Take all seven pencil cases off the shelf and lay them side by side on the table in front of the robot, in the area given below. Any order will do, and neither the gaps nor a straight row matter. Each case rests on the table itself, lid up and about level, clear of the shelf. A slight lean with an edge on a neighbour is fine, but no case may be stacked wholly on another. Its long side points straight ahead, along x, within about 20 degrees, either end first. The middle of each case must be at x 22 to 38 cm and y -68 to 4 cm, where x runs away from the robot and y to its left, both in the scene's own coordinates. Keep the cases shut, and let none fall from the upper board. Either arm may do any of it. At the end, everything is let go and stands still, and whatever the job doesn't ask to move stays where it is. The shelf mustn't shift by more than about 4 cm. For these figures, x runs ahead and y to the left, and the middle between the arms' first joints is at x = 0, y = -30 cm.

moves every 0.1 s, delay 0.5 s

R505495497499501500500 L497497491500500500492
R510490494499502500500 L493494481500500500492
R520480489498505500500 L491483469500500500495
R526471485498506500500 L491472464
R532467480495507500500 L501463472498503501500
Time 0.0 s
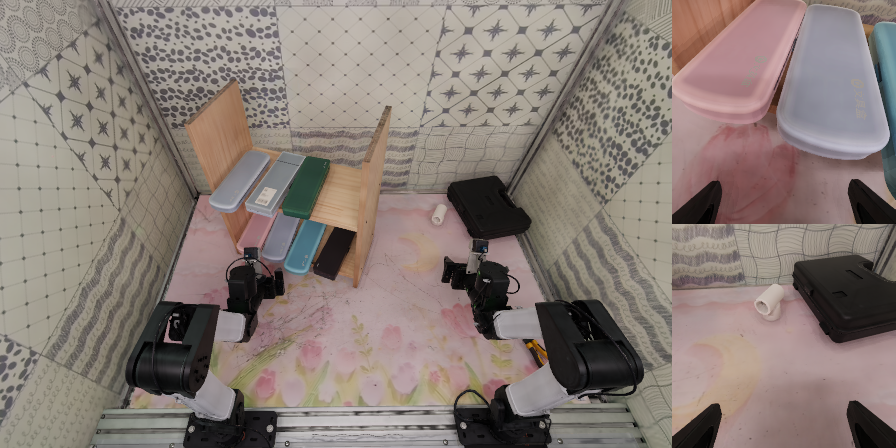C551 R595703379504538593600501495092 L451712374502550587600494501092

R535466477493508500500 L509464479493506502500
R537466476491508500500 L518462487487508504500
R536468475489507501500 L524453492485510504500
R531476476488506501500 L527445492484510505500
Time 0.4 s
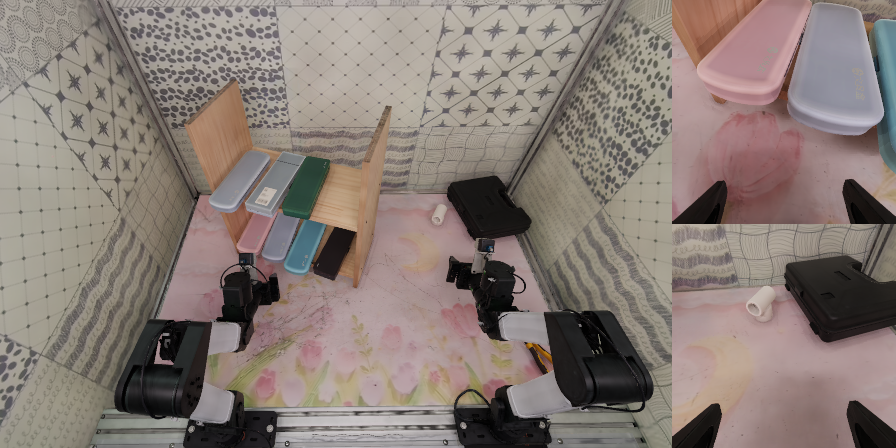C551 R600698377509538592599501490092 L449706367501548588600493503084

R525481477489504501500 L526443490483509506500
R516489480490502501500 L525444487482508507500
R512491484492501501500 L523446487481507507500
R505492490495500501500 L521450487481506508500
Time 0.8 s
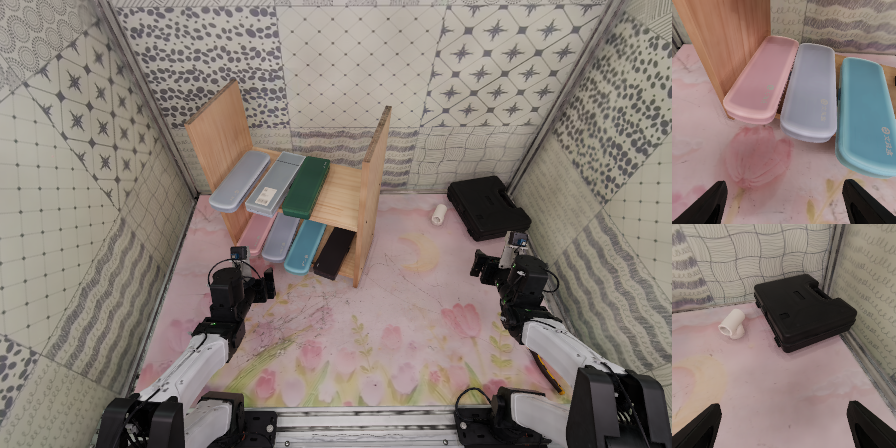C551 R612685371519538590598501479092 L452691364504548588600493499084

R502491494497499500500 L519451486482506507500
R500490496 L518457487482506507500
R500489498 L516461489483505507500
R500487500 L519475499485503506500
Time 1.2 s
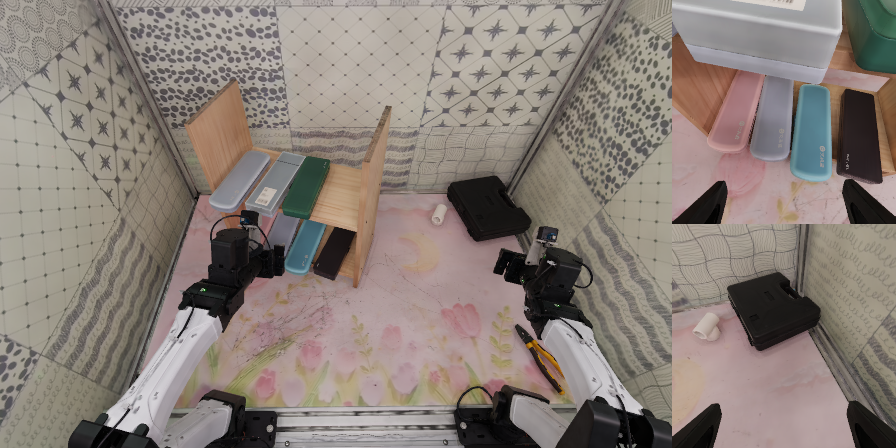C551 R622678365526546585596500471092 L462665366514554583599495487084

R499486501503499499500 L523486507488501505500
R499486501503499499500 L519499509491499505500
R500485501503499499500 L514504509494498504500
R500487501503499499500 L503504503497498503500
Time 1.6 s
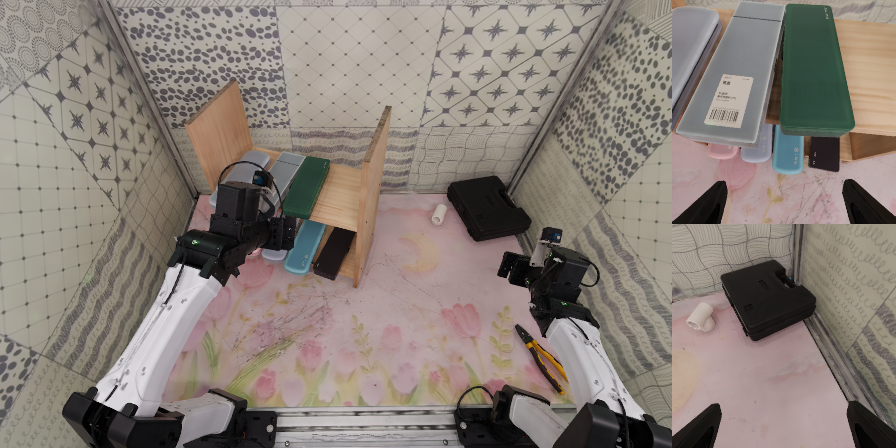C551 R623679363525551582596500470092 L472641367519564574597498478084

R500492501 L498498500
L497495499
L497495499
L498494500
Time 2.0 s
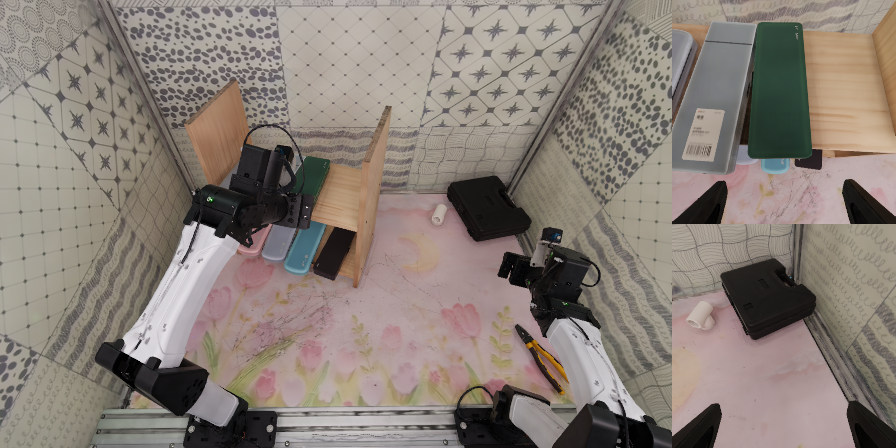C551 R623678363525550583596500471092 L481638371518572567597499475084

L498494500
L498494500
L499498500
hold
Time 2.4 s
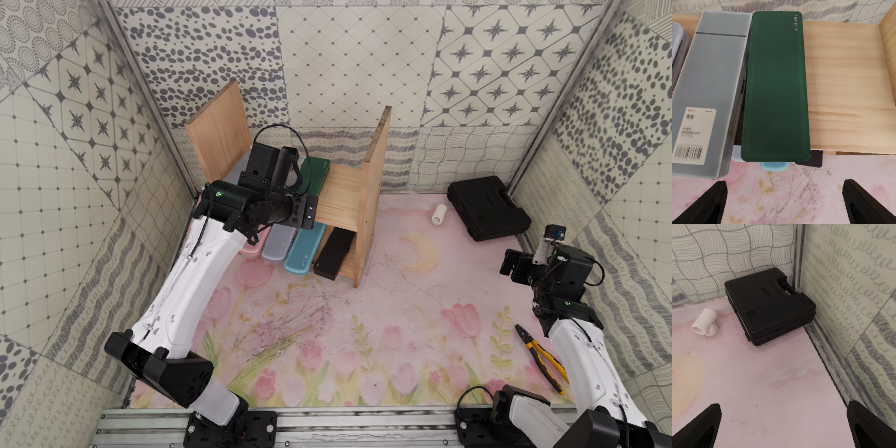C551 R623675363525549584596500472092 L481639371517573566597500475084

hold
hold
hold
L501507505
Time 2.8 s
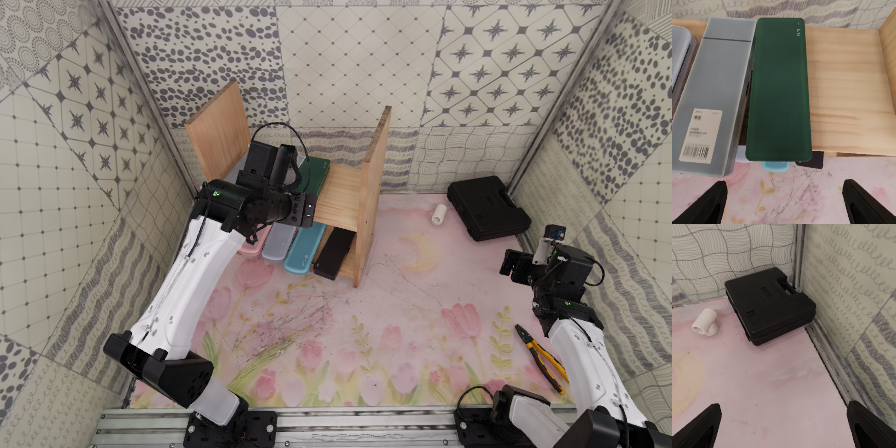C551 R623676363525549584596500472092 L480637371516572567597500476084

L501513510
L502520516499501500500
L503525520500502500500
L504523523
L505521523501503499500
L507516523502503499500
L507516522502503499500
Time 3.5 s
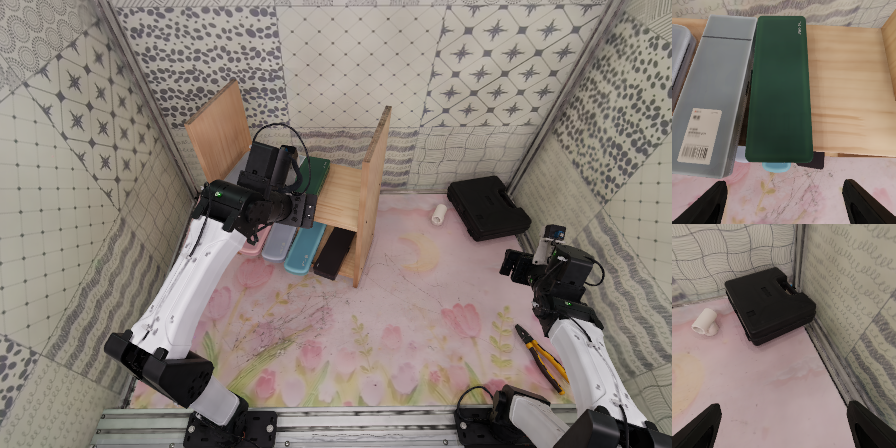C551 R623675363525549584596500472092 L481640372516573567597501477084

L506514518502503499500
L505512514501503499500
L503507510501503499500
L502505507
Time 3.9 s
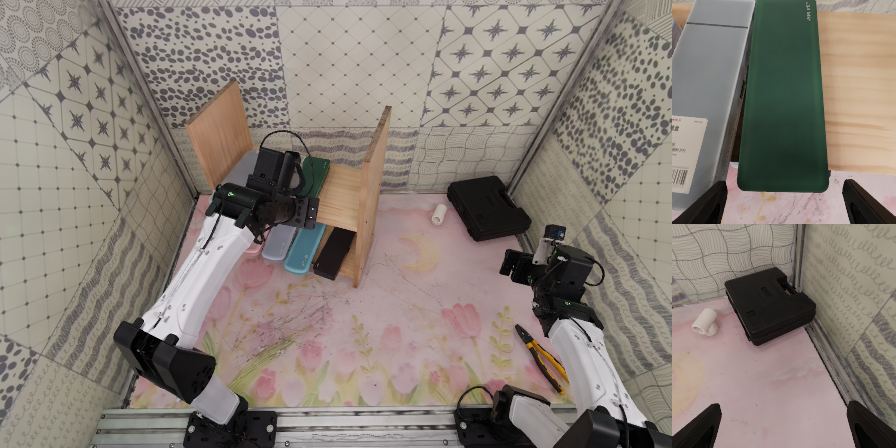C551 R623675363525549584596500472092 L481646377515574566597501477084

L501504505
L501505504
L501505503
L501505503
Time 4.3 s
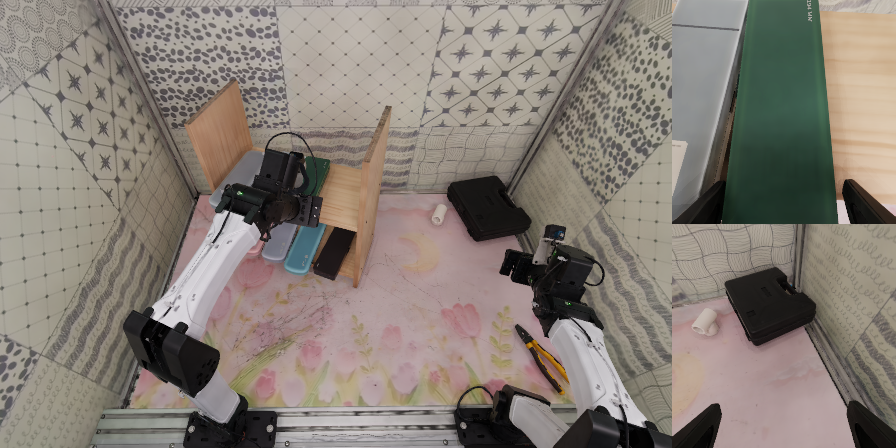C551 R623675363525549584596500472092 L482650381515573566597501477084

L501505503
L501503502
L501502501
hold
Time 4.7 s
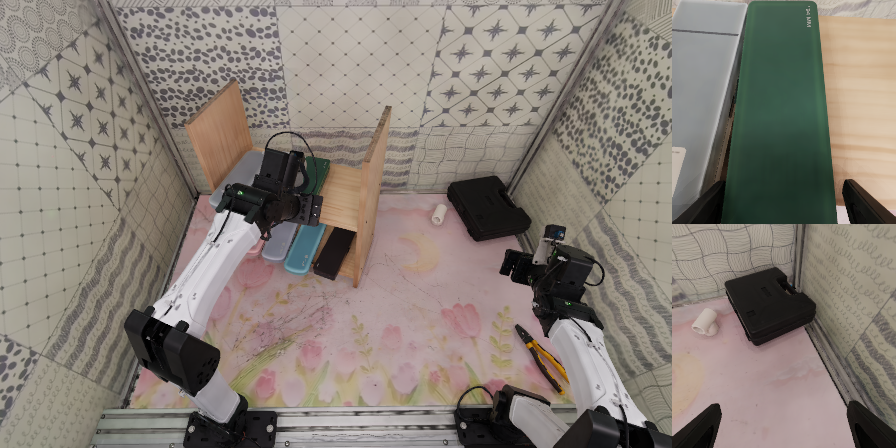C551 R623675363525549584596500472092 L482650382516572567597500476084

hold
hold
L499501500500499500460
L499500500500499500460
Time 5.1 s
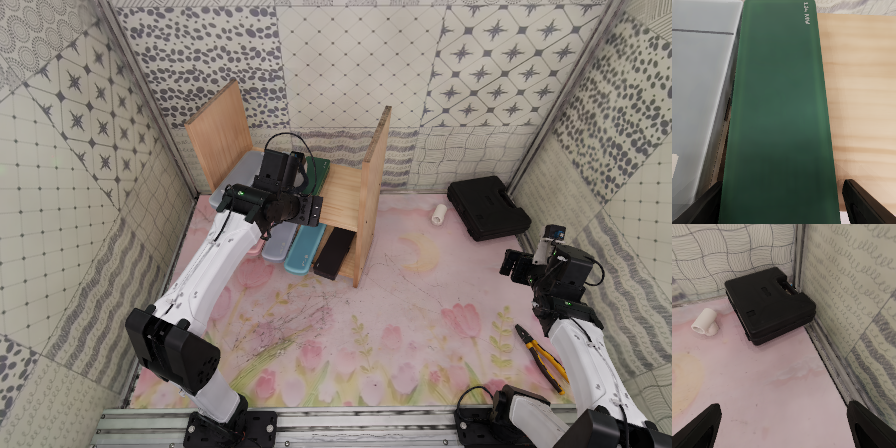C551 R623676363525549584596500472092 L483651383517573567597500475084

L500500500500499500460
L499500499500499500460
L499500499500499500460
L499493496
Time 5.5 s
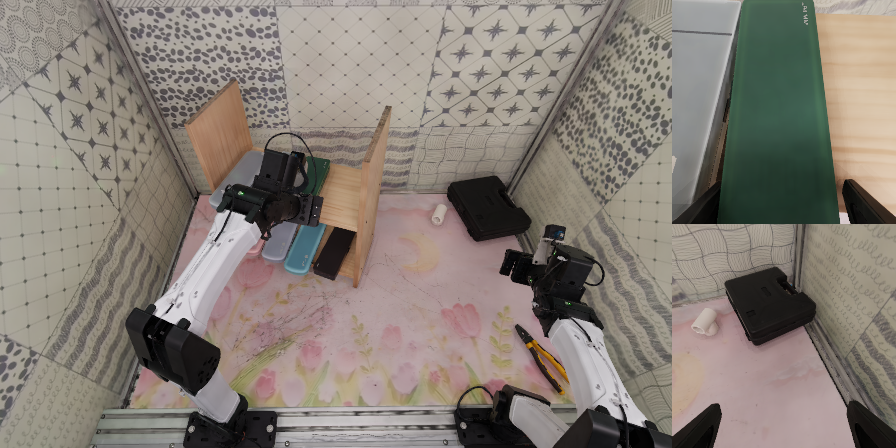C551 R623676363525549584596500472092 L483651383518572567597500474076

L498486493
L497478481
L497470471
L496473454501500499490
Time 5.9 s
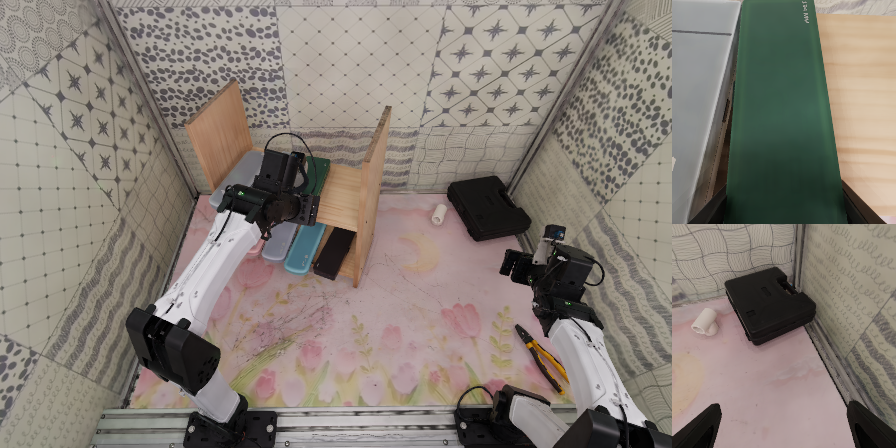C551 R623676363525549584596500472092 L483651383518572567597500474069

L495475437
L493479422504500498490
L492485416503499499490
L495492418503498499490
L497498420502497500490
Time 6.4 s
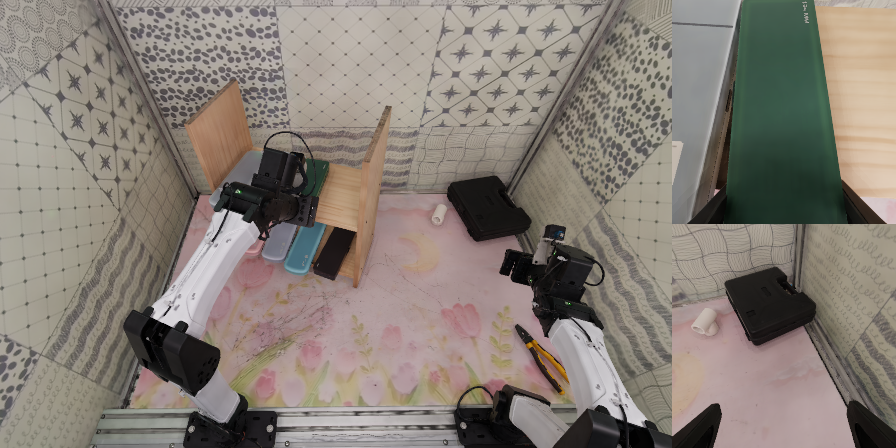C551 R623676363525549584596500472092 L482649379517575564597500474069

L506509426501495500490
L512515432501493500490
L524524447501490501490
L531529460502487501490
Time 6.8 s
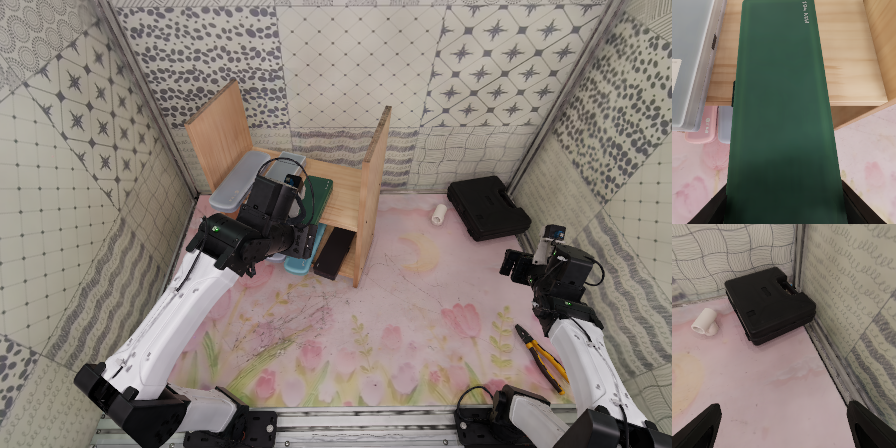C551 R623676363525549584596500472092 L484645354521573565595500469069

L540532476503485500490
L546533486505486498490
L552532496506487496490
L558530501506490494490
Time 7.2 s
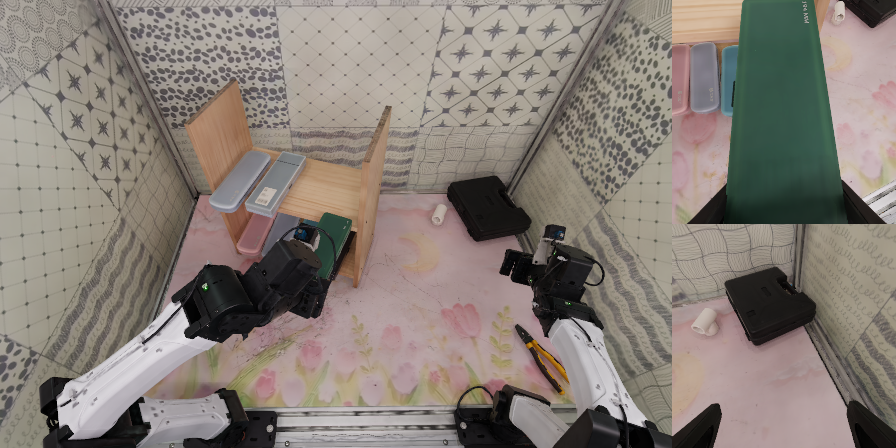C551 R623676363525549584596500472092 L494650324527574561591500460069

L563530507506491493490
L565531509506493493490
L567529515506492493490
L569525519506492492490
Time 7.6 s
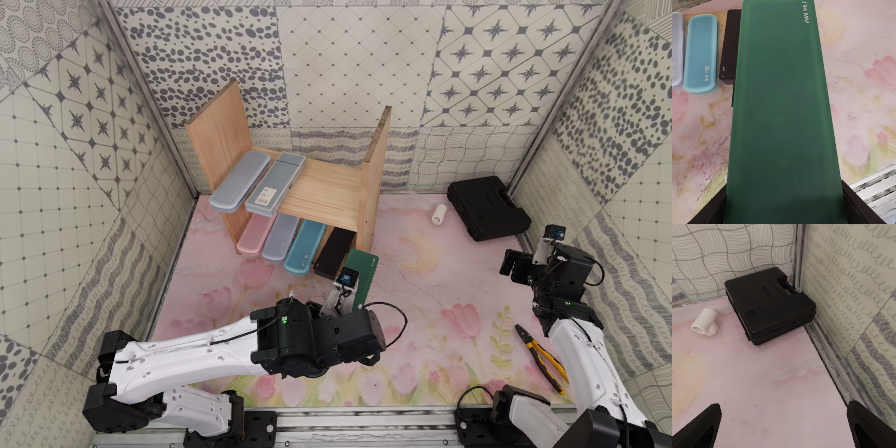C551 R623676363525549584596500472092 L511665315518577562594505465069

L569523526506492492490
L565525530506492493490
L561526535505491494490
L559527536505492496490
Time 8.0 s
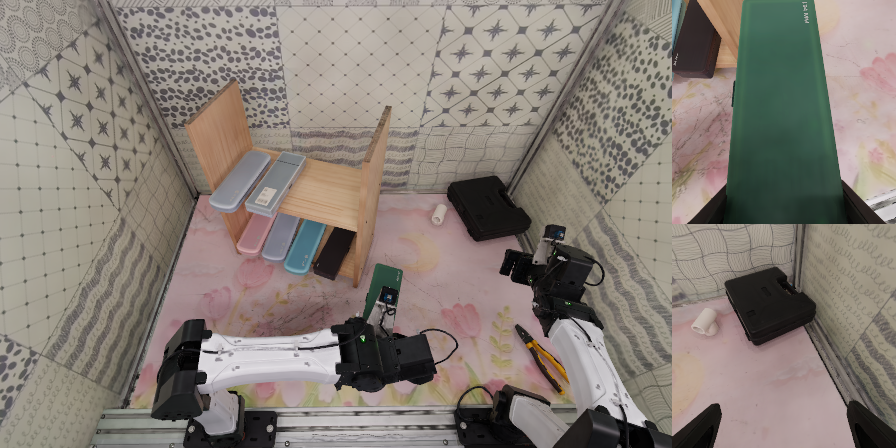C551 R623676363525549584596500472092 L528680316514577563595507470069

L552524532505493497490
L544522527505493498490
L529518520504494499490
L519516516504495500490
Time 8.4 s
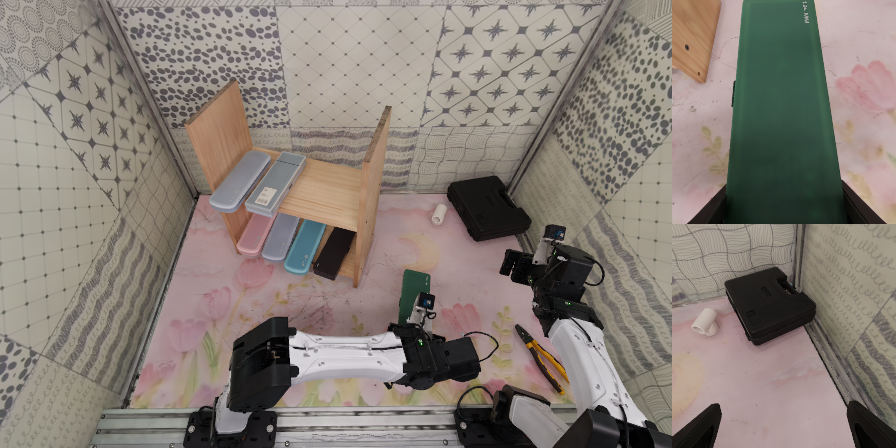C551 R623676363525549584596500472092 L550694322513576564597504475069

L508517513504496501490
L506519511504497501490
L503521509504497501490
L503523508504497500490
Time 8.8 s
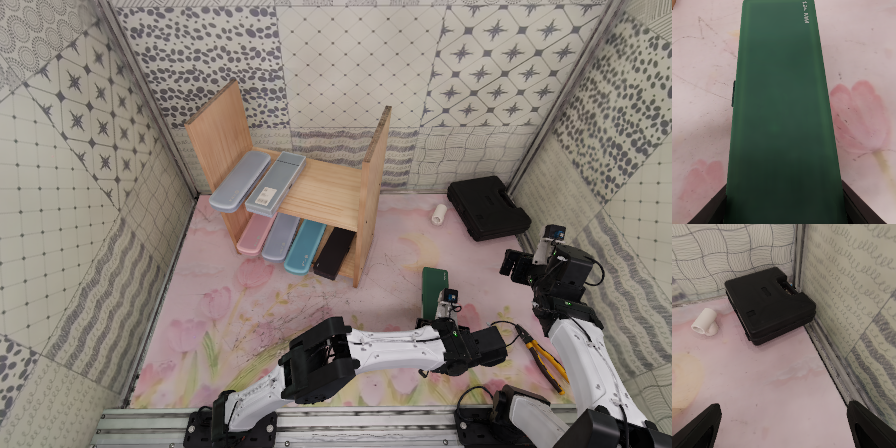C551 R623676363525549584596500472092 L570708331512575565598500481069

L501519507504498500490
L498516506504498500490
L497509506504498501490
L496506504503498502490
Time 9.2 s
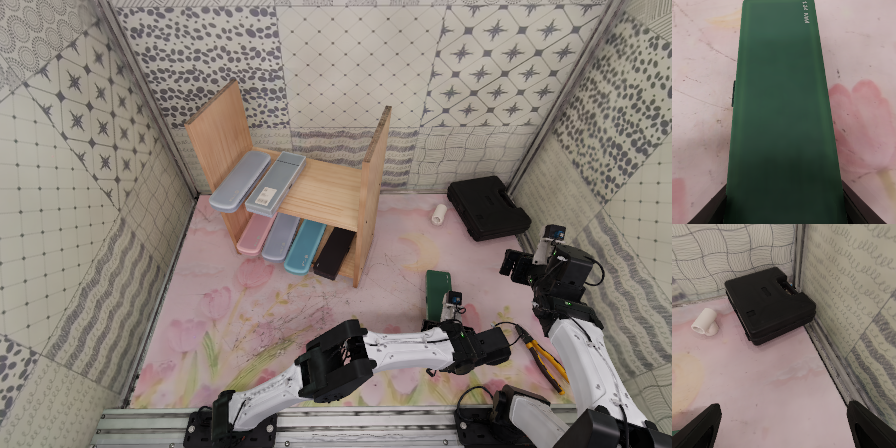C551 R623676363525549584596500472092 L573715333511575565598502482069

L495505503502498503490
L494505503502498503490
L494505503502498503490
L494505503502498503490
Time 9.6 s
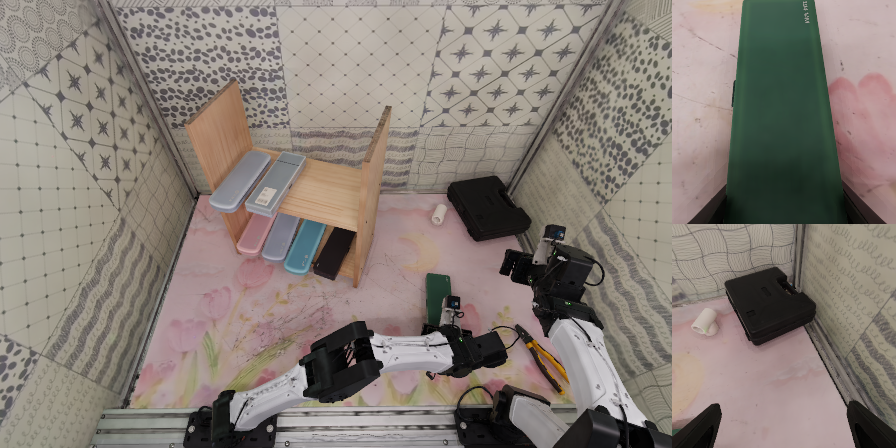C551 R623676363525549584596500472092 L574721334512574567599499483069

L494504503502499503490
L495503502
L496502501
L496502501
L496502501
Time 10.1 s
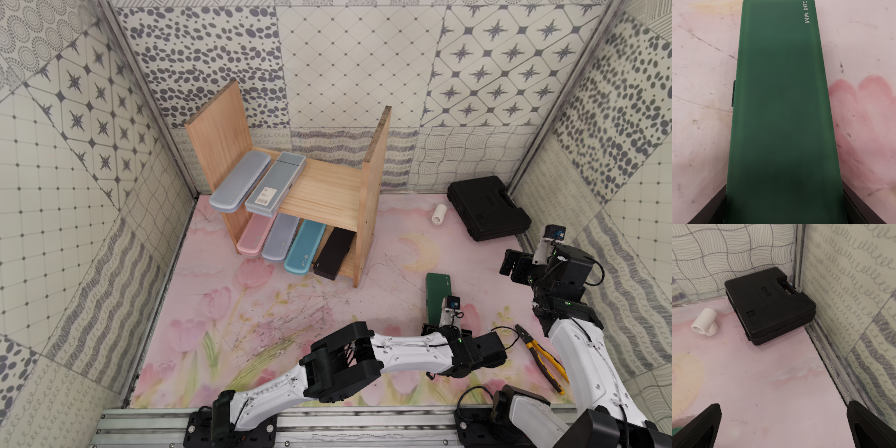C551 R623676363525549584596500472092 L574721335511573567599500484069

L497501500
L498501500
L498501500
hold
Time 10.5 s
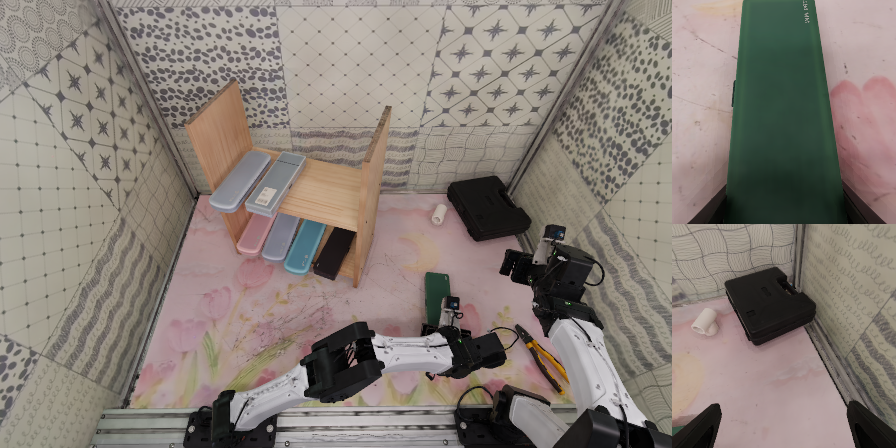C551 R623676363525549584596500472092 L574722335511572568599501484069

L499501500500500501520
L499501500499500501520
L499501499499500501518
hold
L504498498
L504498498
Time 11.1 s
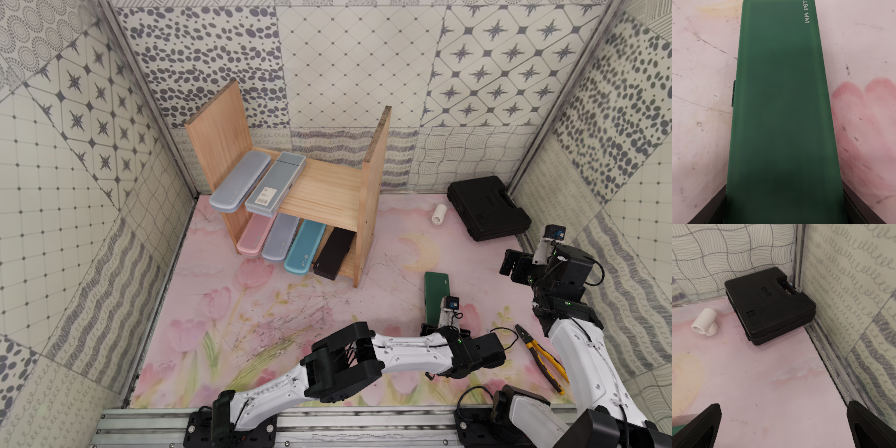C551 R623676363525549584596500472092 L574722335510572569599501485070

L504489494
L503480489
L501463483
L501447476500500497500
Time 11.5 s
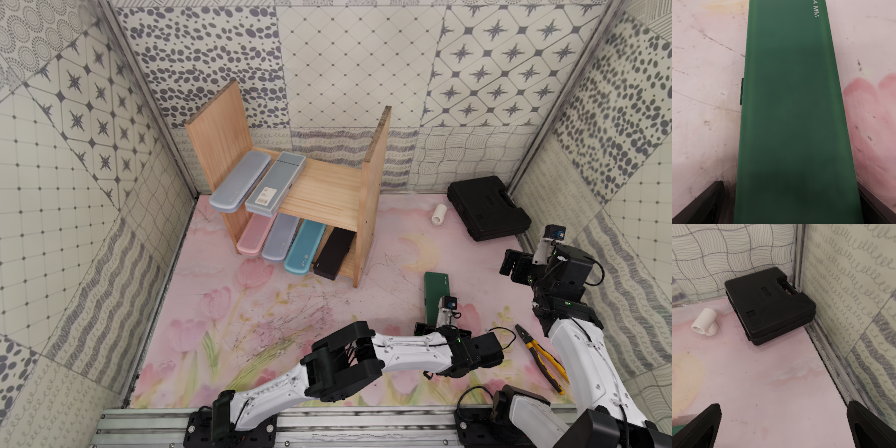C551 R623676363525549584596500472092 L572723336508573568599504485088

L494432475501500495500
L486420479502500494500
L465418497502500494500
L447427511502501495500
L435439520502502497500
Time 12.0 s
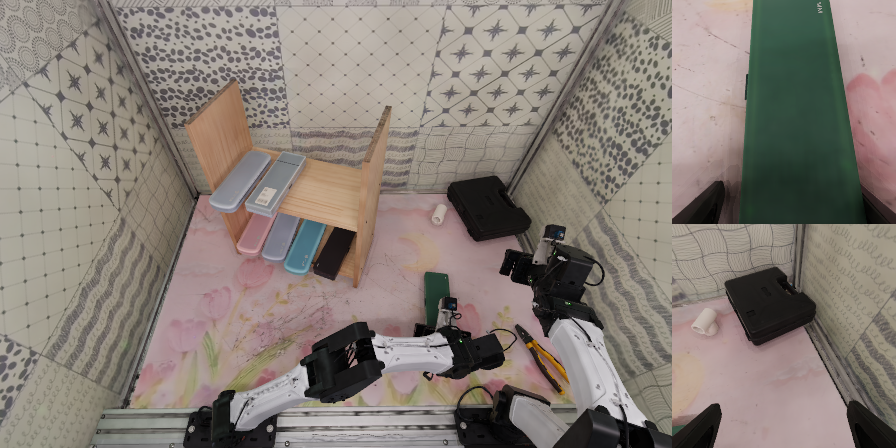C551 R623676363525549584596500472092 L571722334506574568599506485088

L437444527502503496500
L442446527502505494500
L444447523501507494500
L444448521501508494500
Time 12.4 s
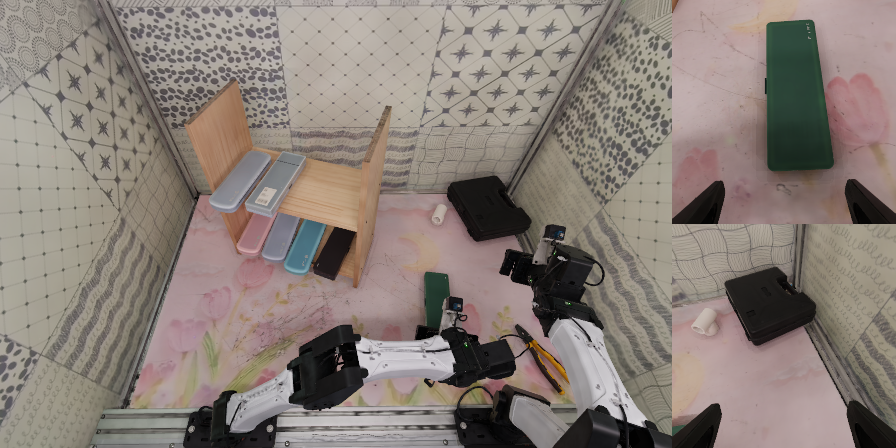C551 R623676363525549584596500472092 L562702327508574567598505483088

L445449521501509494500
L444452521501509495500
L443454520500510496500
L443455518500511497500
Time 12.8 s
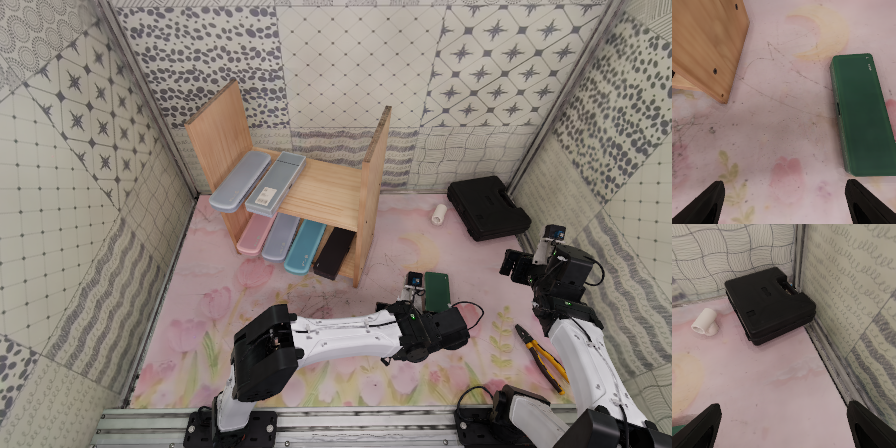C551 R623676363525549584596500472092 L541691335506573568599506484088

L442457517500512498500
L442458515500512499500
L442460514500513500500
L444460513500514500500
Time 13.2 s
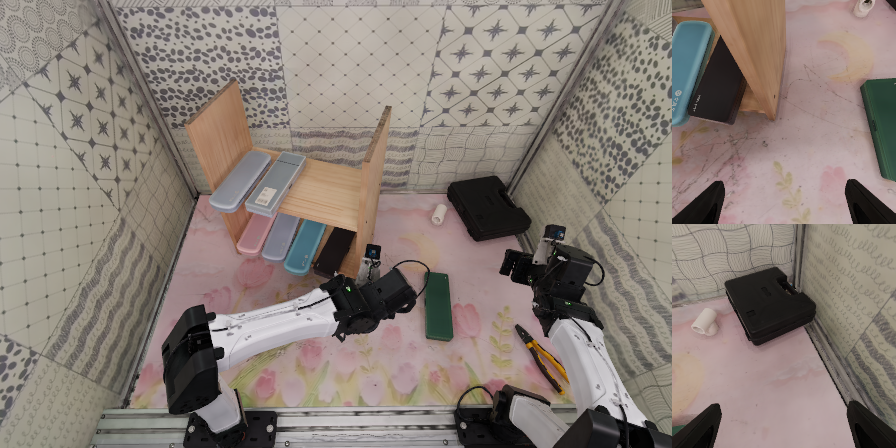C551 R623676363525549584596500472092 L519677344510573568598503482088

L446454513501515498500
L451451514503516497500
L456452514504517497500
L466458516504517497500
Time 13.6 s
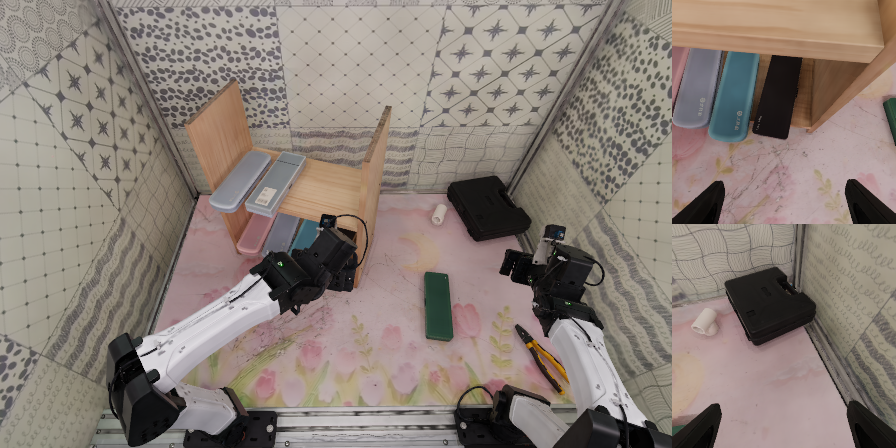C551 R623676363525549584596500472092 L497665352512573567598501481088

L474464521503516497500
L483471526502514497500
L486473528503513497500
L493475522504511497500
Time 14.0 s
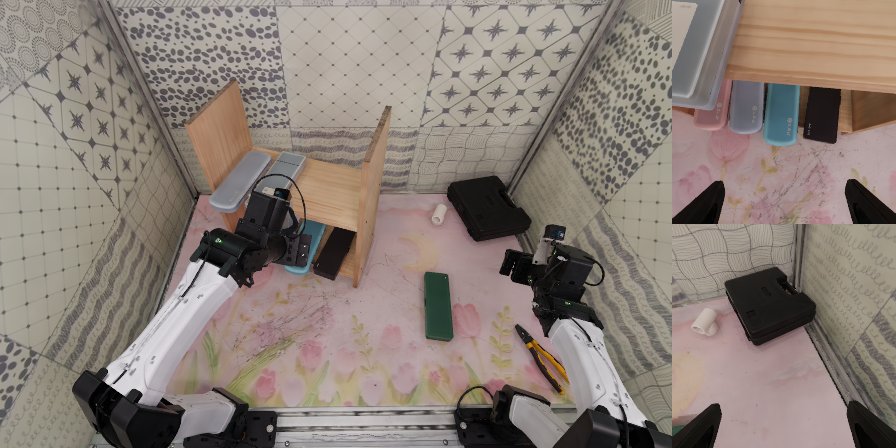C551 R623676363525549584596500472092 L473654360512575565598502480088

L497477516505510498500
L504480506505509498500
L507482501505507497500
L508484498505506497500
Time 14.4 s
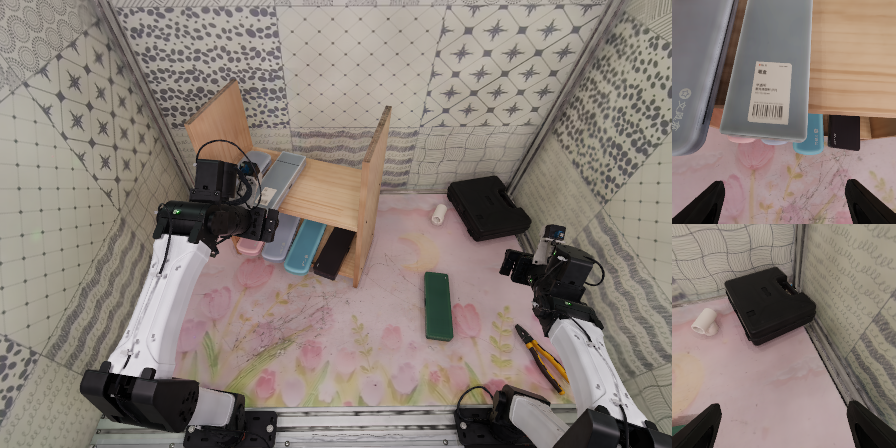C551 R623676363525549584596500472092 L458646371517576563597500474088

L507483499506505497500
L507483500506505497500
L506482500507504497500
L505484500506503498500
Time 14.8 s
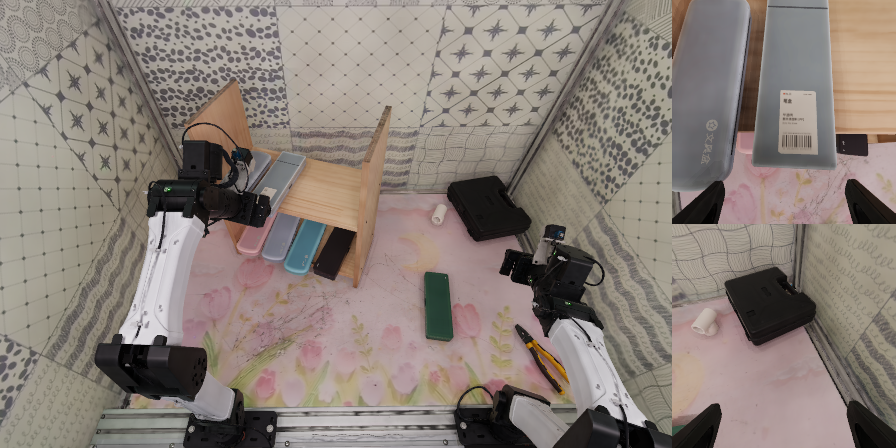C551 R623676363525549584596500472092 L455644376519576562596500470088

L503488500505502499500
L502489500505501499500
L501491500504501500500
L500493499
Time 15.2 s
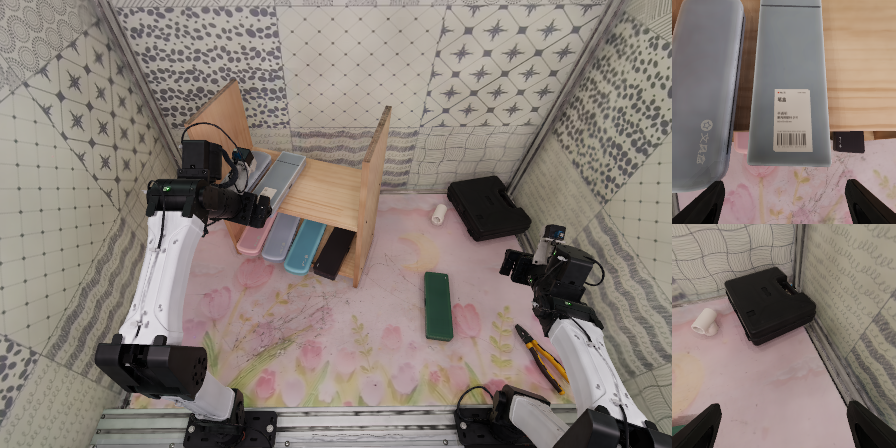C551 R623676363525549584596500472092 L456643375521576562595499469088

L500496499
hold
hold
hold
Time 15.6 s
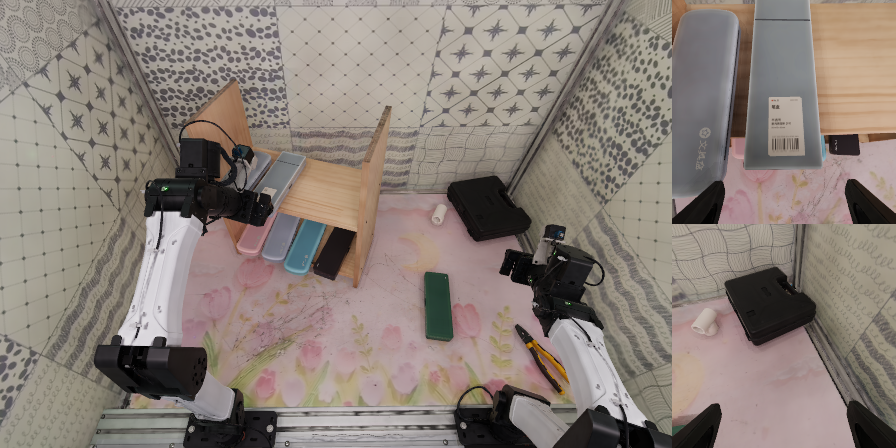C551 R623676363525549584596500472092 L457641376524574563594498466088

hold
L501507506
L503514511
L505521516
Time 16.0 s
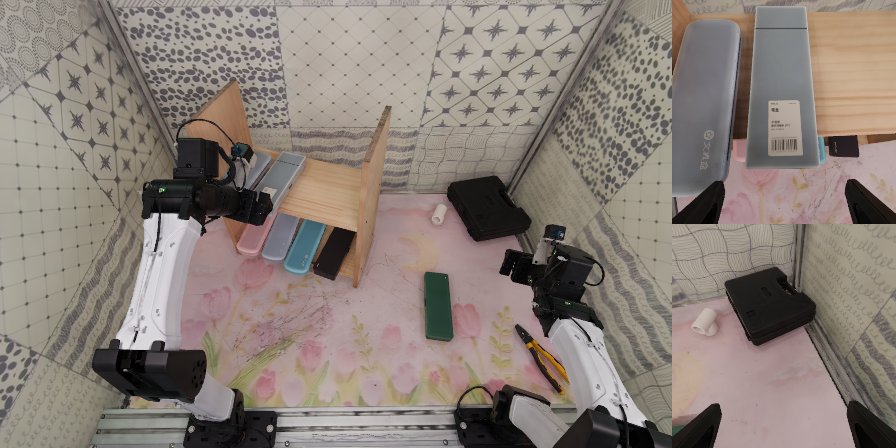C551 R623676363525549584596500472092 L457640375524572565594499466088

L505528519
L506529521
L507530523
L506530521497498500500
L505529518496498500500
L503523513496498500500
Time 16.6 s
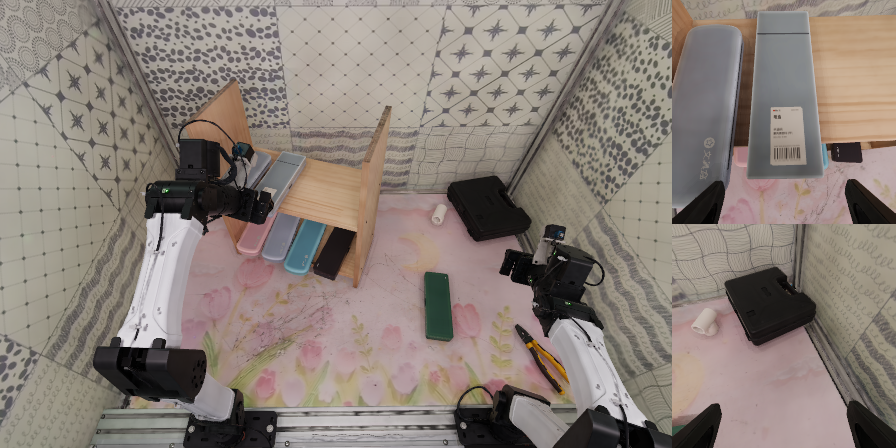C551 R623676363525549584596500472092 L458642378524571566594500466088

L502519509496498500500
L501518506496498500500
L501518505495498500500
L501519504495498500500
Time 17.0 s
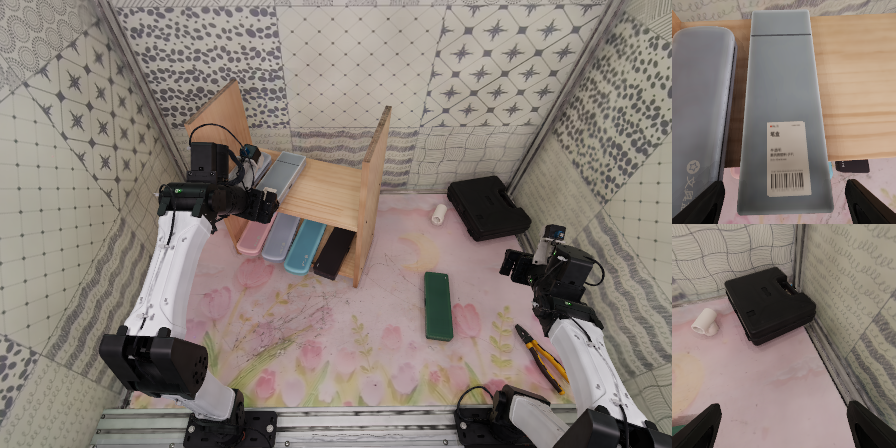C551 R623676363525549584596500472092 L459646382525570567594500465088

L501519503494498500500
L500518503495498500500
L500512502496498500500
L499506500
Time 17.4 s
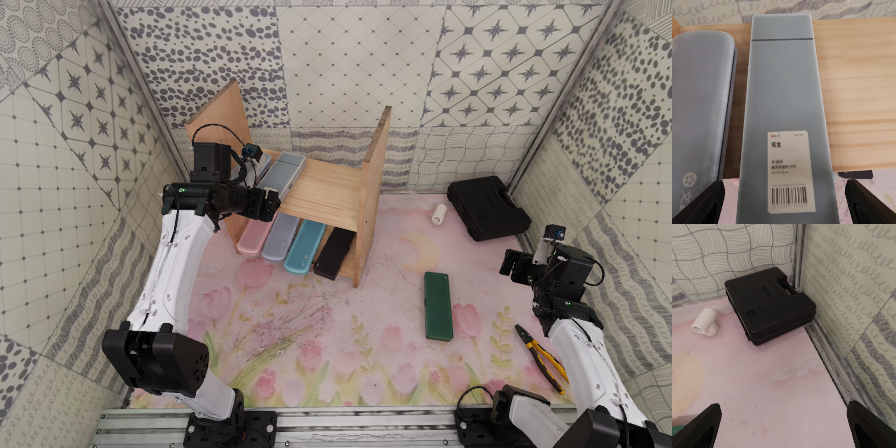C551 R623676363525549584596500472092 L460646384525569568594501465088

hold
hold
hold
L500499499500501500460
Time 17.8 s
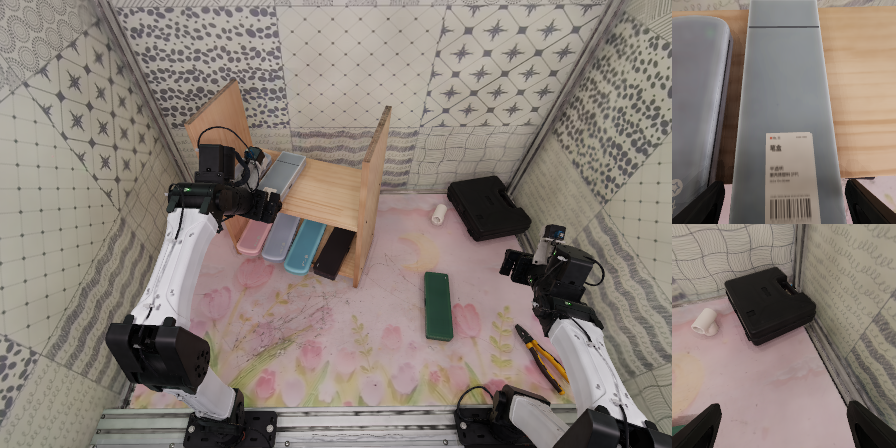C551 R623676363525549584596500472092 L460651385524572565594499466088

L500499499500501500460
L500499499500501500460
L500499499500501500460
L500499499500500500460
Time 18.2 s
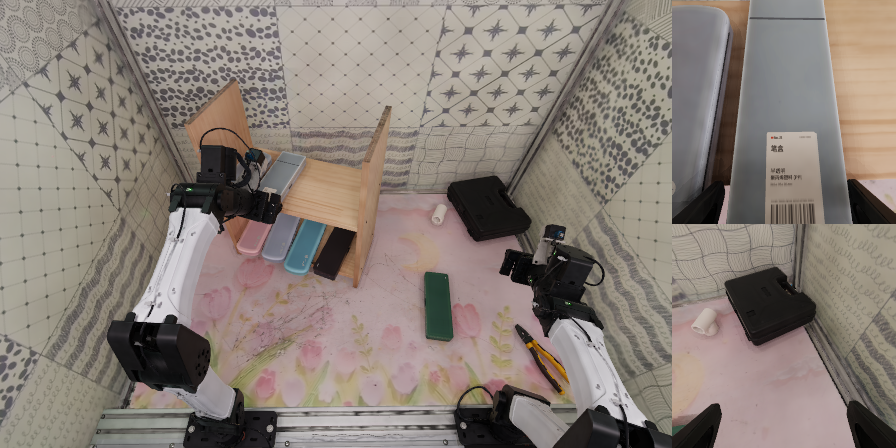C551 R623676363525549584596500472092 L460651385524573565594499467088

L500492496
L499485493
L499477481
L501471472501501500490
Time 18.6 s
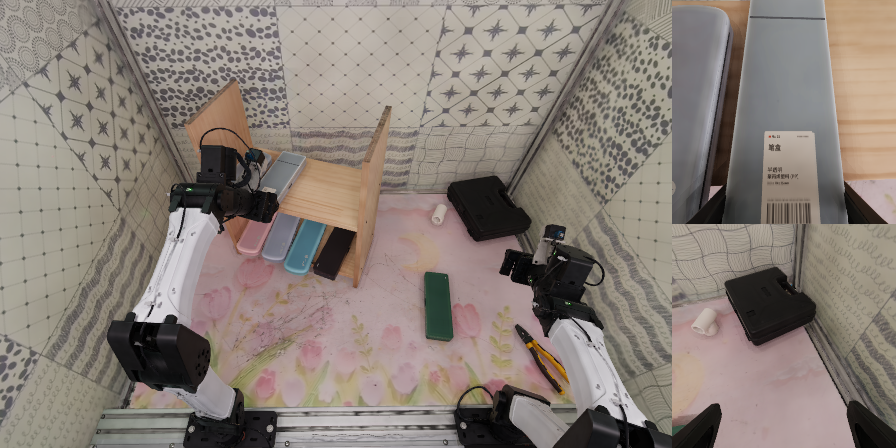C551 R623676363525549584596500472092 L460651385524573565594499467070

L506476454
L511477438503503500490
L515482423504503500490
L515489418503502500490
L514496418502501500490
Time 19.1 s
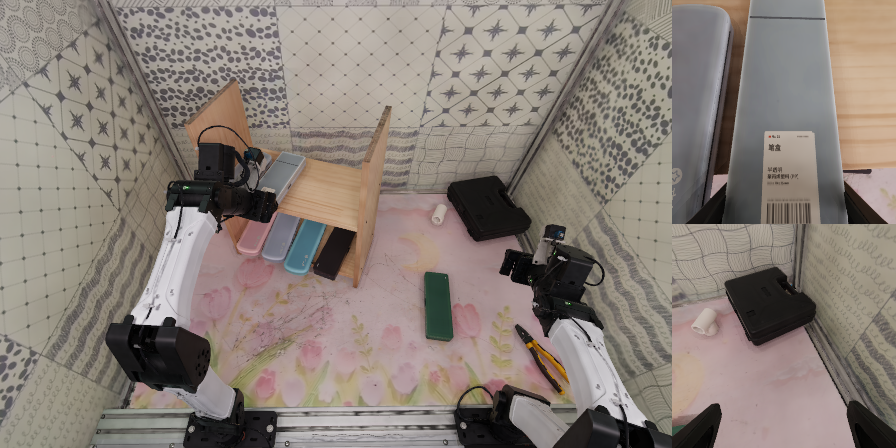C551 R623676363525549584596500472092 L460649383523574563594498467070

L513499420501500500490
L514503426500499500490
L514507432500498500490
L515514445499496500490
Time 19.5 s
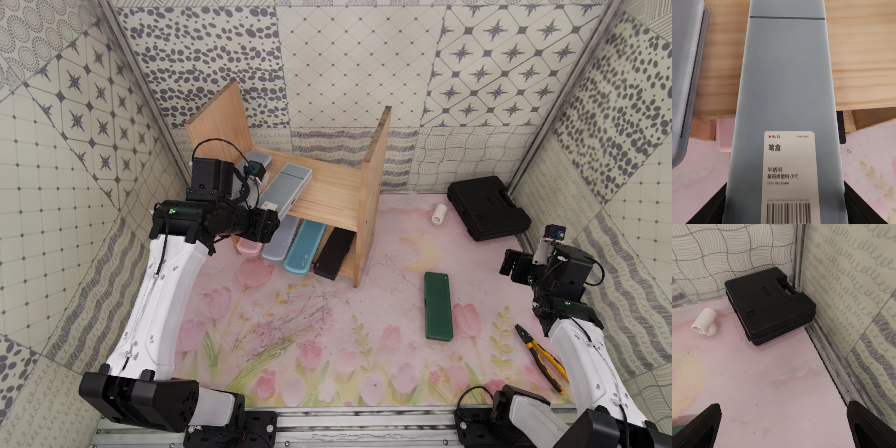C551 R623676363525549584596500472092 L465644360527573563592499461070

L514519456499493500490
L519526468500489500490
L525530475502486500490
L534538486503484499490
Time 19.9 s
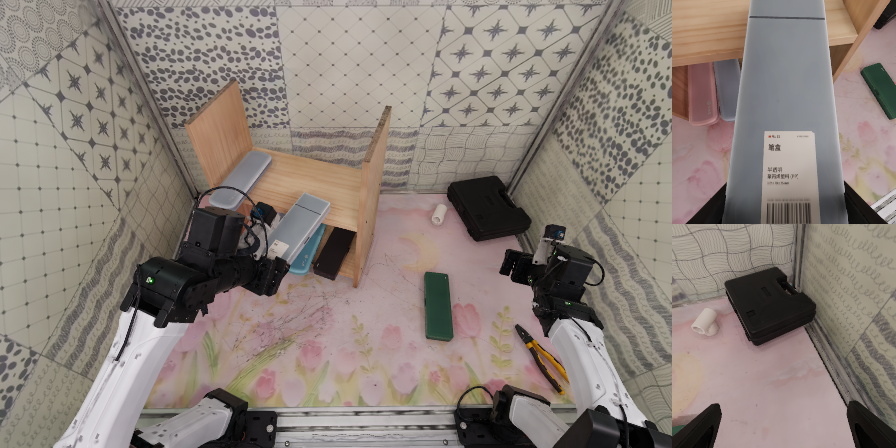C551 R623676363525549584596500472092 L474643335533572561588500453070

L541541495505483498490
L549543505505483495490
L557541509506486492490
L563539514506489490490
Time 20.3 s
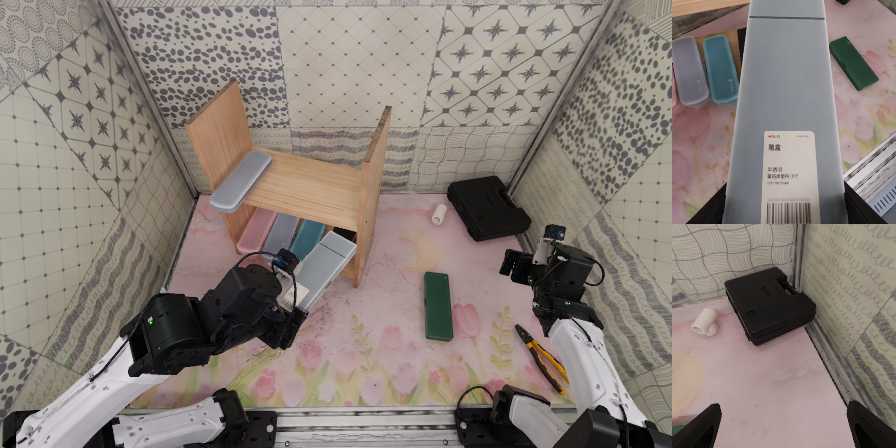C551 R623676363525549584596500472092 L486652314537575555583500444070

L566536516506491489490
L568535521506488490490
L569536525506485491490
L568535531506482491490
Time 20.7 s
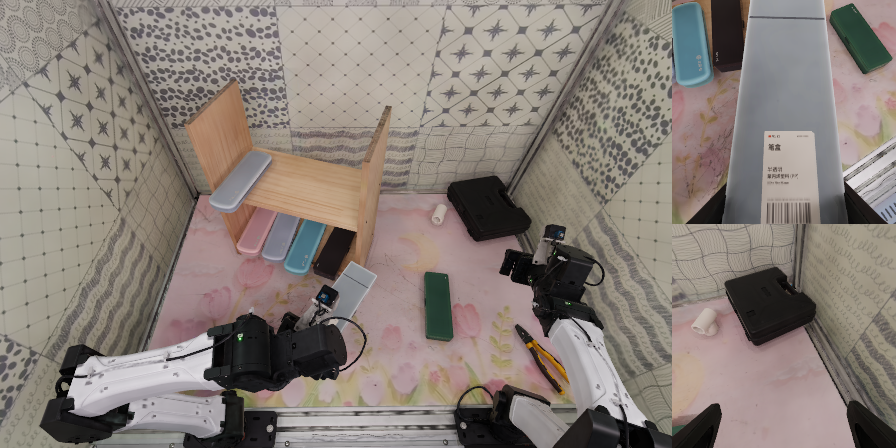C551 R623676363525549584596500472092 L499669310527578557586506450070

L569528535507481490490
L563521538507480489490
L555519538507481490490
L540517531507483493490
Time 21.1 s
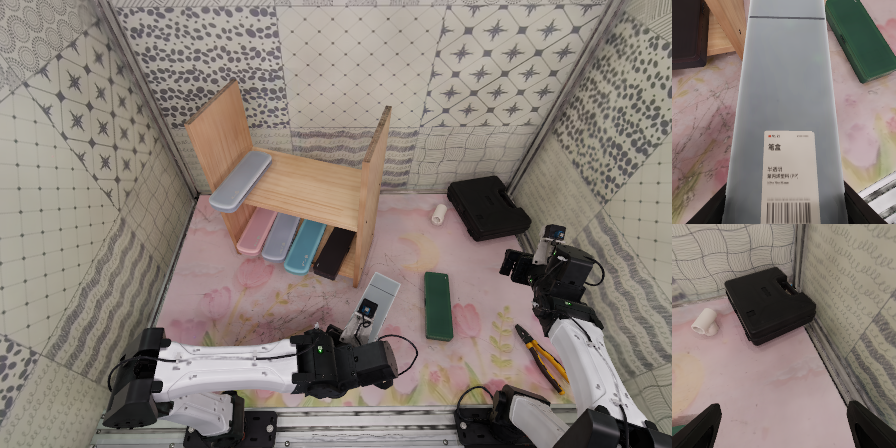C551 R623676363525549584596500472092 L518688313522578559590507457070

L528517525506486495490
L516517519506490497490
L510518517506492498490
L505521515506494499490
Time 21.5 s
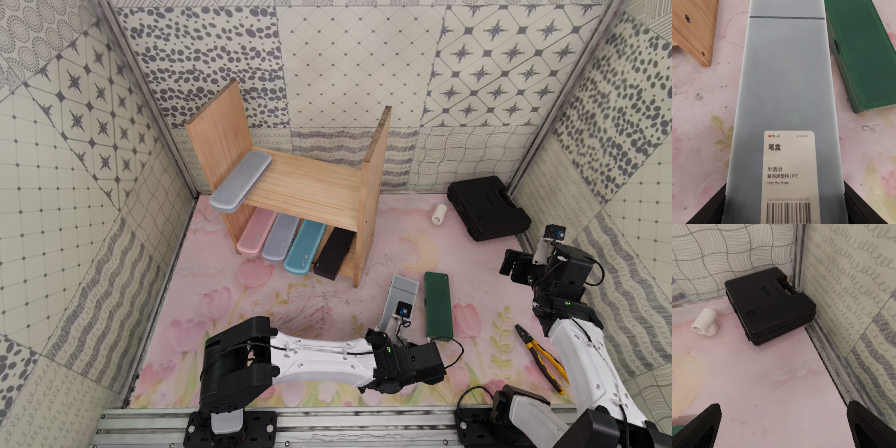C551 R623676363525549584596500472092 L541705322514577562596504472070

L503522513506495498490
L502517511506496498490
L498514510505496499490
L496509509505497500490
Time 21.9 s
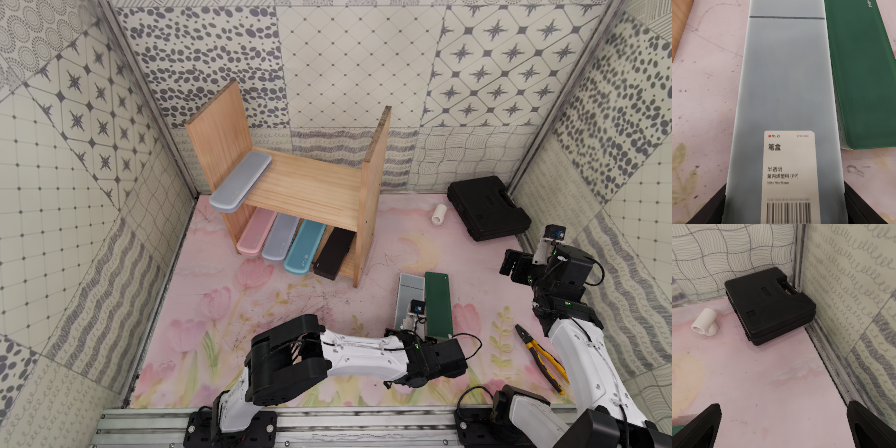C551 R623676363525549584596500472092 L549713326511576564598502480070

L493507508504497502490
L492505507504497503490
L492505507503497503490
L491505507503497504490
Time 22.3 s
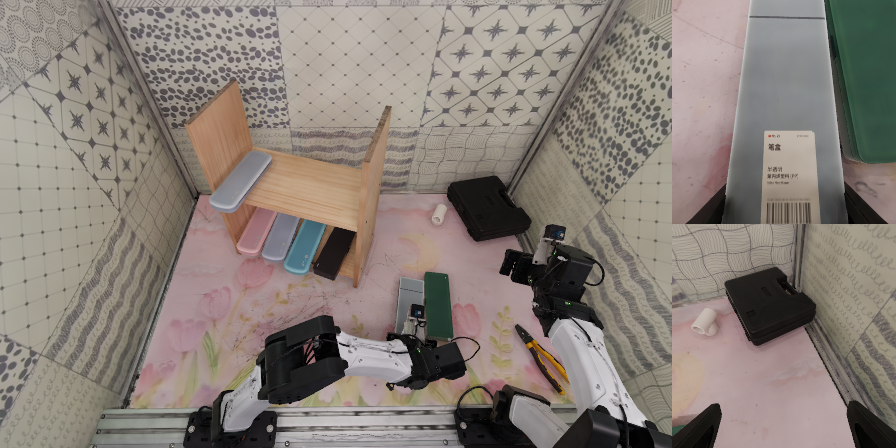C551 R623676363525549584596500472092 L551720327512575565598500482070

L491505506503497504490
L492504505503498503490
L493503504502499503490
L495502502
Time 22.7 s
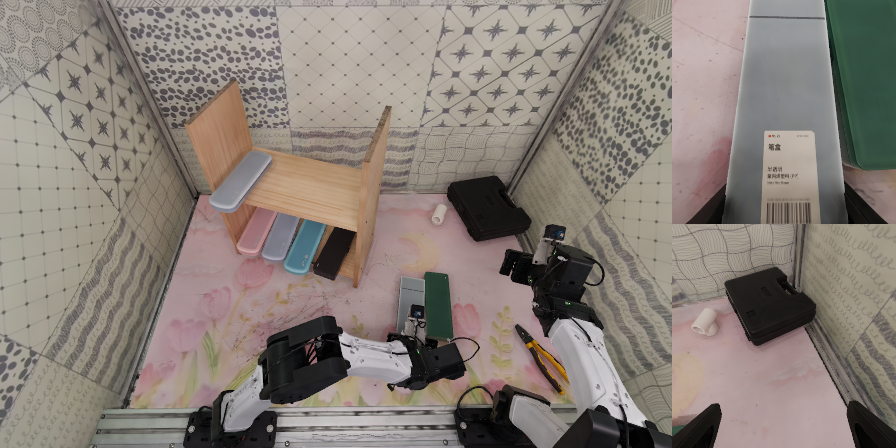C551 R623676363525549584596500472092 L552721328513574566598498483070

L497501501
L498501500
hold
hold
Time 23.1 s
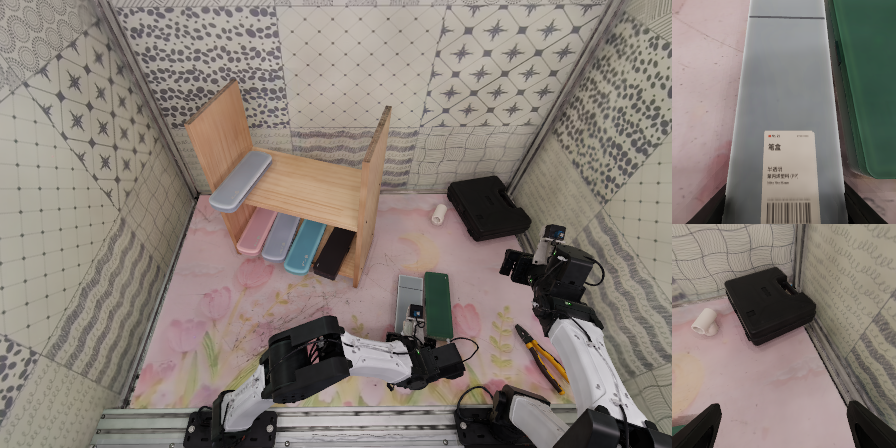C551 R623676363525549584596500472092 L551721329511573568599500484070

L499500499500500500514
L499500499500500500514
L500500499500500500513
hold
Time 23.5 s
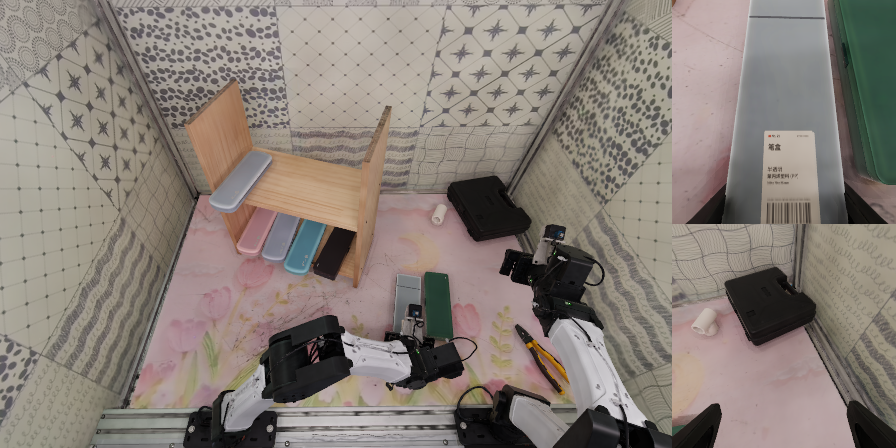C551 R623676363525549584596500472092 L550722330510572568599501485070

L502498500
L502498500
L501489497
L501479495
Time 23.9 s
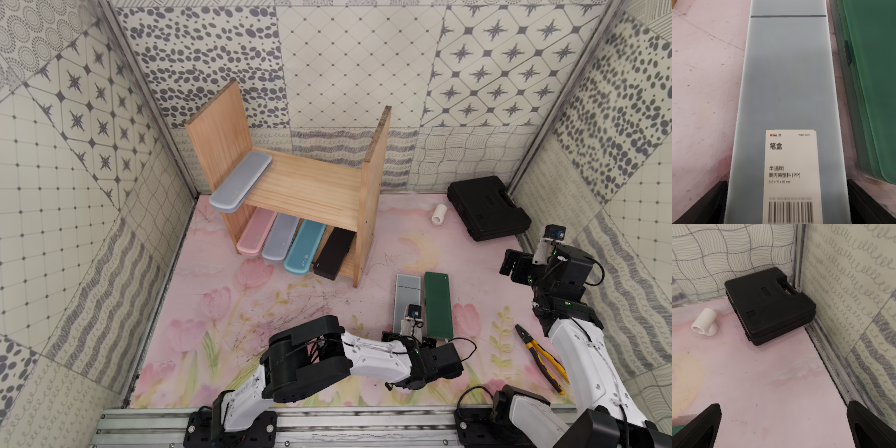C551 R623676363525549584596500472092 L550722330509572568599502485082

L500461491
L501442489500500497500
L494427491501500495500
L483421495501500494500
L461430507501501496509
L445442516501503498509
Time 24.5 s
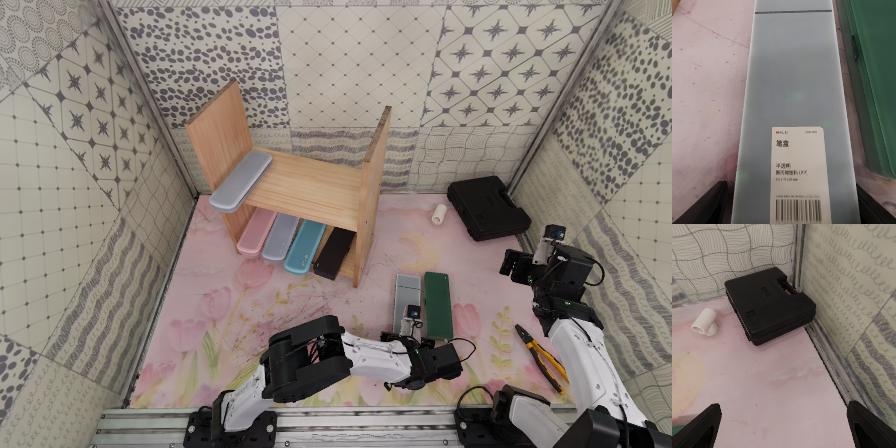C551 R623676363525549584596500472092 L548722329507573568599505485083

L433453522500504501505
L434457524499505501500
L440457521499508499500
L442458519498510499500
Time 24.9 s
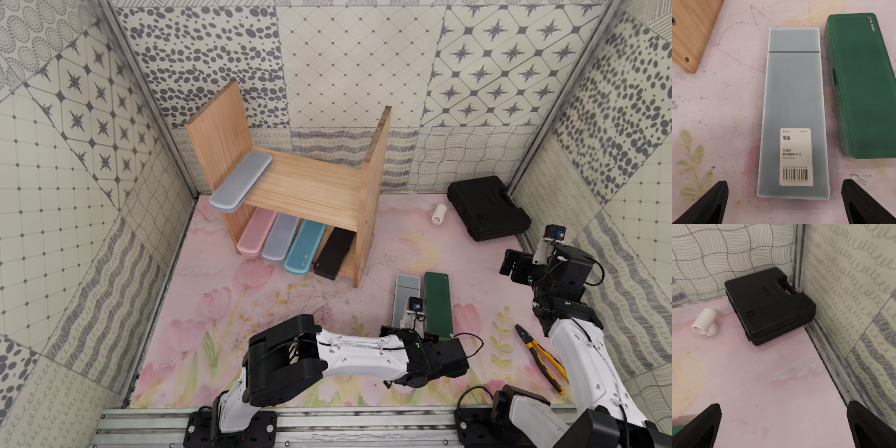C551 R623676363525549584596500472092 L546704327509573568599502484085

L442459518498511499500
L444460518498512500500
L444463516498513501500
L445464515498514501500
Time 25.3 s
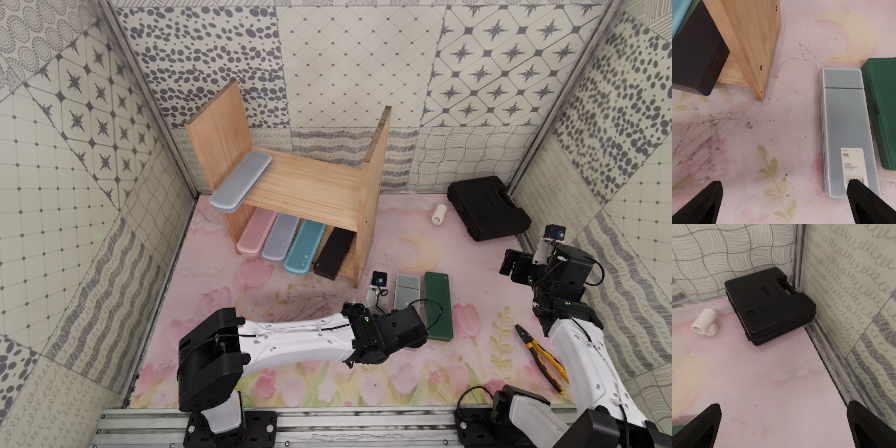C551 R623676363525549584596500472092 L523689335508571570599502486091

L446464514498515501500
L448462514498516500500
L452455516499517498500
L455452516501518497500
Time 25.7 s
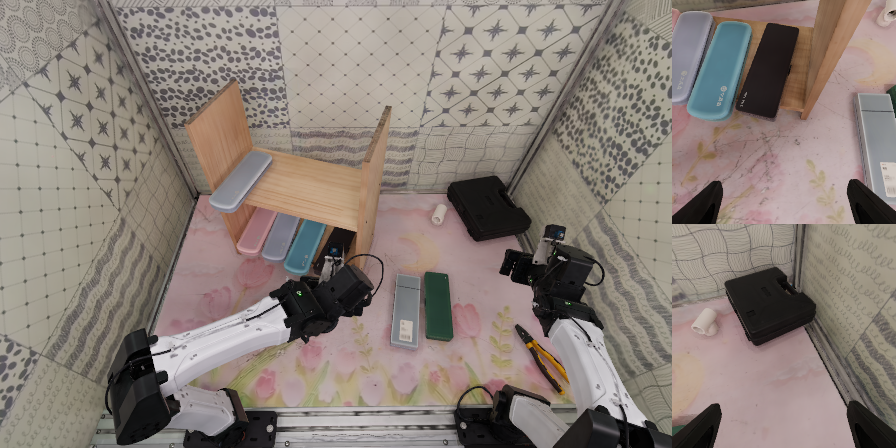C551 R623676363525549584596500472092 L498674345510571570599501485091

L457451515502519496500
L458454515502520497500
L462458517502521497500
L465461518502522497500
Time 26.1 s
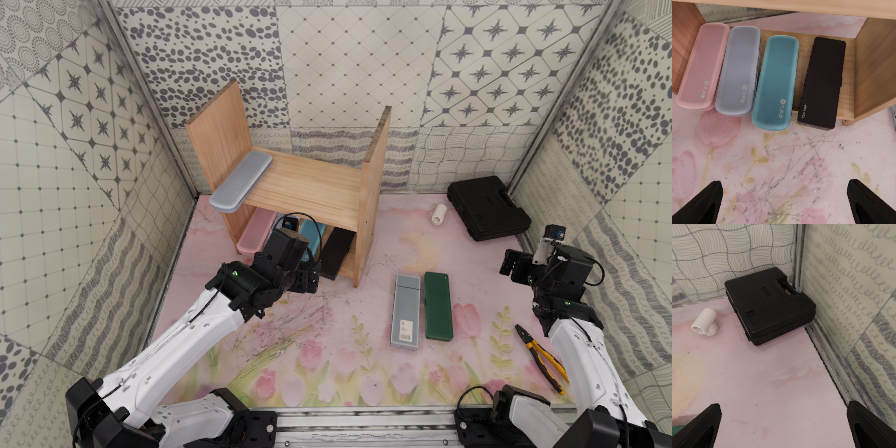C551 R623676363525549584596500472092 L474665353508574567599503485091

L473466521503520496500
L478470524504518496500
L485477528504516496500
L488480532505514496500
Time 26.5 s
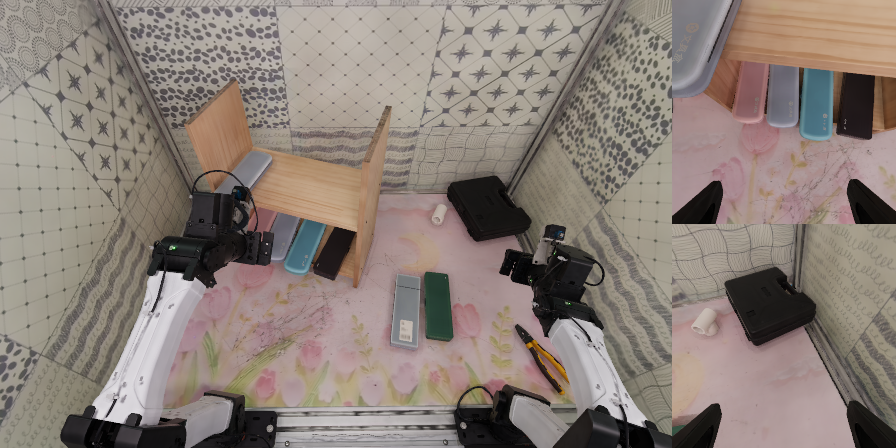C551 R623676363525549584596500472092 L453652360510574566599502483091

L494484527505511497500
L500485521505510497500
L506485510506508497500
L508483505507507497500
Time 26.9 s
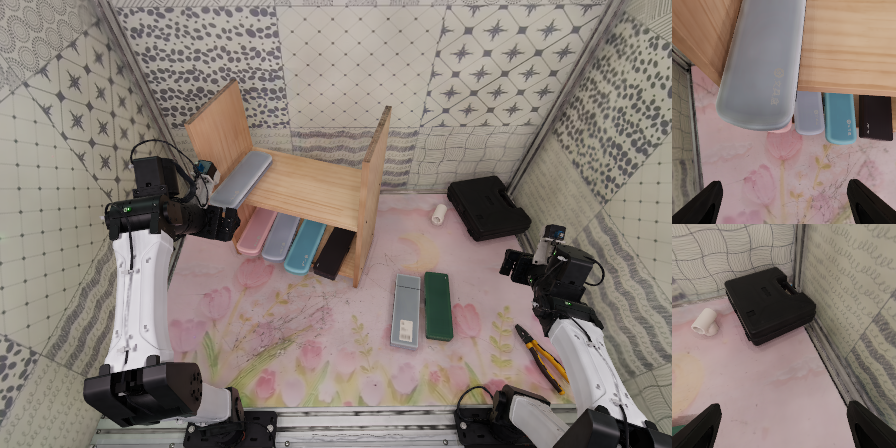C551 R623676363525549584596500472092 L436645371516576563597500475091

L510484501507506497500
L510484501507506497500
L509484502507505497500
L509484502507505497500
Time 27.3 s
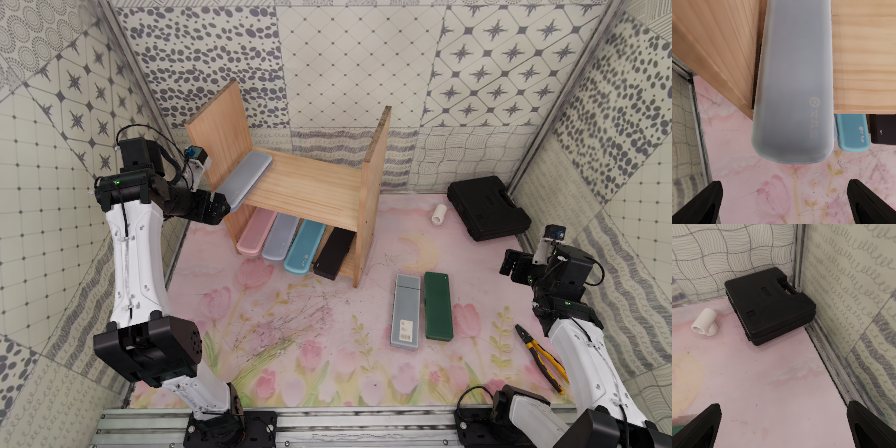C551 R623676363525549584596500472092 L431645378519577561596499471091

L508485502506505497500
L506486501506503498500
L503489501504502499500
L501494500
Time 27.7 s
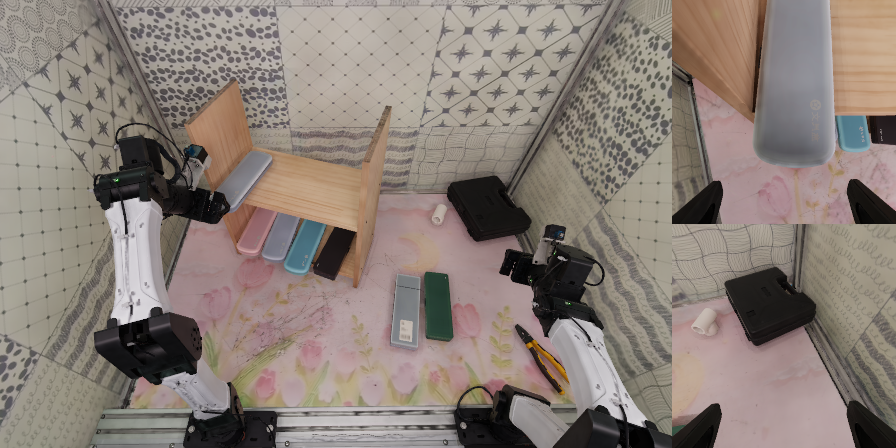C551 R623676363525549584596500472092 L431644378521576561595499469091

L500496499
L500498499
hold
hold
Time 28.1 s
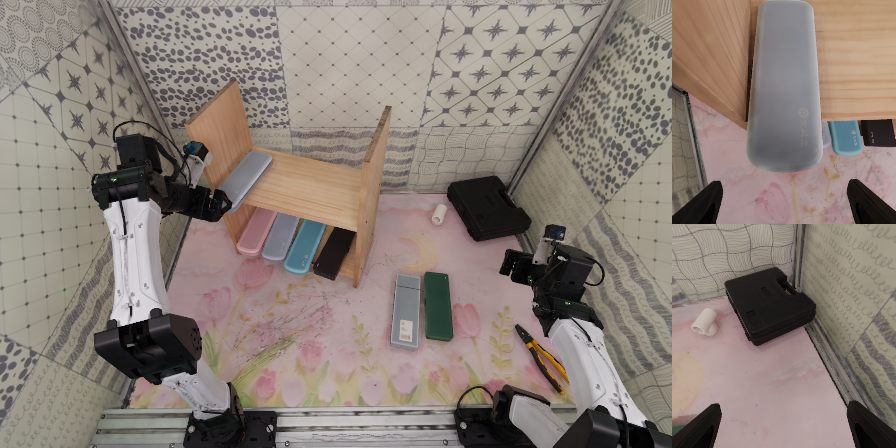C551 R623676363525549584596500472092 L433642379525573563594498466091

L501506505
L503512511500501500500
L505518516
L506524519
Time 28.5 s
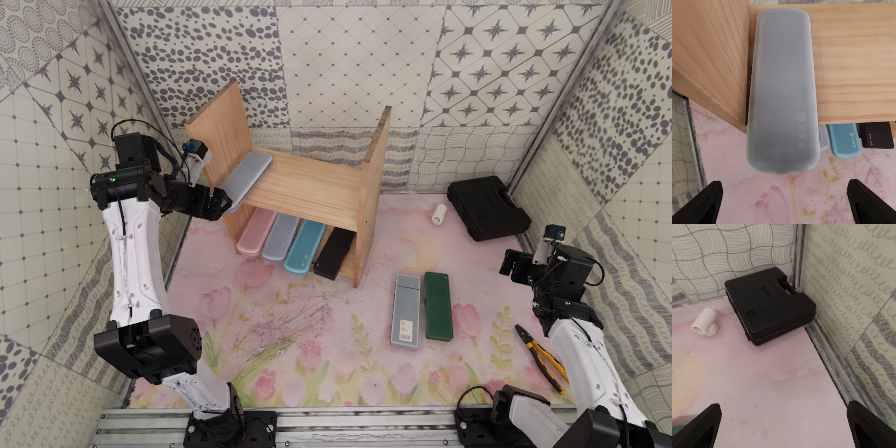C551 R623676363525549584596500472092 L433641379525572564594498465091

L508525521
L508525522
L505524520
L502524518497498500500
L500522514497497500500
L499520511496497500500
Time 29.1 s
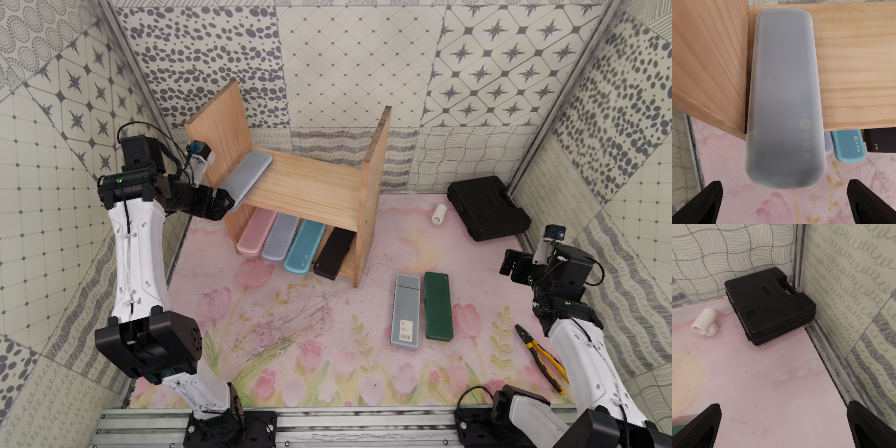C551 R623676363525549584596500472092 L434644382526571565593499464091

L499519508495498500500
L499517507496498500500
L499517507495498500500
L499517507495498500500
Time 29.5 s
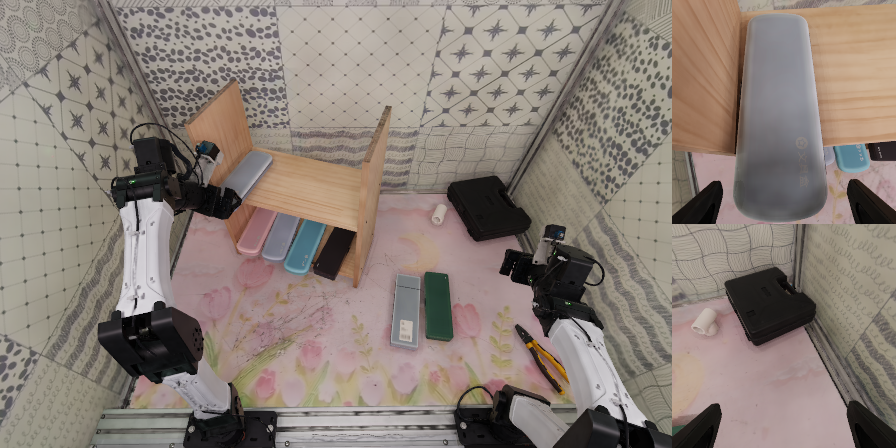C551 R623676363525549584596500472092 L436646386527570566593500462091

L499516505495498500500
L499510503497498500500
L499504500
hold
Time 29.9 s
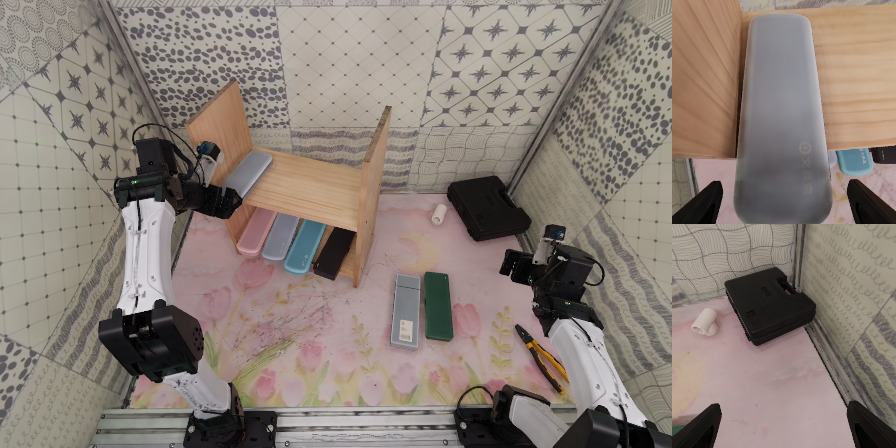C551 R623676363525549584596500472092 L436647387527570567593500463091

hold
hold
hold
L501498499
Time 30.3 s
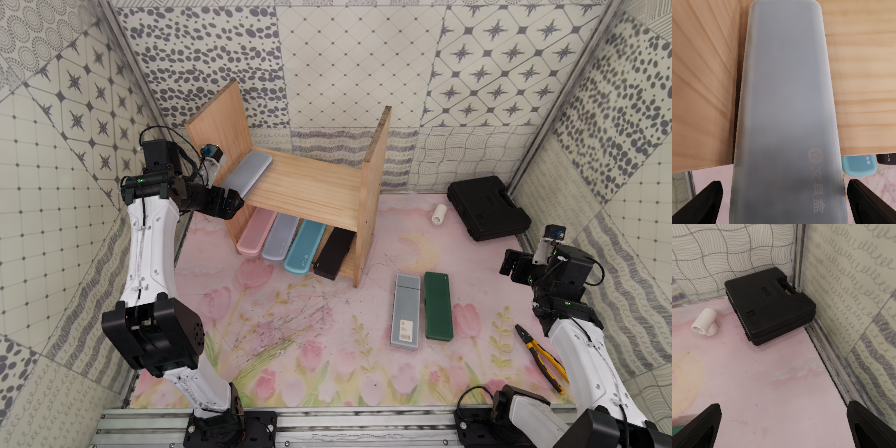C551 R623676363525549584596500472092 L436651389525572564593499464091

L501498499
L501498499
L501498499
L501498499
L500498499
L500498499
L500498499
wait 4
L500498499500500500460
L500498499500500500460
L500499499500500500460
L500499499500500500460
L500499499500500500460
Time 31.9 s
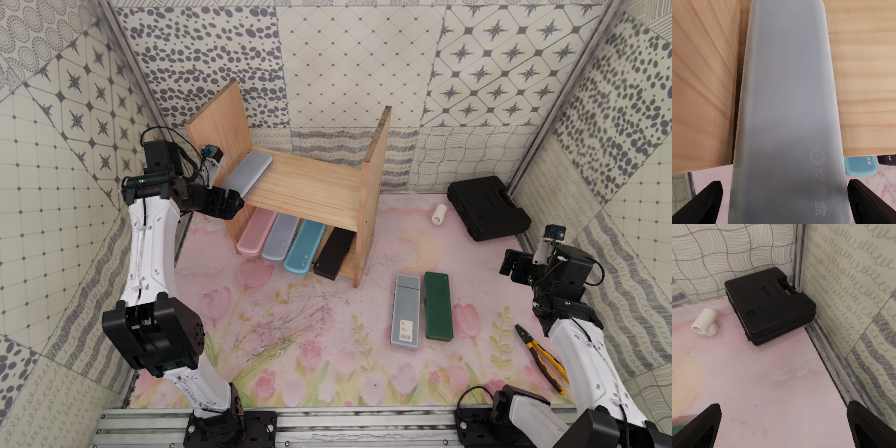C551 R623676363525549584596500472092 L436652389525573564594499465091

L499491497
L498485494
L500477482500501500490
L502473473
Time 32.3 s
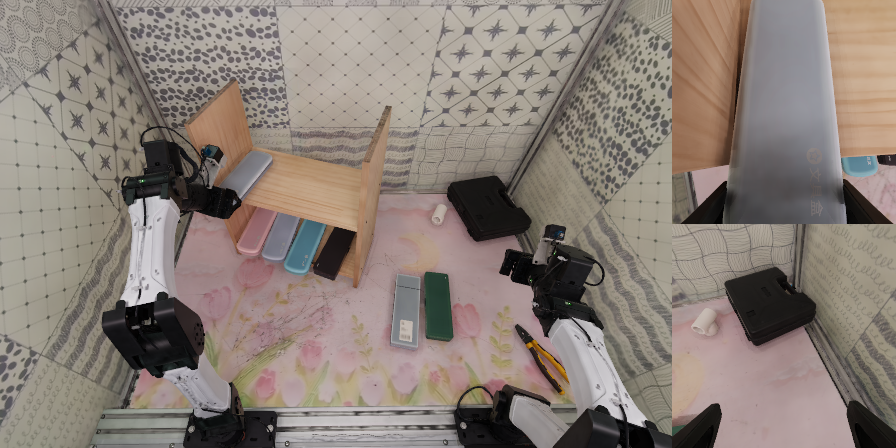C551 R623676363525549584596500472092 L436652389525573564594499465074

L509482456500504500490
L514488443501506500490
L521496430501508500490
L525501426501509499490
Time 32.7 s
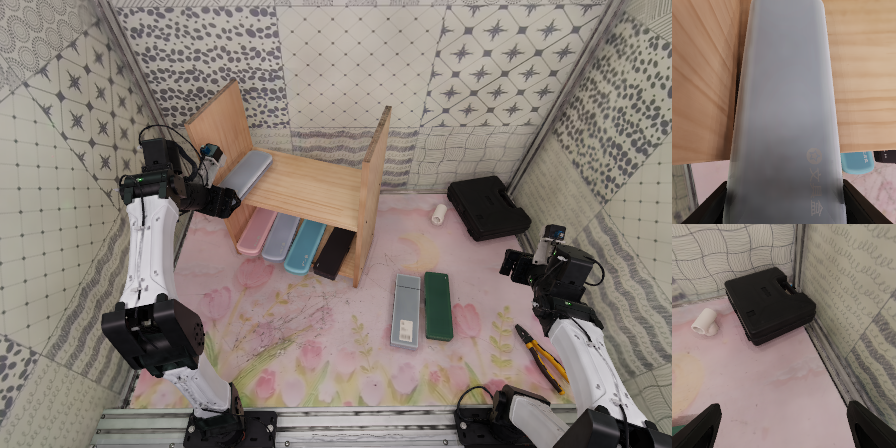C551 R623676363525549584596500472092 L436648387525573564594499465075

L527504426500509499490
L528507427500509499490
L533511430499510499490
L538516431498510498490
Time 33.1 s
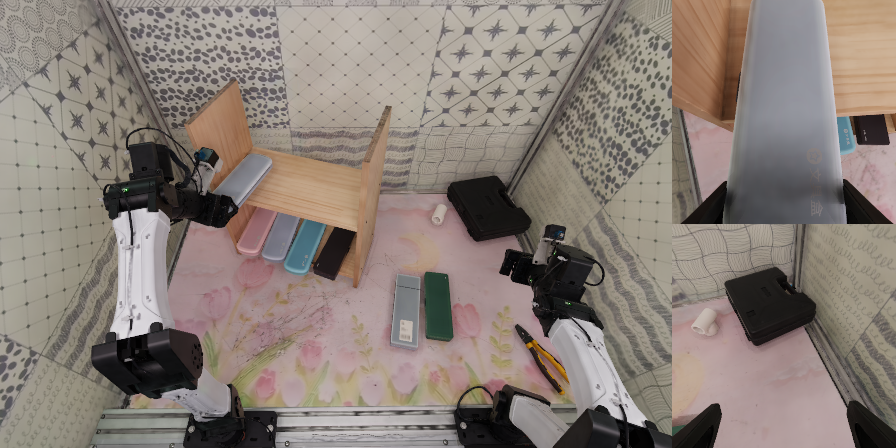C551 R623676363525549584596500472092 L439644373526573564593499463075

L543520441497510498490
L543523450496507498490
L536524466496502499490
L528522479496496500490
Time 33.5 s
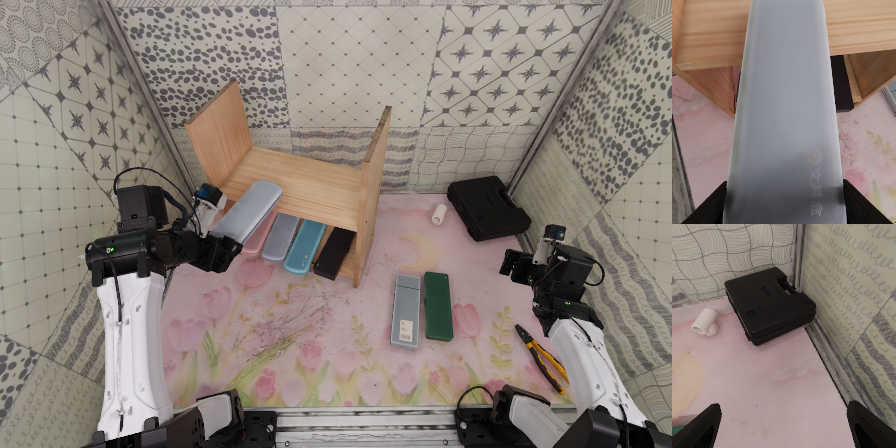C551 R623676363525549584596500472092 L447643347529571564591501458075

L523520494498491500490
L523518501500488500490
L529520504502485499490
L537521506503484498490
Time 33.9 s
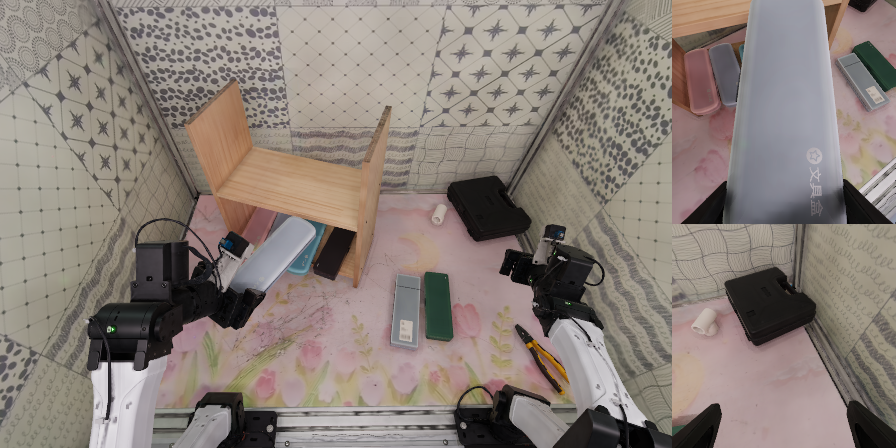C551 R623676363525549584596500472092 L463648324540570559582501443075

L548526510503483498490
L557530514504483497490
L565534515504484497490
L570534513505486495490
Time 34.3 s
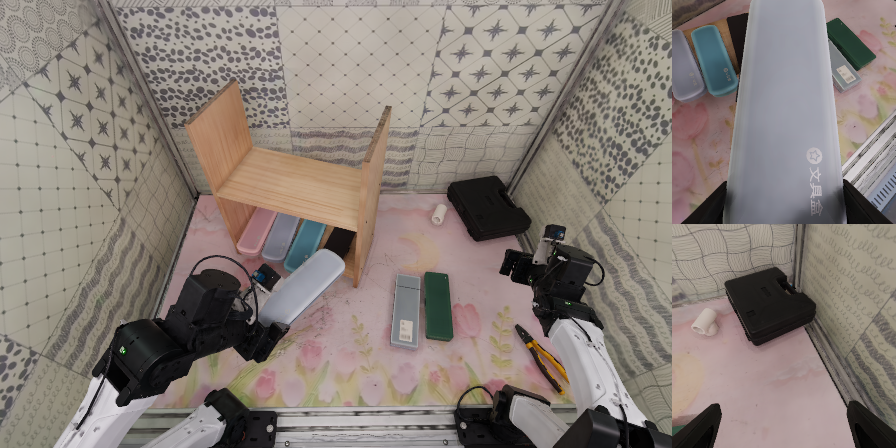C551 R623676363525549584596500472092 L477657313544574551576499435075

L574531511506489493490
L576531509506491492490
L576530507506492492490
L577532505505494492490
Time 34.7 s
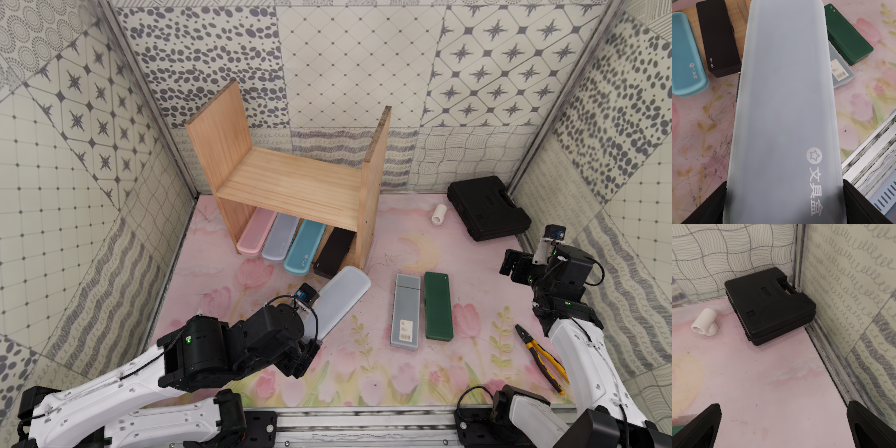C551 R623676363525549584596500472092 L491668311540576551578501437075

L571534507505492493490
L567530509505491492490
L542522515506483491490
L518518518506477492490
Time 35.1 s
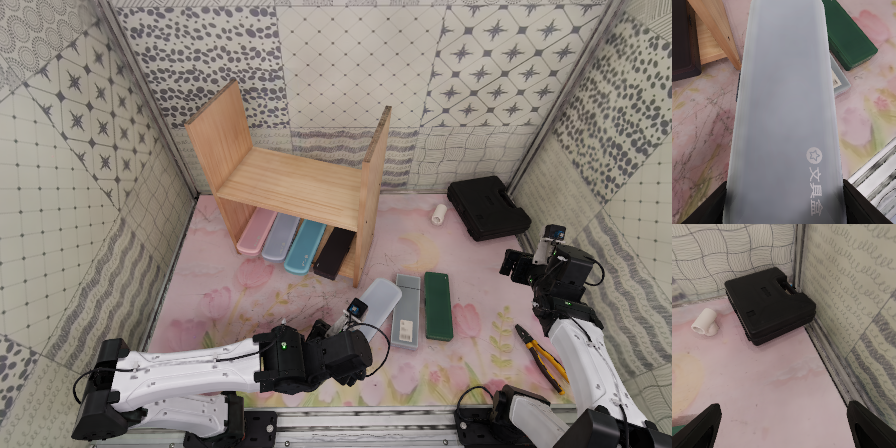C551 R623676363525549584596500472092 L516684311535577553581504442075

L494516521506472494490
L483516523505470497490
L479519522505471499490
L477523520505472501490
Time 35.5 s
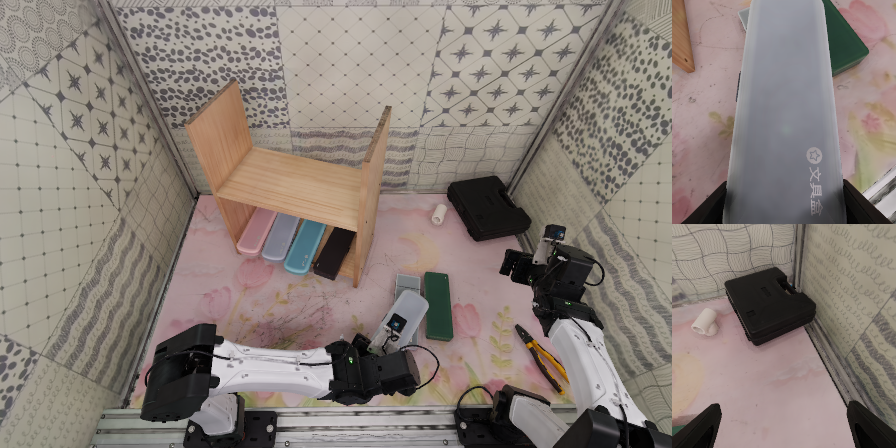C551 R623676363525549584596500472092 L534700311532577555584503446075

L479526518505479502490
L481529516505486502490
L485531514505492502490
L488536511505495503490
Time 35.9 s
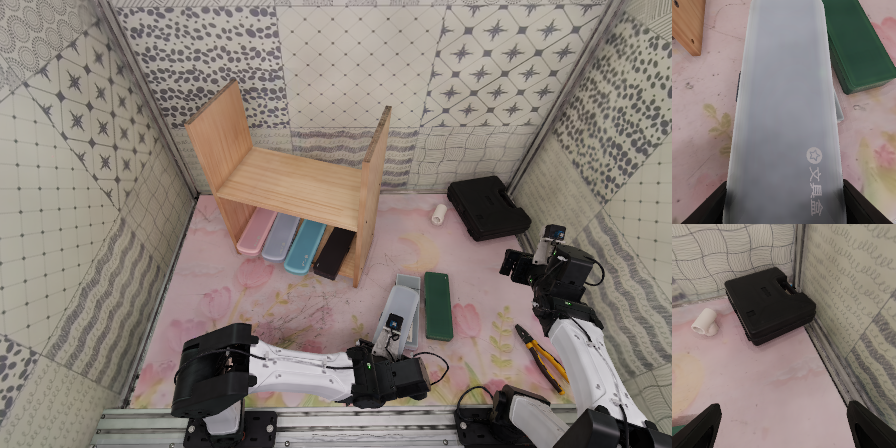C551 R623676363525549584596500472092 L533704314524575562594499465075

L493532510505496503490
L495525509506497503490
L495515509506497502490
L494509509506497503490
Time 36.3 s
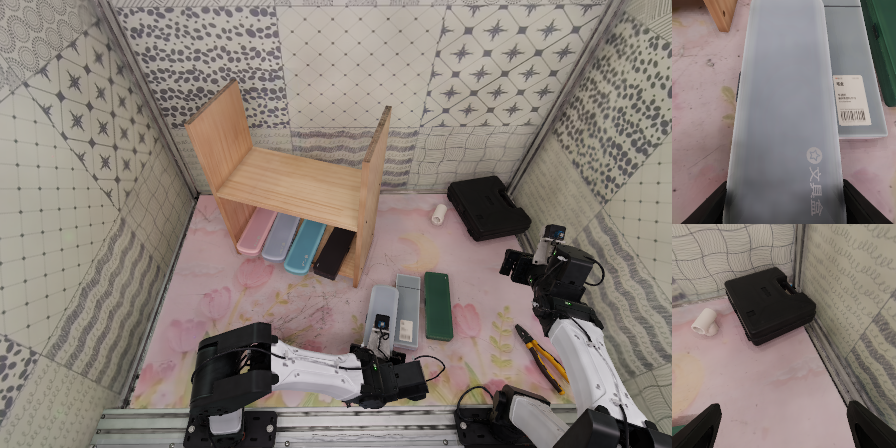C551 R623676363525549584596500472092 L529712317514575564598498481075

L492507509505497504490
L491507508505497505490
L491507508505497506490
L490507508505497506490
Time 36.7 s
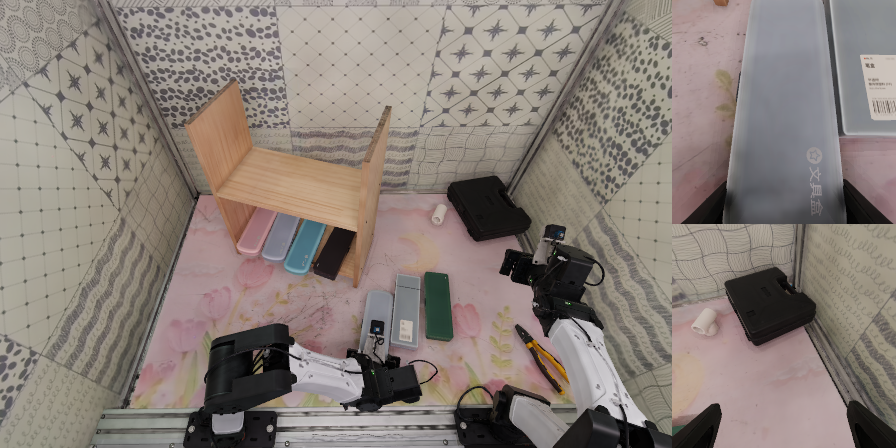C551 R623676363525549584596500472092 L528720317513575565598498483075

L491506507504498505490
L494502505503499503490
L496501502
L497501500
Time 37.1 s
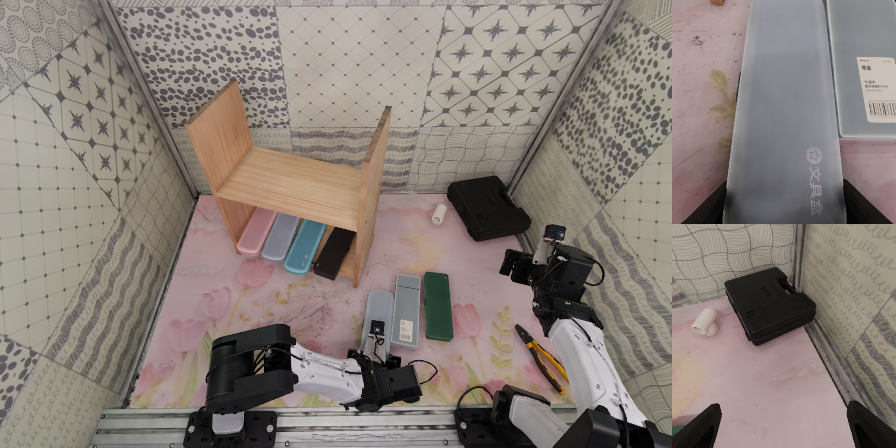C551 R623676363525549584596500472092 L529720318514575565599497483075

L498502500
L498501499
hold
hold
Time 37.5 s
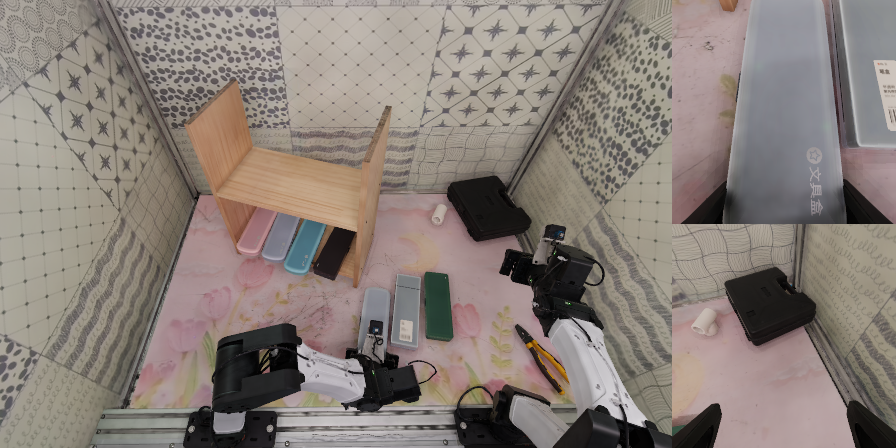C551 R623676363525549584596500472092 L527722320510572568599500485075

hold
hold
L501500499499500500514
L501500500499500500514
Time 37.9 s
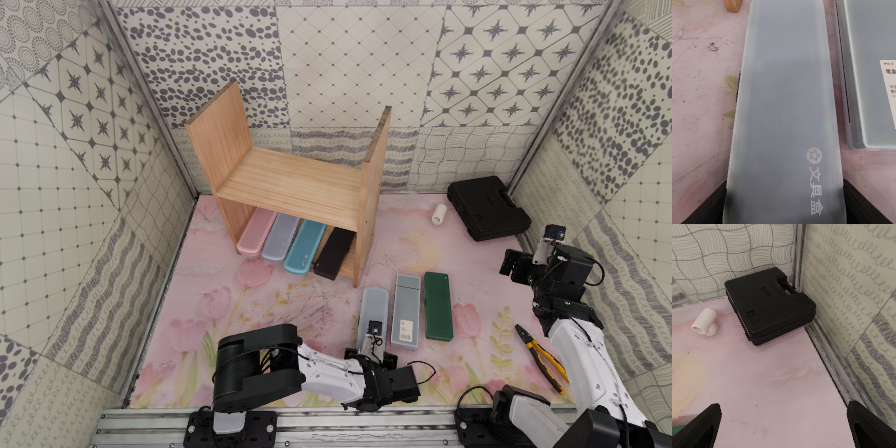C551 R623676363525549584596500472092 L526722320509572569599502485075

L501500500500500500513
hold
hold
hold
L501491500
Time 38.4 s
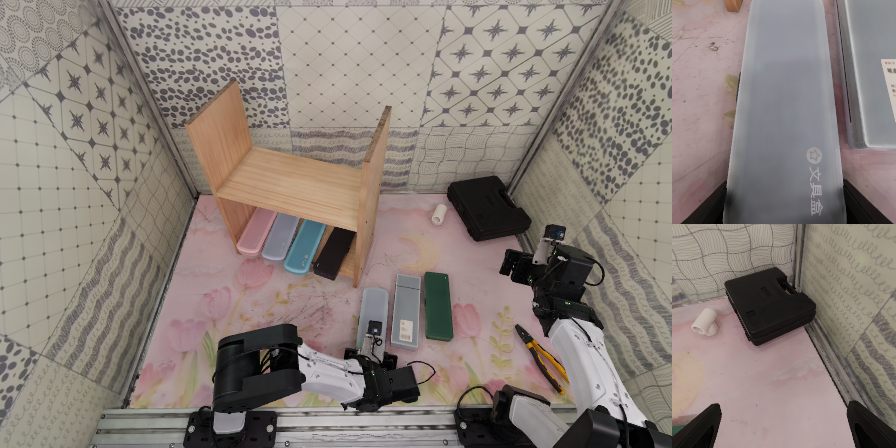C551 R623676363525549584596500472092 L526722320509572569599502485081

L501481499
L502463500
L503446501
L494439511500501497500
L483441520500503498500
L466459536499507501496
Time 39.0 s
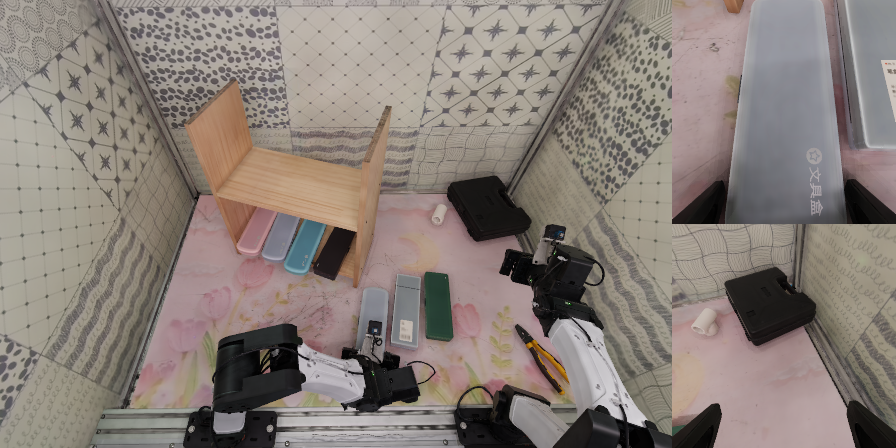C551 R623676363525549584596500472092 L526722320508572569599502485087

L458473547498511503500
L454485551498515504500
L462486550498519502500
L472484548499522499500
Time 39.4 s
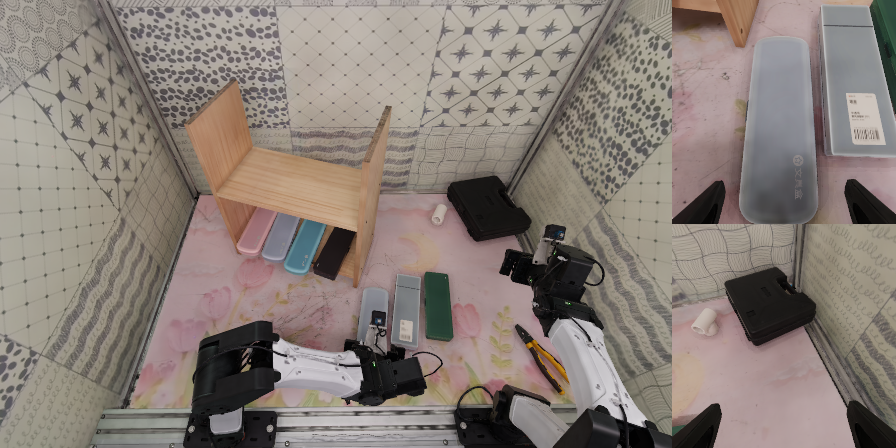C551 R623676363525549584596500472092 L526705323511571570599499485087

L479482548500525497500
L489486543501522496500
L497489539501519496500
L508491530502516495500
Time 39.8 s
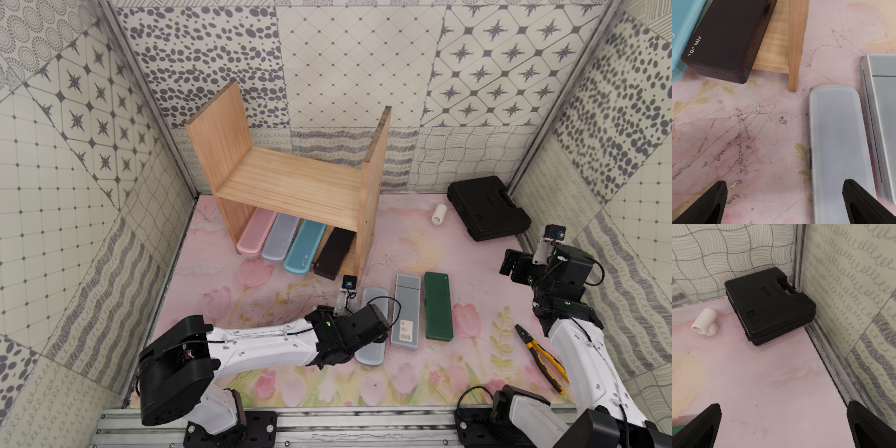C551 R623676363525549584596500472092 L508699339508572569599503485084

L514492525502514495500
L517488517503511494500
L516486511504508493500
L516485508504506493500
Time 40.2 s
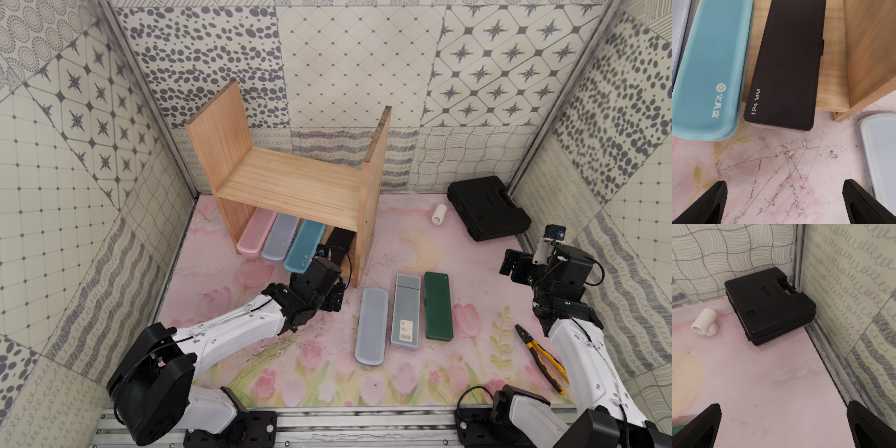C551 R623676363525549584596500472092 L492696357514575565597504475084

L514485507504505493500
L513486507504504493500
L512486507504504494500
L510487506504503495500
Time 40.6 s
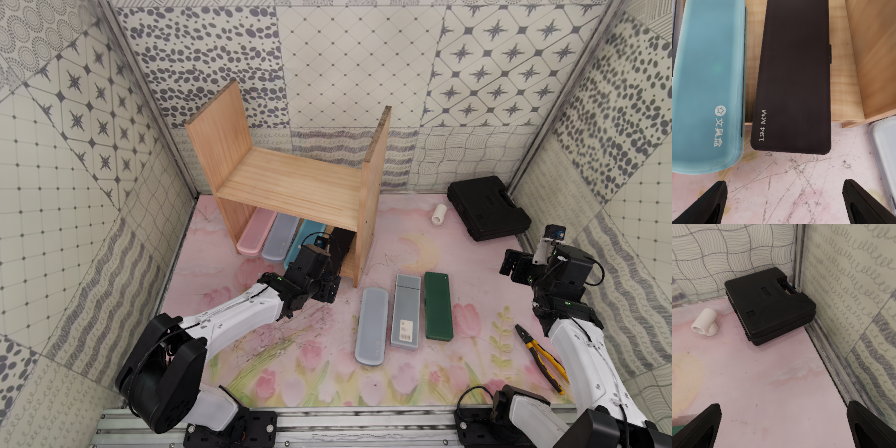C551 R623676363525549584596500472092 L493698361518576562594504467084

L507490504503502496500
L503495502
L501497500
hold
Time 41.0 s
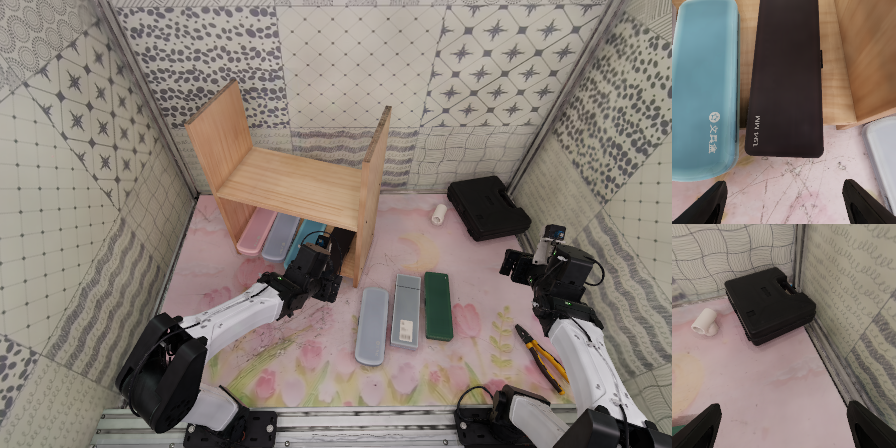C551 R623676363525549584596500472092 L494697362521575563594503465084

hold
hold
hold
L499506505
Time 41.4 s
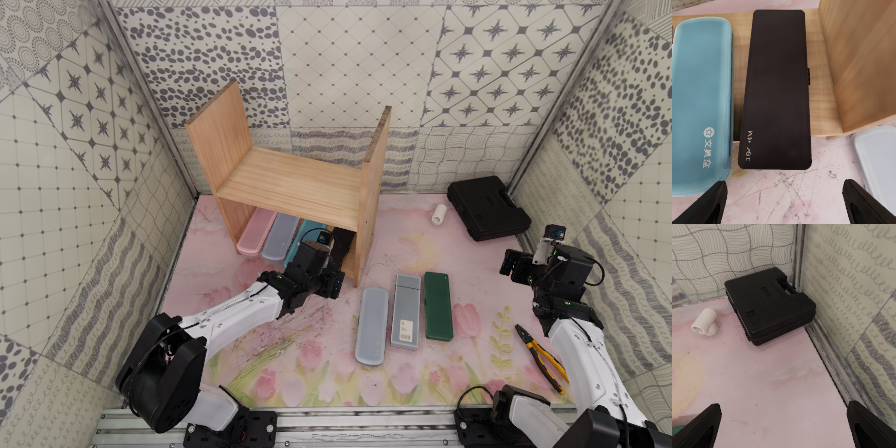C551 R623676363525549584596500472092 L496695363525573564593500463084

L499513511500502500500
L500519517
L503527518498502501500
L507529517498502501500
L510525517
L509517516
L508512514
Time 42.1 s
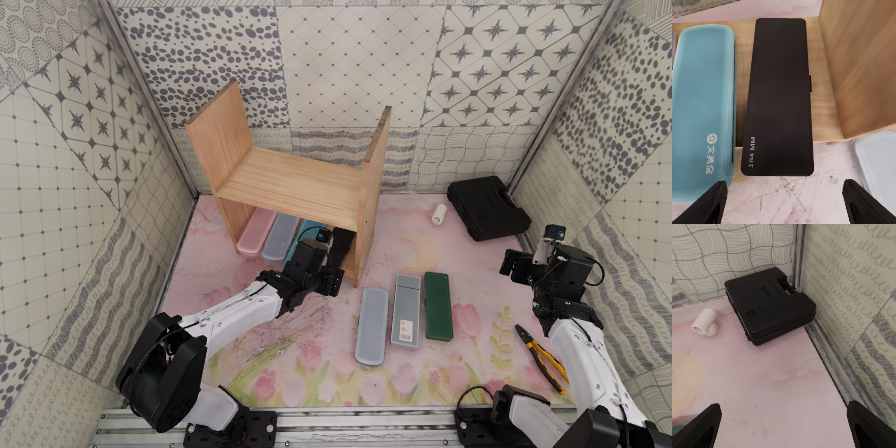C551 R623676363525549584596500472092 L496695365526571565593500463084

L505507510
L503506506
L502505504
L502506503
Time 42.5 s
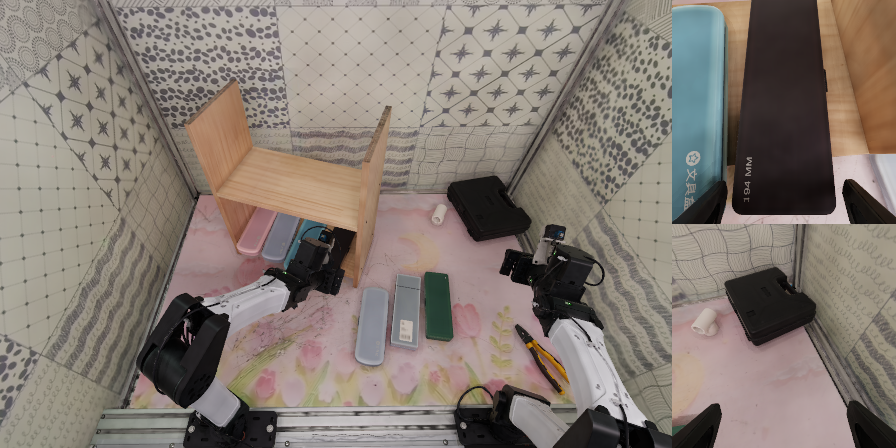C551 R623676363525549584596500472092 L497704370526573563593500462084

L501507502
L501508501
L500507500
L500504500
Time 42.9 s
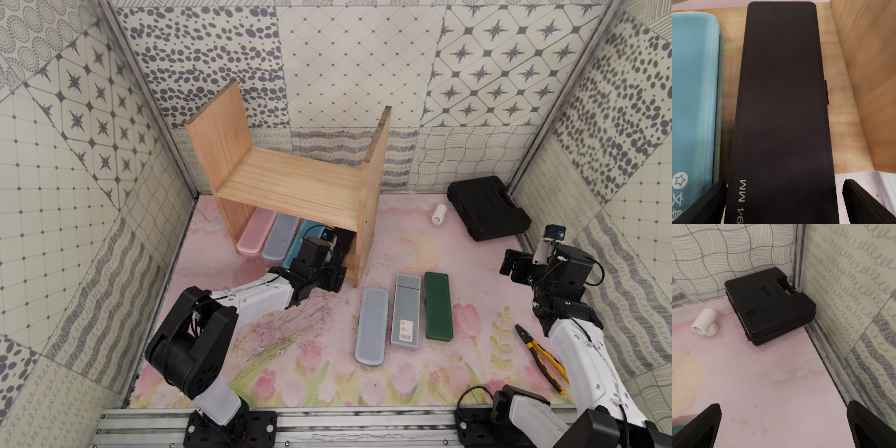C551 R623676363525549584596500472092 L498704372527572564592500462084

hold
hold
hold
hold
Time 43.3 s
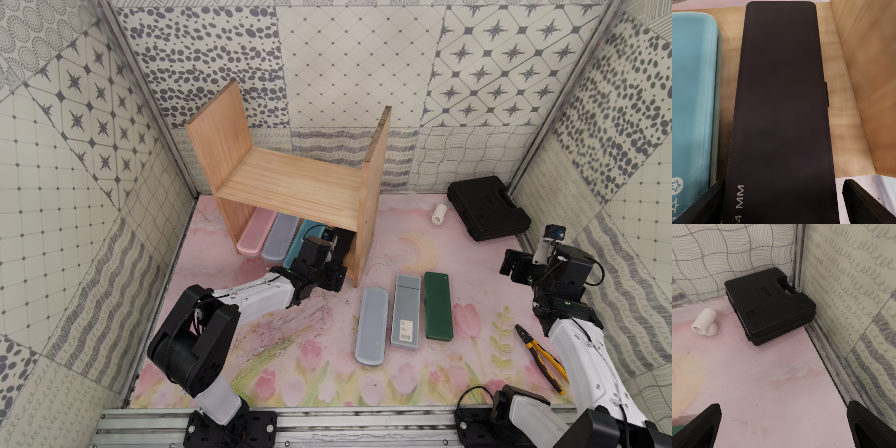C551 R623676363525549584596500472092 L499705373527572564592500462084

L500500500500500500460
L500500500500500500460
L500500500500500500460
L500500500500500500460
L500500500500500500460
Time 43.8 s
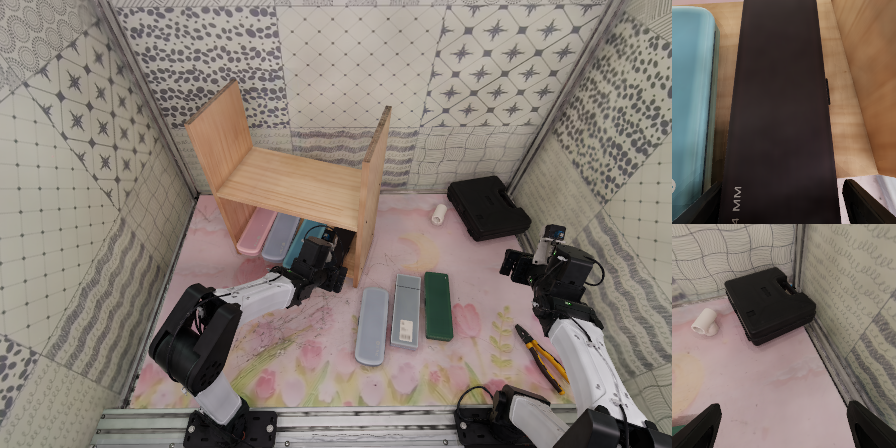C551 R623676363525549584596500472092 L499705373527572564592500462084

L498495495
L496490490
L493485477
L490479465500499500490
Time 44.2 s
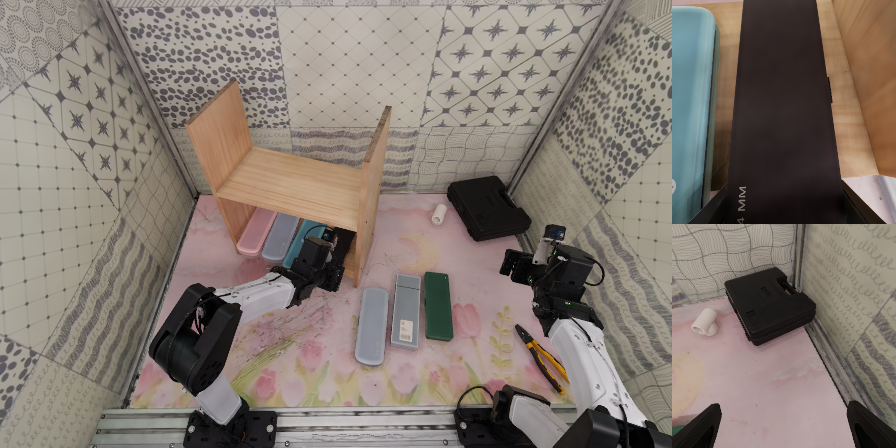C551 R623676363525549584596500472092 L499705373527572564592500462069

L489481449500495500490
L491488439500491500490
L489497428499487501490
L483502424498483502490
L478502425498481502490
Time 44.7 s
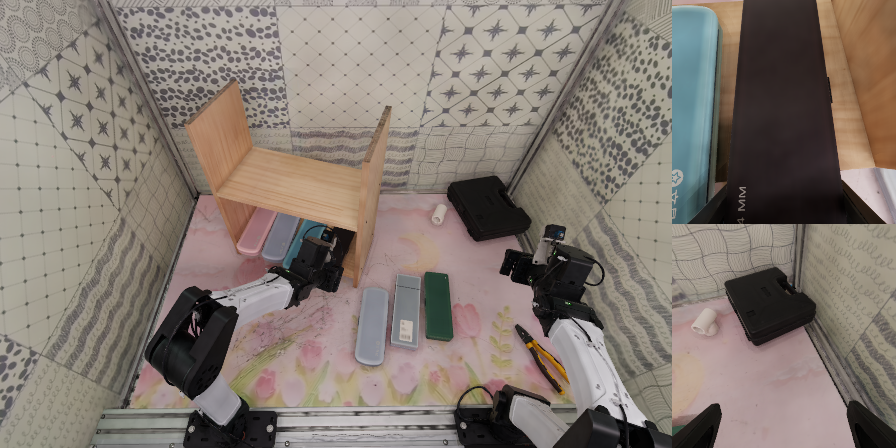C551 R623676363525549584596500472092 L497703370527573563592500461069

L475501428499479501490
L484508437499481502490
L491516446499483503490
L501527466499486503490
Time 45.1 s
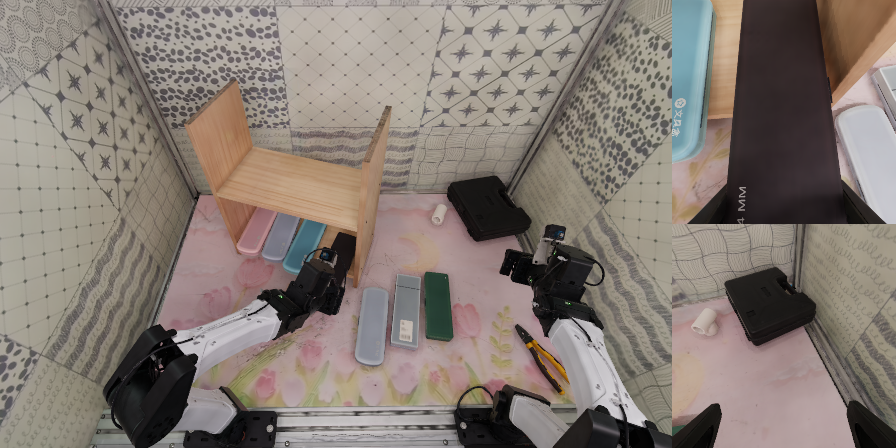C551 R623676363525549584596500472092 L499698351526572565593499463069

L504528487501487502490
L501525502503488499490
L501521506505491497490
L497522505506493497490
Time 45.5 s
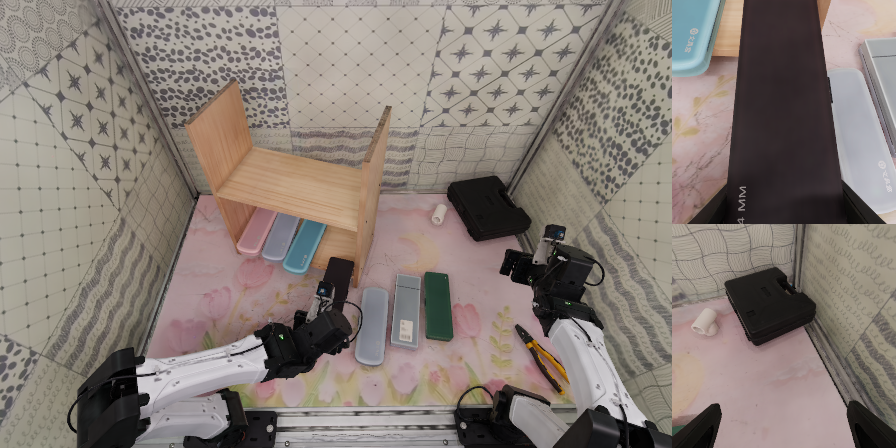C551 R623676363525549584596500472092 L499697328519572567596499474069

L493527504505495499490
L492528503505496500490
L494526503505497499490
L495518504505497499490
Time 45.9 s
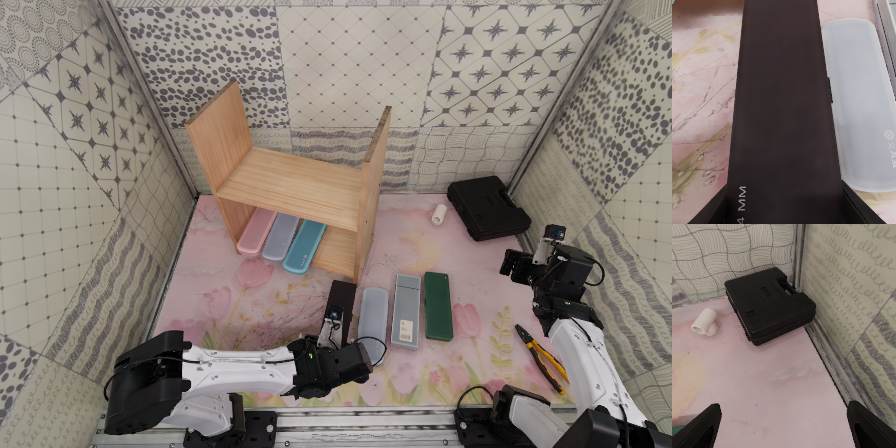C551 R623676363525549584596500472092 L503708321511576564598502480069

L494511504505497499490
L494504503504497499490
L491503502504497501490
L489502501504497502490
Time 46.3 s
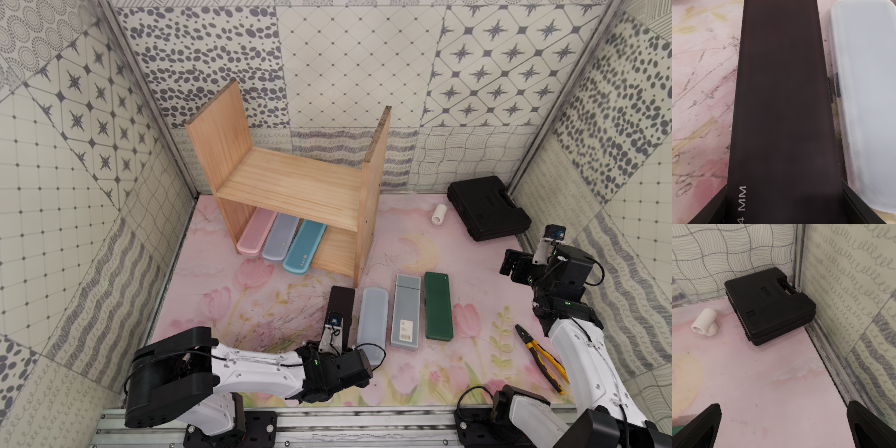C551 R623676363525549584596500472092 L503717321510576565598502482069

L488503501503497503490
L487503501503497503490
L486503501503497504490
L488502501503498503490
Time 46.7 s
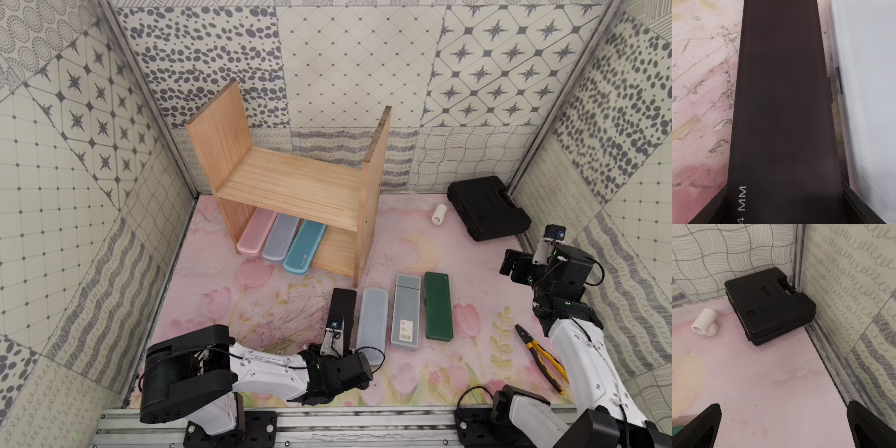C551 R623676363525549584596500472092 L505721321513574566598498483069

L492500501502499502490
L495500500
L498499500
hold
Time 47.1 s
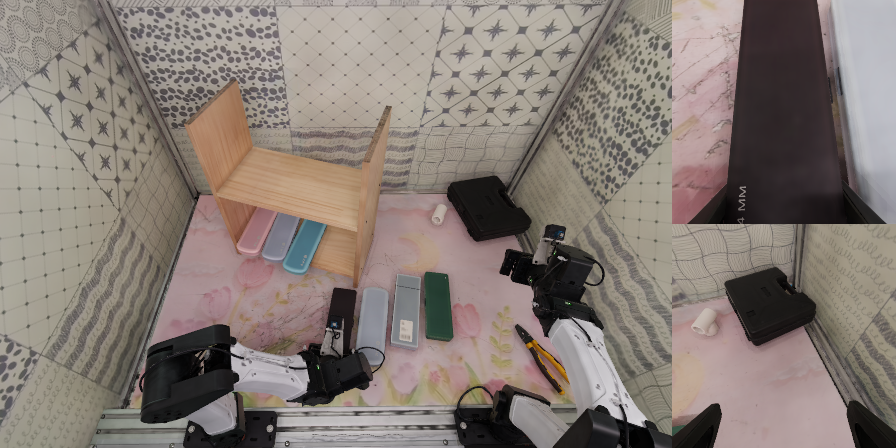C551 R623676363525549584596500472092 L504721322512574566599499483069

hold
hold
hold
hold
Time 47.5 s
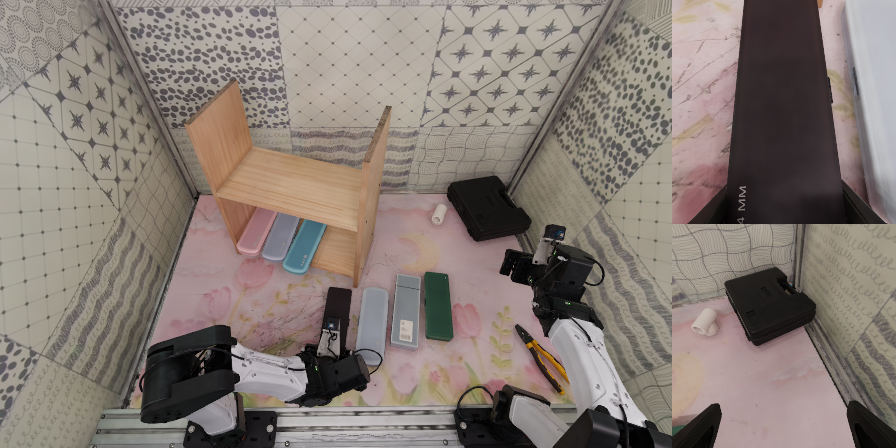C551 R623676363525549584596500472092 L502722322510573568599501485069

hold
hold
hold
L502500500500500500514
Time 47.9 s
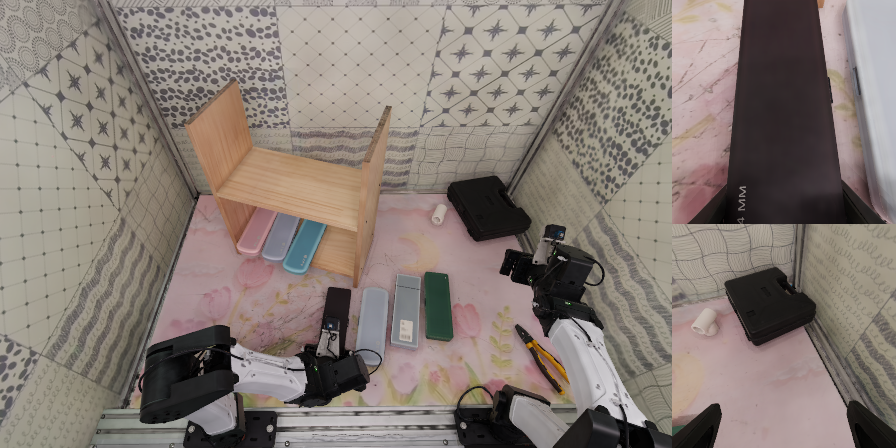C551 R623676363525549584596500472092 L501722322509573568599501485069

L502500500500500500513
L502500500500500500512
hold
hold
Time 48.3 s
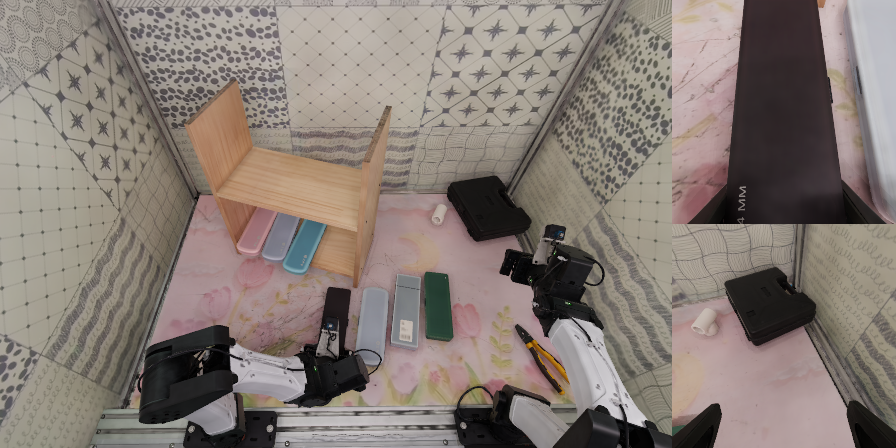C551 R623676363525549584596500472092 L501721322509573568599501485069

hold
L501490500
L501480500
L501462501
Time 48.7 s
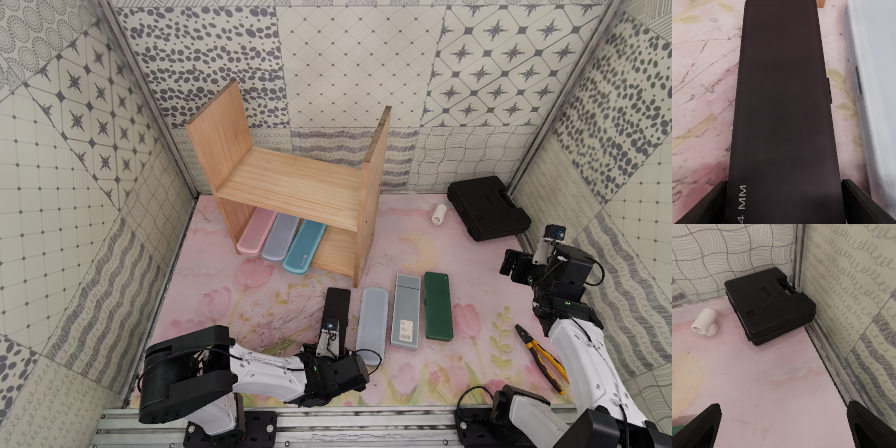C551 R623676363525549584596500472092 L501721322509573568599501485080

L500450501
L489450511500501501500
L476456521499503504500
L461473537499505506500
L459484546497509506500
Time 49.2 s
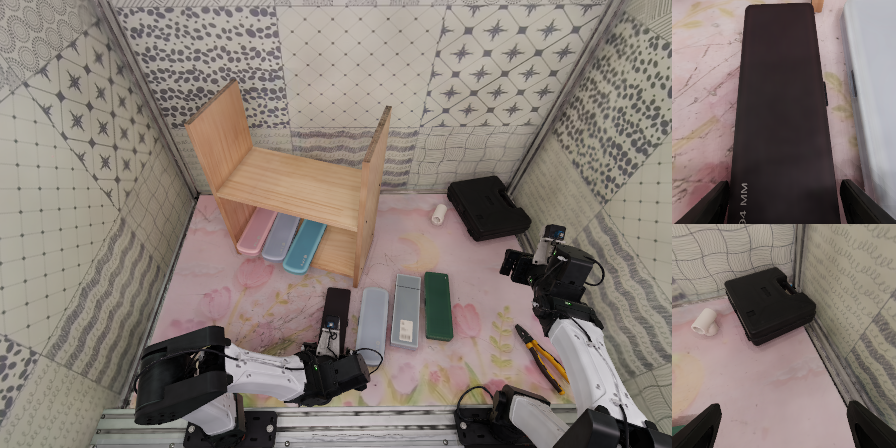C551 R623676363525549584596500472092 L502718322510573568599501485080

L462491551497514505500
L467495551497519504500
L475495551498522502500
L481491551500524500500
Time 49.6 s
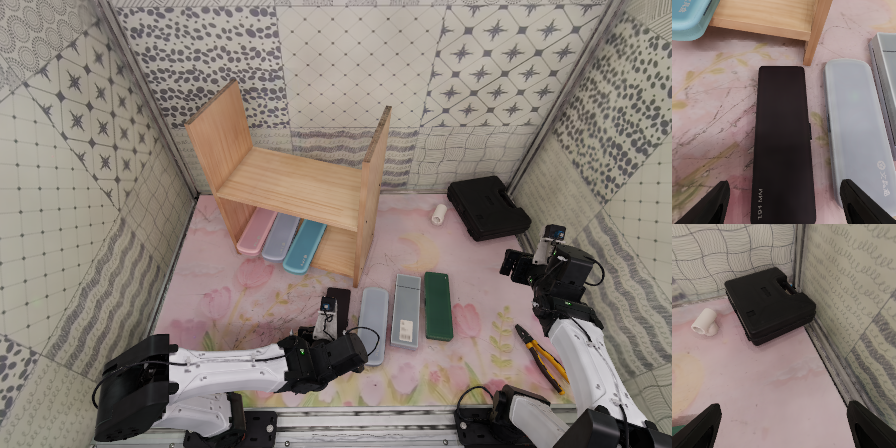C551 R623676363525549584596500472092 L499701328512570570599497487080

L493489550501523498500
L501487550503520496500
L508489540505516495500
L510492531505513495500
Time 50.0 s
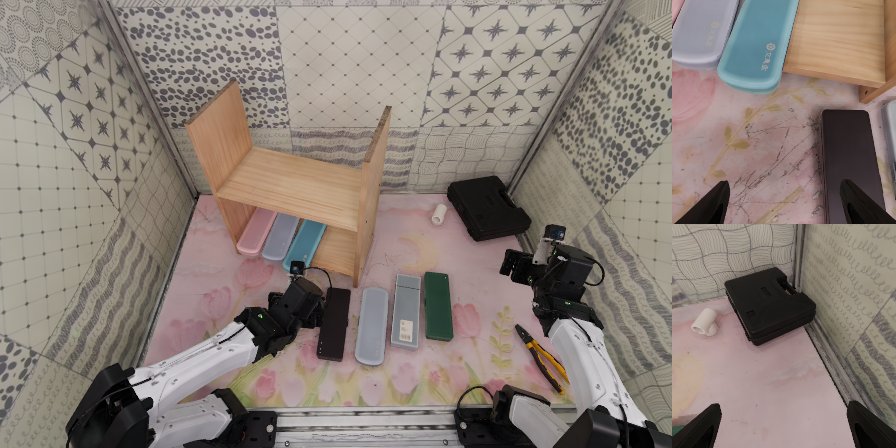C551 R623676363525549584596500472092 L478697348507573568599502488080

L511491519505510496500
L510489514505507496500
L510488511505506496500
L509490509504504496500
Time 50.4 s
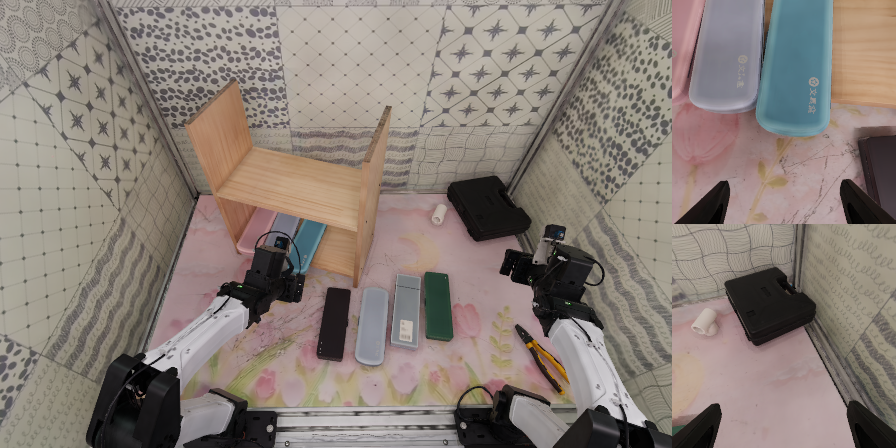C551 R623676363525549584596500472092 L470697362513576564597502477080

L508491509504504496500
L507491508504503496500
L506492507503503496500
L504494505502502497500
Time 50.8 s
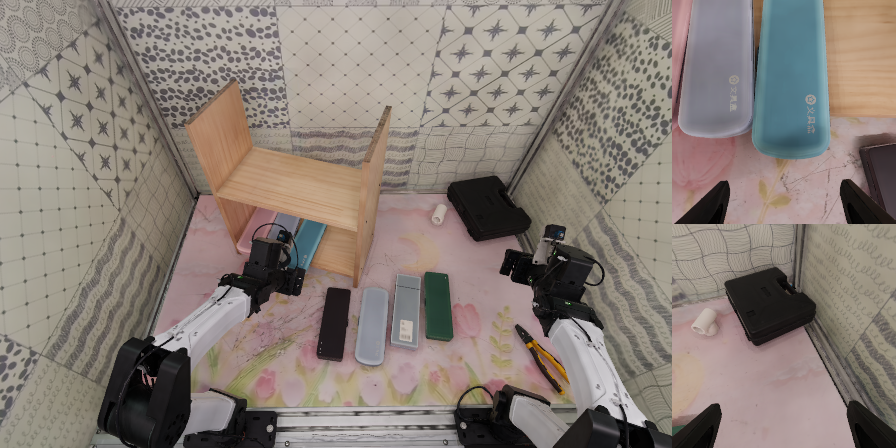C551 R623676363525549584596500472092 L471697365516575564596502472080

L502497503
hold
hold
hold
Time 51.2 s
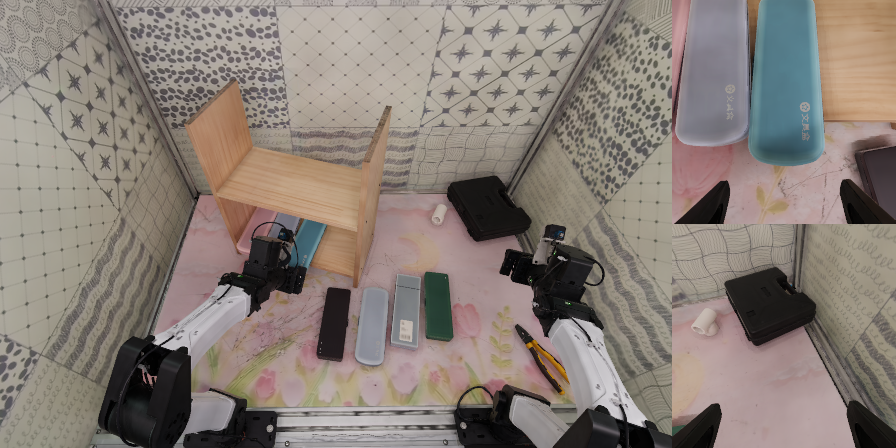C551 R623676363525549584596500472092 L472696367520573565595501470080

hold
hold
hold
hold
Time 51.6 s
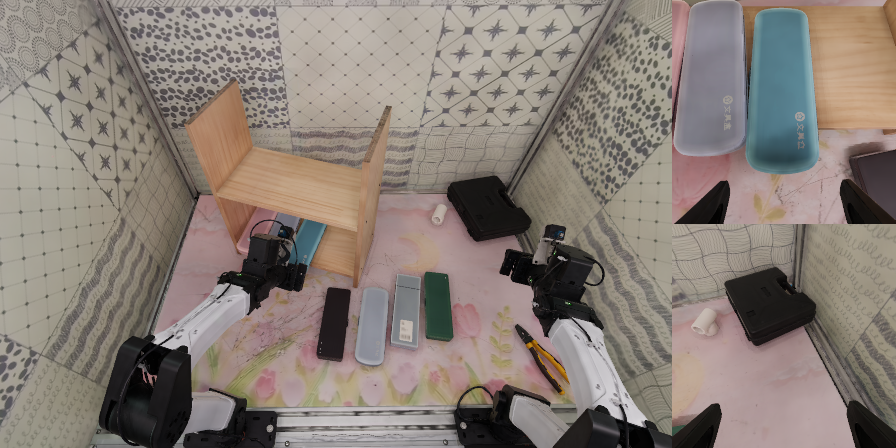C551 R623676363525549584596500472092 L473695367522572566595499469080

hold
L500509500
L501517501
L501523502
L501528501
L502522503
L503515506
L504509509
L504508509
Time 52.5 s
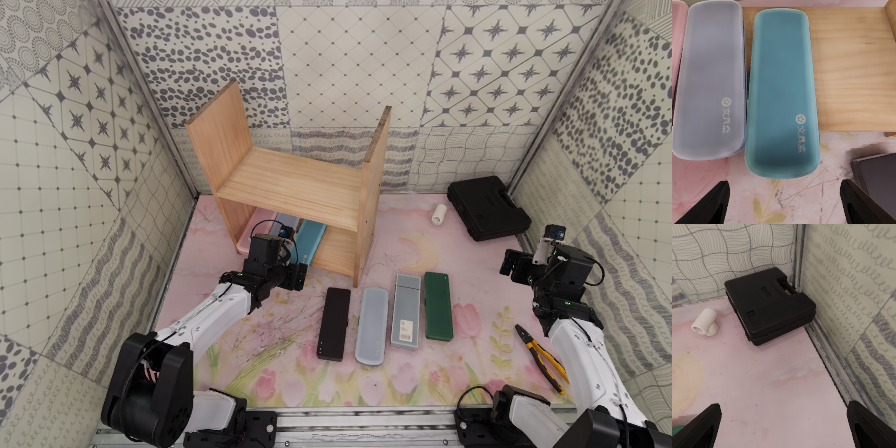C551 R623676363525549584596500472092 L473698368522572566595499469080

L506506508
L508502508
L510498510
L510497512
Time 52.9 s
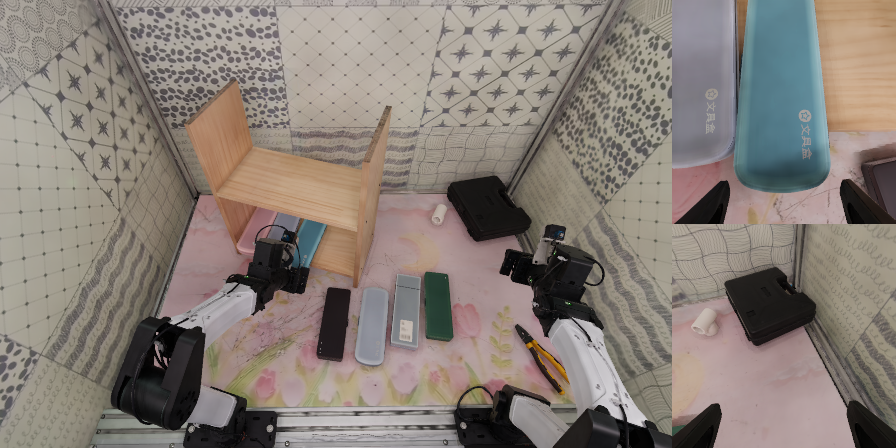C551 R623676363525549584596500472092 L474703370522573565595499469080

L510497512
L508498512
L505498508
L503498505
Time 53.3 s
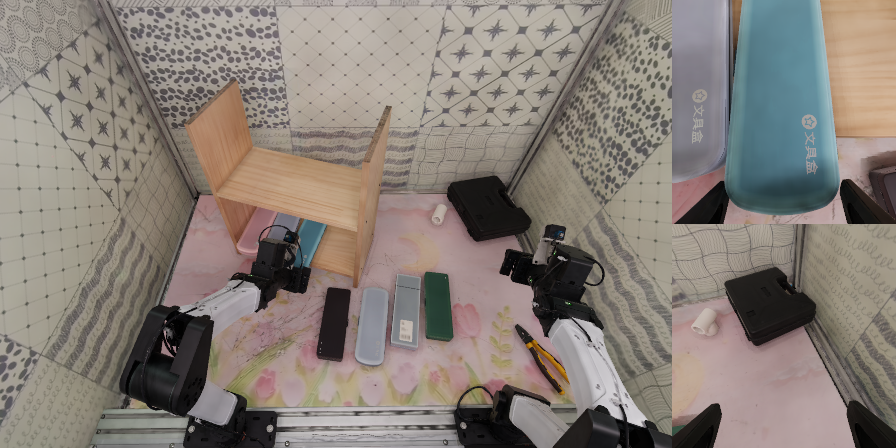C551 R623676363525549584596500472092 L475706372522574564595499469080

L502498502
L502498501
L502499501
L502499501
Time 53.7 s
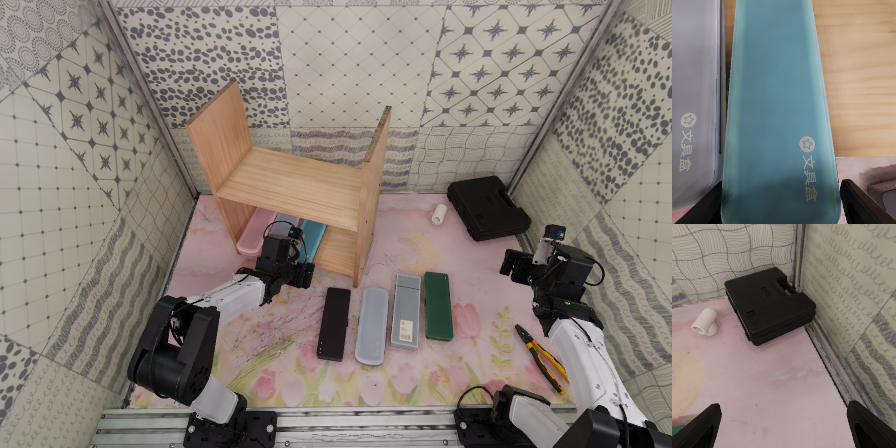C551 R623676363525549584596500472092 L477706375522573564595499468080

L502499501
L501499501
hold
hold
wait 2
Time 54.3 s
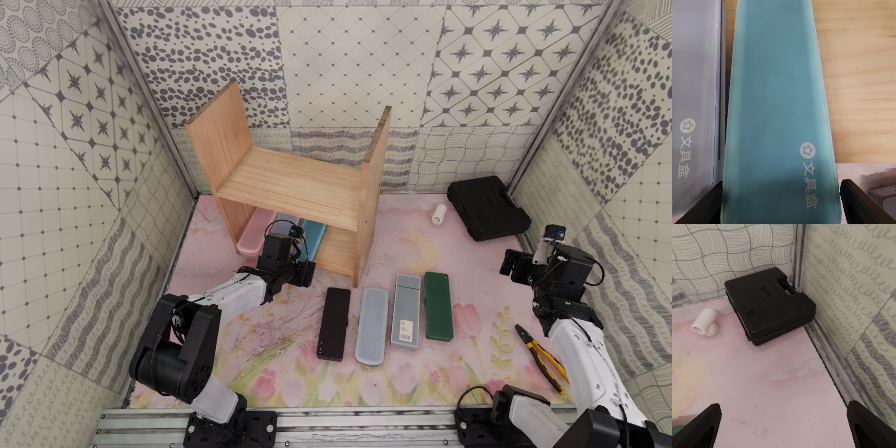C551 R623676363525549584596500472092 L478706376522573565595499469080

hold
L500500500500500500460
L500500500500500500460
L500500500500500500460
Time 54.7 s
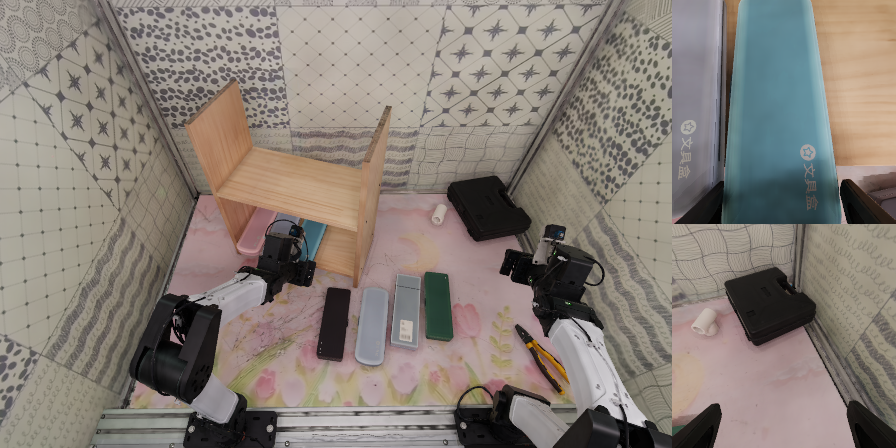C551 R623676363525549584596500472092 L478706376522573565595499469080

L500500500500500500460
L500500500500500500460
L499496495
L498490490
L496485477
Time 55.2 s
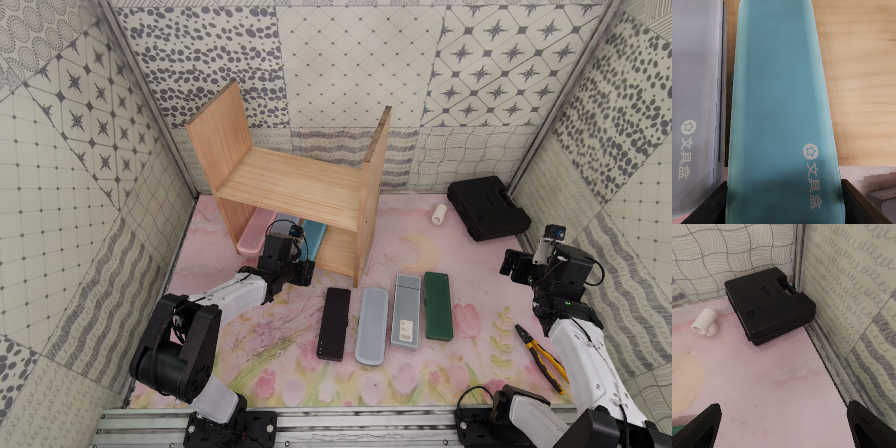C551 R623676363525549584596500472092 L478706376522573565595499469075

L495479465
L495481449500498500490
L496489438499496501490
L497499427497494501490
L495504422496492502490
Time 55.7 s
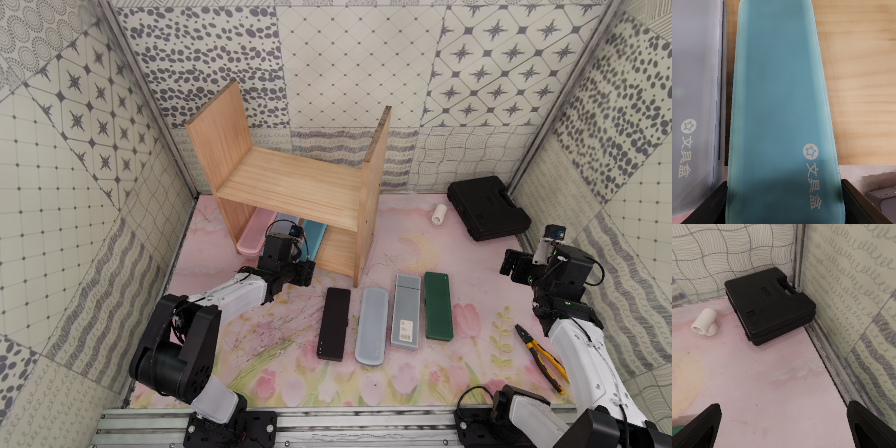C551 R623676363525549584596500472092 L478705376521573565595499469075

L492508423496490502490
L489512427496487502490
L485521440495486503490
L481528452495484505490
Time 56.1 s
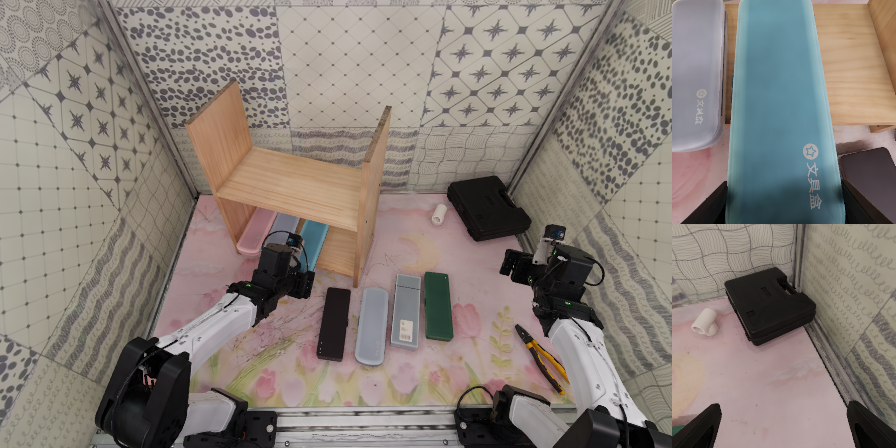C551 R623676363525549584596500472092 L479697361523570568595499469075

L478534468497485505490
L478534478499487505490
L480534488500490503490
L485531495501492502490
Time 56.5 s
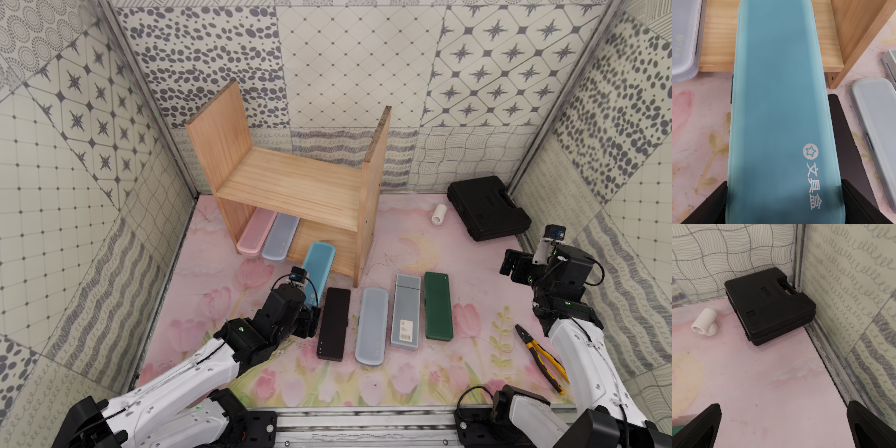C551 R623676363525549584596500472092 L484695337524570567595497469075

L489531499502494501490
L493530501503496500490
L495529503503497500490
L497526504504497499490
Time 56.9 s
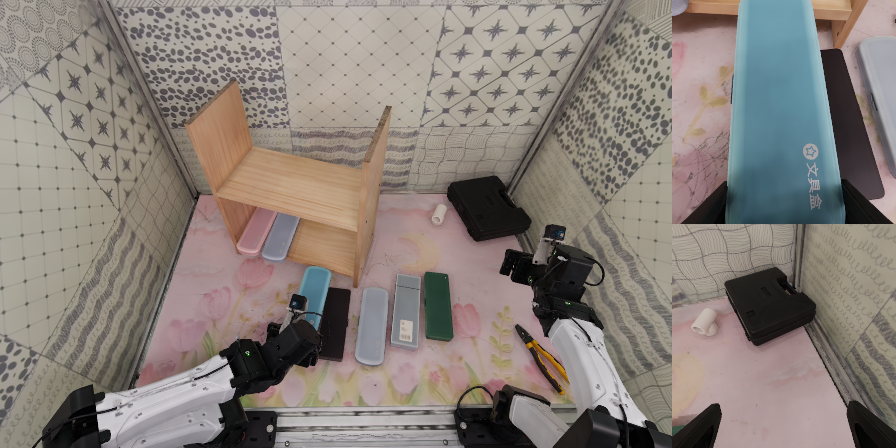C551 R623676363525549584596500472092 L483704325517574566597499476075

L498519505504498499490
L497512504504498498490
L497505503504498498490
L495503502503498500490
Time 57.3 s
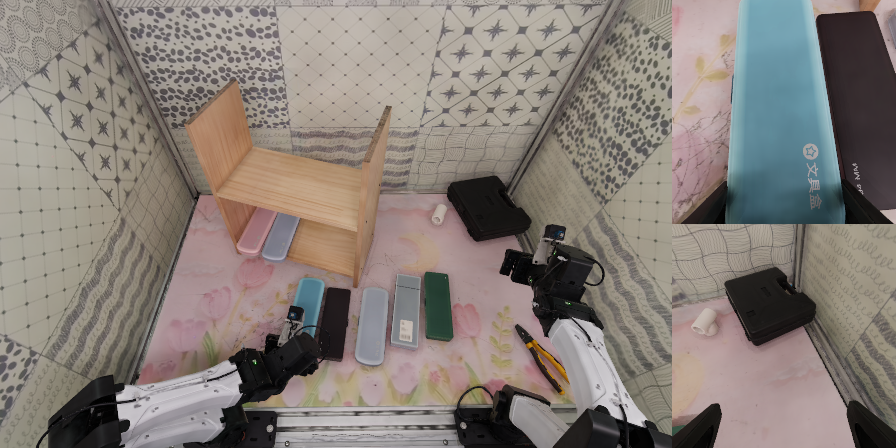C551 R623676363525549584596500472092 L480715323512575565598501480075

L493503501
L491504500501498502490
L491504500501498502490
L491504500501498503490
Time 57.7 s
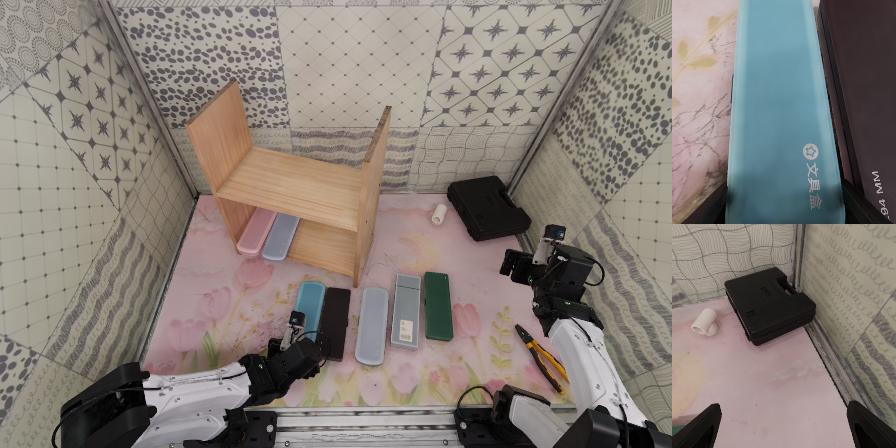C551 R623676363525549584596500472092 L481721324513574566598500480075

L492503500
L494502500
L496501500
L498500500
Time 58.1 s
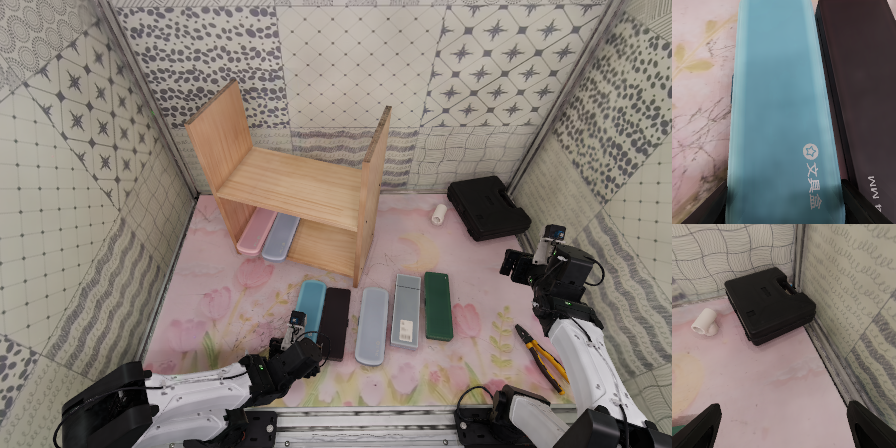C551 R623676363525549584596500472092 L482721324514573567598499480075

hold
hold
hold
hold
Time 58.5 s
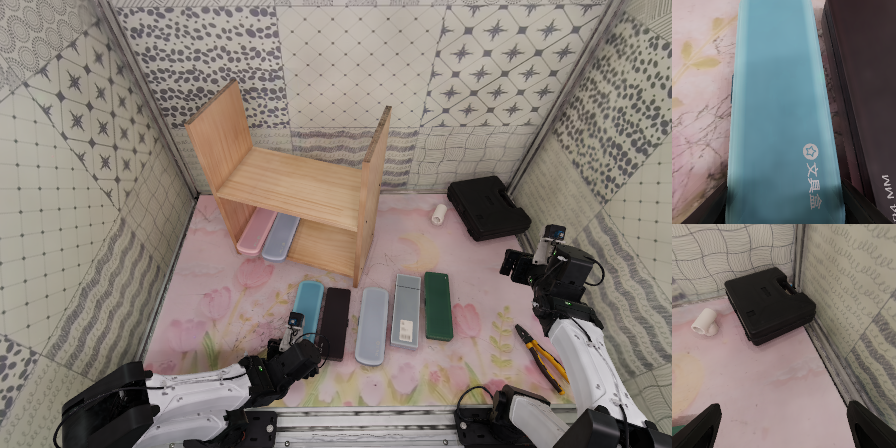C551 R623676363525549584596500472092 L480722324512573568598501481075

L499501499500501500514
L500501499500501500513
L500501499500501500512
hold
hold
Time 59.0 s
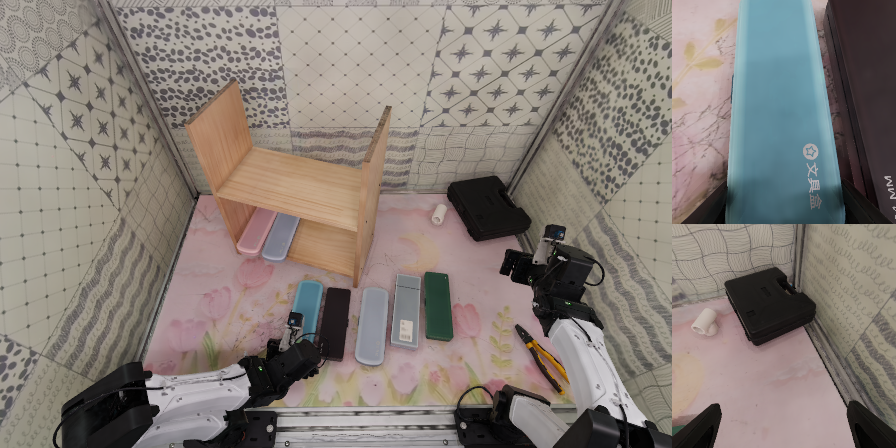C551 R623676363525549584596500472092 L480722324512573568598501482075

hold
L501491499
L501480499
L500461500
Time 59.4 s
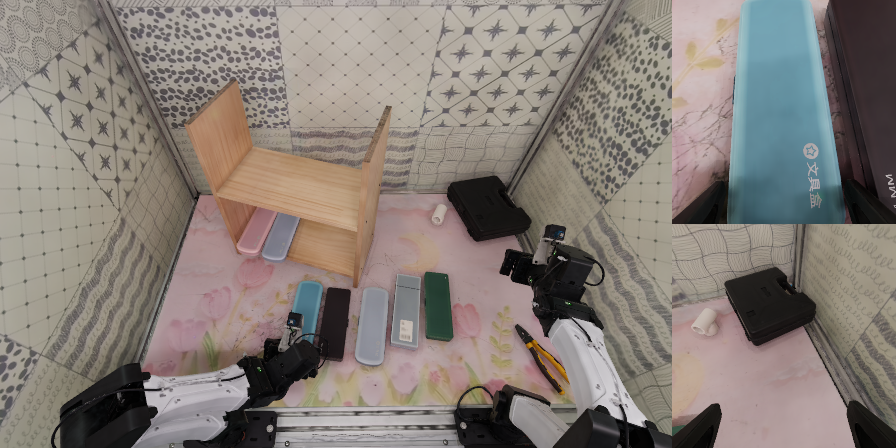C551 R623676363525549584596500472092 L480722324512572568598501482087

L501447501
L492448513
L481458524497500505500
L472475542496502506500
L476483551495507505500
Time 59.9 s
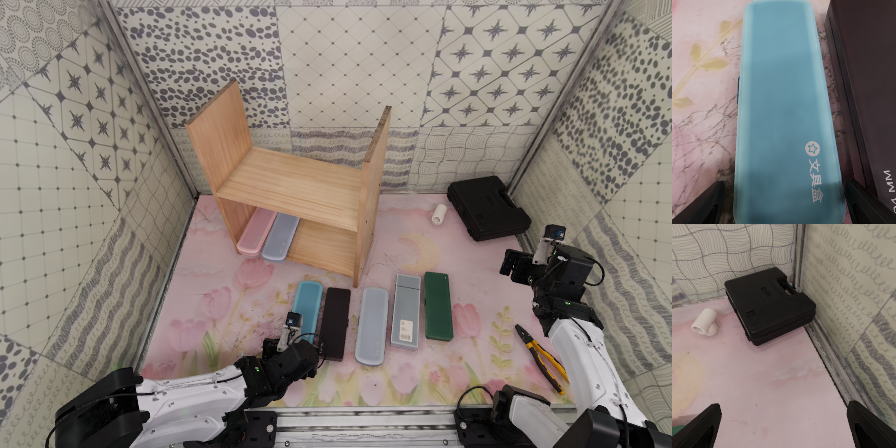C551 R623676363525549584596500472092 L480717324513572569598500482087

L482485561497511502500
L491482568499515499500
L496476572503516496500
L497471574507516495500
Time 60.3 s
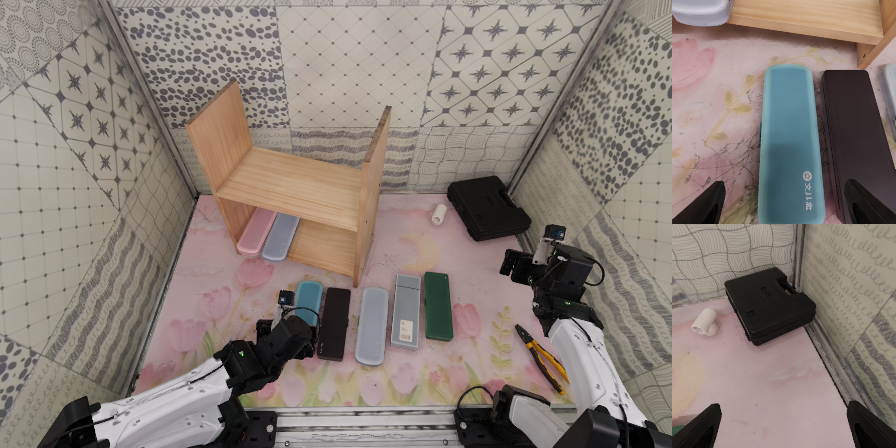C551 R623676363525549584596500472092 L474701334508570571599499490087

L499473568508515495500
L499480561507513496500
L502485546506511497500
L503488536505509497500
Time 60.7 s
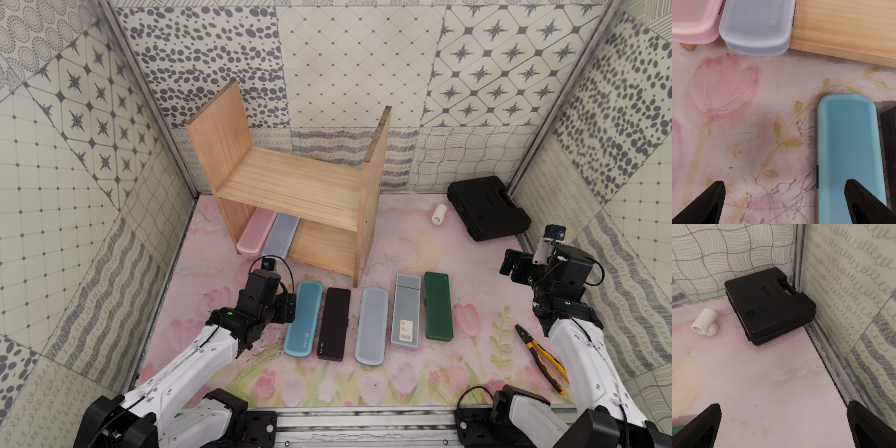C551 R623676363525549584596500472092 L462701350503577564600503492087

L506488523505507497500
L507488515505505497500
L508488510504504497500
L507488509504504497500
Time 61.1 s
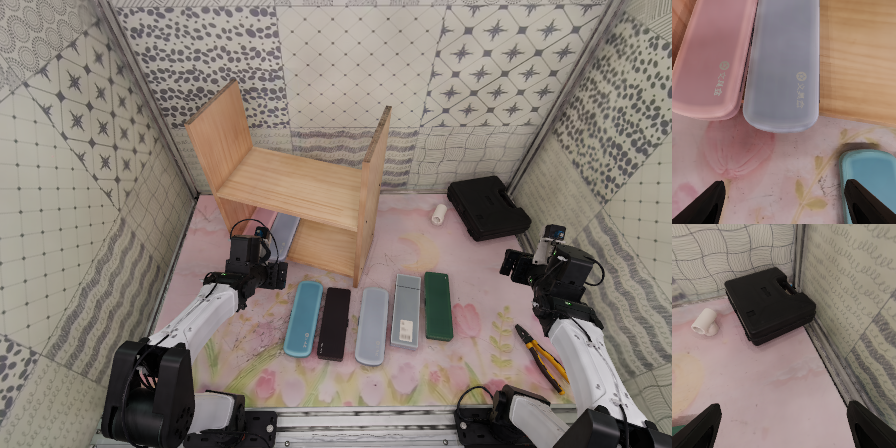C551 R623676363525549584596500472092 L457698370508576565599502486087

L507489509504504497500
L507489509504504497500
L505490508503503497500
L503494505502502498500
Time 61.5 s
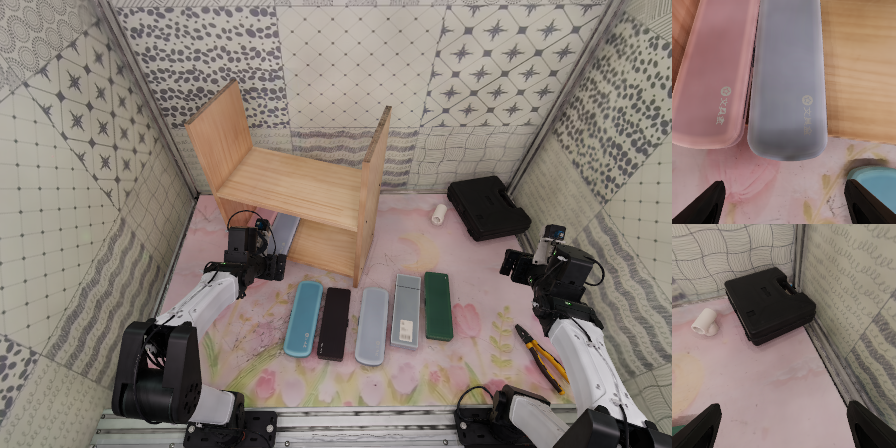C551 R623676363525549584596500472092 L456698375510575565598502483087

L502498502
hold
hold
hold
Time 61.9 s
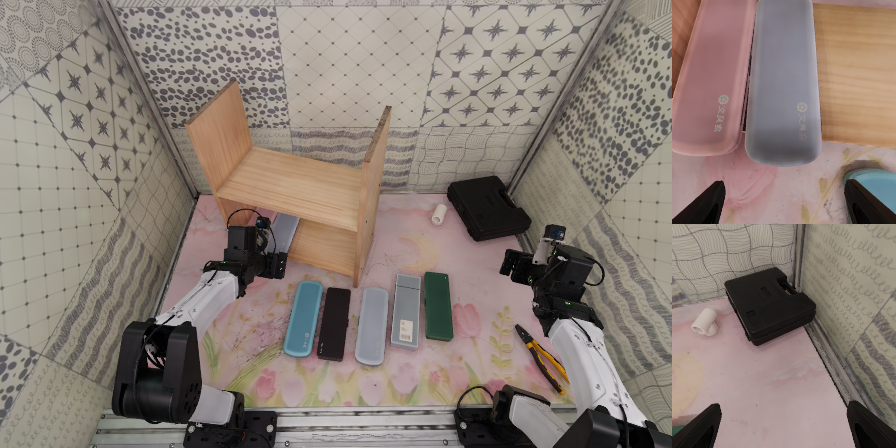C551 R623676363525549584596500472092 L458696376513574567598501481087

hold
L499508501500500500492
L499516502500500500492
L499523503499500500495
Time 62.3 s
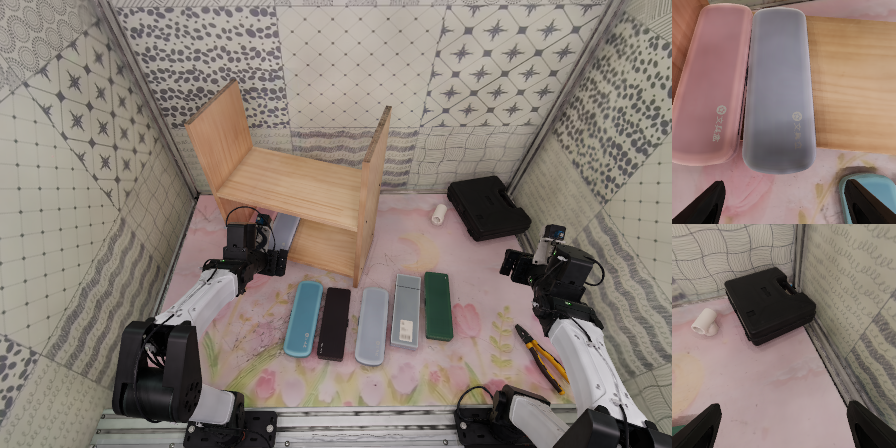C551 R623676363525549584596500472092 L458695377515572567598500479087

L499527501
L500522502
L500516504
L501511507
L502510507
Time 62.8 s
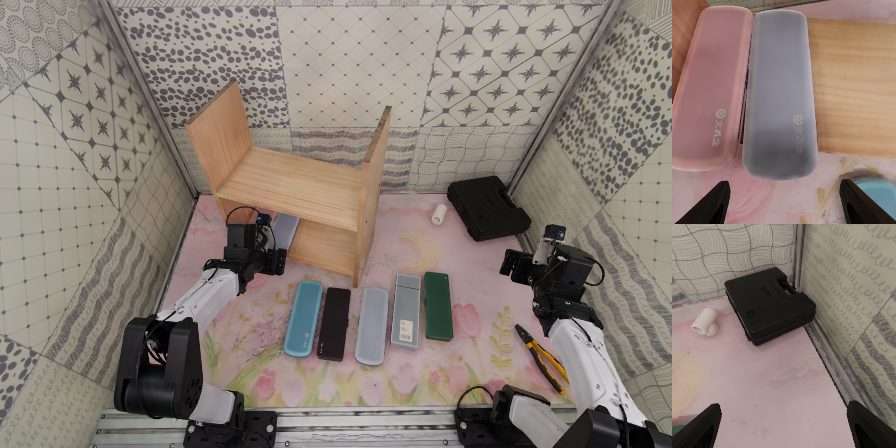C551 R623676363525549584596500472092 L458696379515572568598500479080

L503508508
L504504509
L504500512
L504498514
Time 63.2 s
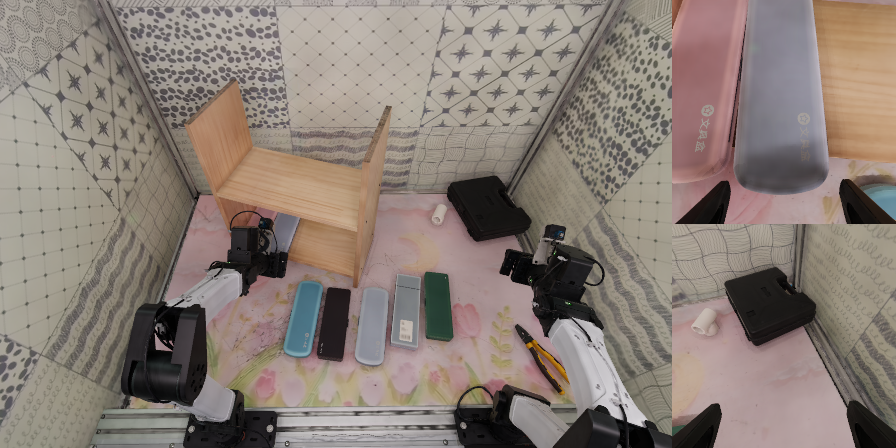C551 R623676363525549584596500472092 L458702380515573567598499479080

L504497514
L504498512
L504499507
L503499503
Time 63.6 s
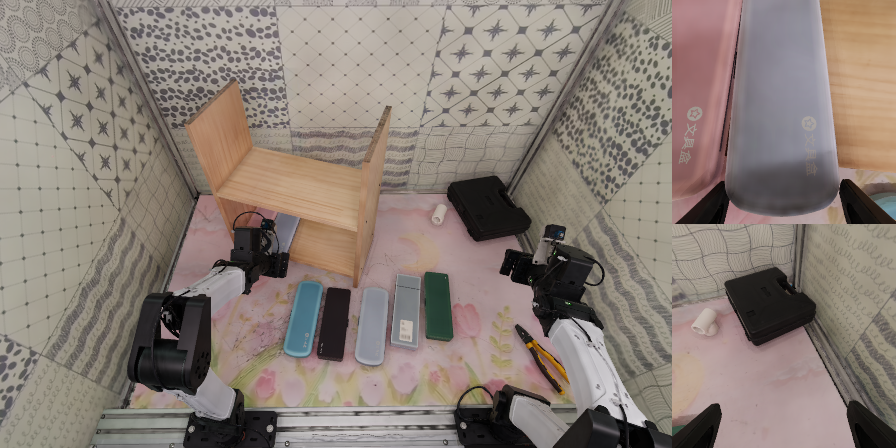C551 R623676363525549584596500472092 L459706383515573566598499479080

L503500501
L503500501
L503500501
L503499501
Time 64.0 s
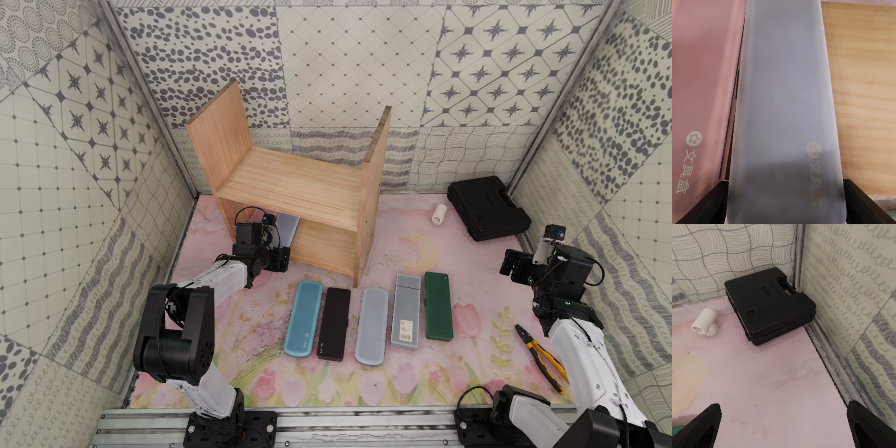C551 R623676363525549584596500472092 L459706387515573567598499479080

hold
hold
hold
hold
hold
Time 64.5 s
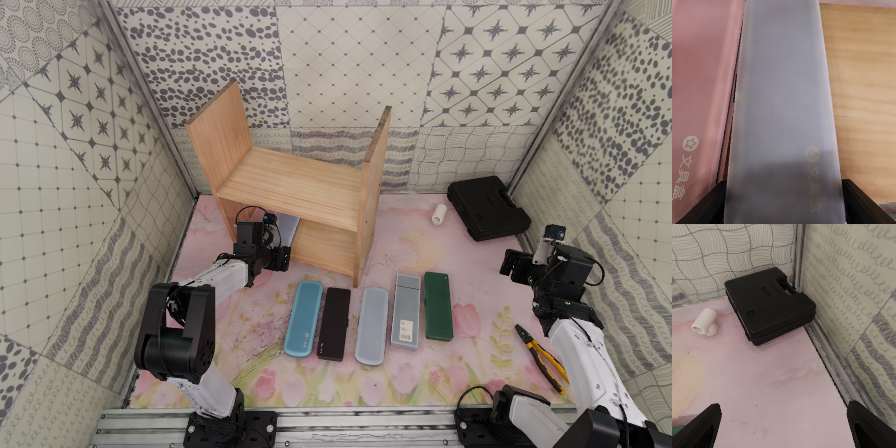C551 R623676363525549584596500472092 L459706387515573567598499479080

hold
hold
L499501499500500500460
L499501499500500500460
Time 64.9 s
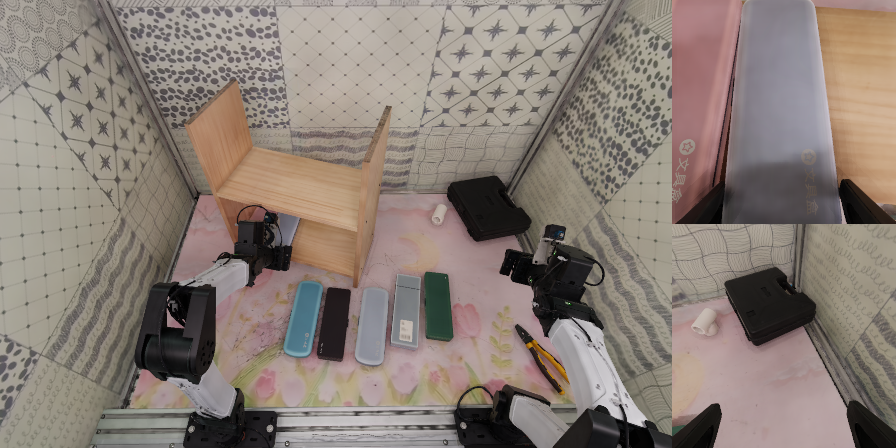C551 R623676363525549584596500472092 L460705387515572567598499479080

L500501499500500500460
L500501499500500500460
L500501499500500500460
L499496494
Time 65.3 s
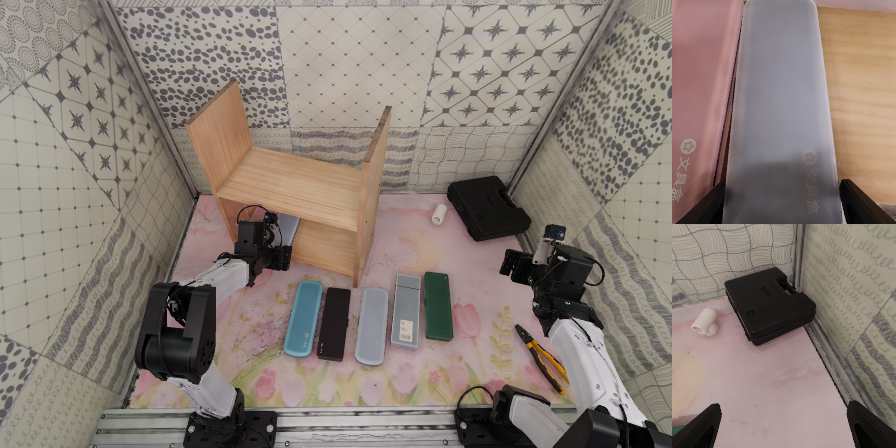C551 R623676363525549584596500472092 L460705387515572567598499479077

L497491488
L497485475
L496479462
L498479448
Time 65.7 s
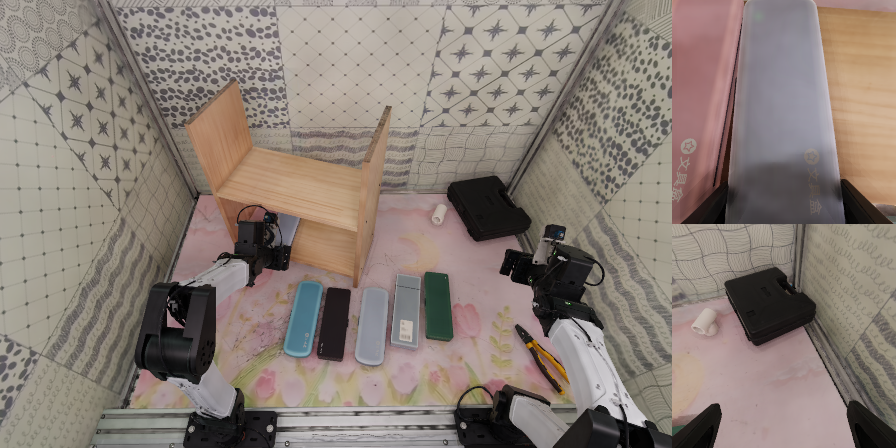C551 R623676363525549584596500472092 L460705387515572567598499479075

L501484439
L503492427500499500490
L502497421
L497499421498496500490
L492503423497495501490
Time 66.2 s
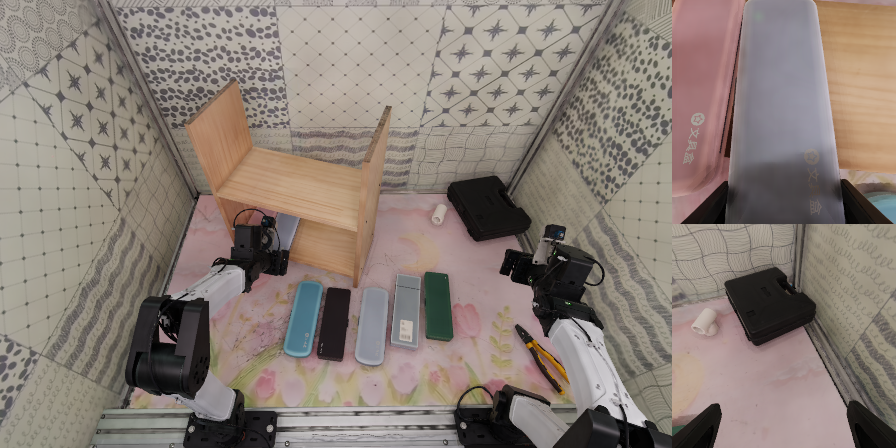C551 R623676363525549584596500472092 L459702380515573567598499479075

L489513434496494501490
L487524441494494502490
L487534457493494502490
L489537469494495502490
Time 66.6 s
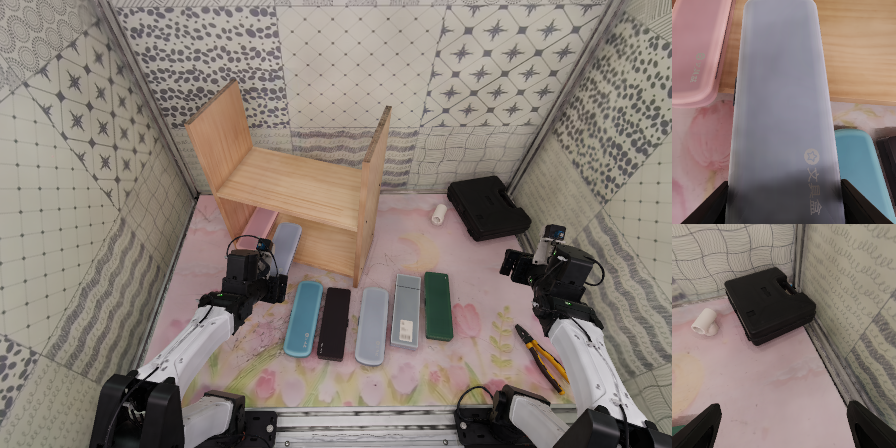C551 R623676363525549584596500472092 L461697357516571569598499478075

L492537482496496502490
L495536490498497501490
L497532497
L498527503504498499490
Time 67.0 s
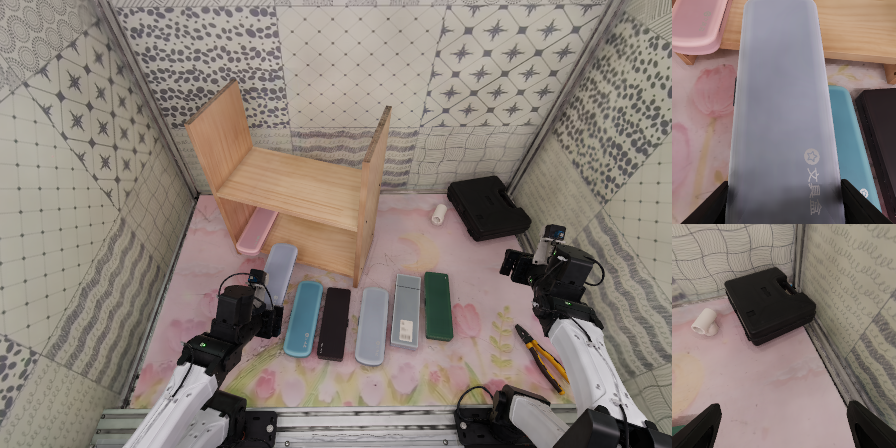C551 R623676363525549584596500472092 L461697338515569570598499480075

L499523507505499499490
L500522508505499499490
L501514508506499499490
L501506509506500499490
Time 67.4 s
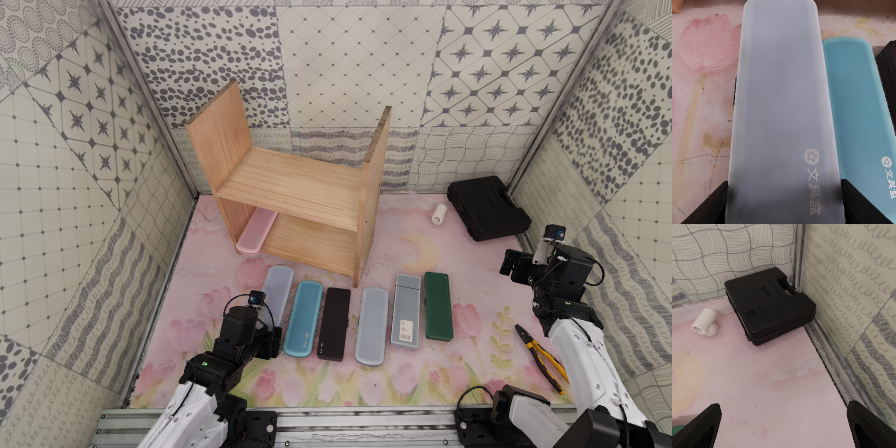C551 R623676363525549584596500472092 L458712330511575565599500483075

L500503505505500499490
L499501504503500500490
L499500502
L499500502
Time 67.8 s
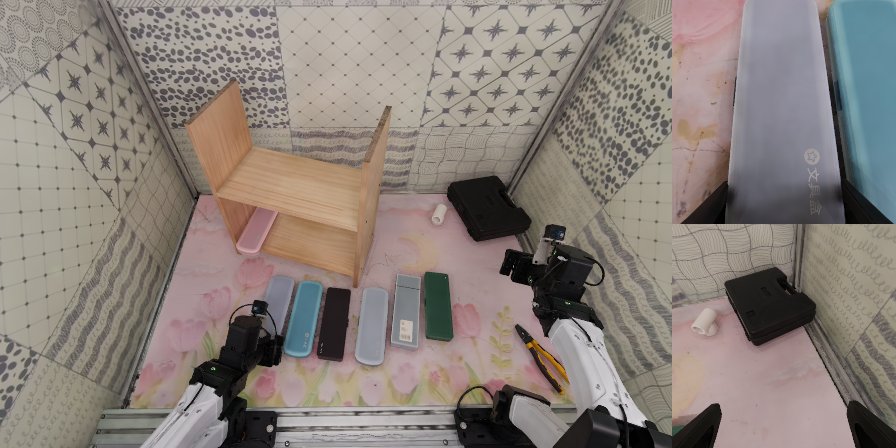C551 R623676363525549584596500472092 L458720330511575565599500484075

L499500502
L499500502
hold
hold
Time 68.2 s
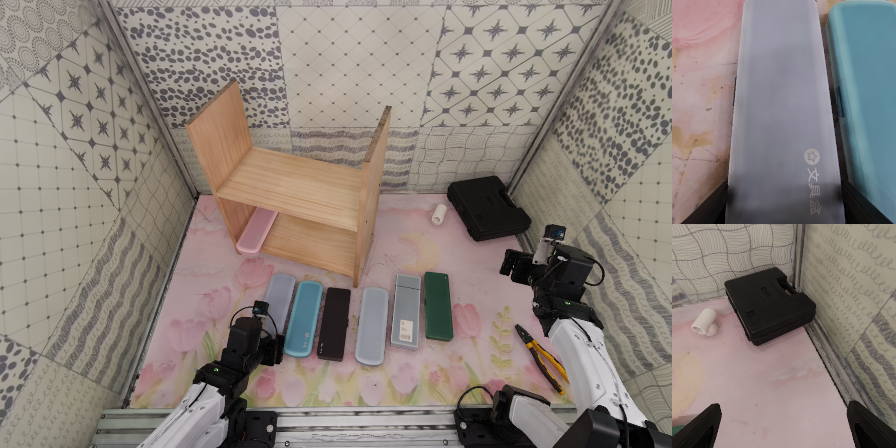C551 R623676363525549584596500472092 L459721331512574567599499484075

hold
hold
hold
L500500499500500500514
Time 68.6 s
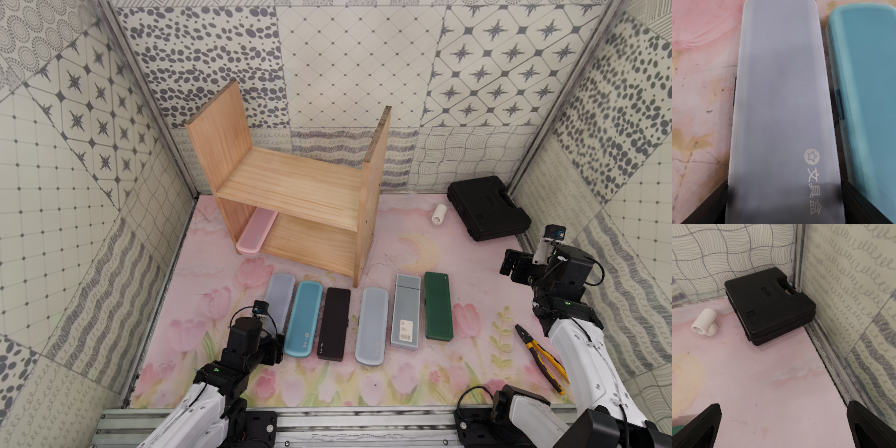C551 R623676363525549584596500472092 L459721331511573568599499484075

L500500499500500500514
L500500499500500500512
L499502498
L499503498
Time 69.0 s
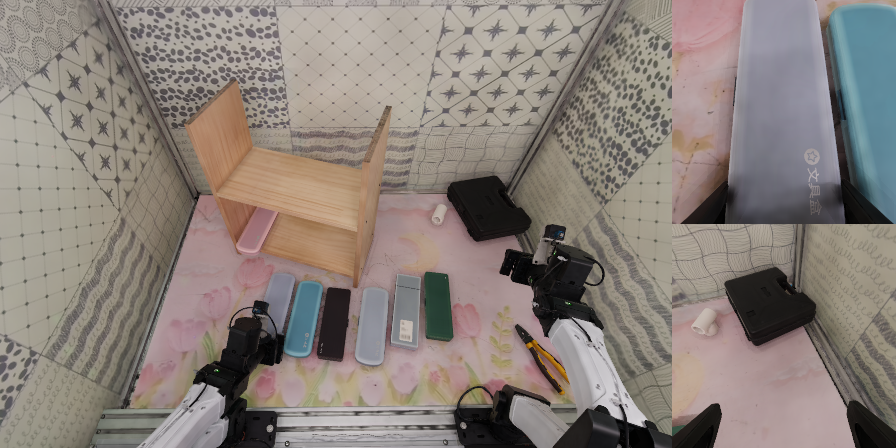C551 R623676363525549584596500472092 L459721332511572568599500484075

L499502498
L499493495
L499484492
L498469486
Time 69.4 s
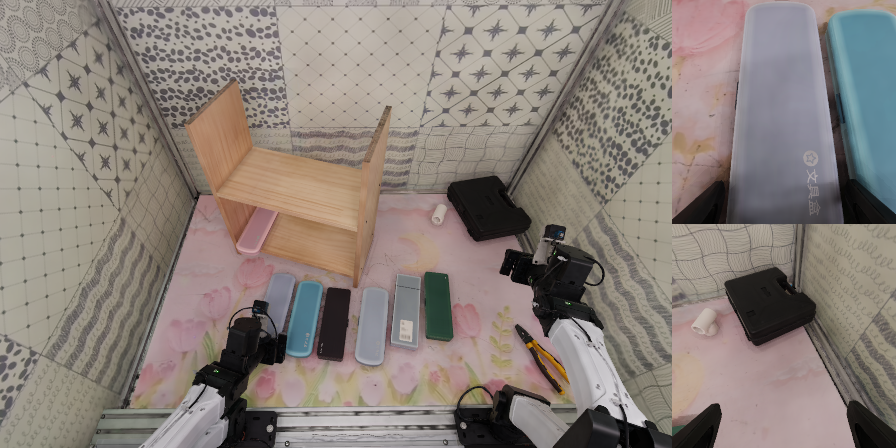C551 R623676363525549584596500472092 L459721332512571569599500484087

L497456483
L492452489497499500500
L486458494493499501500
L481473518492500502495
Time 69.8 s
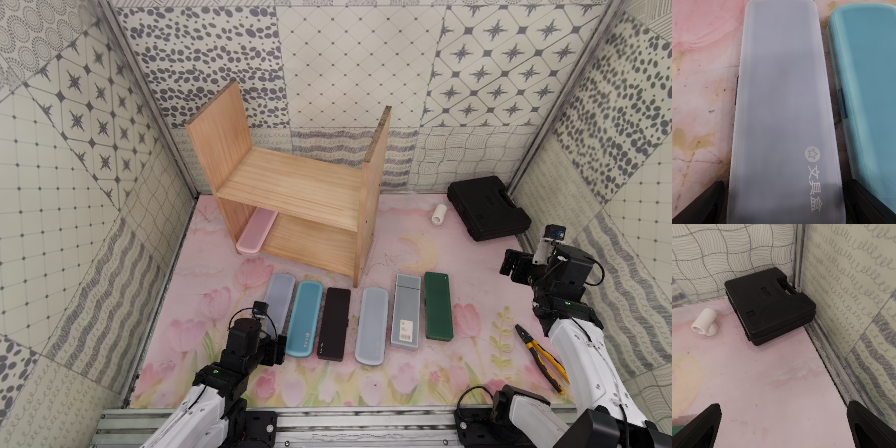C551 R623676363525549584596500472092 L458721331511572568599500484087

L483482540494505501495
L487488558496509500500
L491480570503513499500
L492468580510514498500
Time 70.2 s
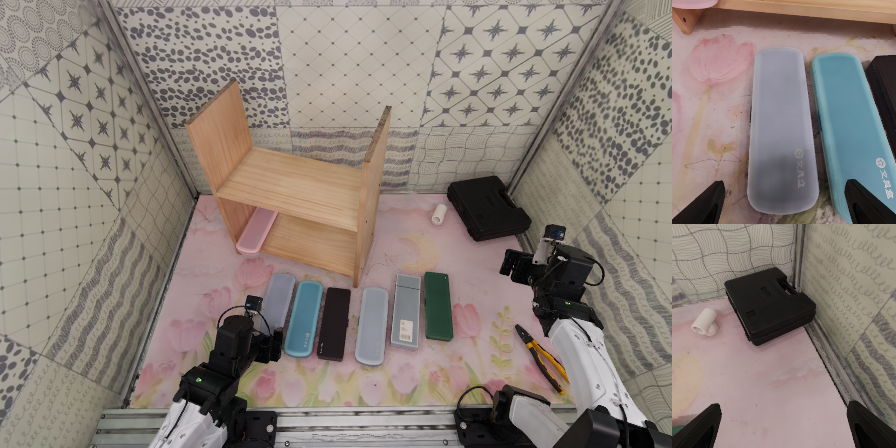C551 R623676363525549584596500472092 L456703330511568573599500486087

L490464584512513498500
L489467580512511498500
L489473574509510499500
L491481562507508499500
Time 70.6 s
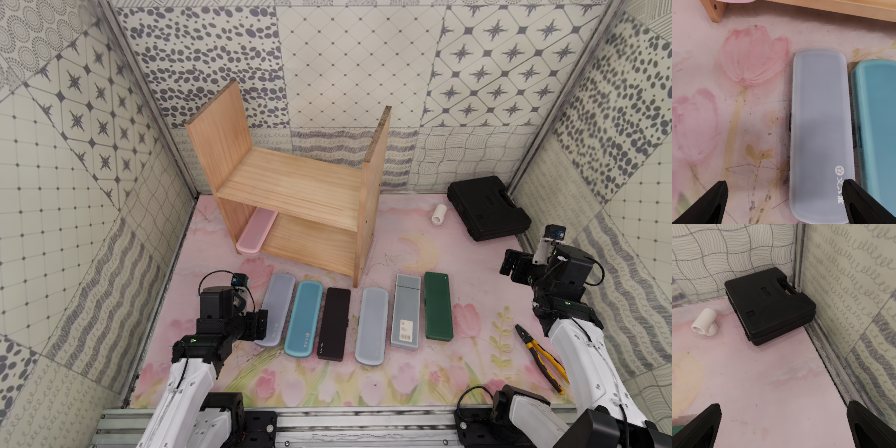C551 R623676363525549584596500472092 L447704343508579560599499488083

L492486555505506499500
L495490541504505499500
L497493531503504498500
L499494519503503498500
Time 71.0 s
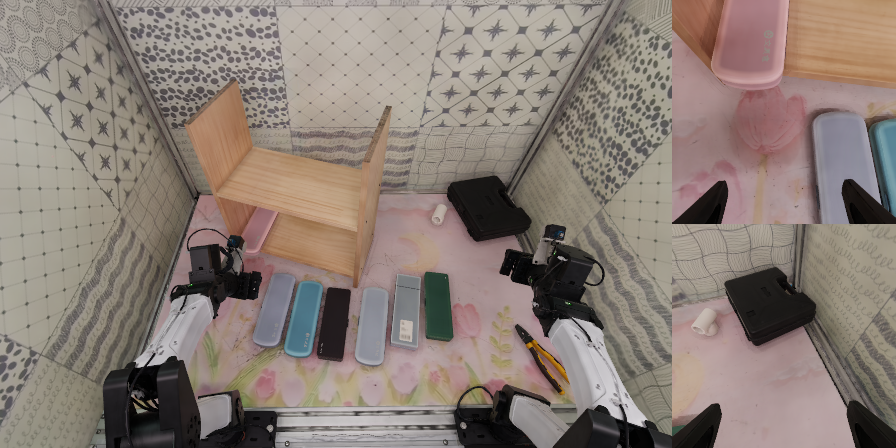C551 R623676363525549584596500472092 L441698367514576564598499480083

L501494512503502498500
L503493507503502498500
L503493507502502498500
L503494506502502498500
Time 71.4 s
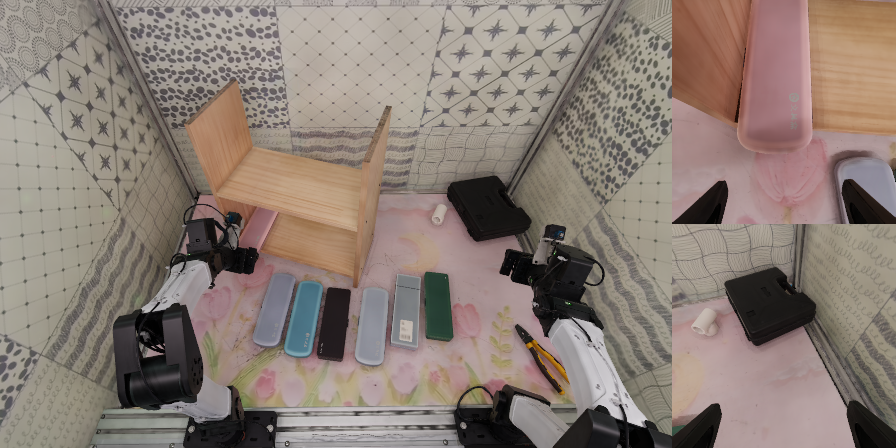C551 R623676363525549584596500472092 L438697381516574565597500477083

L503494506502502498500
L502495505
L501497504
L501499502
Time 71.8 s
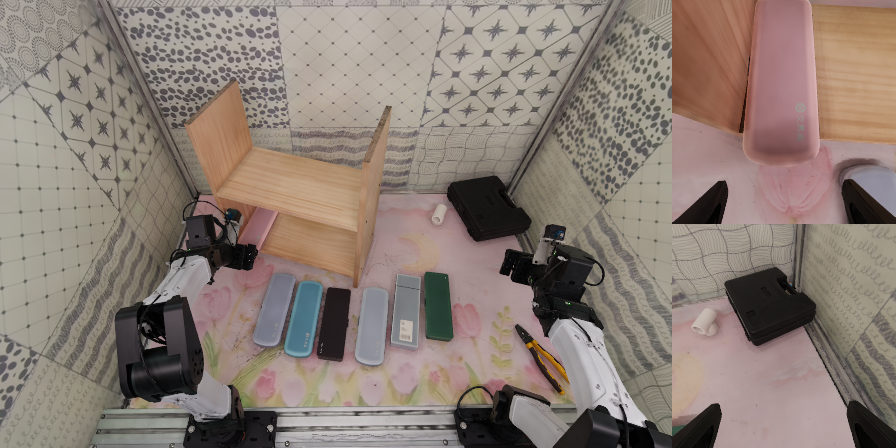C551 R623676363525549584596500472092 L437697382516574566597500477083

hold
hold
hold
L499508501
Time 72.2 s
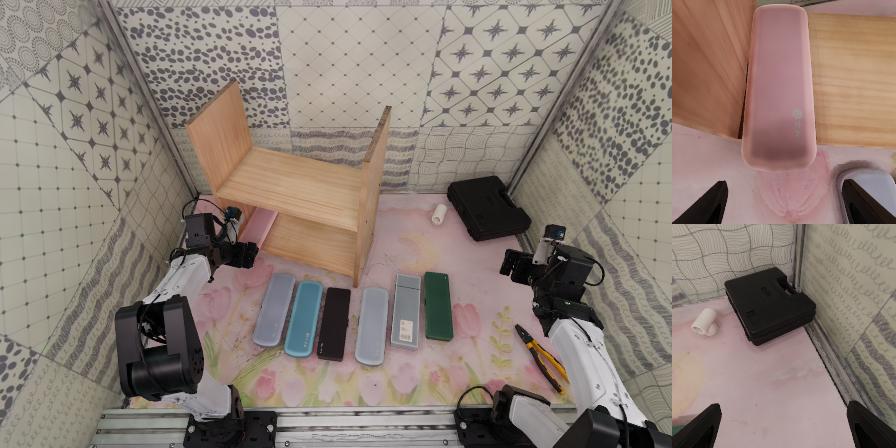C551 R623676363525549584596500472092 L438695383518573566597499475083

L499516502
L499523503
L499528501
L500524502
L501518504
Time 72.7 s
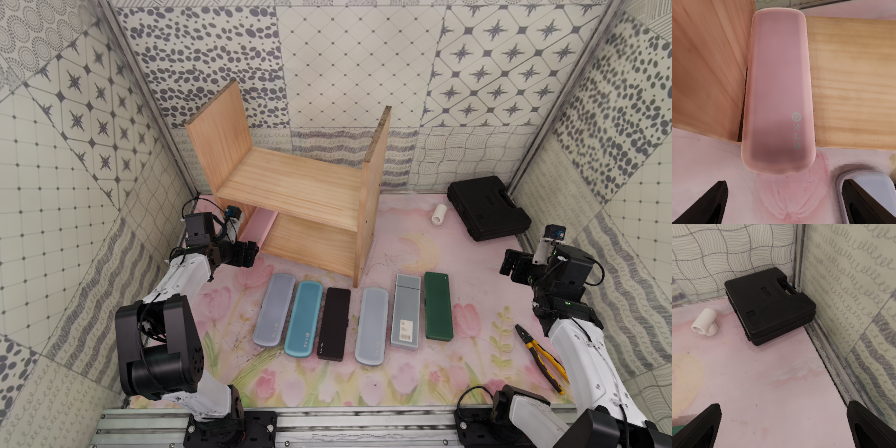C551 R623676363525549584596500472092 L438695384519572567597498475083

L503512506
L505510507
L507508506
L509505506
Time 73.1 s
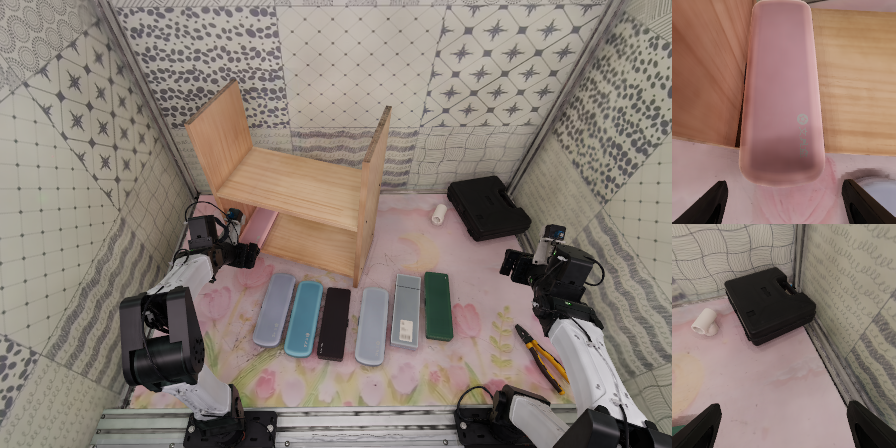C551 R623676363525549584596500472092 L438701386519572567597498475083

L510502508
L509500511
L506501512
L504501512
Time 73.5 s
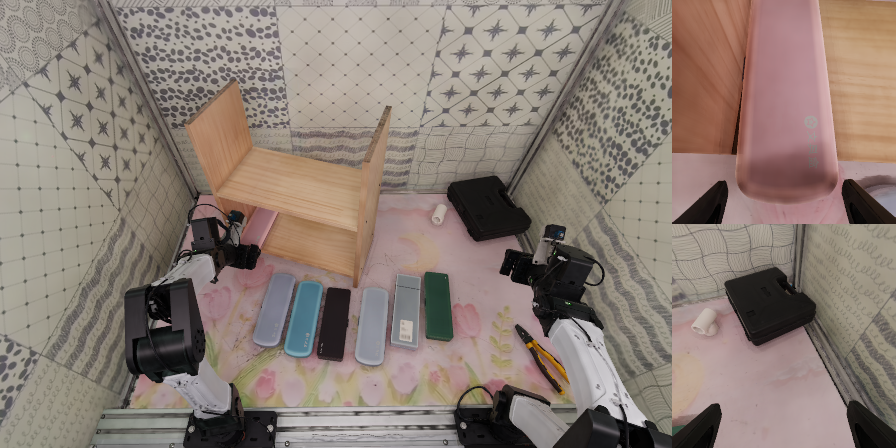C551 R623676363525549584596500472092 L438704388519572567597498475083

L502501508
L500501505
L500501501
hold
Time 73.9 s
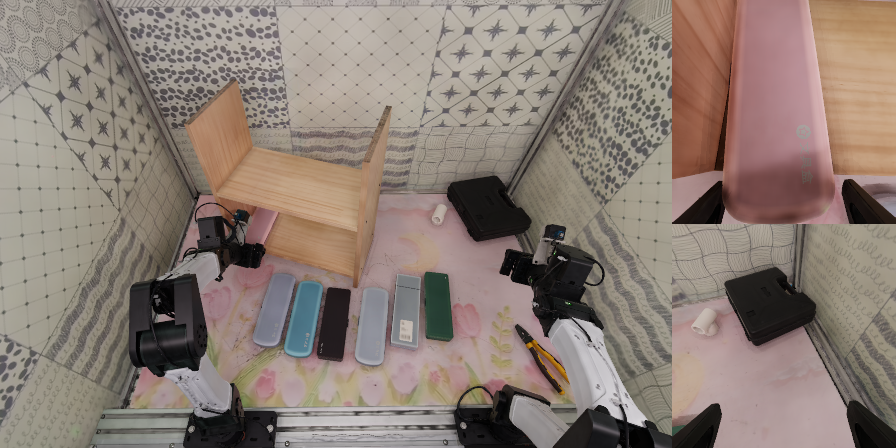C551 R623676363525549584596500472092 L441705390520572566596498473083

hold
L500502500499498501460
L500501500499498501460
L500501500499499501460
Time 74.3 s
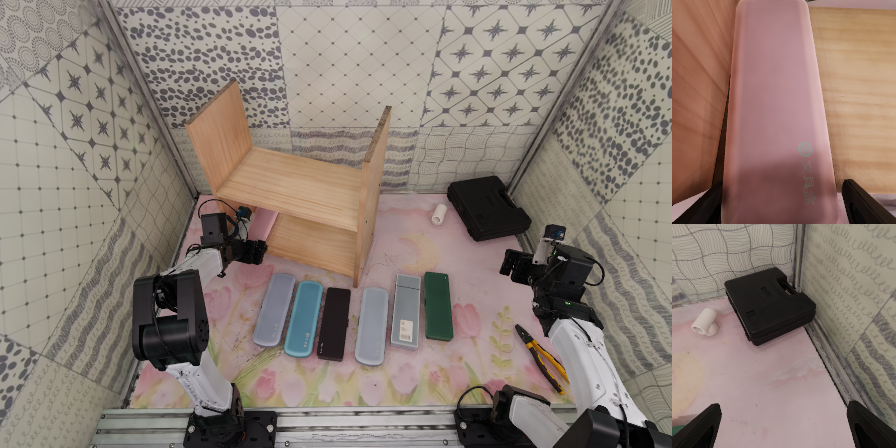C551 R623676363525549584596500472092 L441705393520572567596498473083

L499501500499499500460
L499501499499499500460
L498496494
L497491488
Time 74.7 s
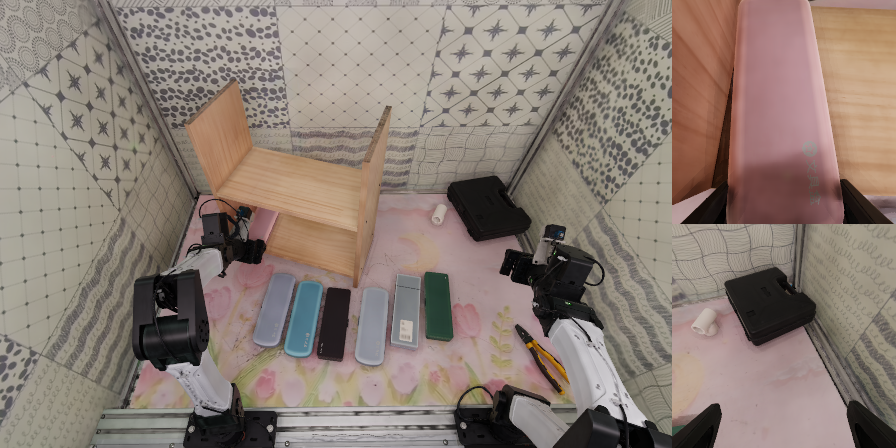C551 R623676363525549584596500472092 L442705393519572567597499474075

L495485475
L495480462
L496480445
L496482436501499500490
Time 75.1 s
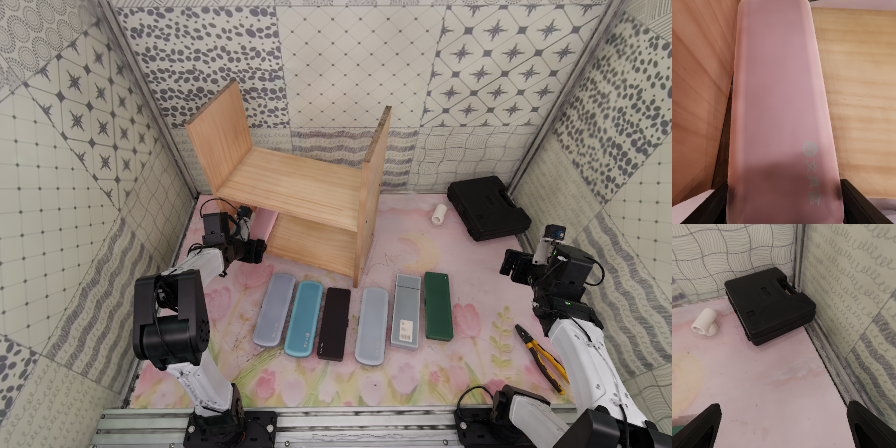C551 R623676363525549584596500472092 L442705393518572567597499475075

L498489426
L498493421501500500490
L497498420500500500490
L497501421500500500490
L499509432499501499490
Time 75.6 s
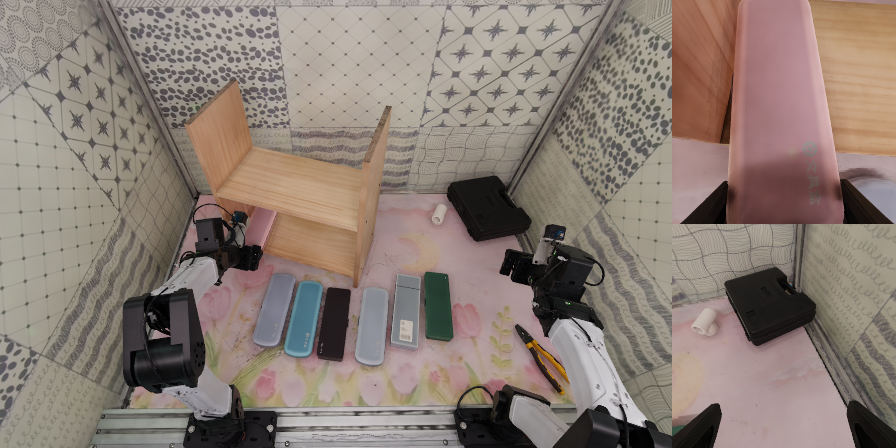C551 R623676363525549584596500472092 L440700382517573566597499477075

L501519440498501498490
L505528456497503498490
L507532467497505498490
L508532479499506498490
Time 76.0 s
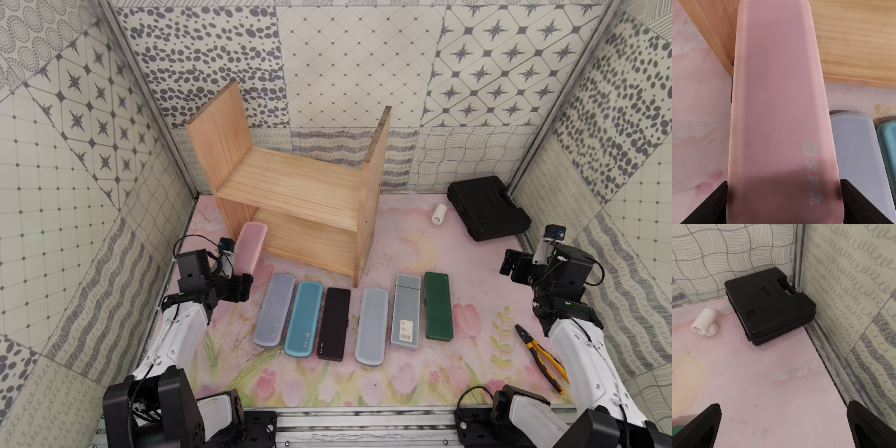C551 R623676363525549584596500472092 L437696355511572569599501484075

L507531487501506498490
L507529494503506499490
L506526501505506500490
L504525504506505501490
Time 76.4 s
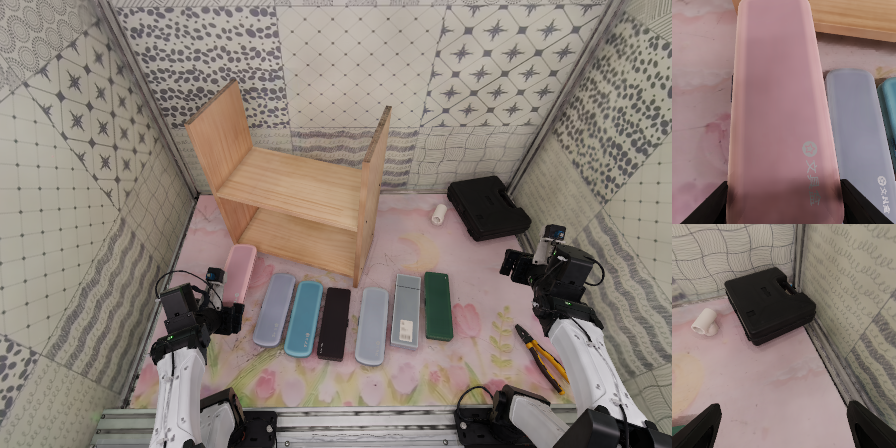C551 R623676363525549584596500472092 L435701340508573568599501488075

L503523506507505501490
L502516506507504501490
L502509506507504501490
L503506502505503501490
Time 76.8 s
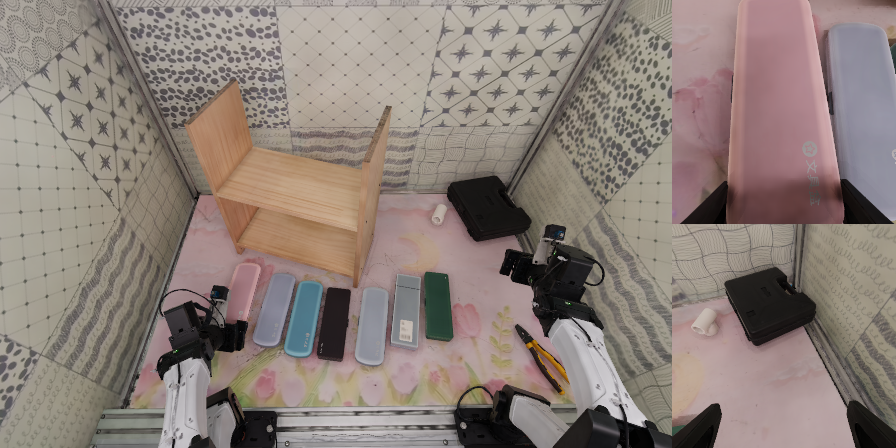C551 R623676363525549584596500472092 L436714334511576564599497487075

L504504500504503500490
L504502498503503500490
L505502498502503499490
L505501498502503499490
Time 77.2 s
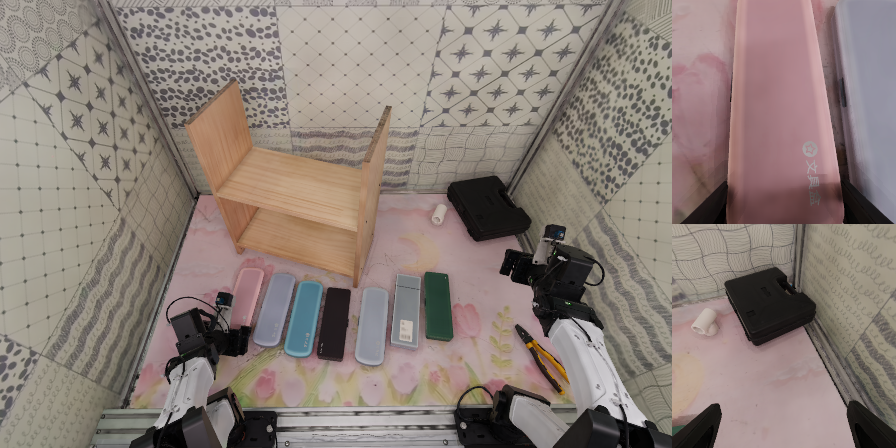C551 R623676363525549584596500472092 L436721335511575565599498485075

L505502498502503499490
L505501498502503499490
L504501498
L503502497
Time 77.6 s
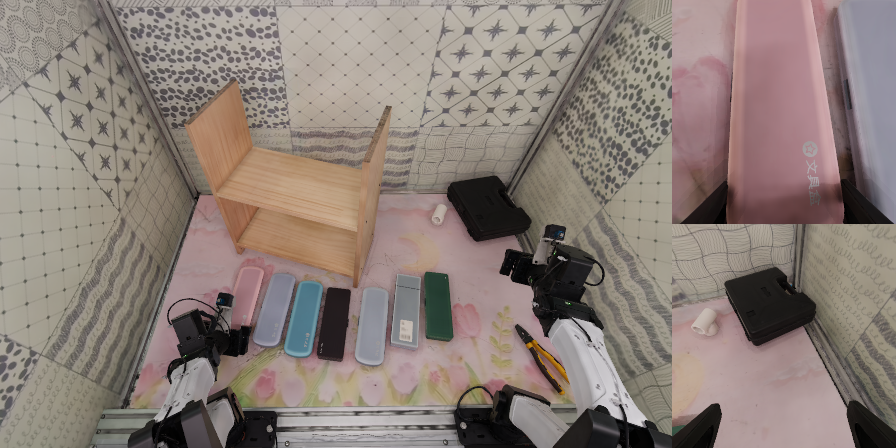C551 R623676363525549584596500472092 L436721336511574566599499485075

L502502498
L502502498
L501502498
L501502498
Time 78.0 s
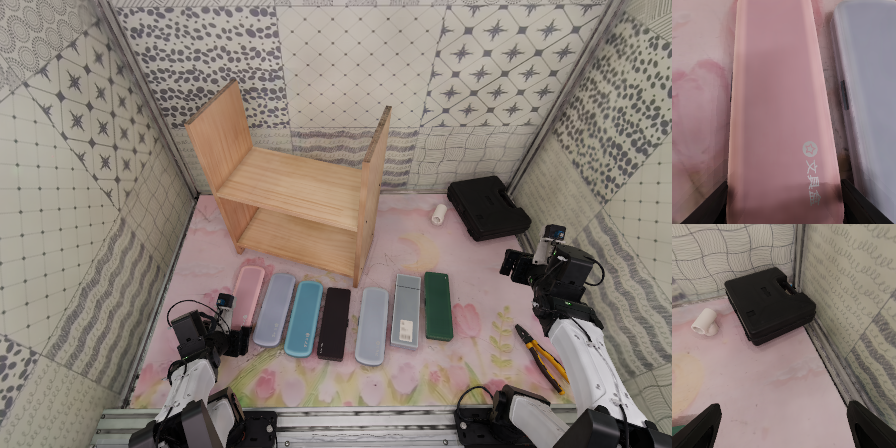C551 R623676363525549584596500472092 L437721336512572568599499484075

L501502498
L501502498
L501502498
L501502498
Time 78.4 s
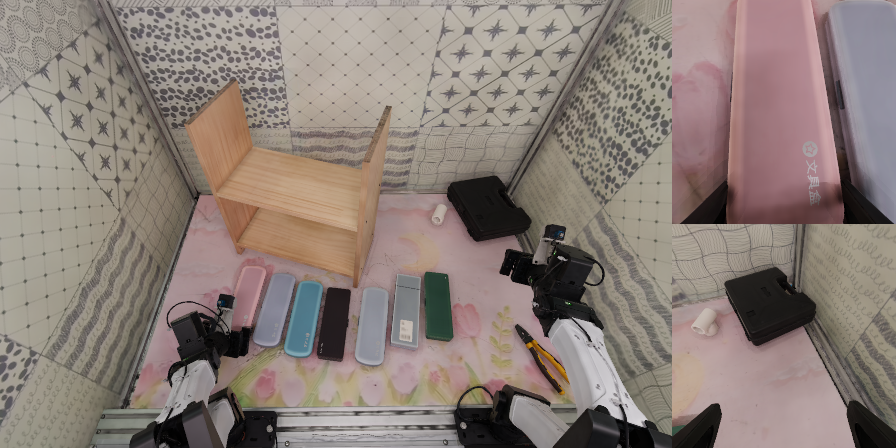C551 R623676363525549584596500472092 L437721336513572569598499482075

L501502498
L501502498
L501502498
L501502498
L500502498
L500502498
L501501499
L500501499
L500501499499500500514
L500501499499499500513
L500501499499500500512
L497497503
L497496504
L498497504
L498489501
L497481499
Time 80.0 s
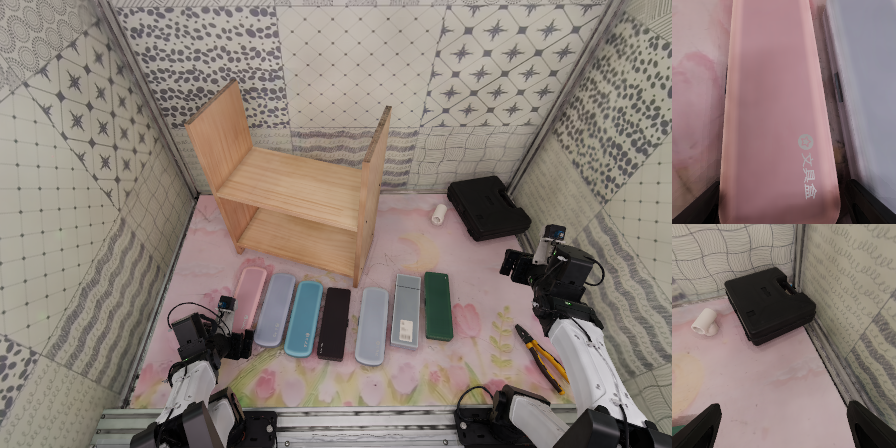C551 R623676363525549584596500472092 L438723335514573567598498482087

L497467495
L496455494
L498450489
L503452484
L507461482497503498500
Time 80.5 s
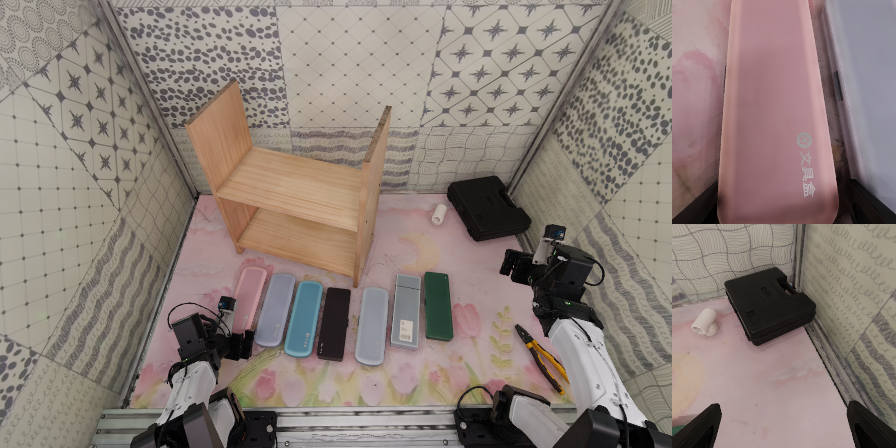C551 R623676363525549584596500472092 L438722334514573566598497482087

L508468484497503498500
L508480488497503497500
L506485492499503498500
L504489496
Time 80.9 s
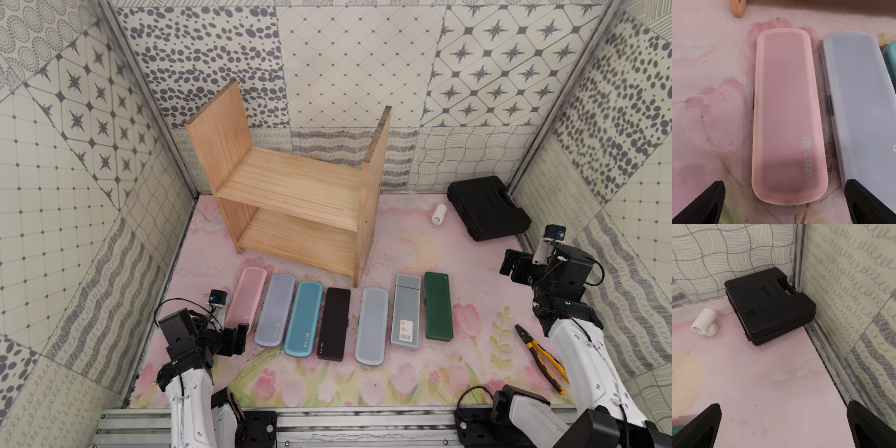C551 R623676363525549584596500472092 L435706333509570570599502485087

L502489500502503501500
L501488503503502502500
L500487505504502502500
L499488505505502502500
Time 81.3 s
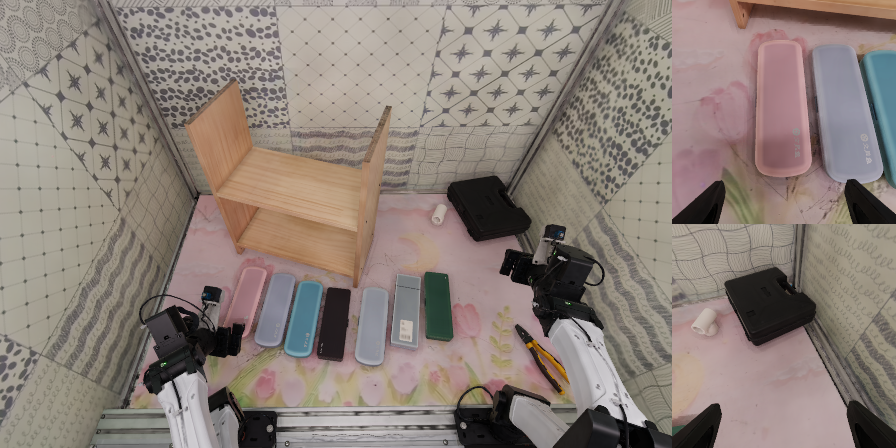C551 R623676363525549584596500472092 L437699328511573567599498485087

L498488505505501502500
L499490505504502502500
L500492504503501501500
L500496502
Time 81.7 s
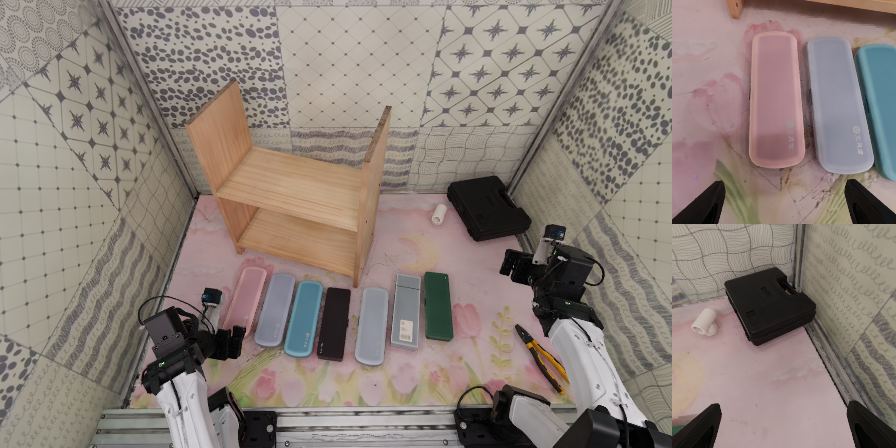C551 R623676363525549584596500472092 L437699327513574566599497485087

L500498501
hold
hold
hold
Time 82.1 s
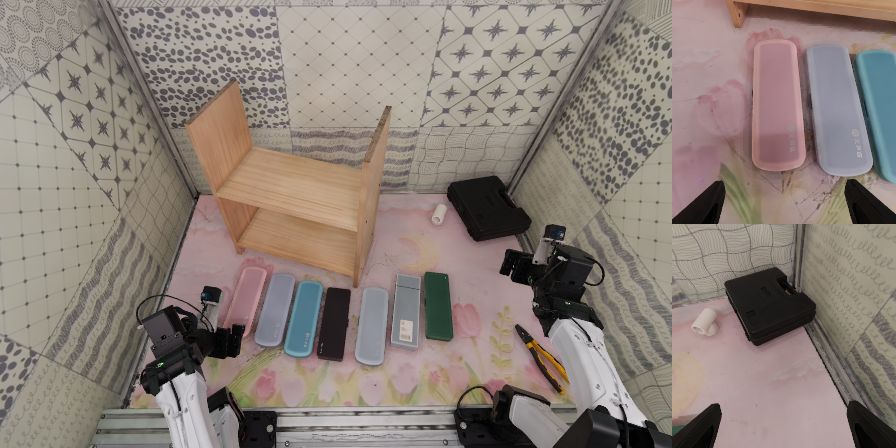C551 R623676363525549584596500472092 L437697328512573567599499484087

hold
hold
hold
hold
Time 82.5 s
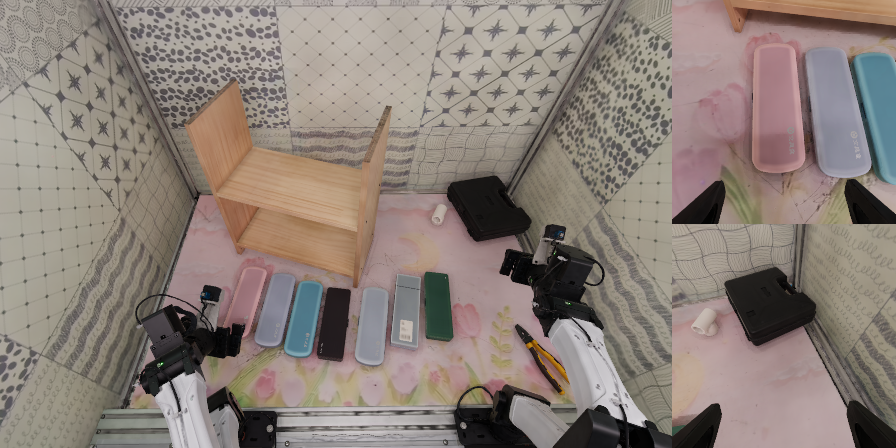C551 R623676363525549584596500472092 L437696328513572568599499483087

hold
hold
hold
hold
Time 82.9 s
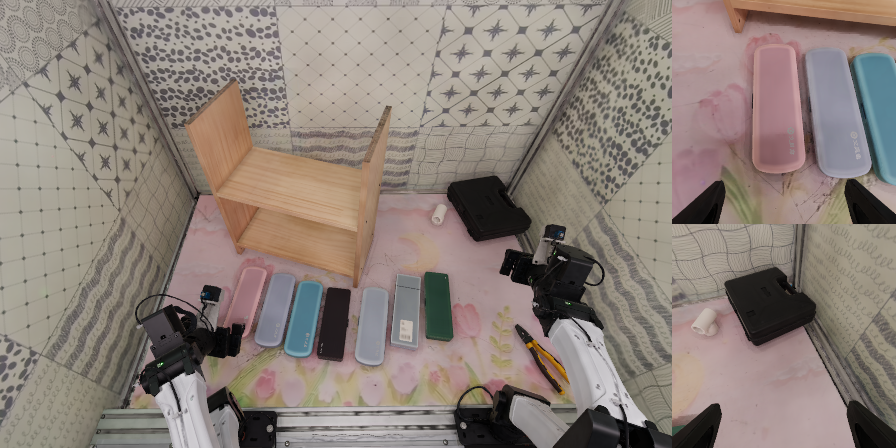C551 R623676363525549584596500472092 L437696328513572568599499483087

hold
hold
hold
hold
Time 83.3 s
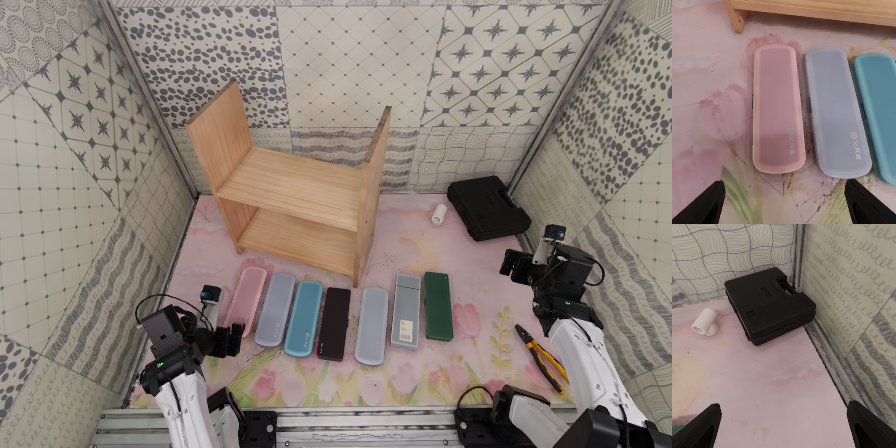C551 R623676363525549584596500472092 L437696328513572568599499483087

done
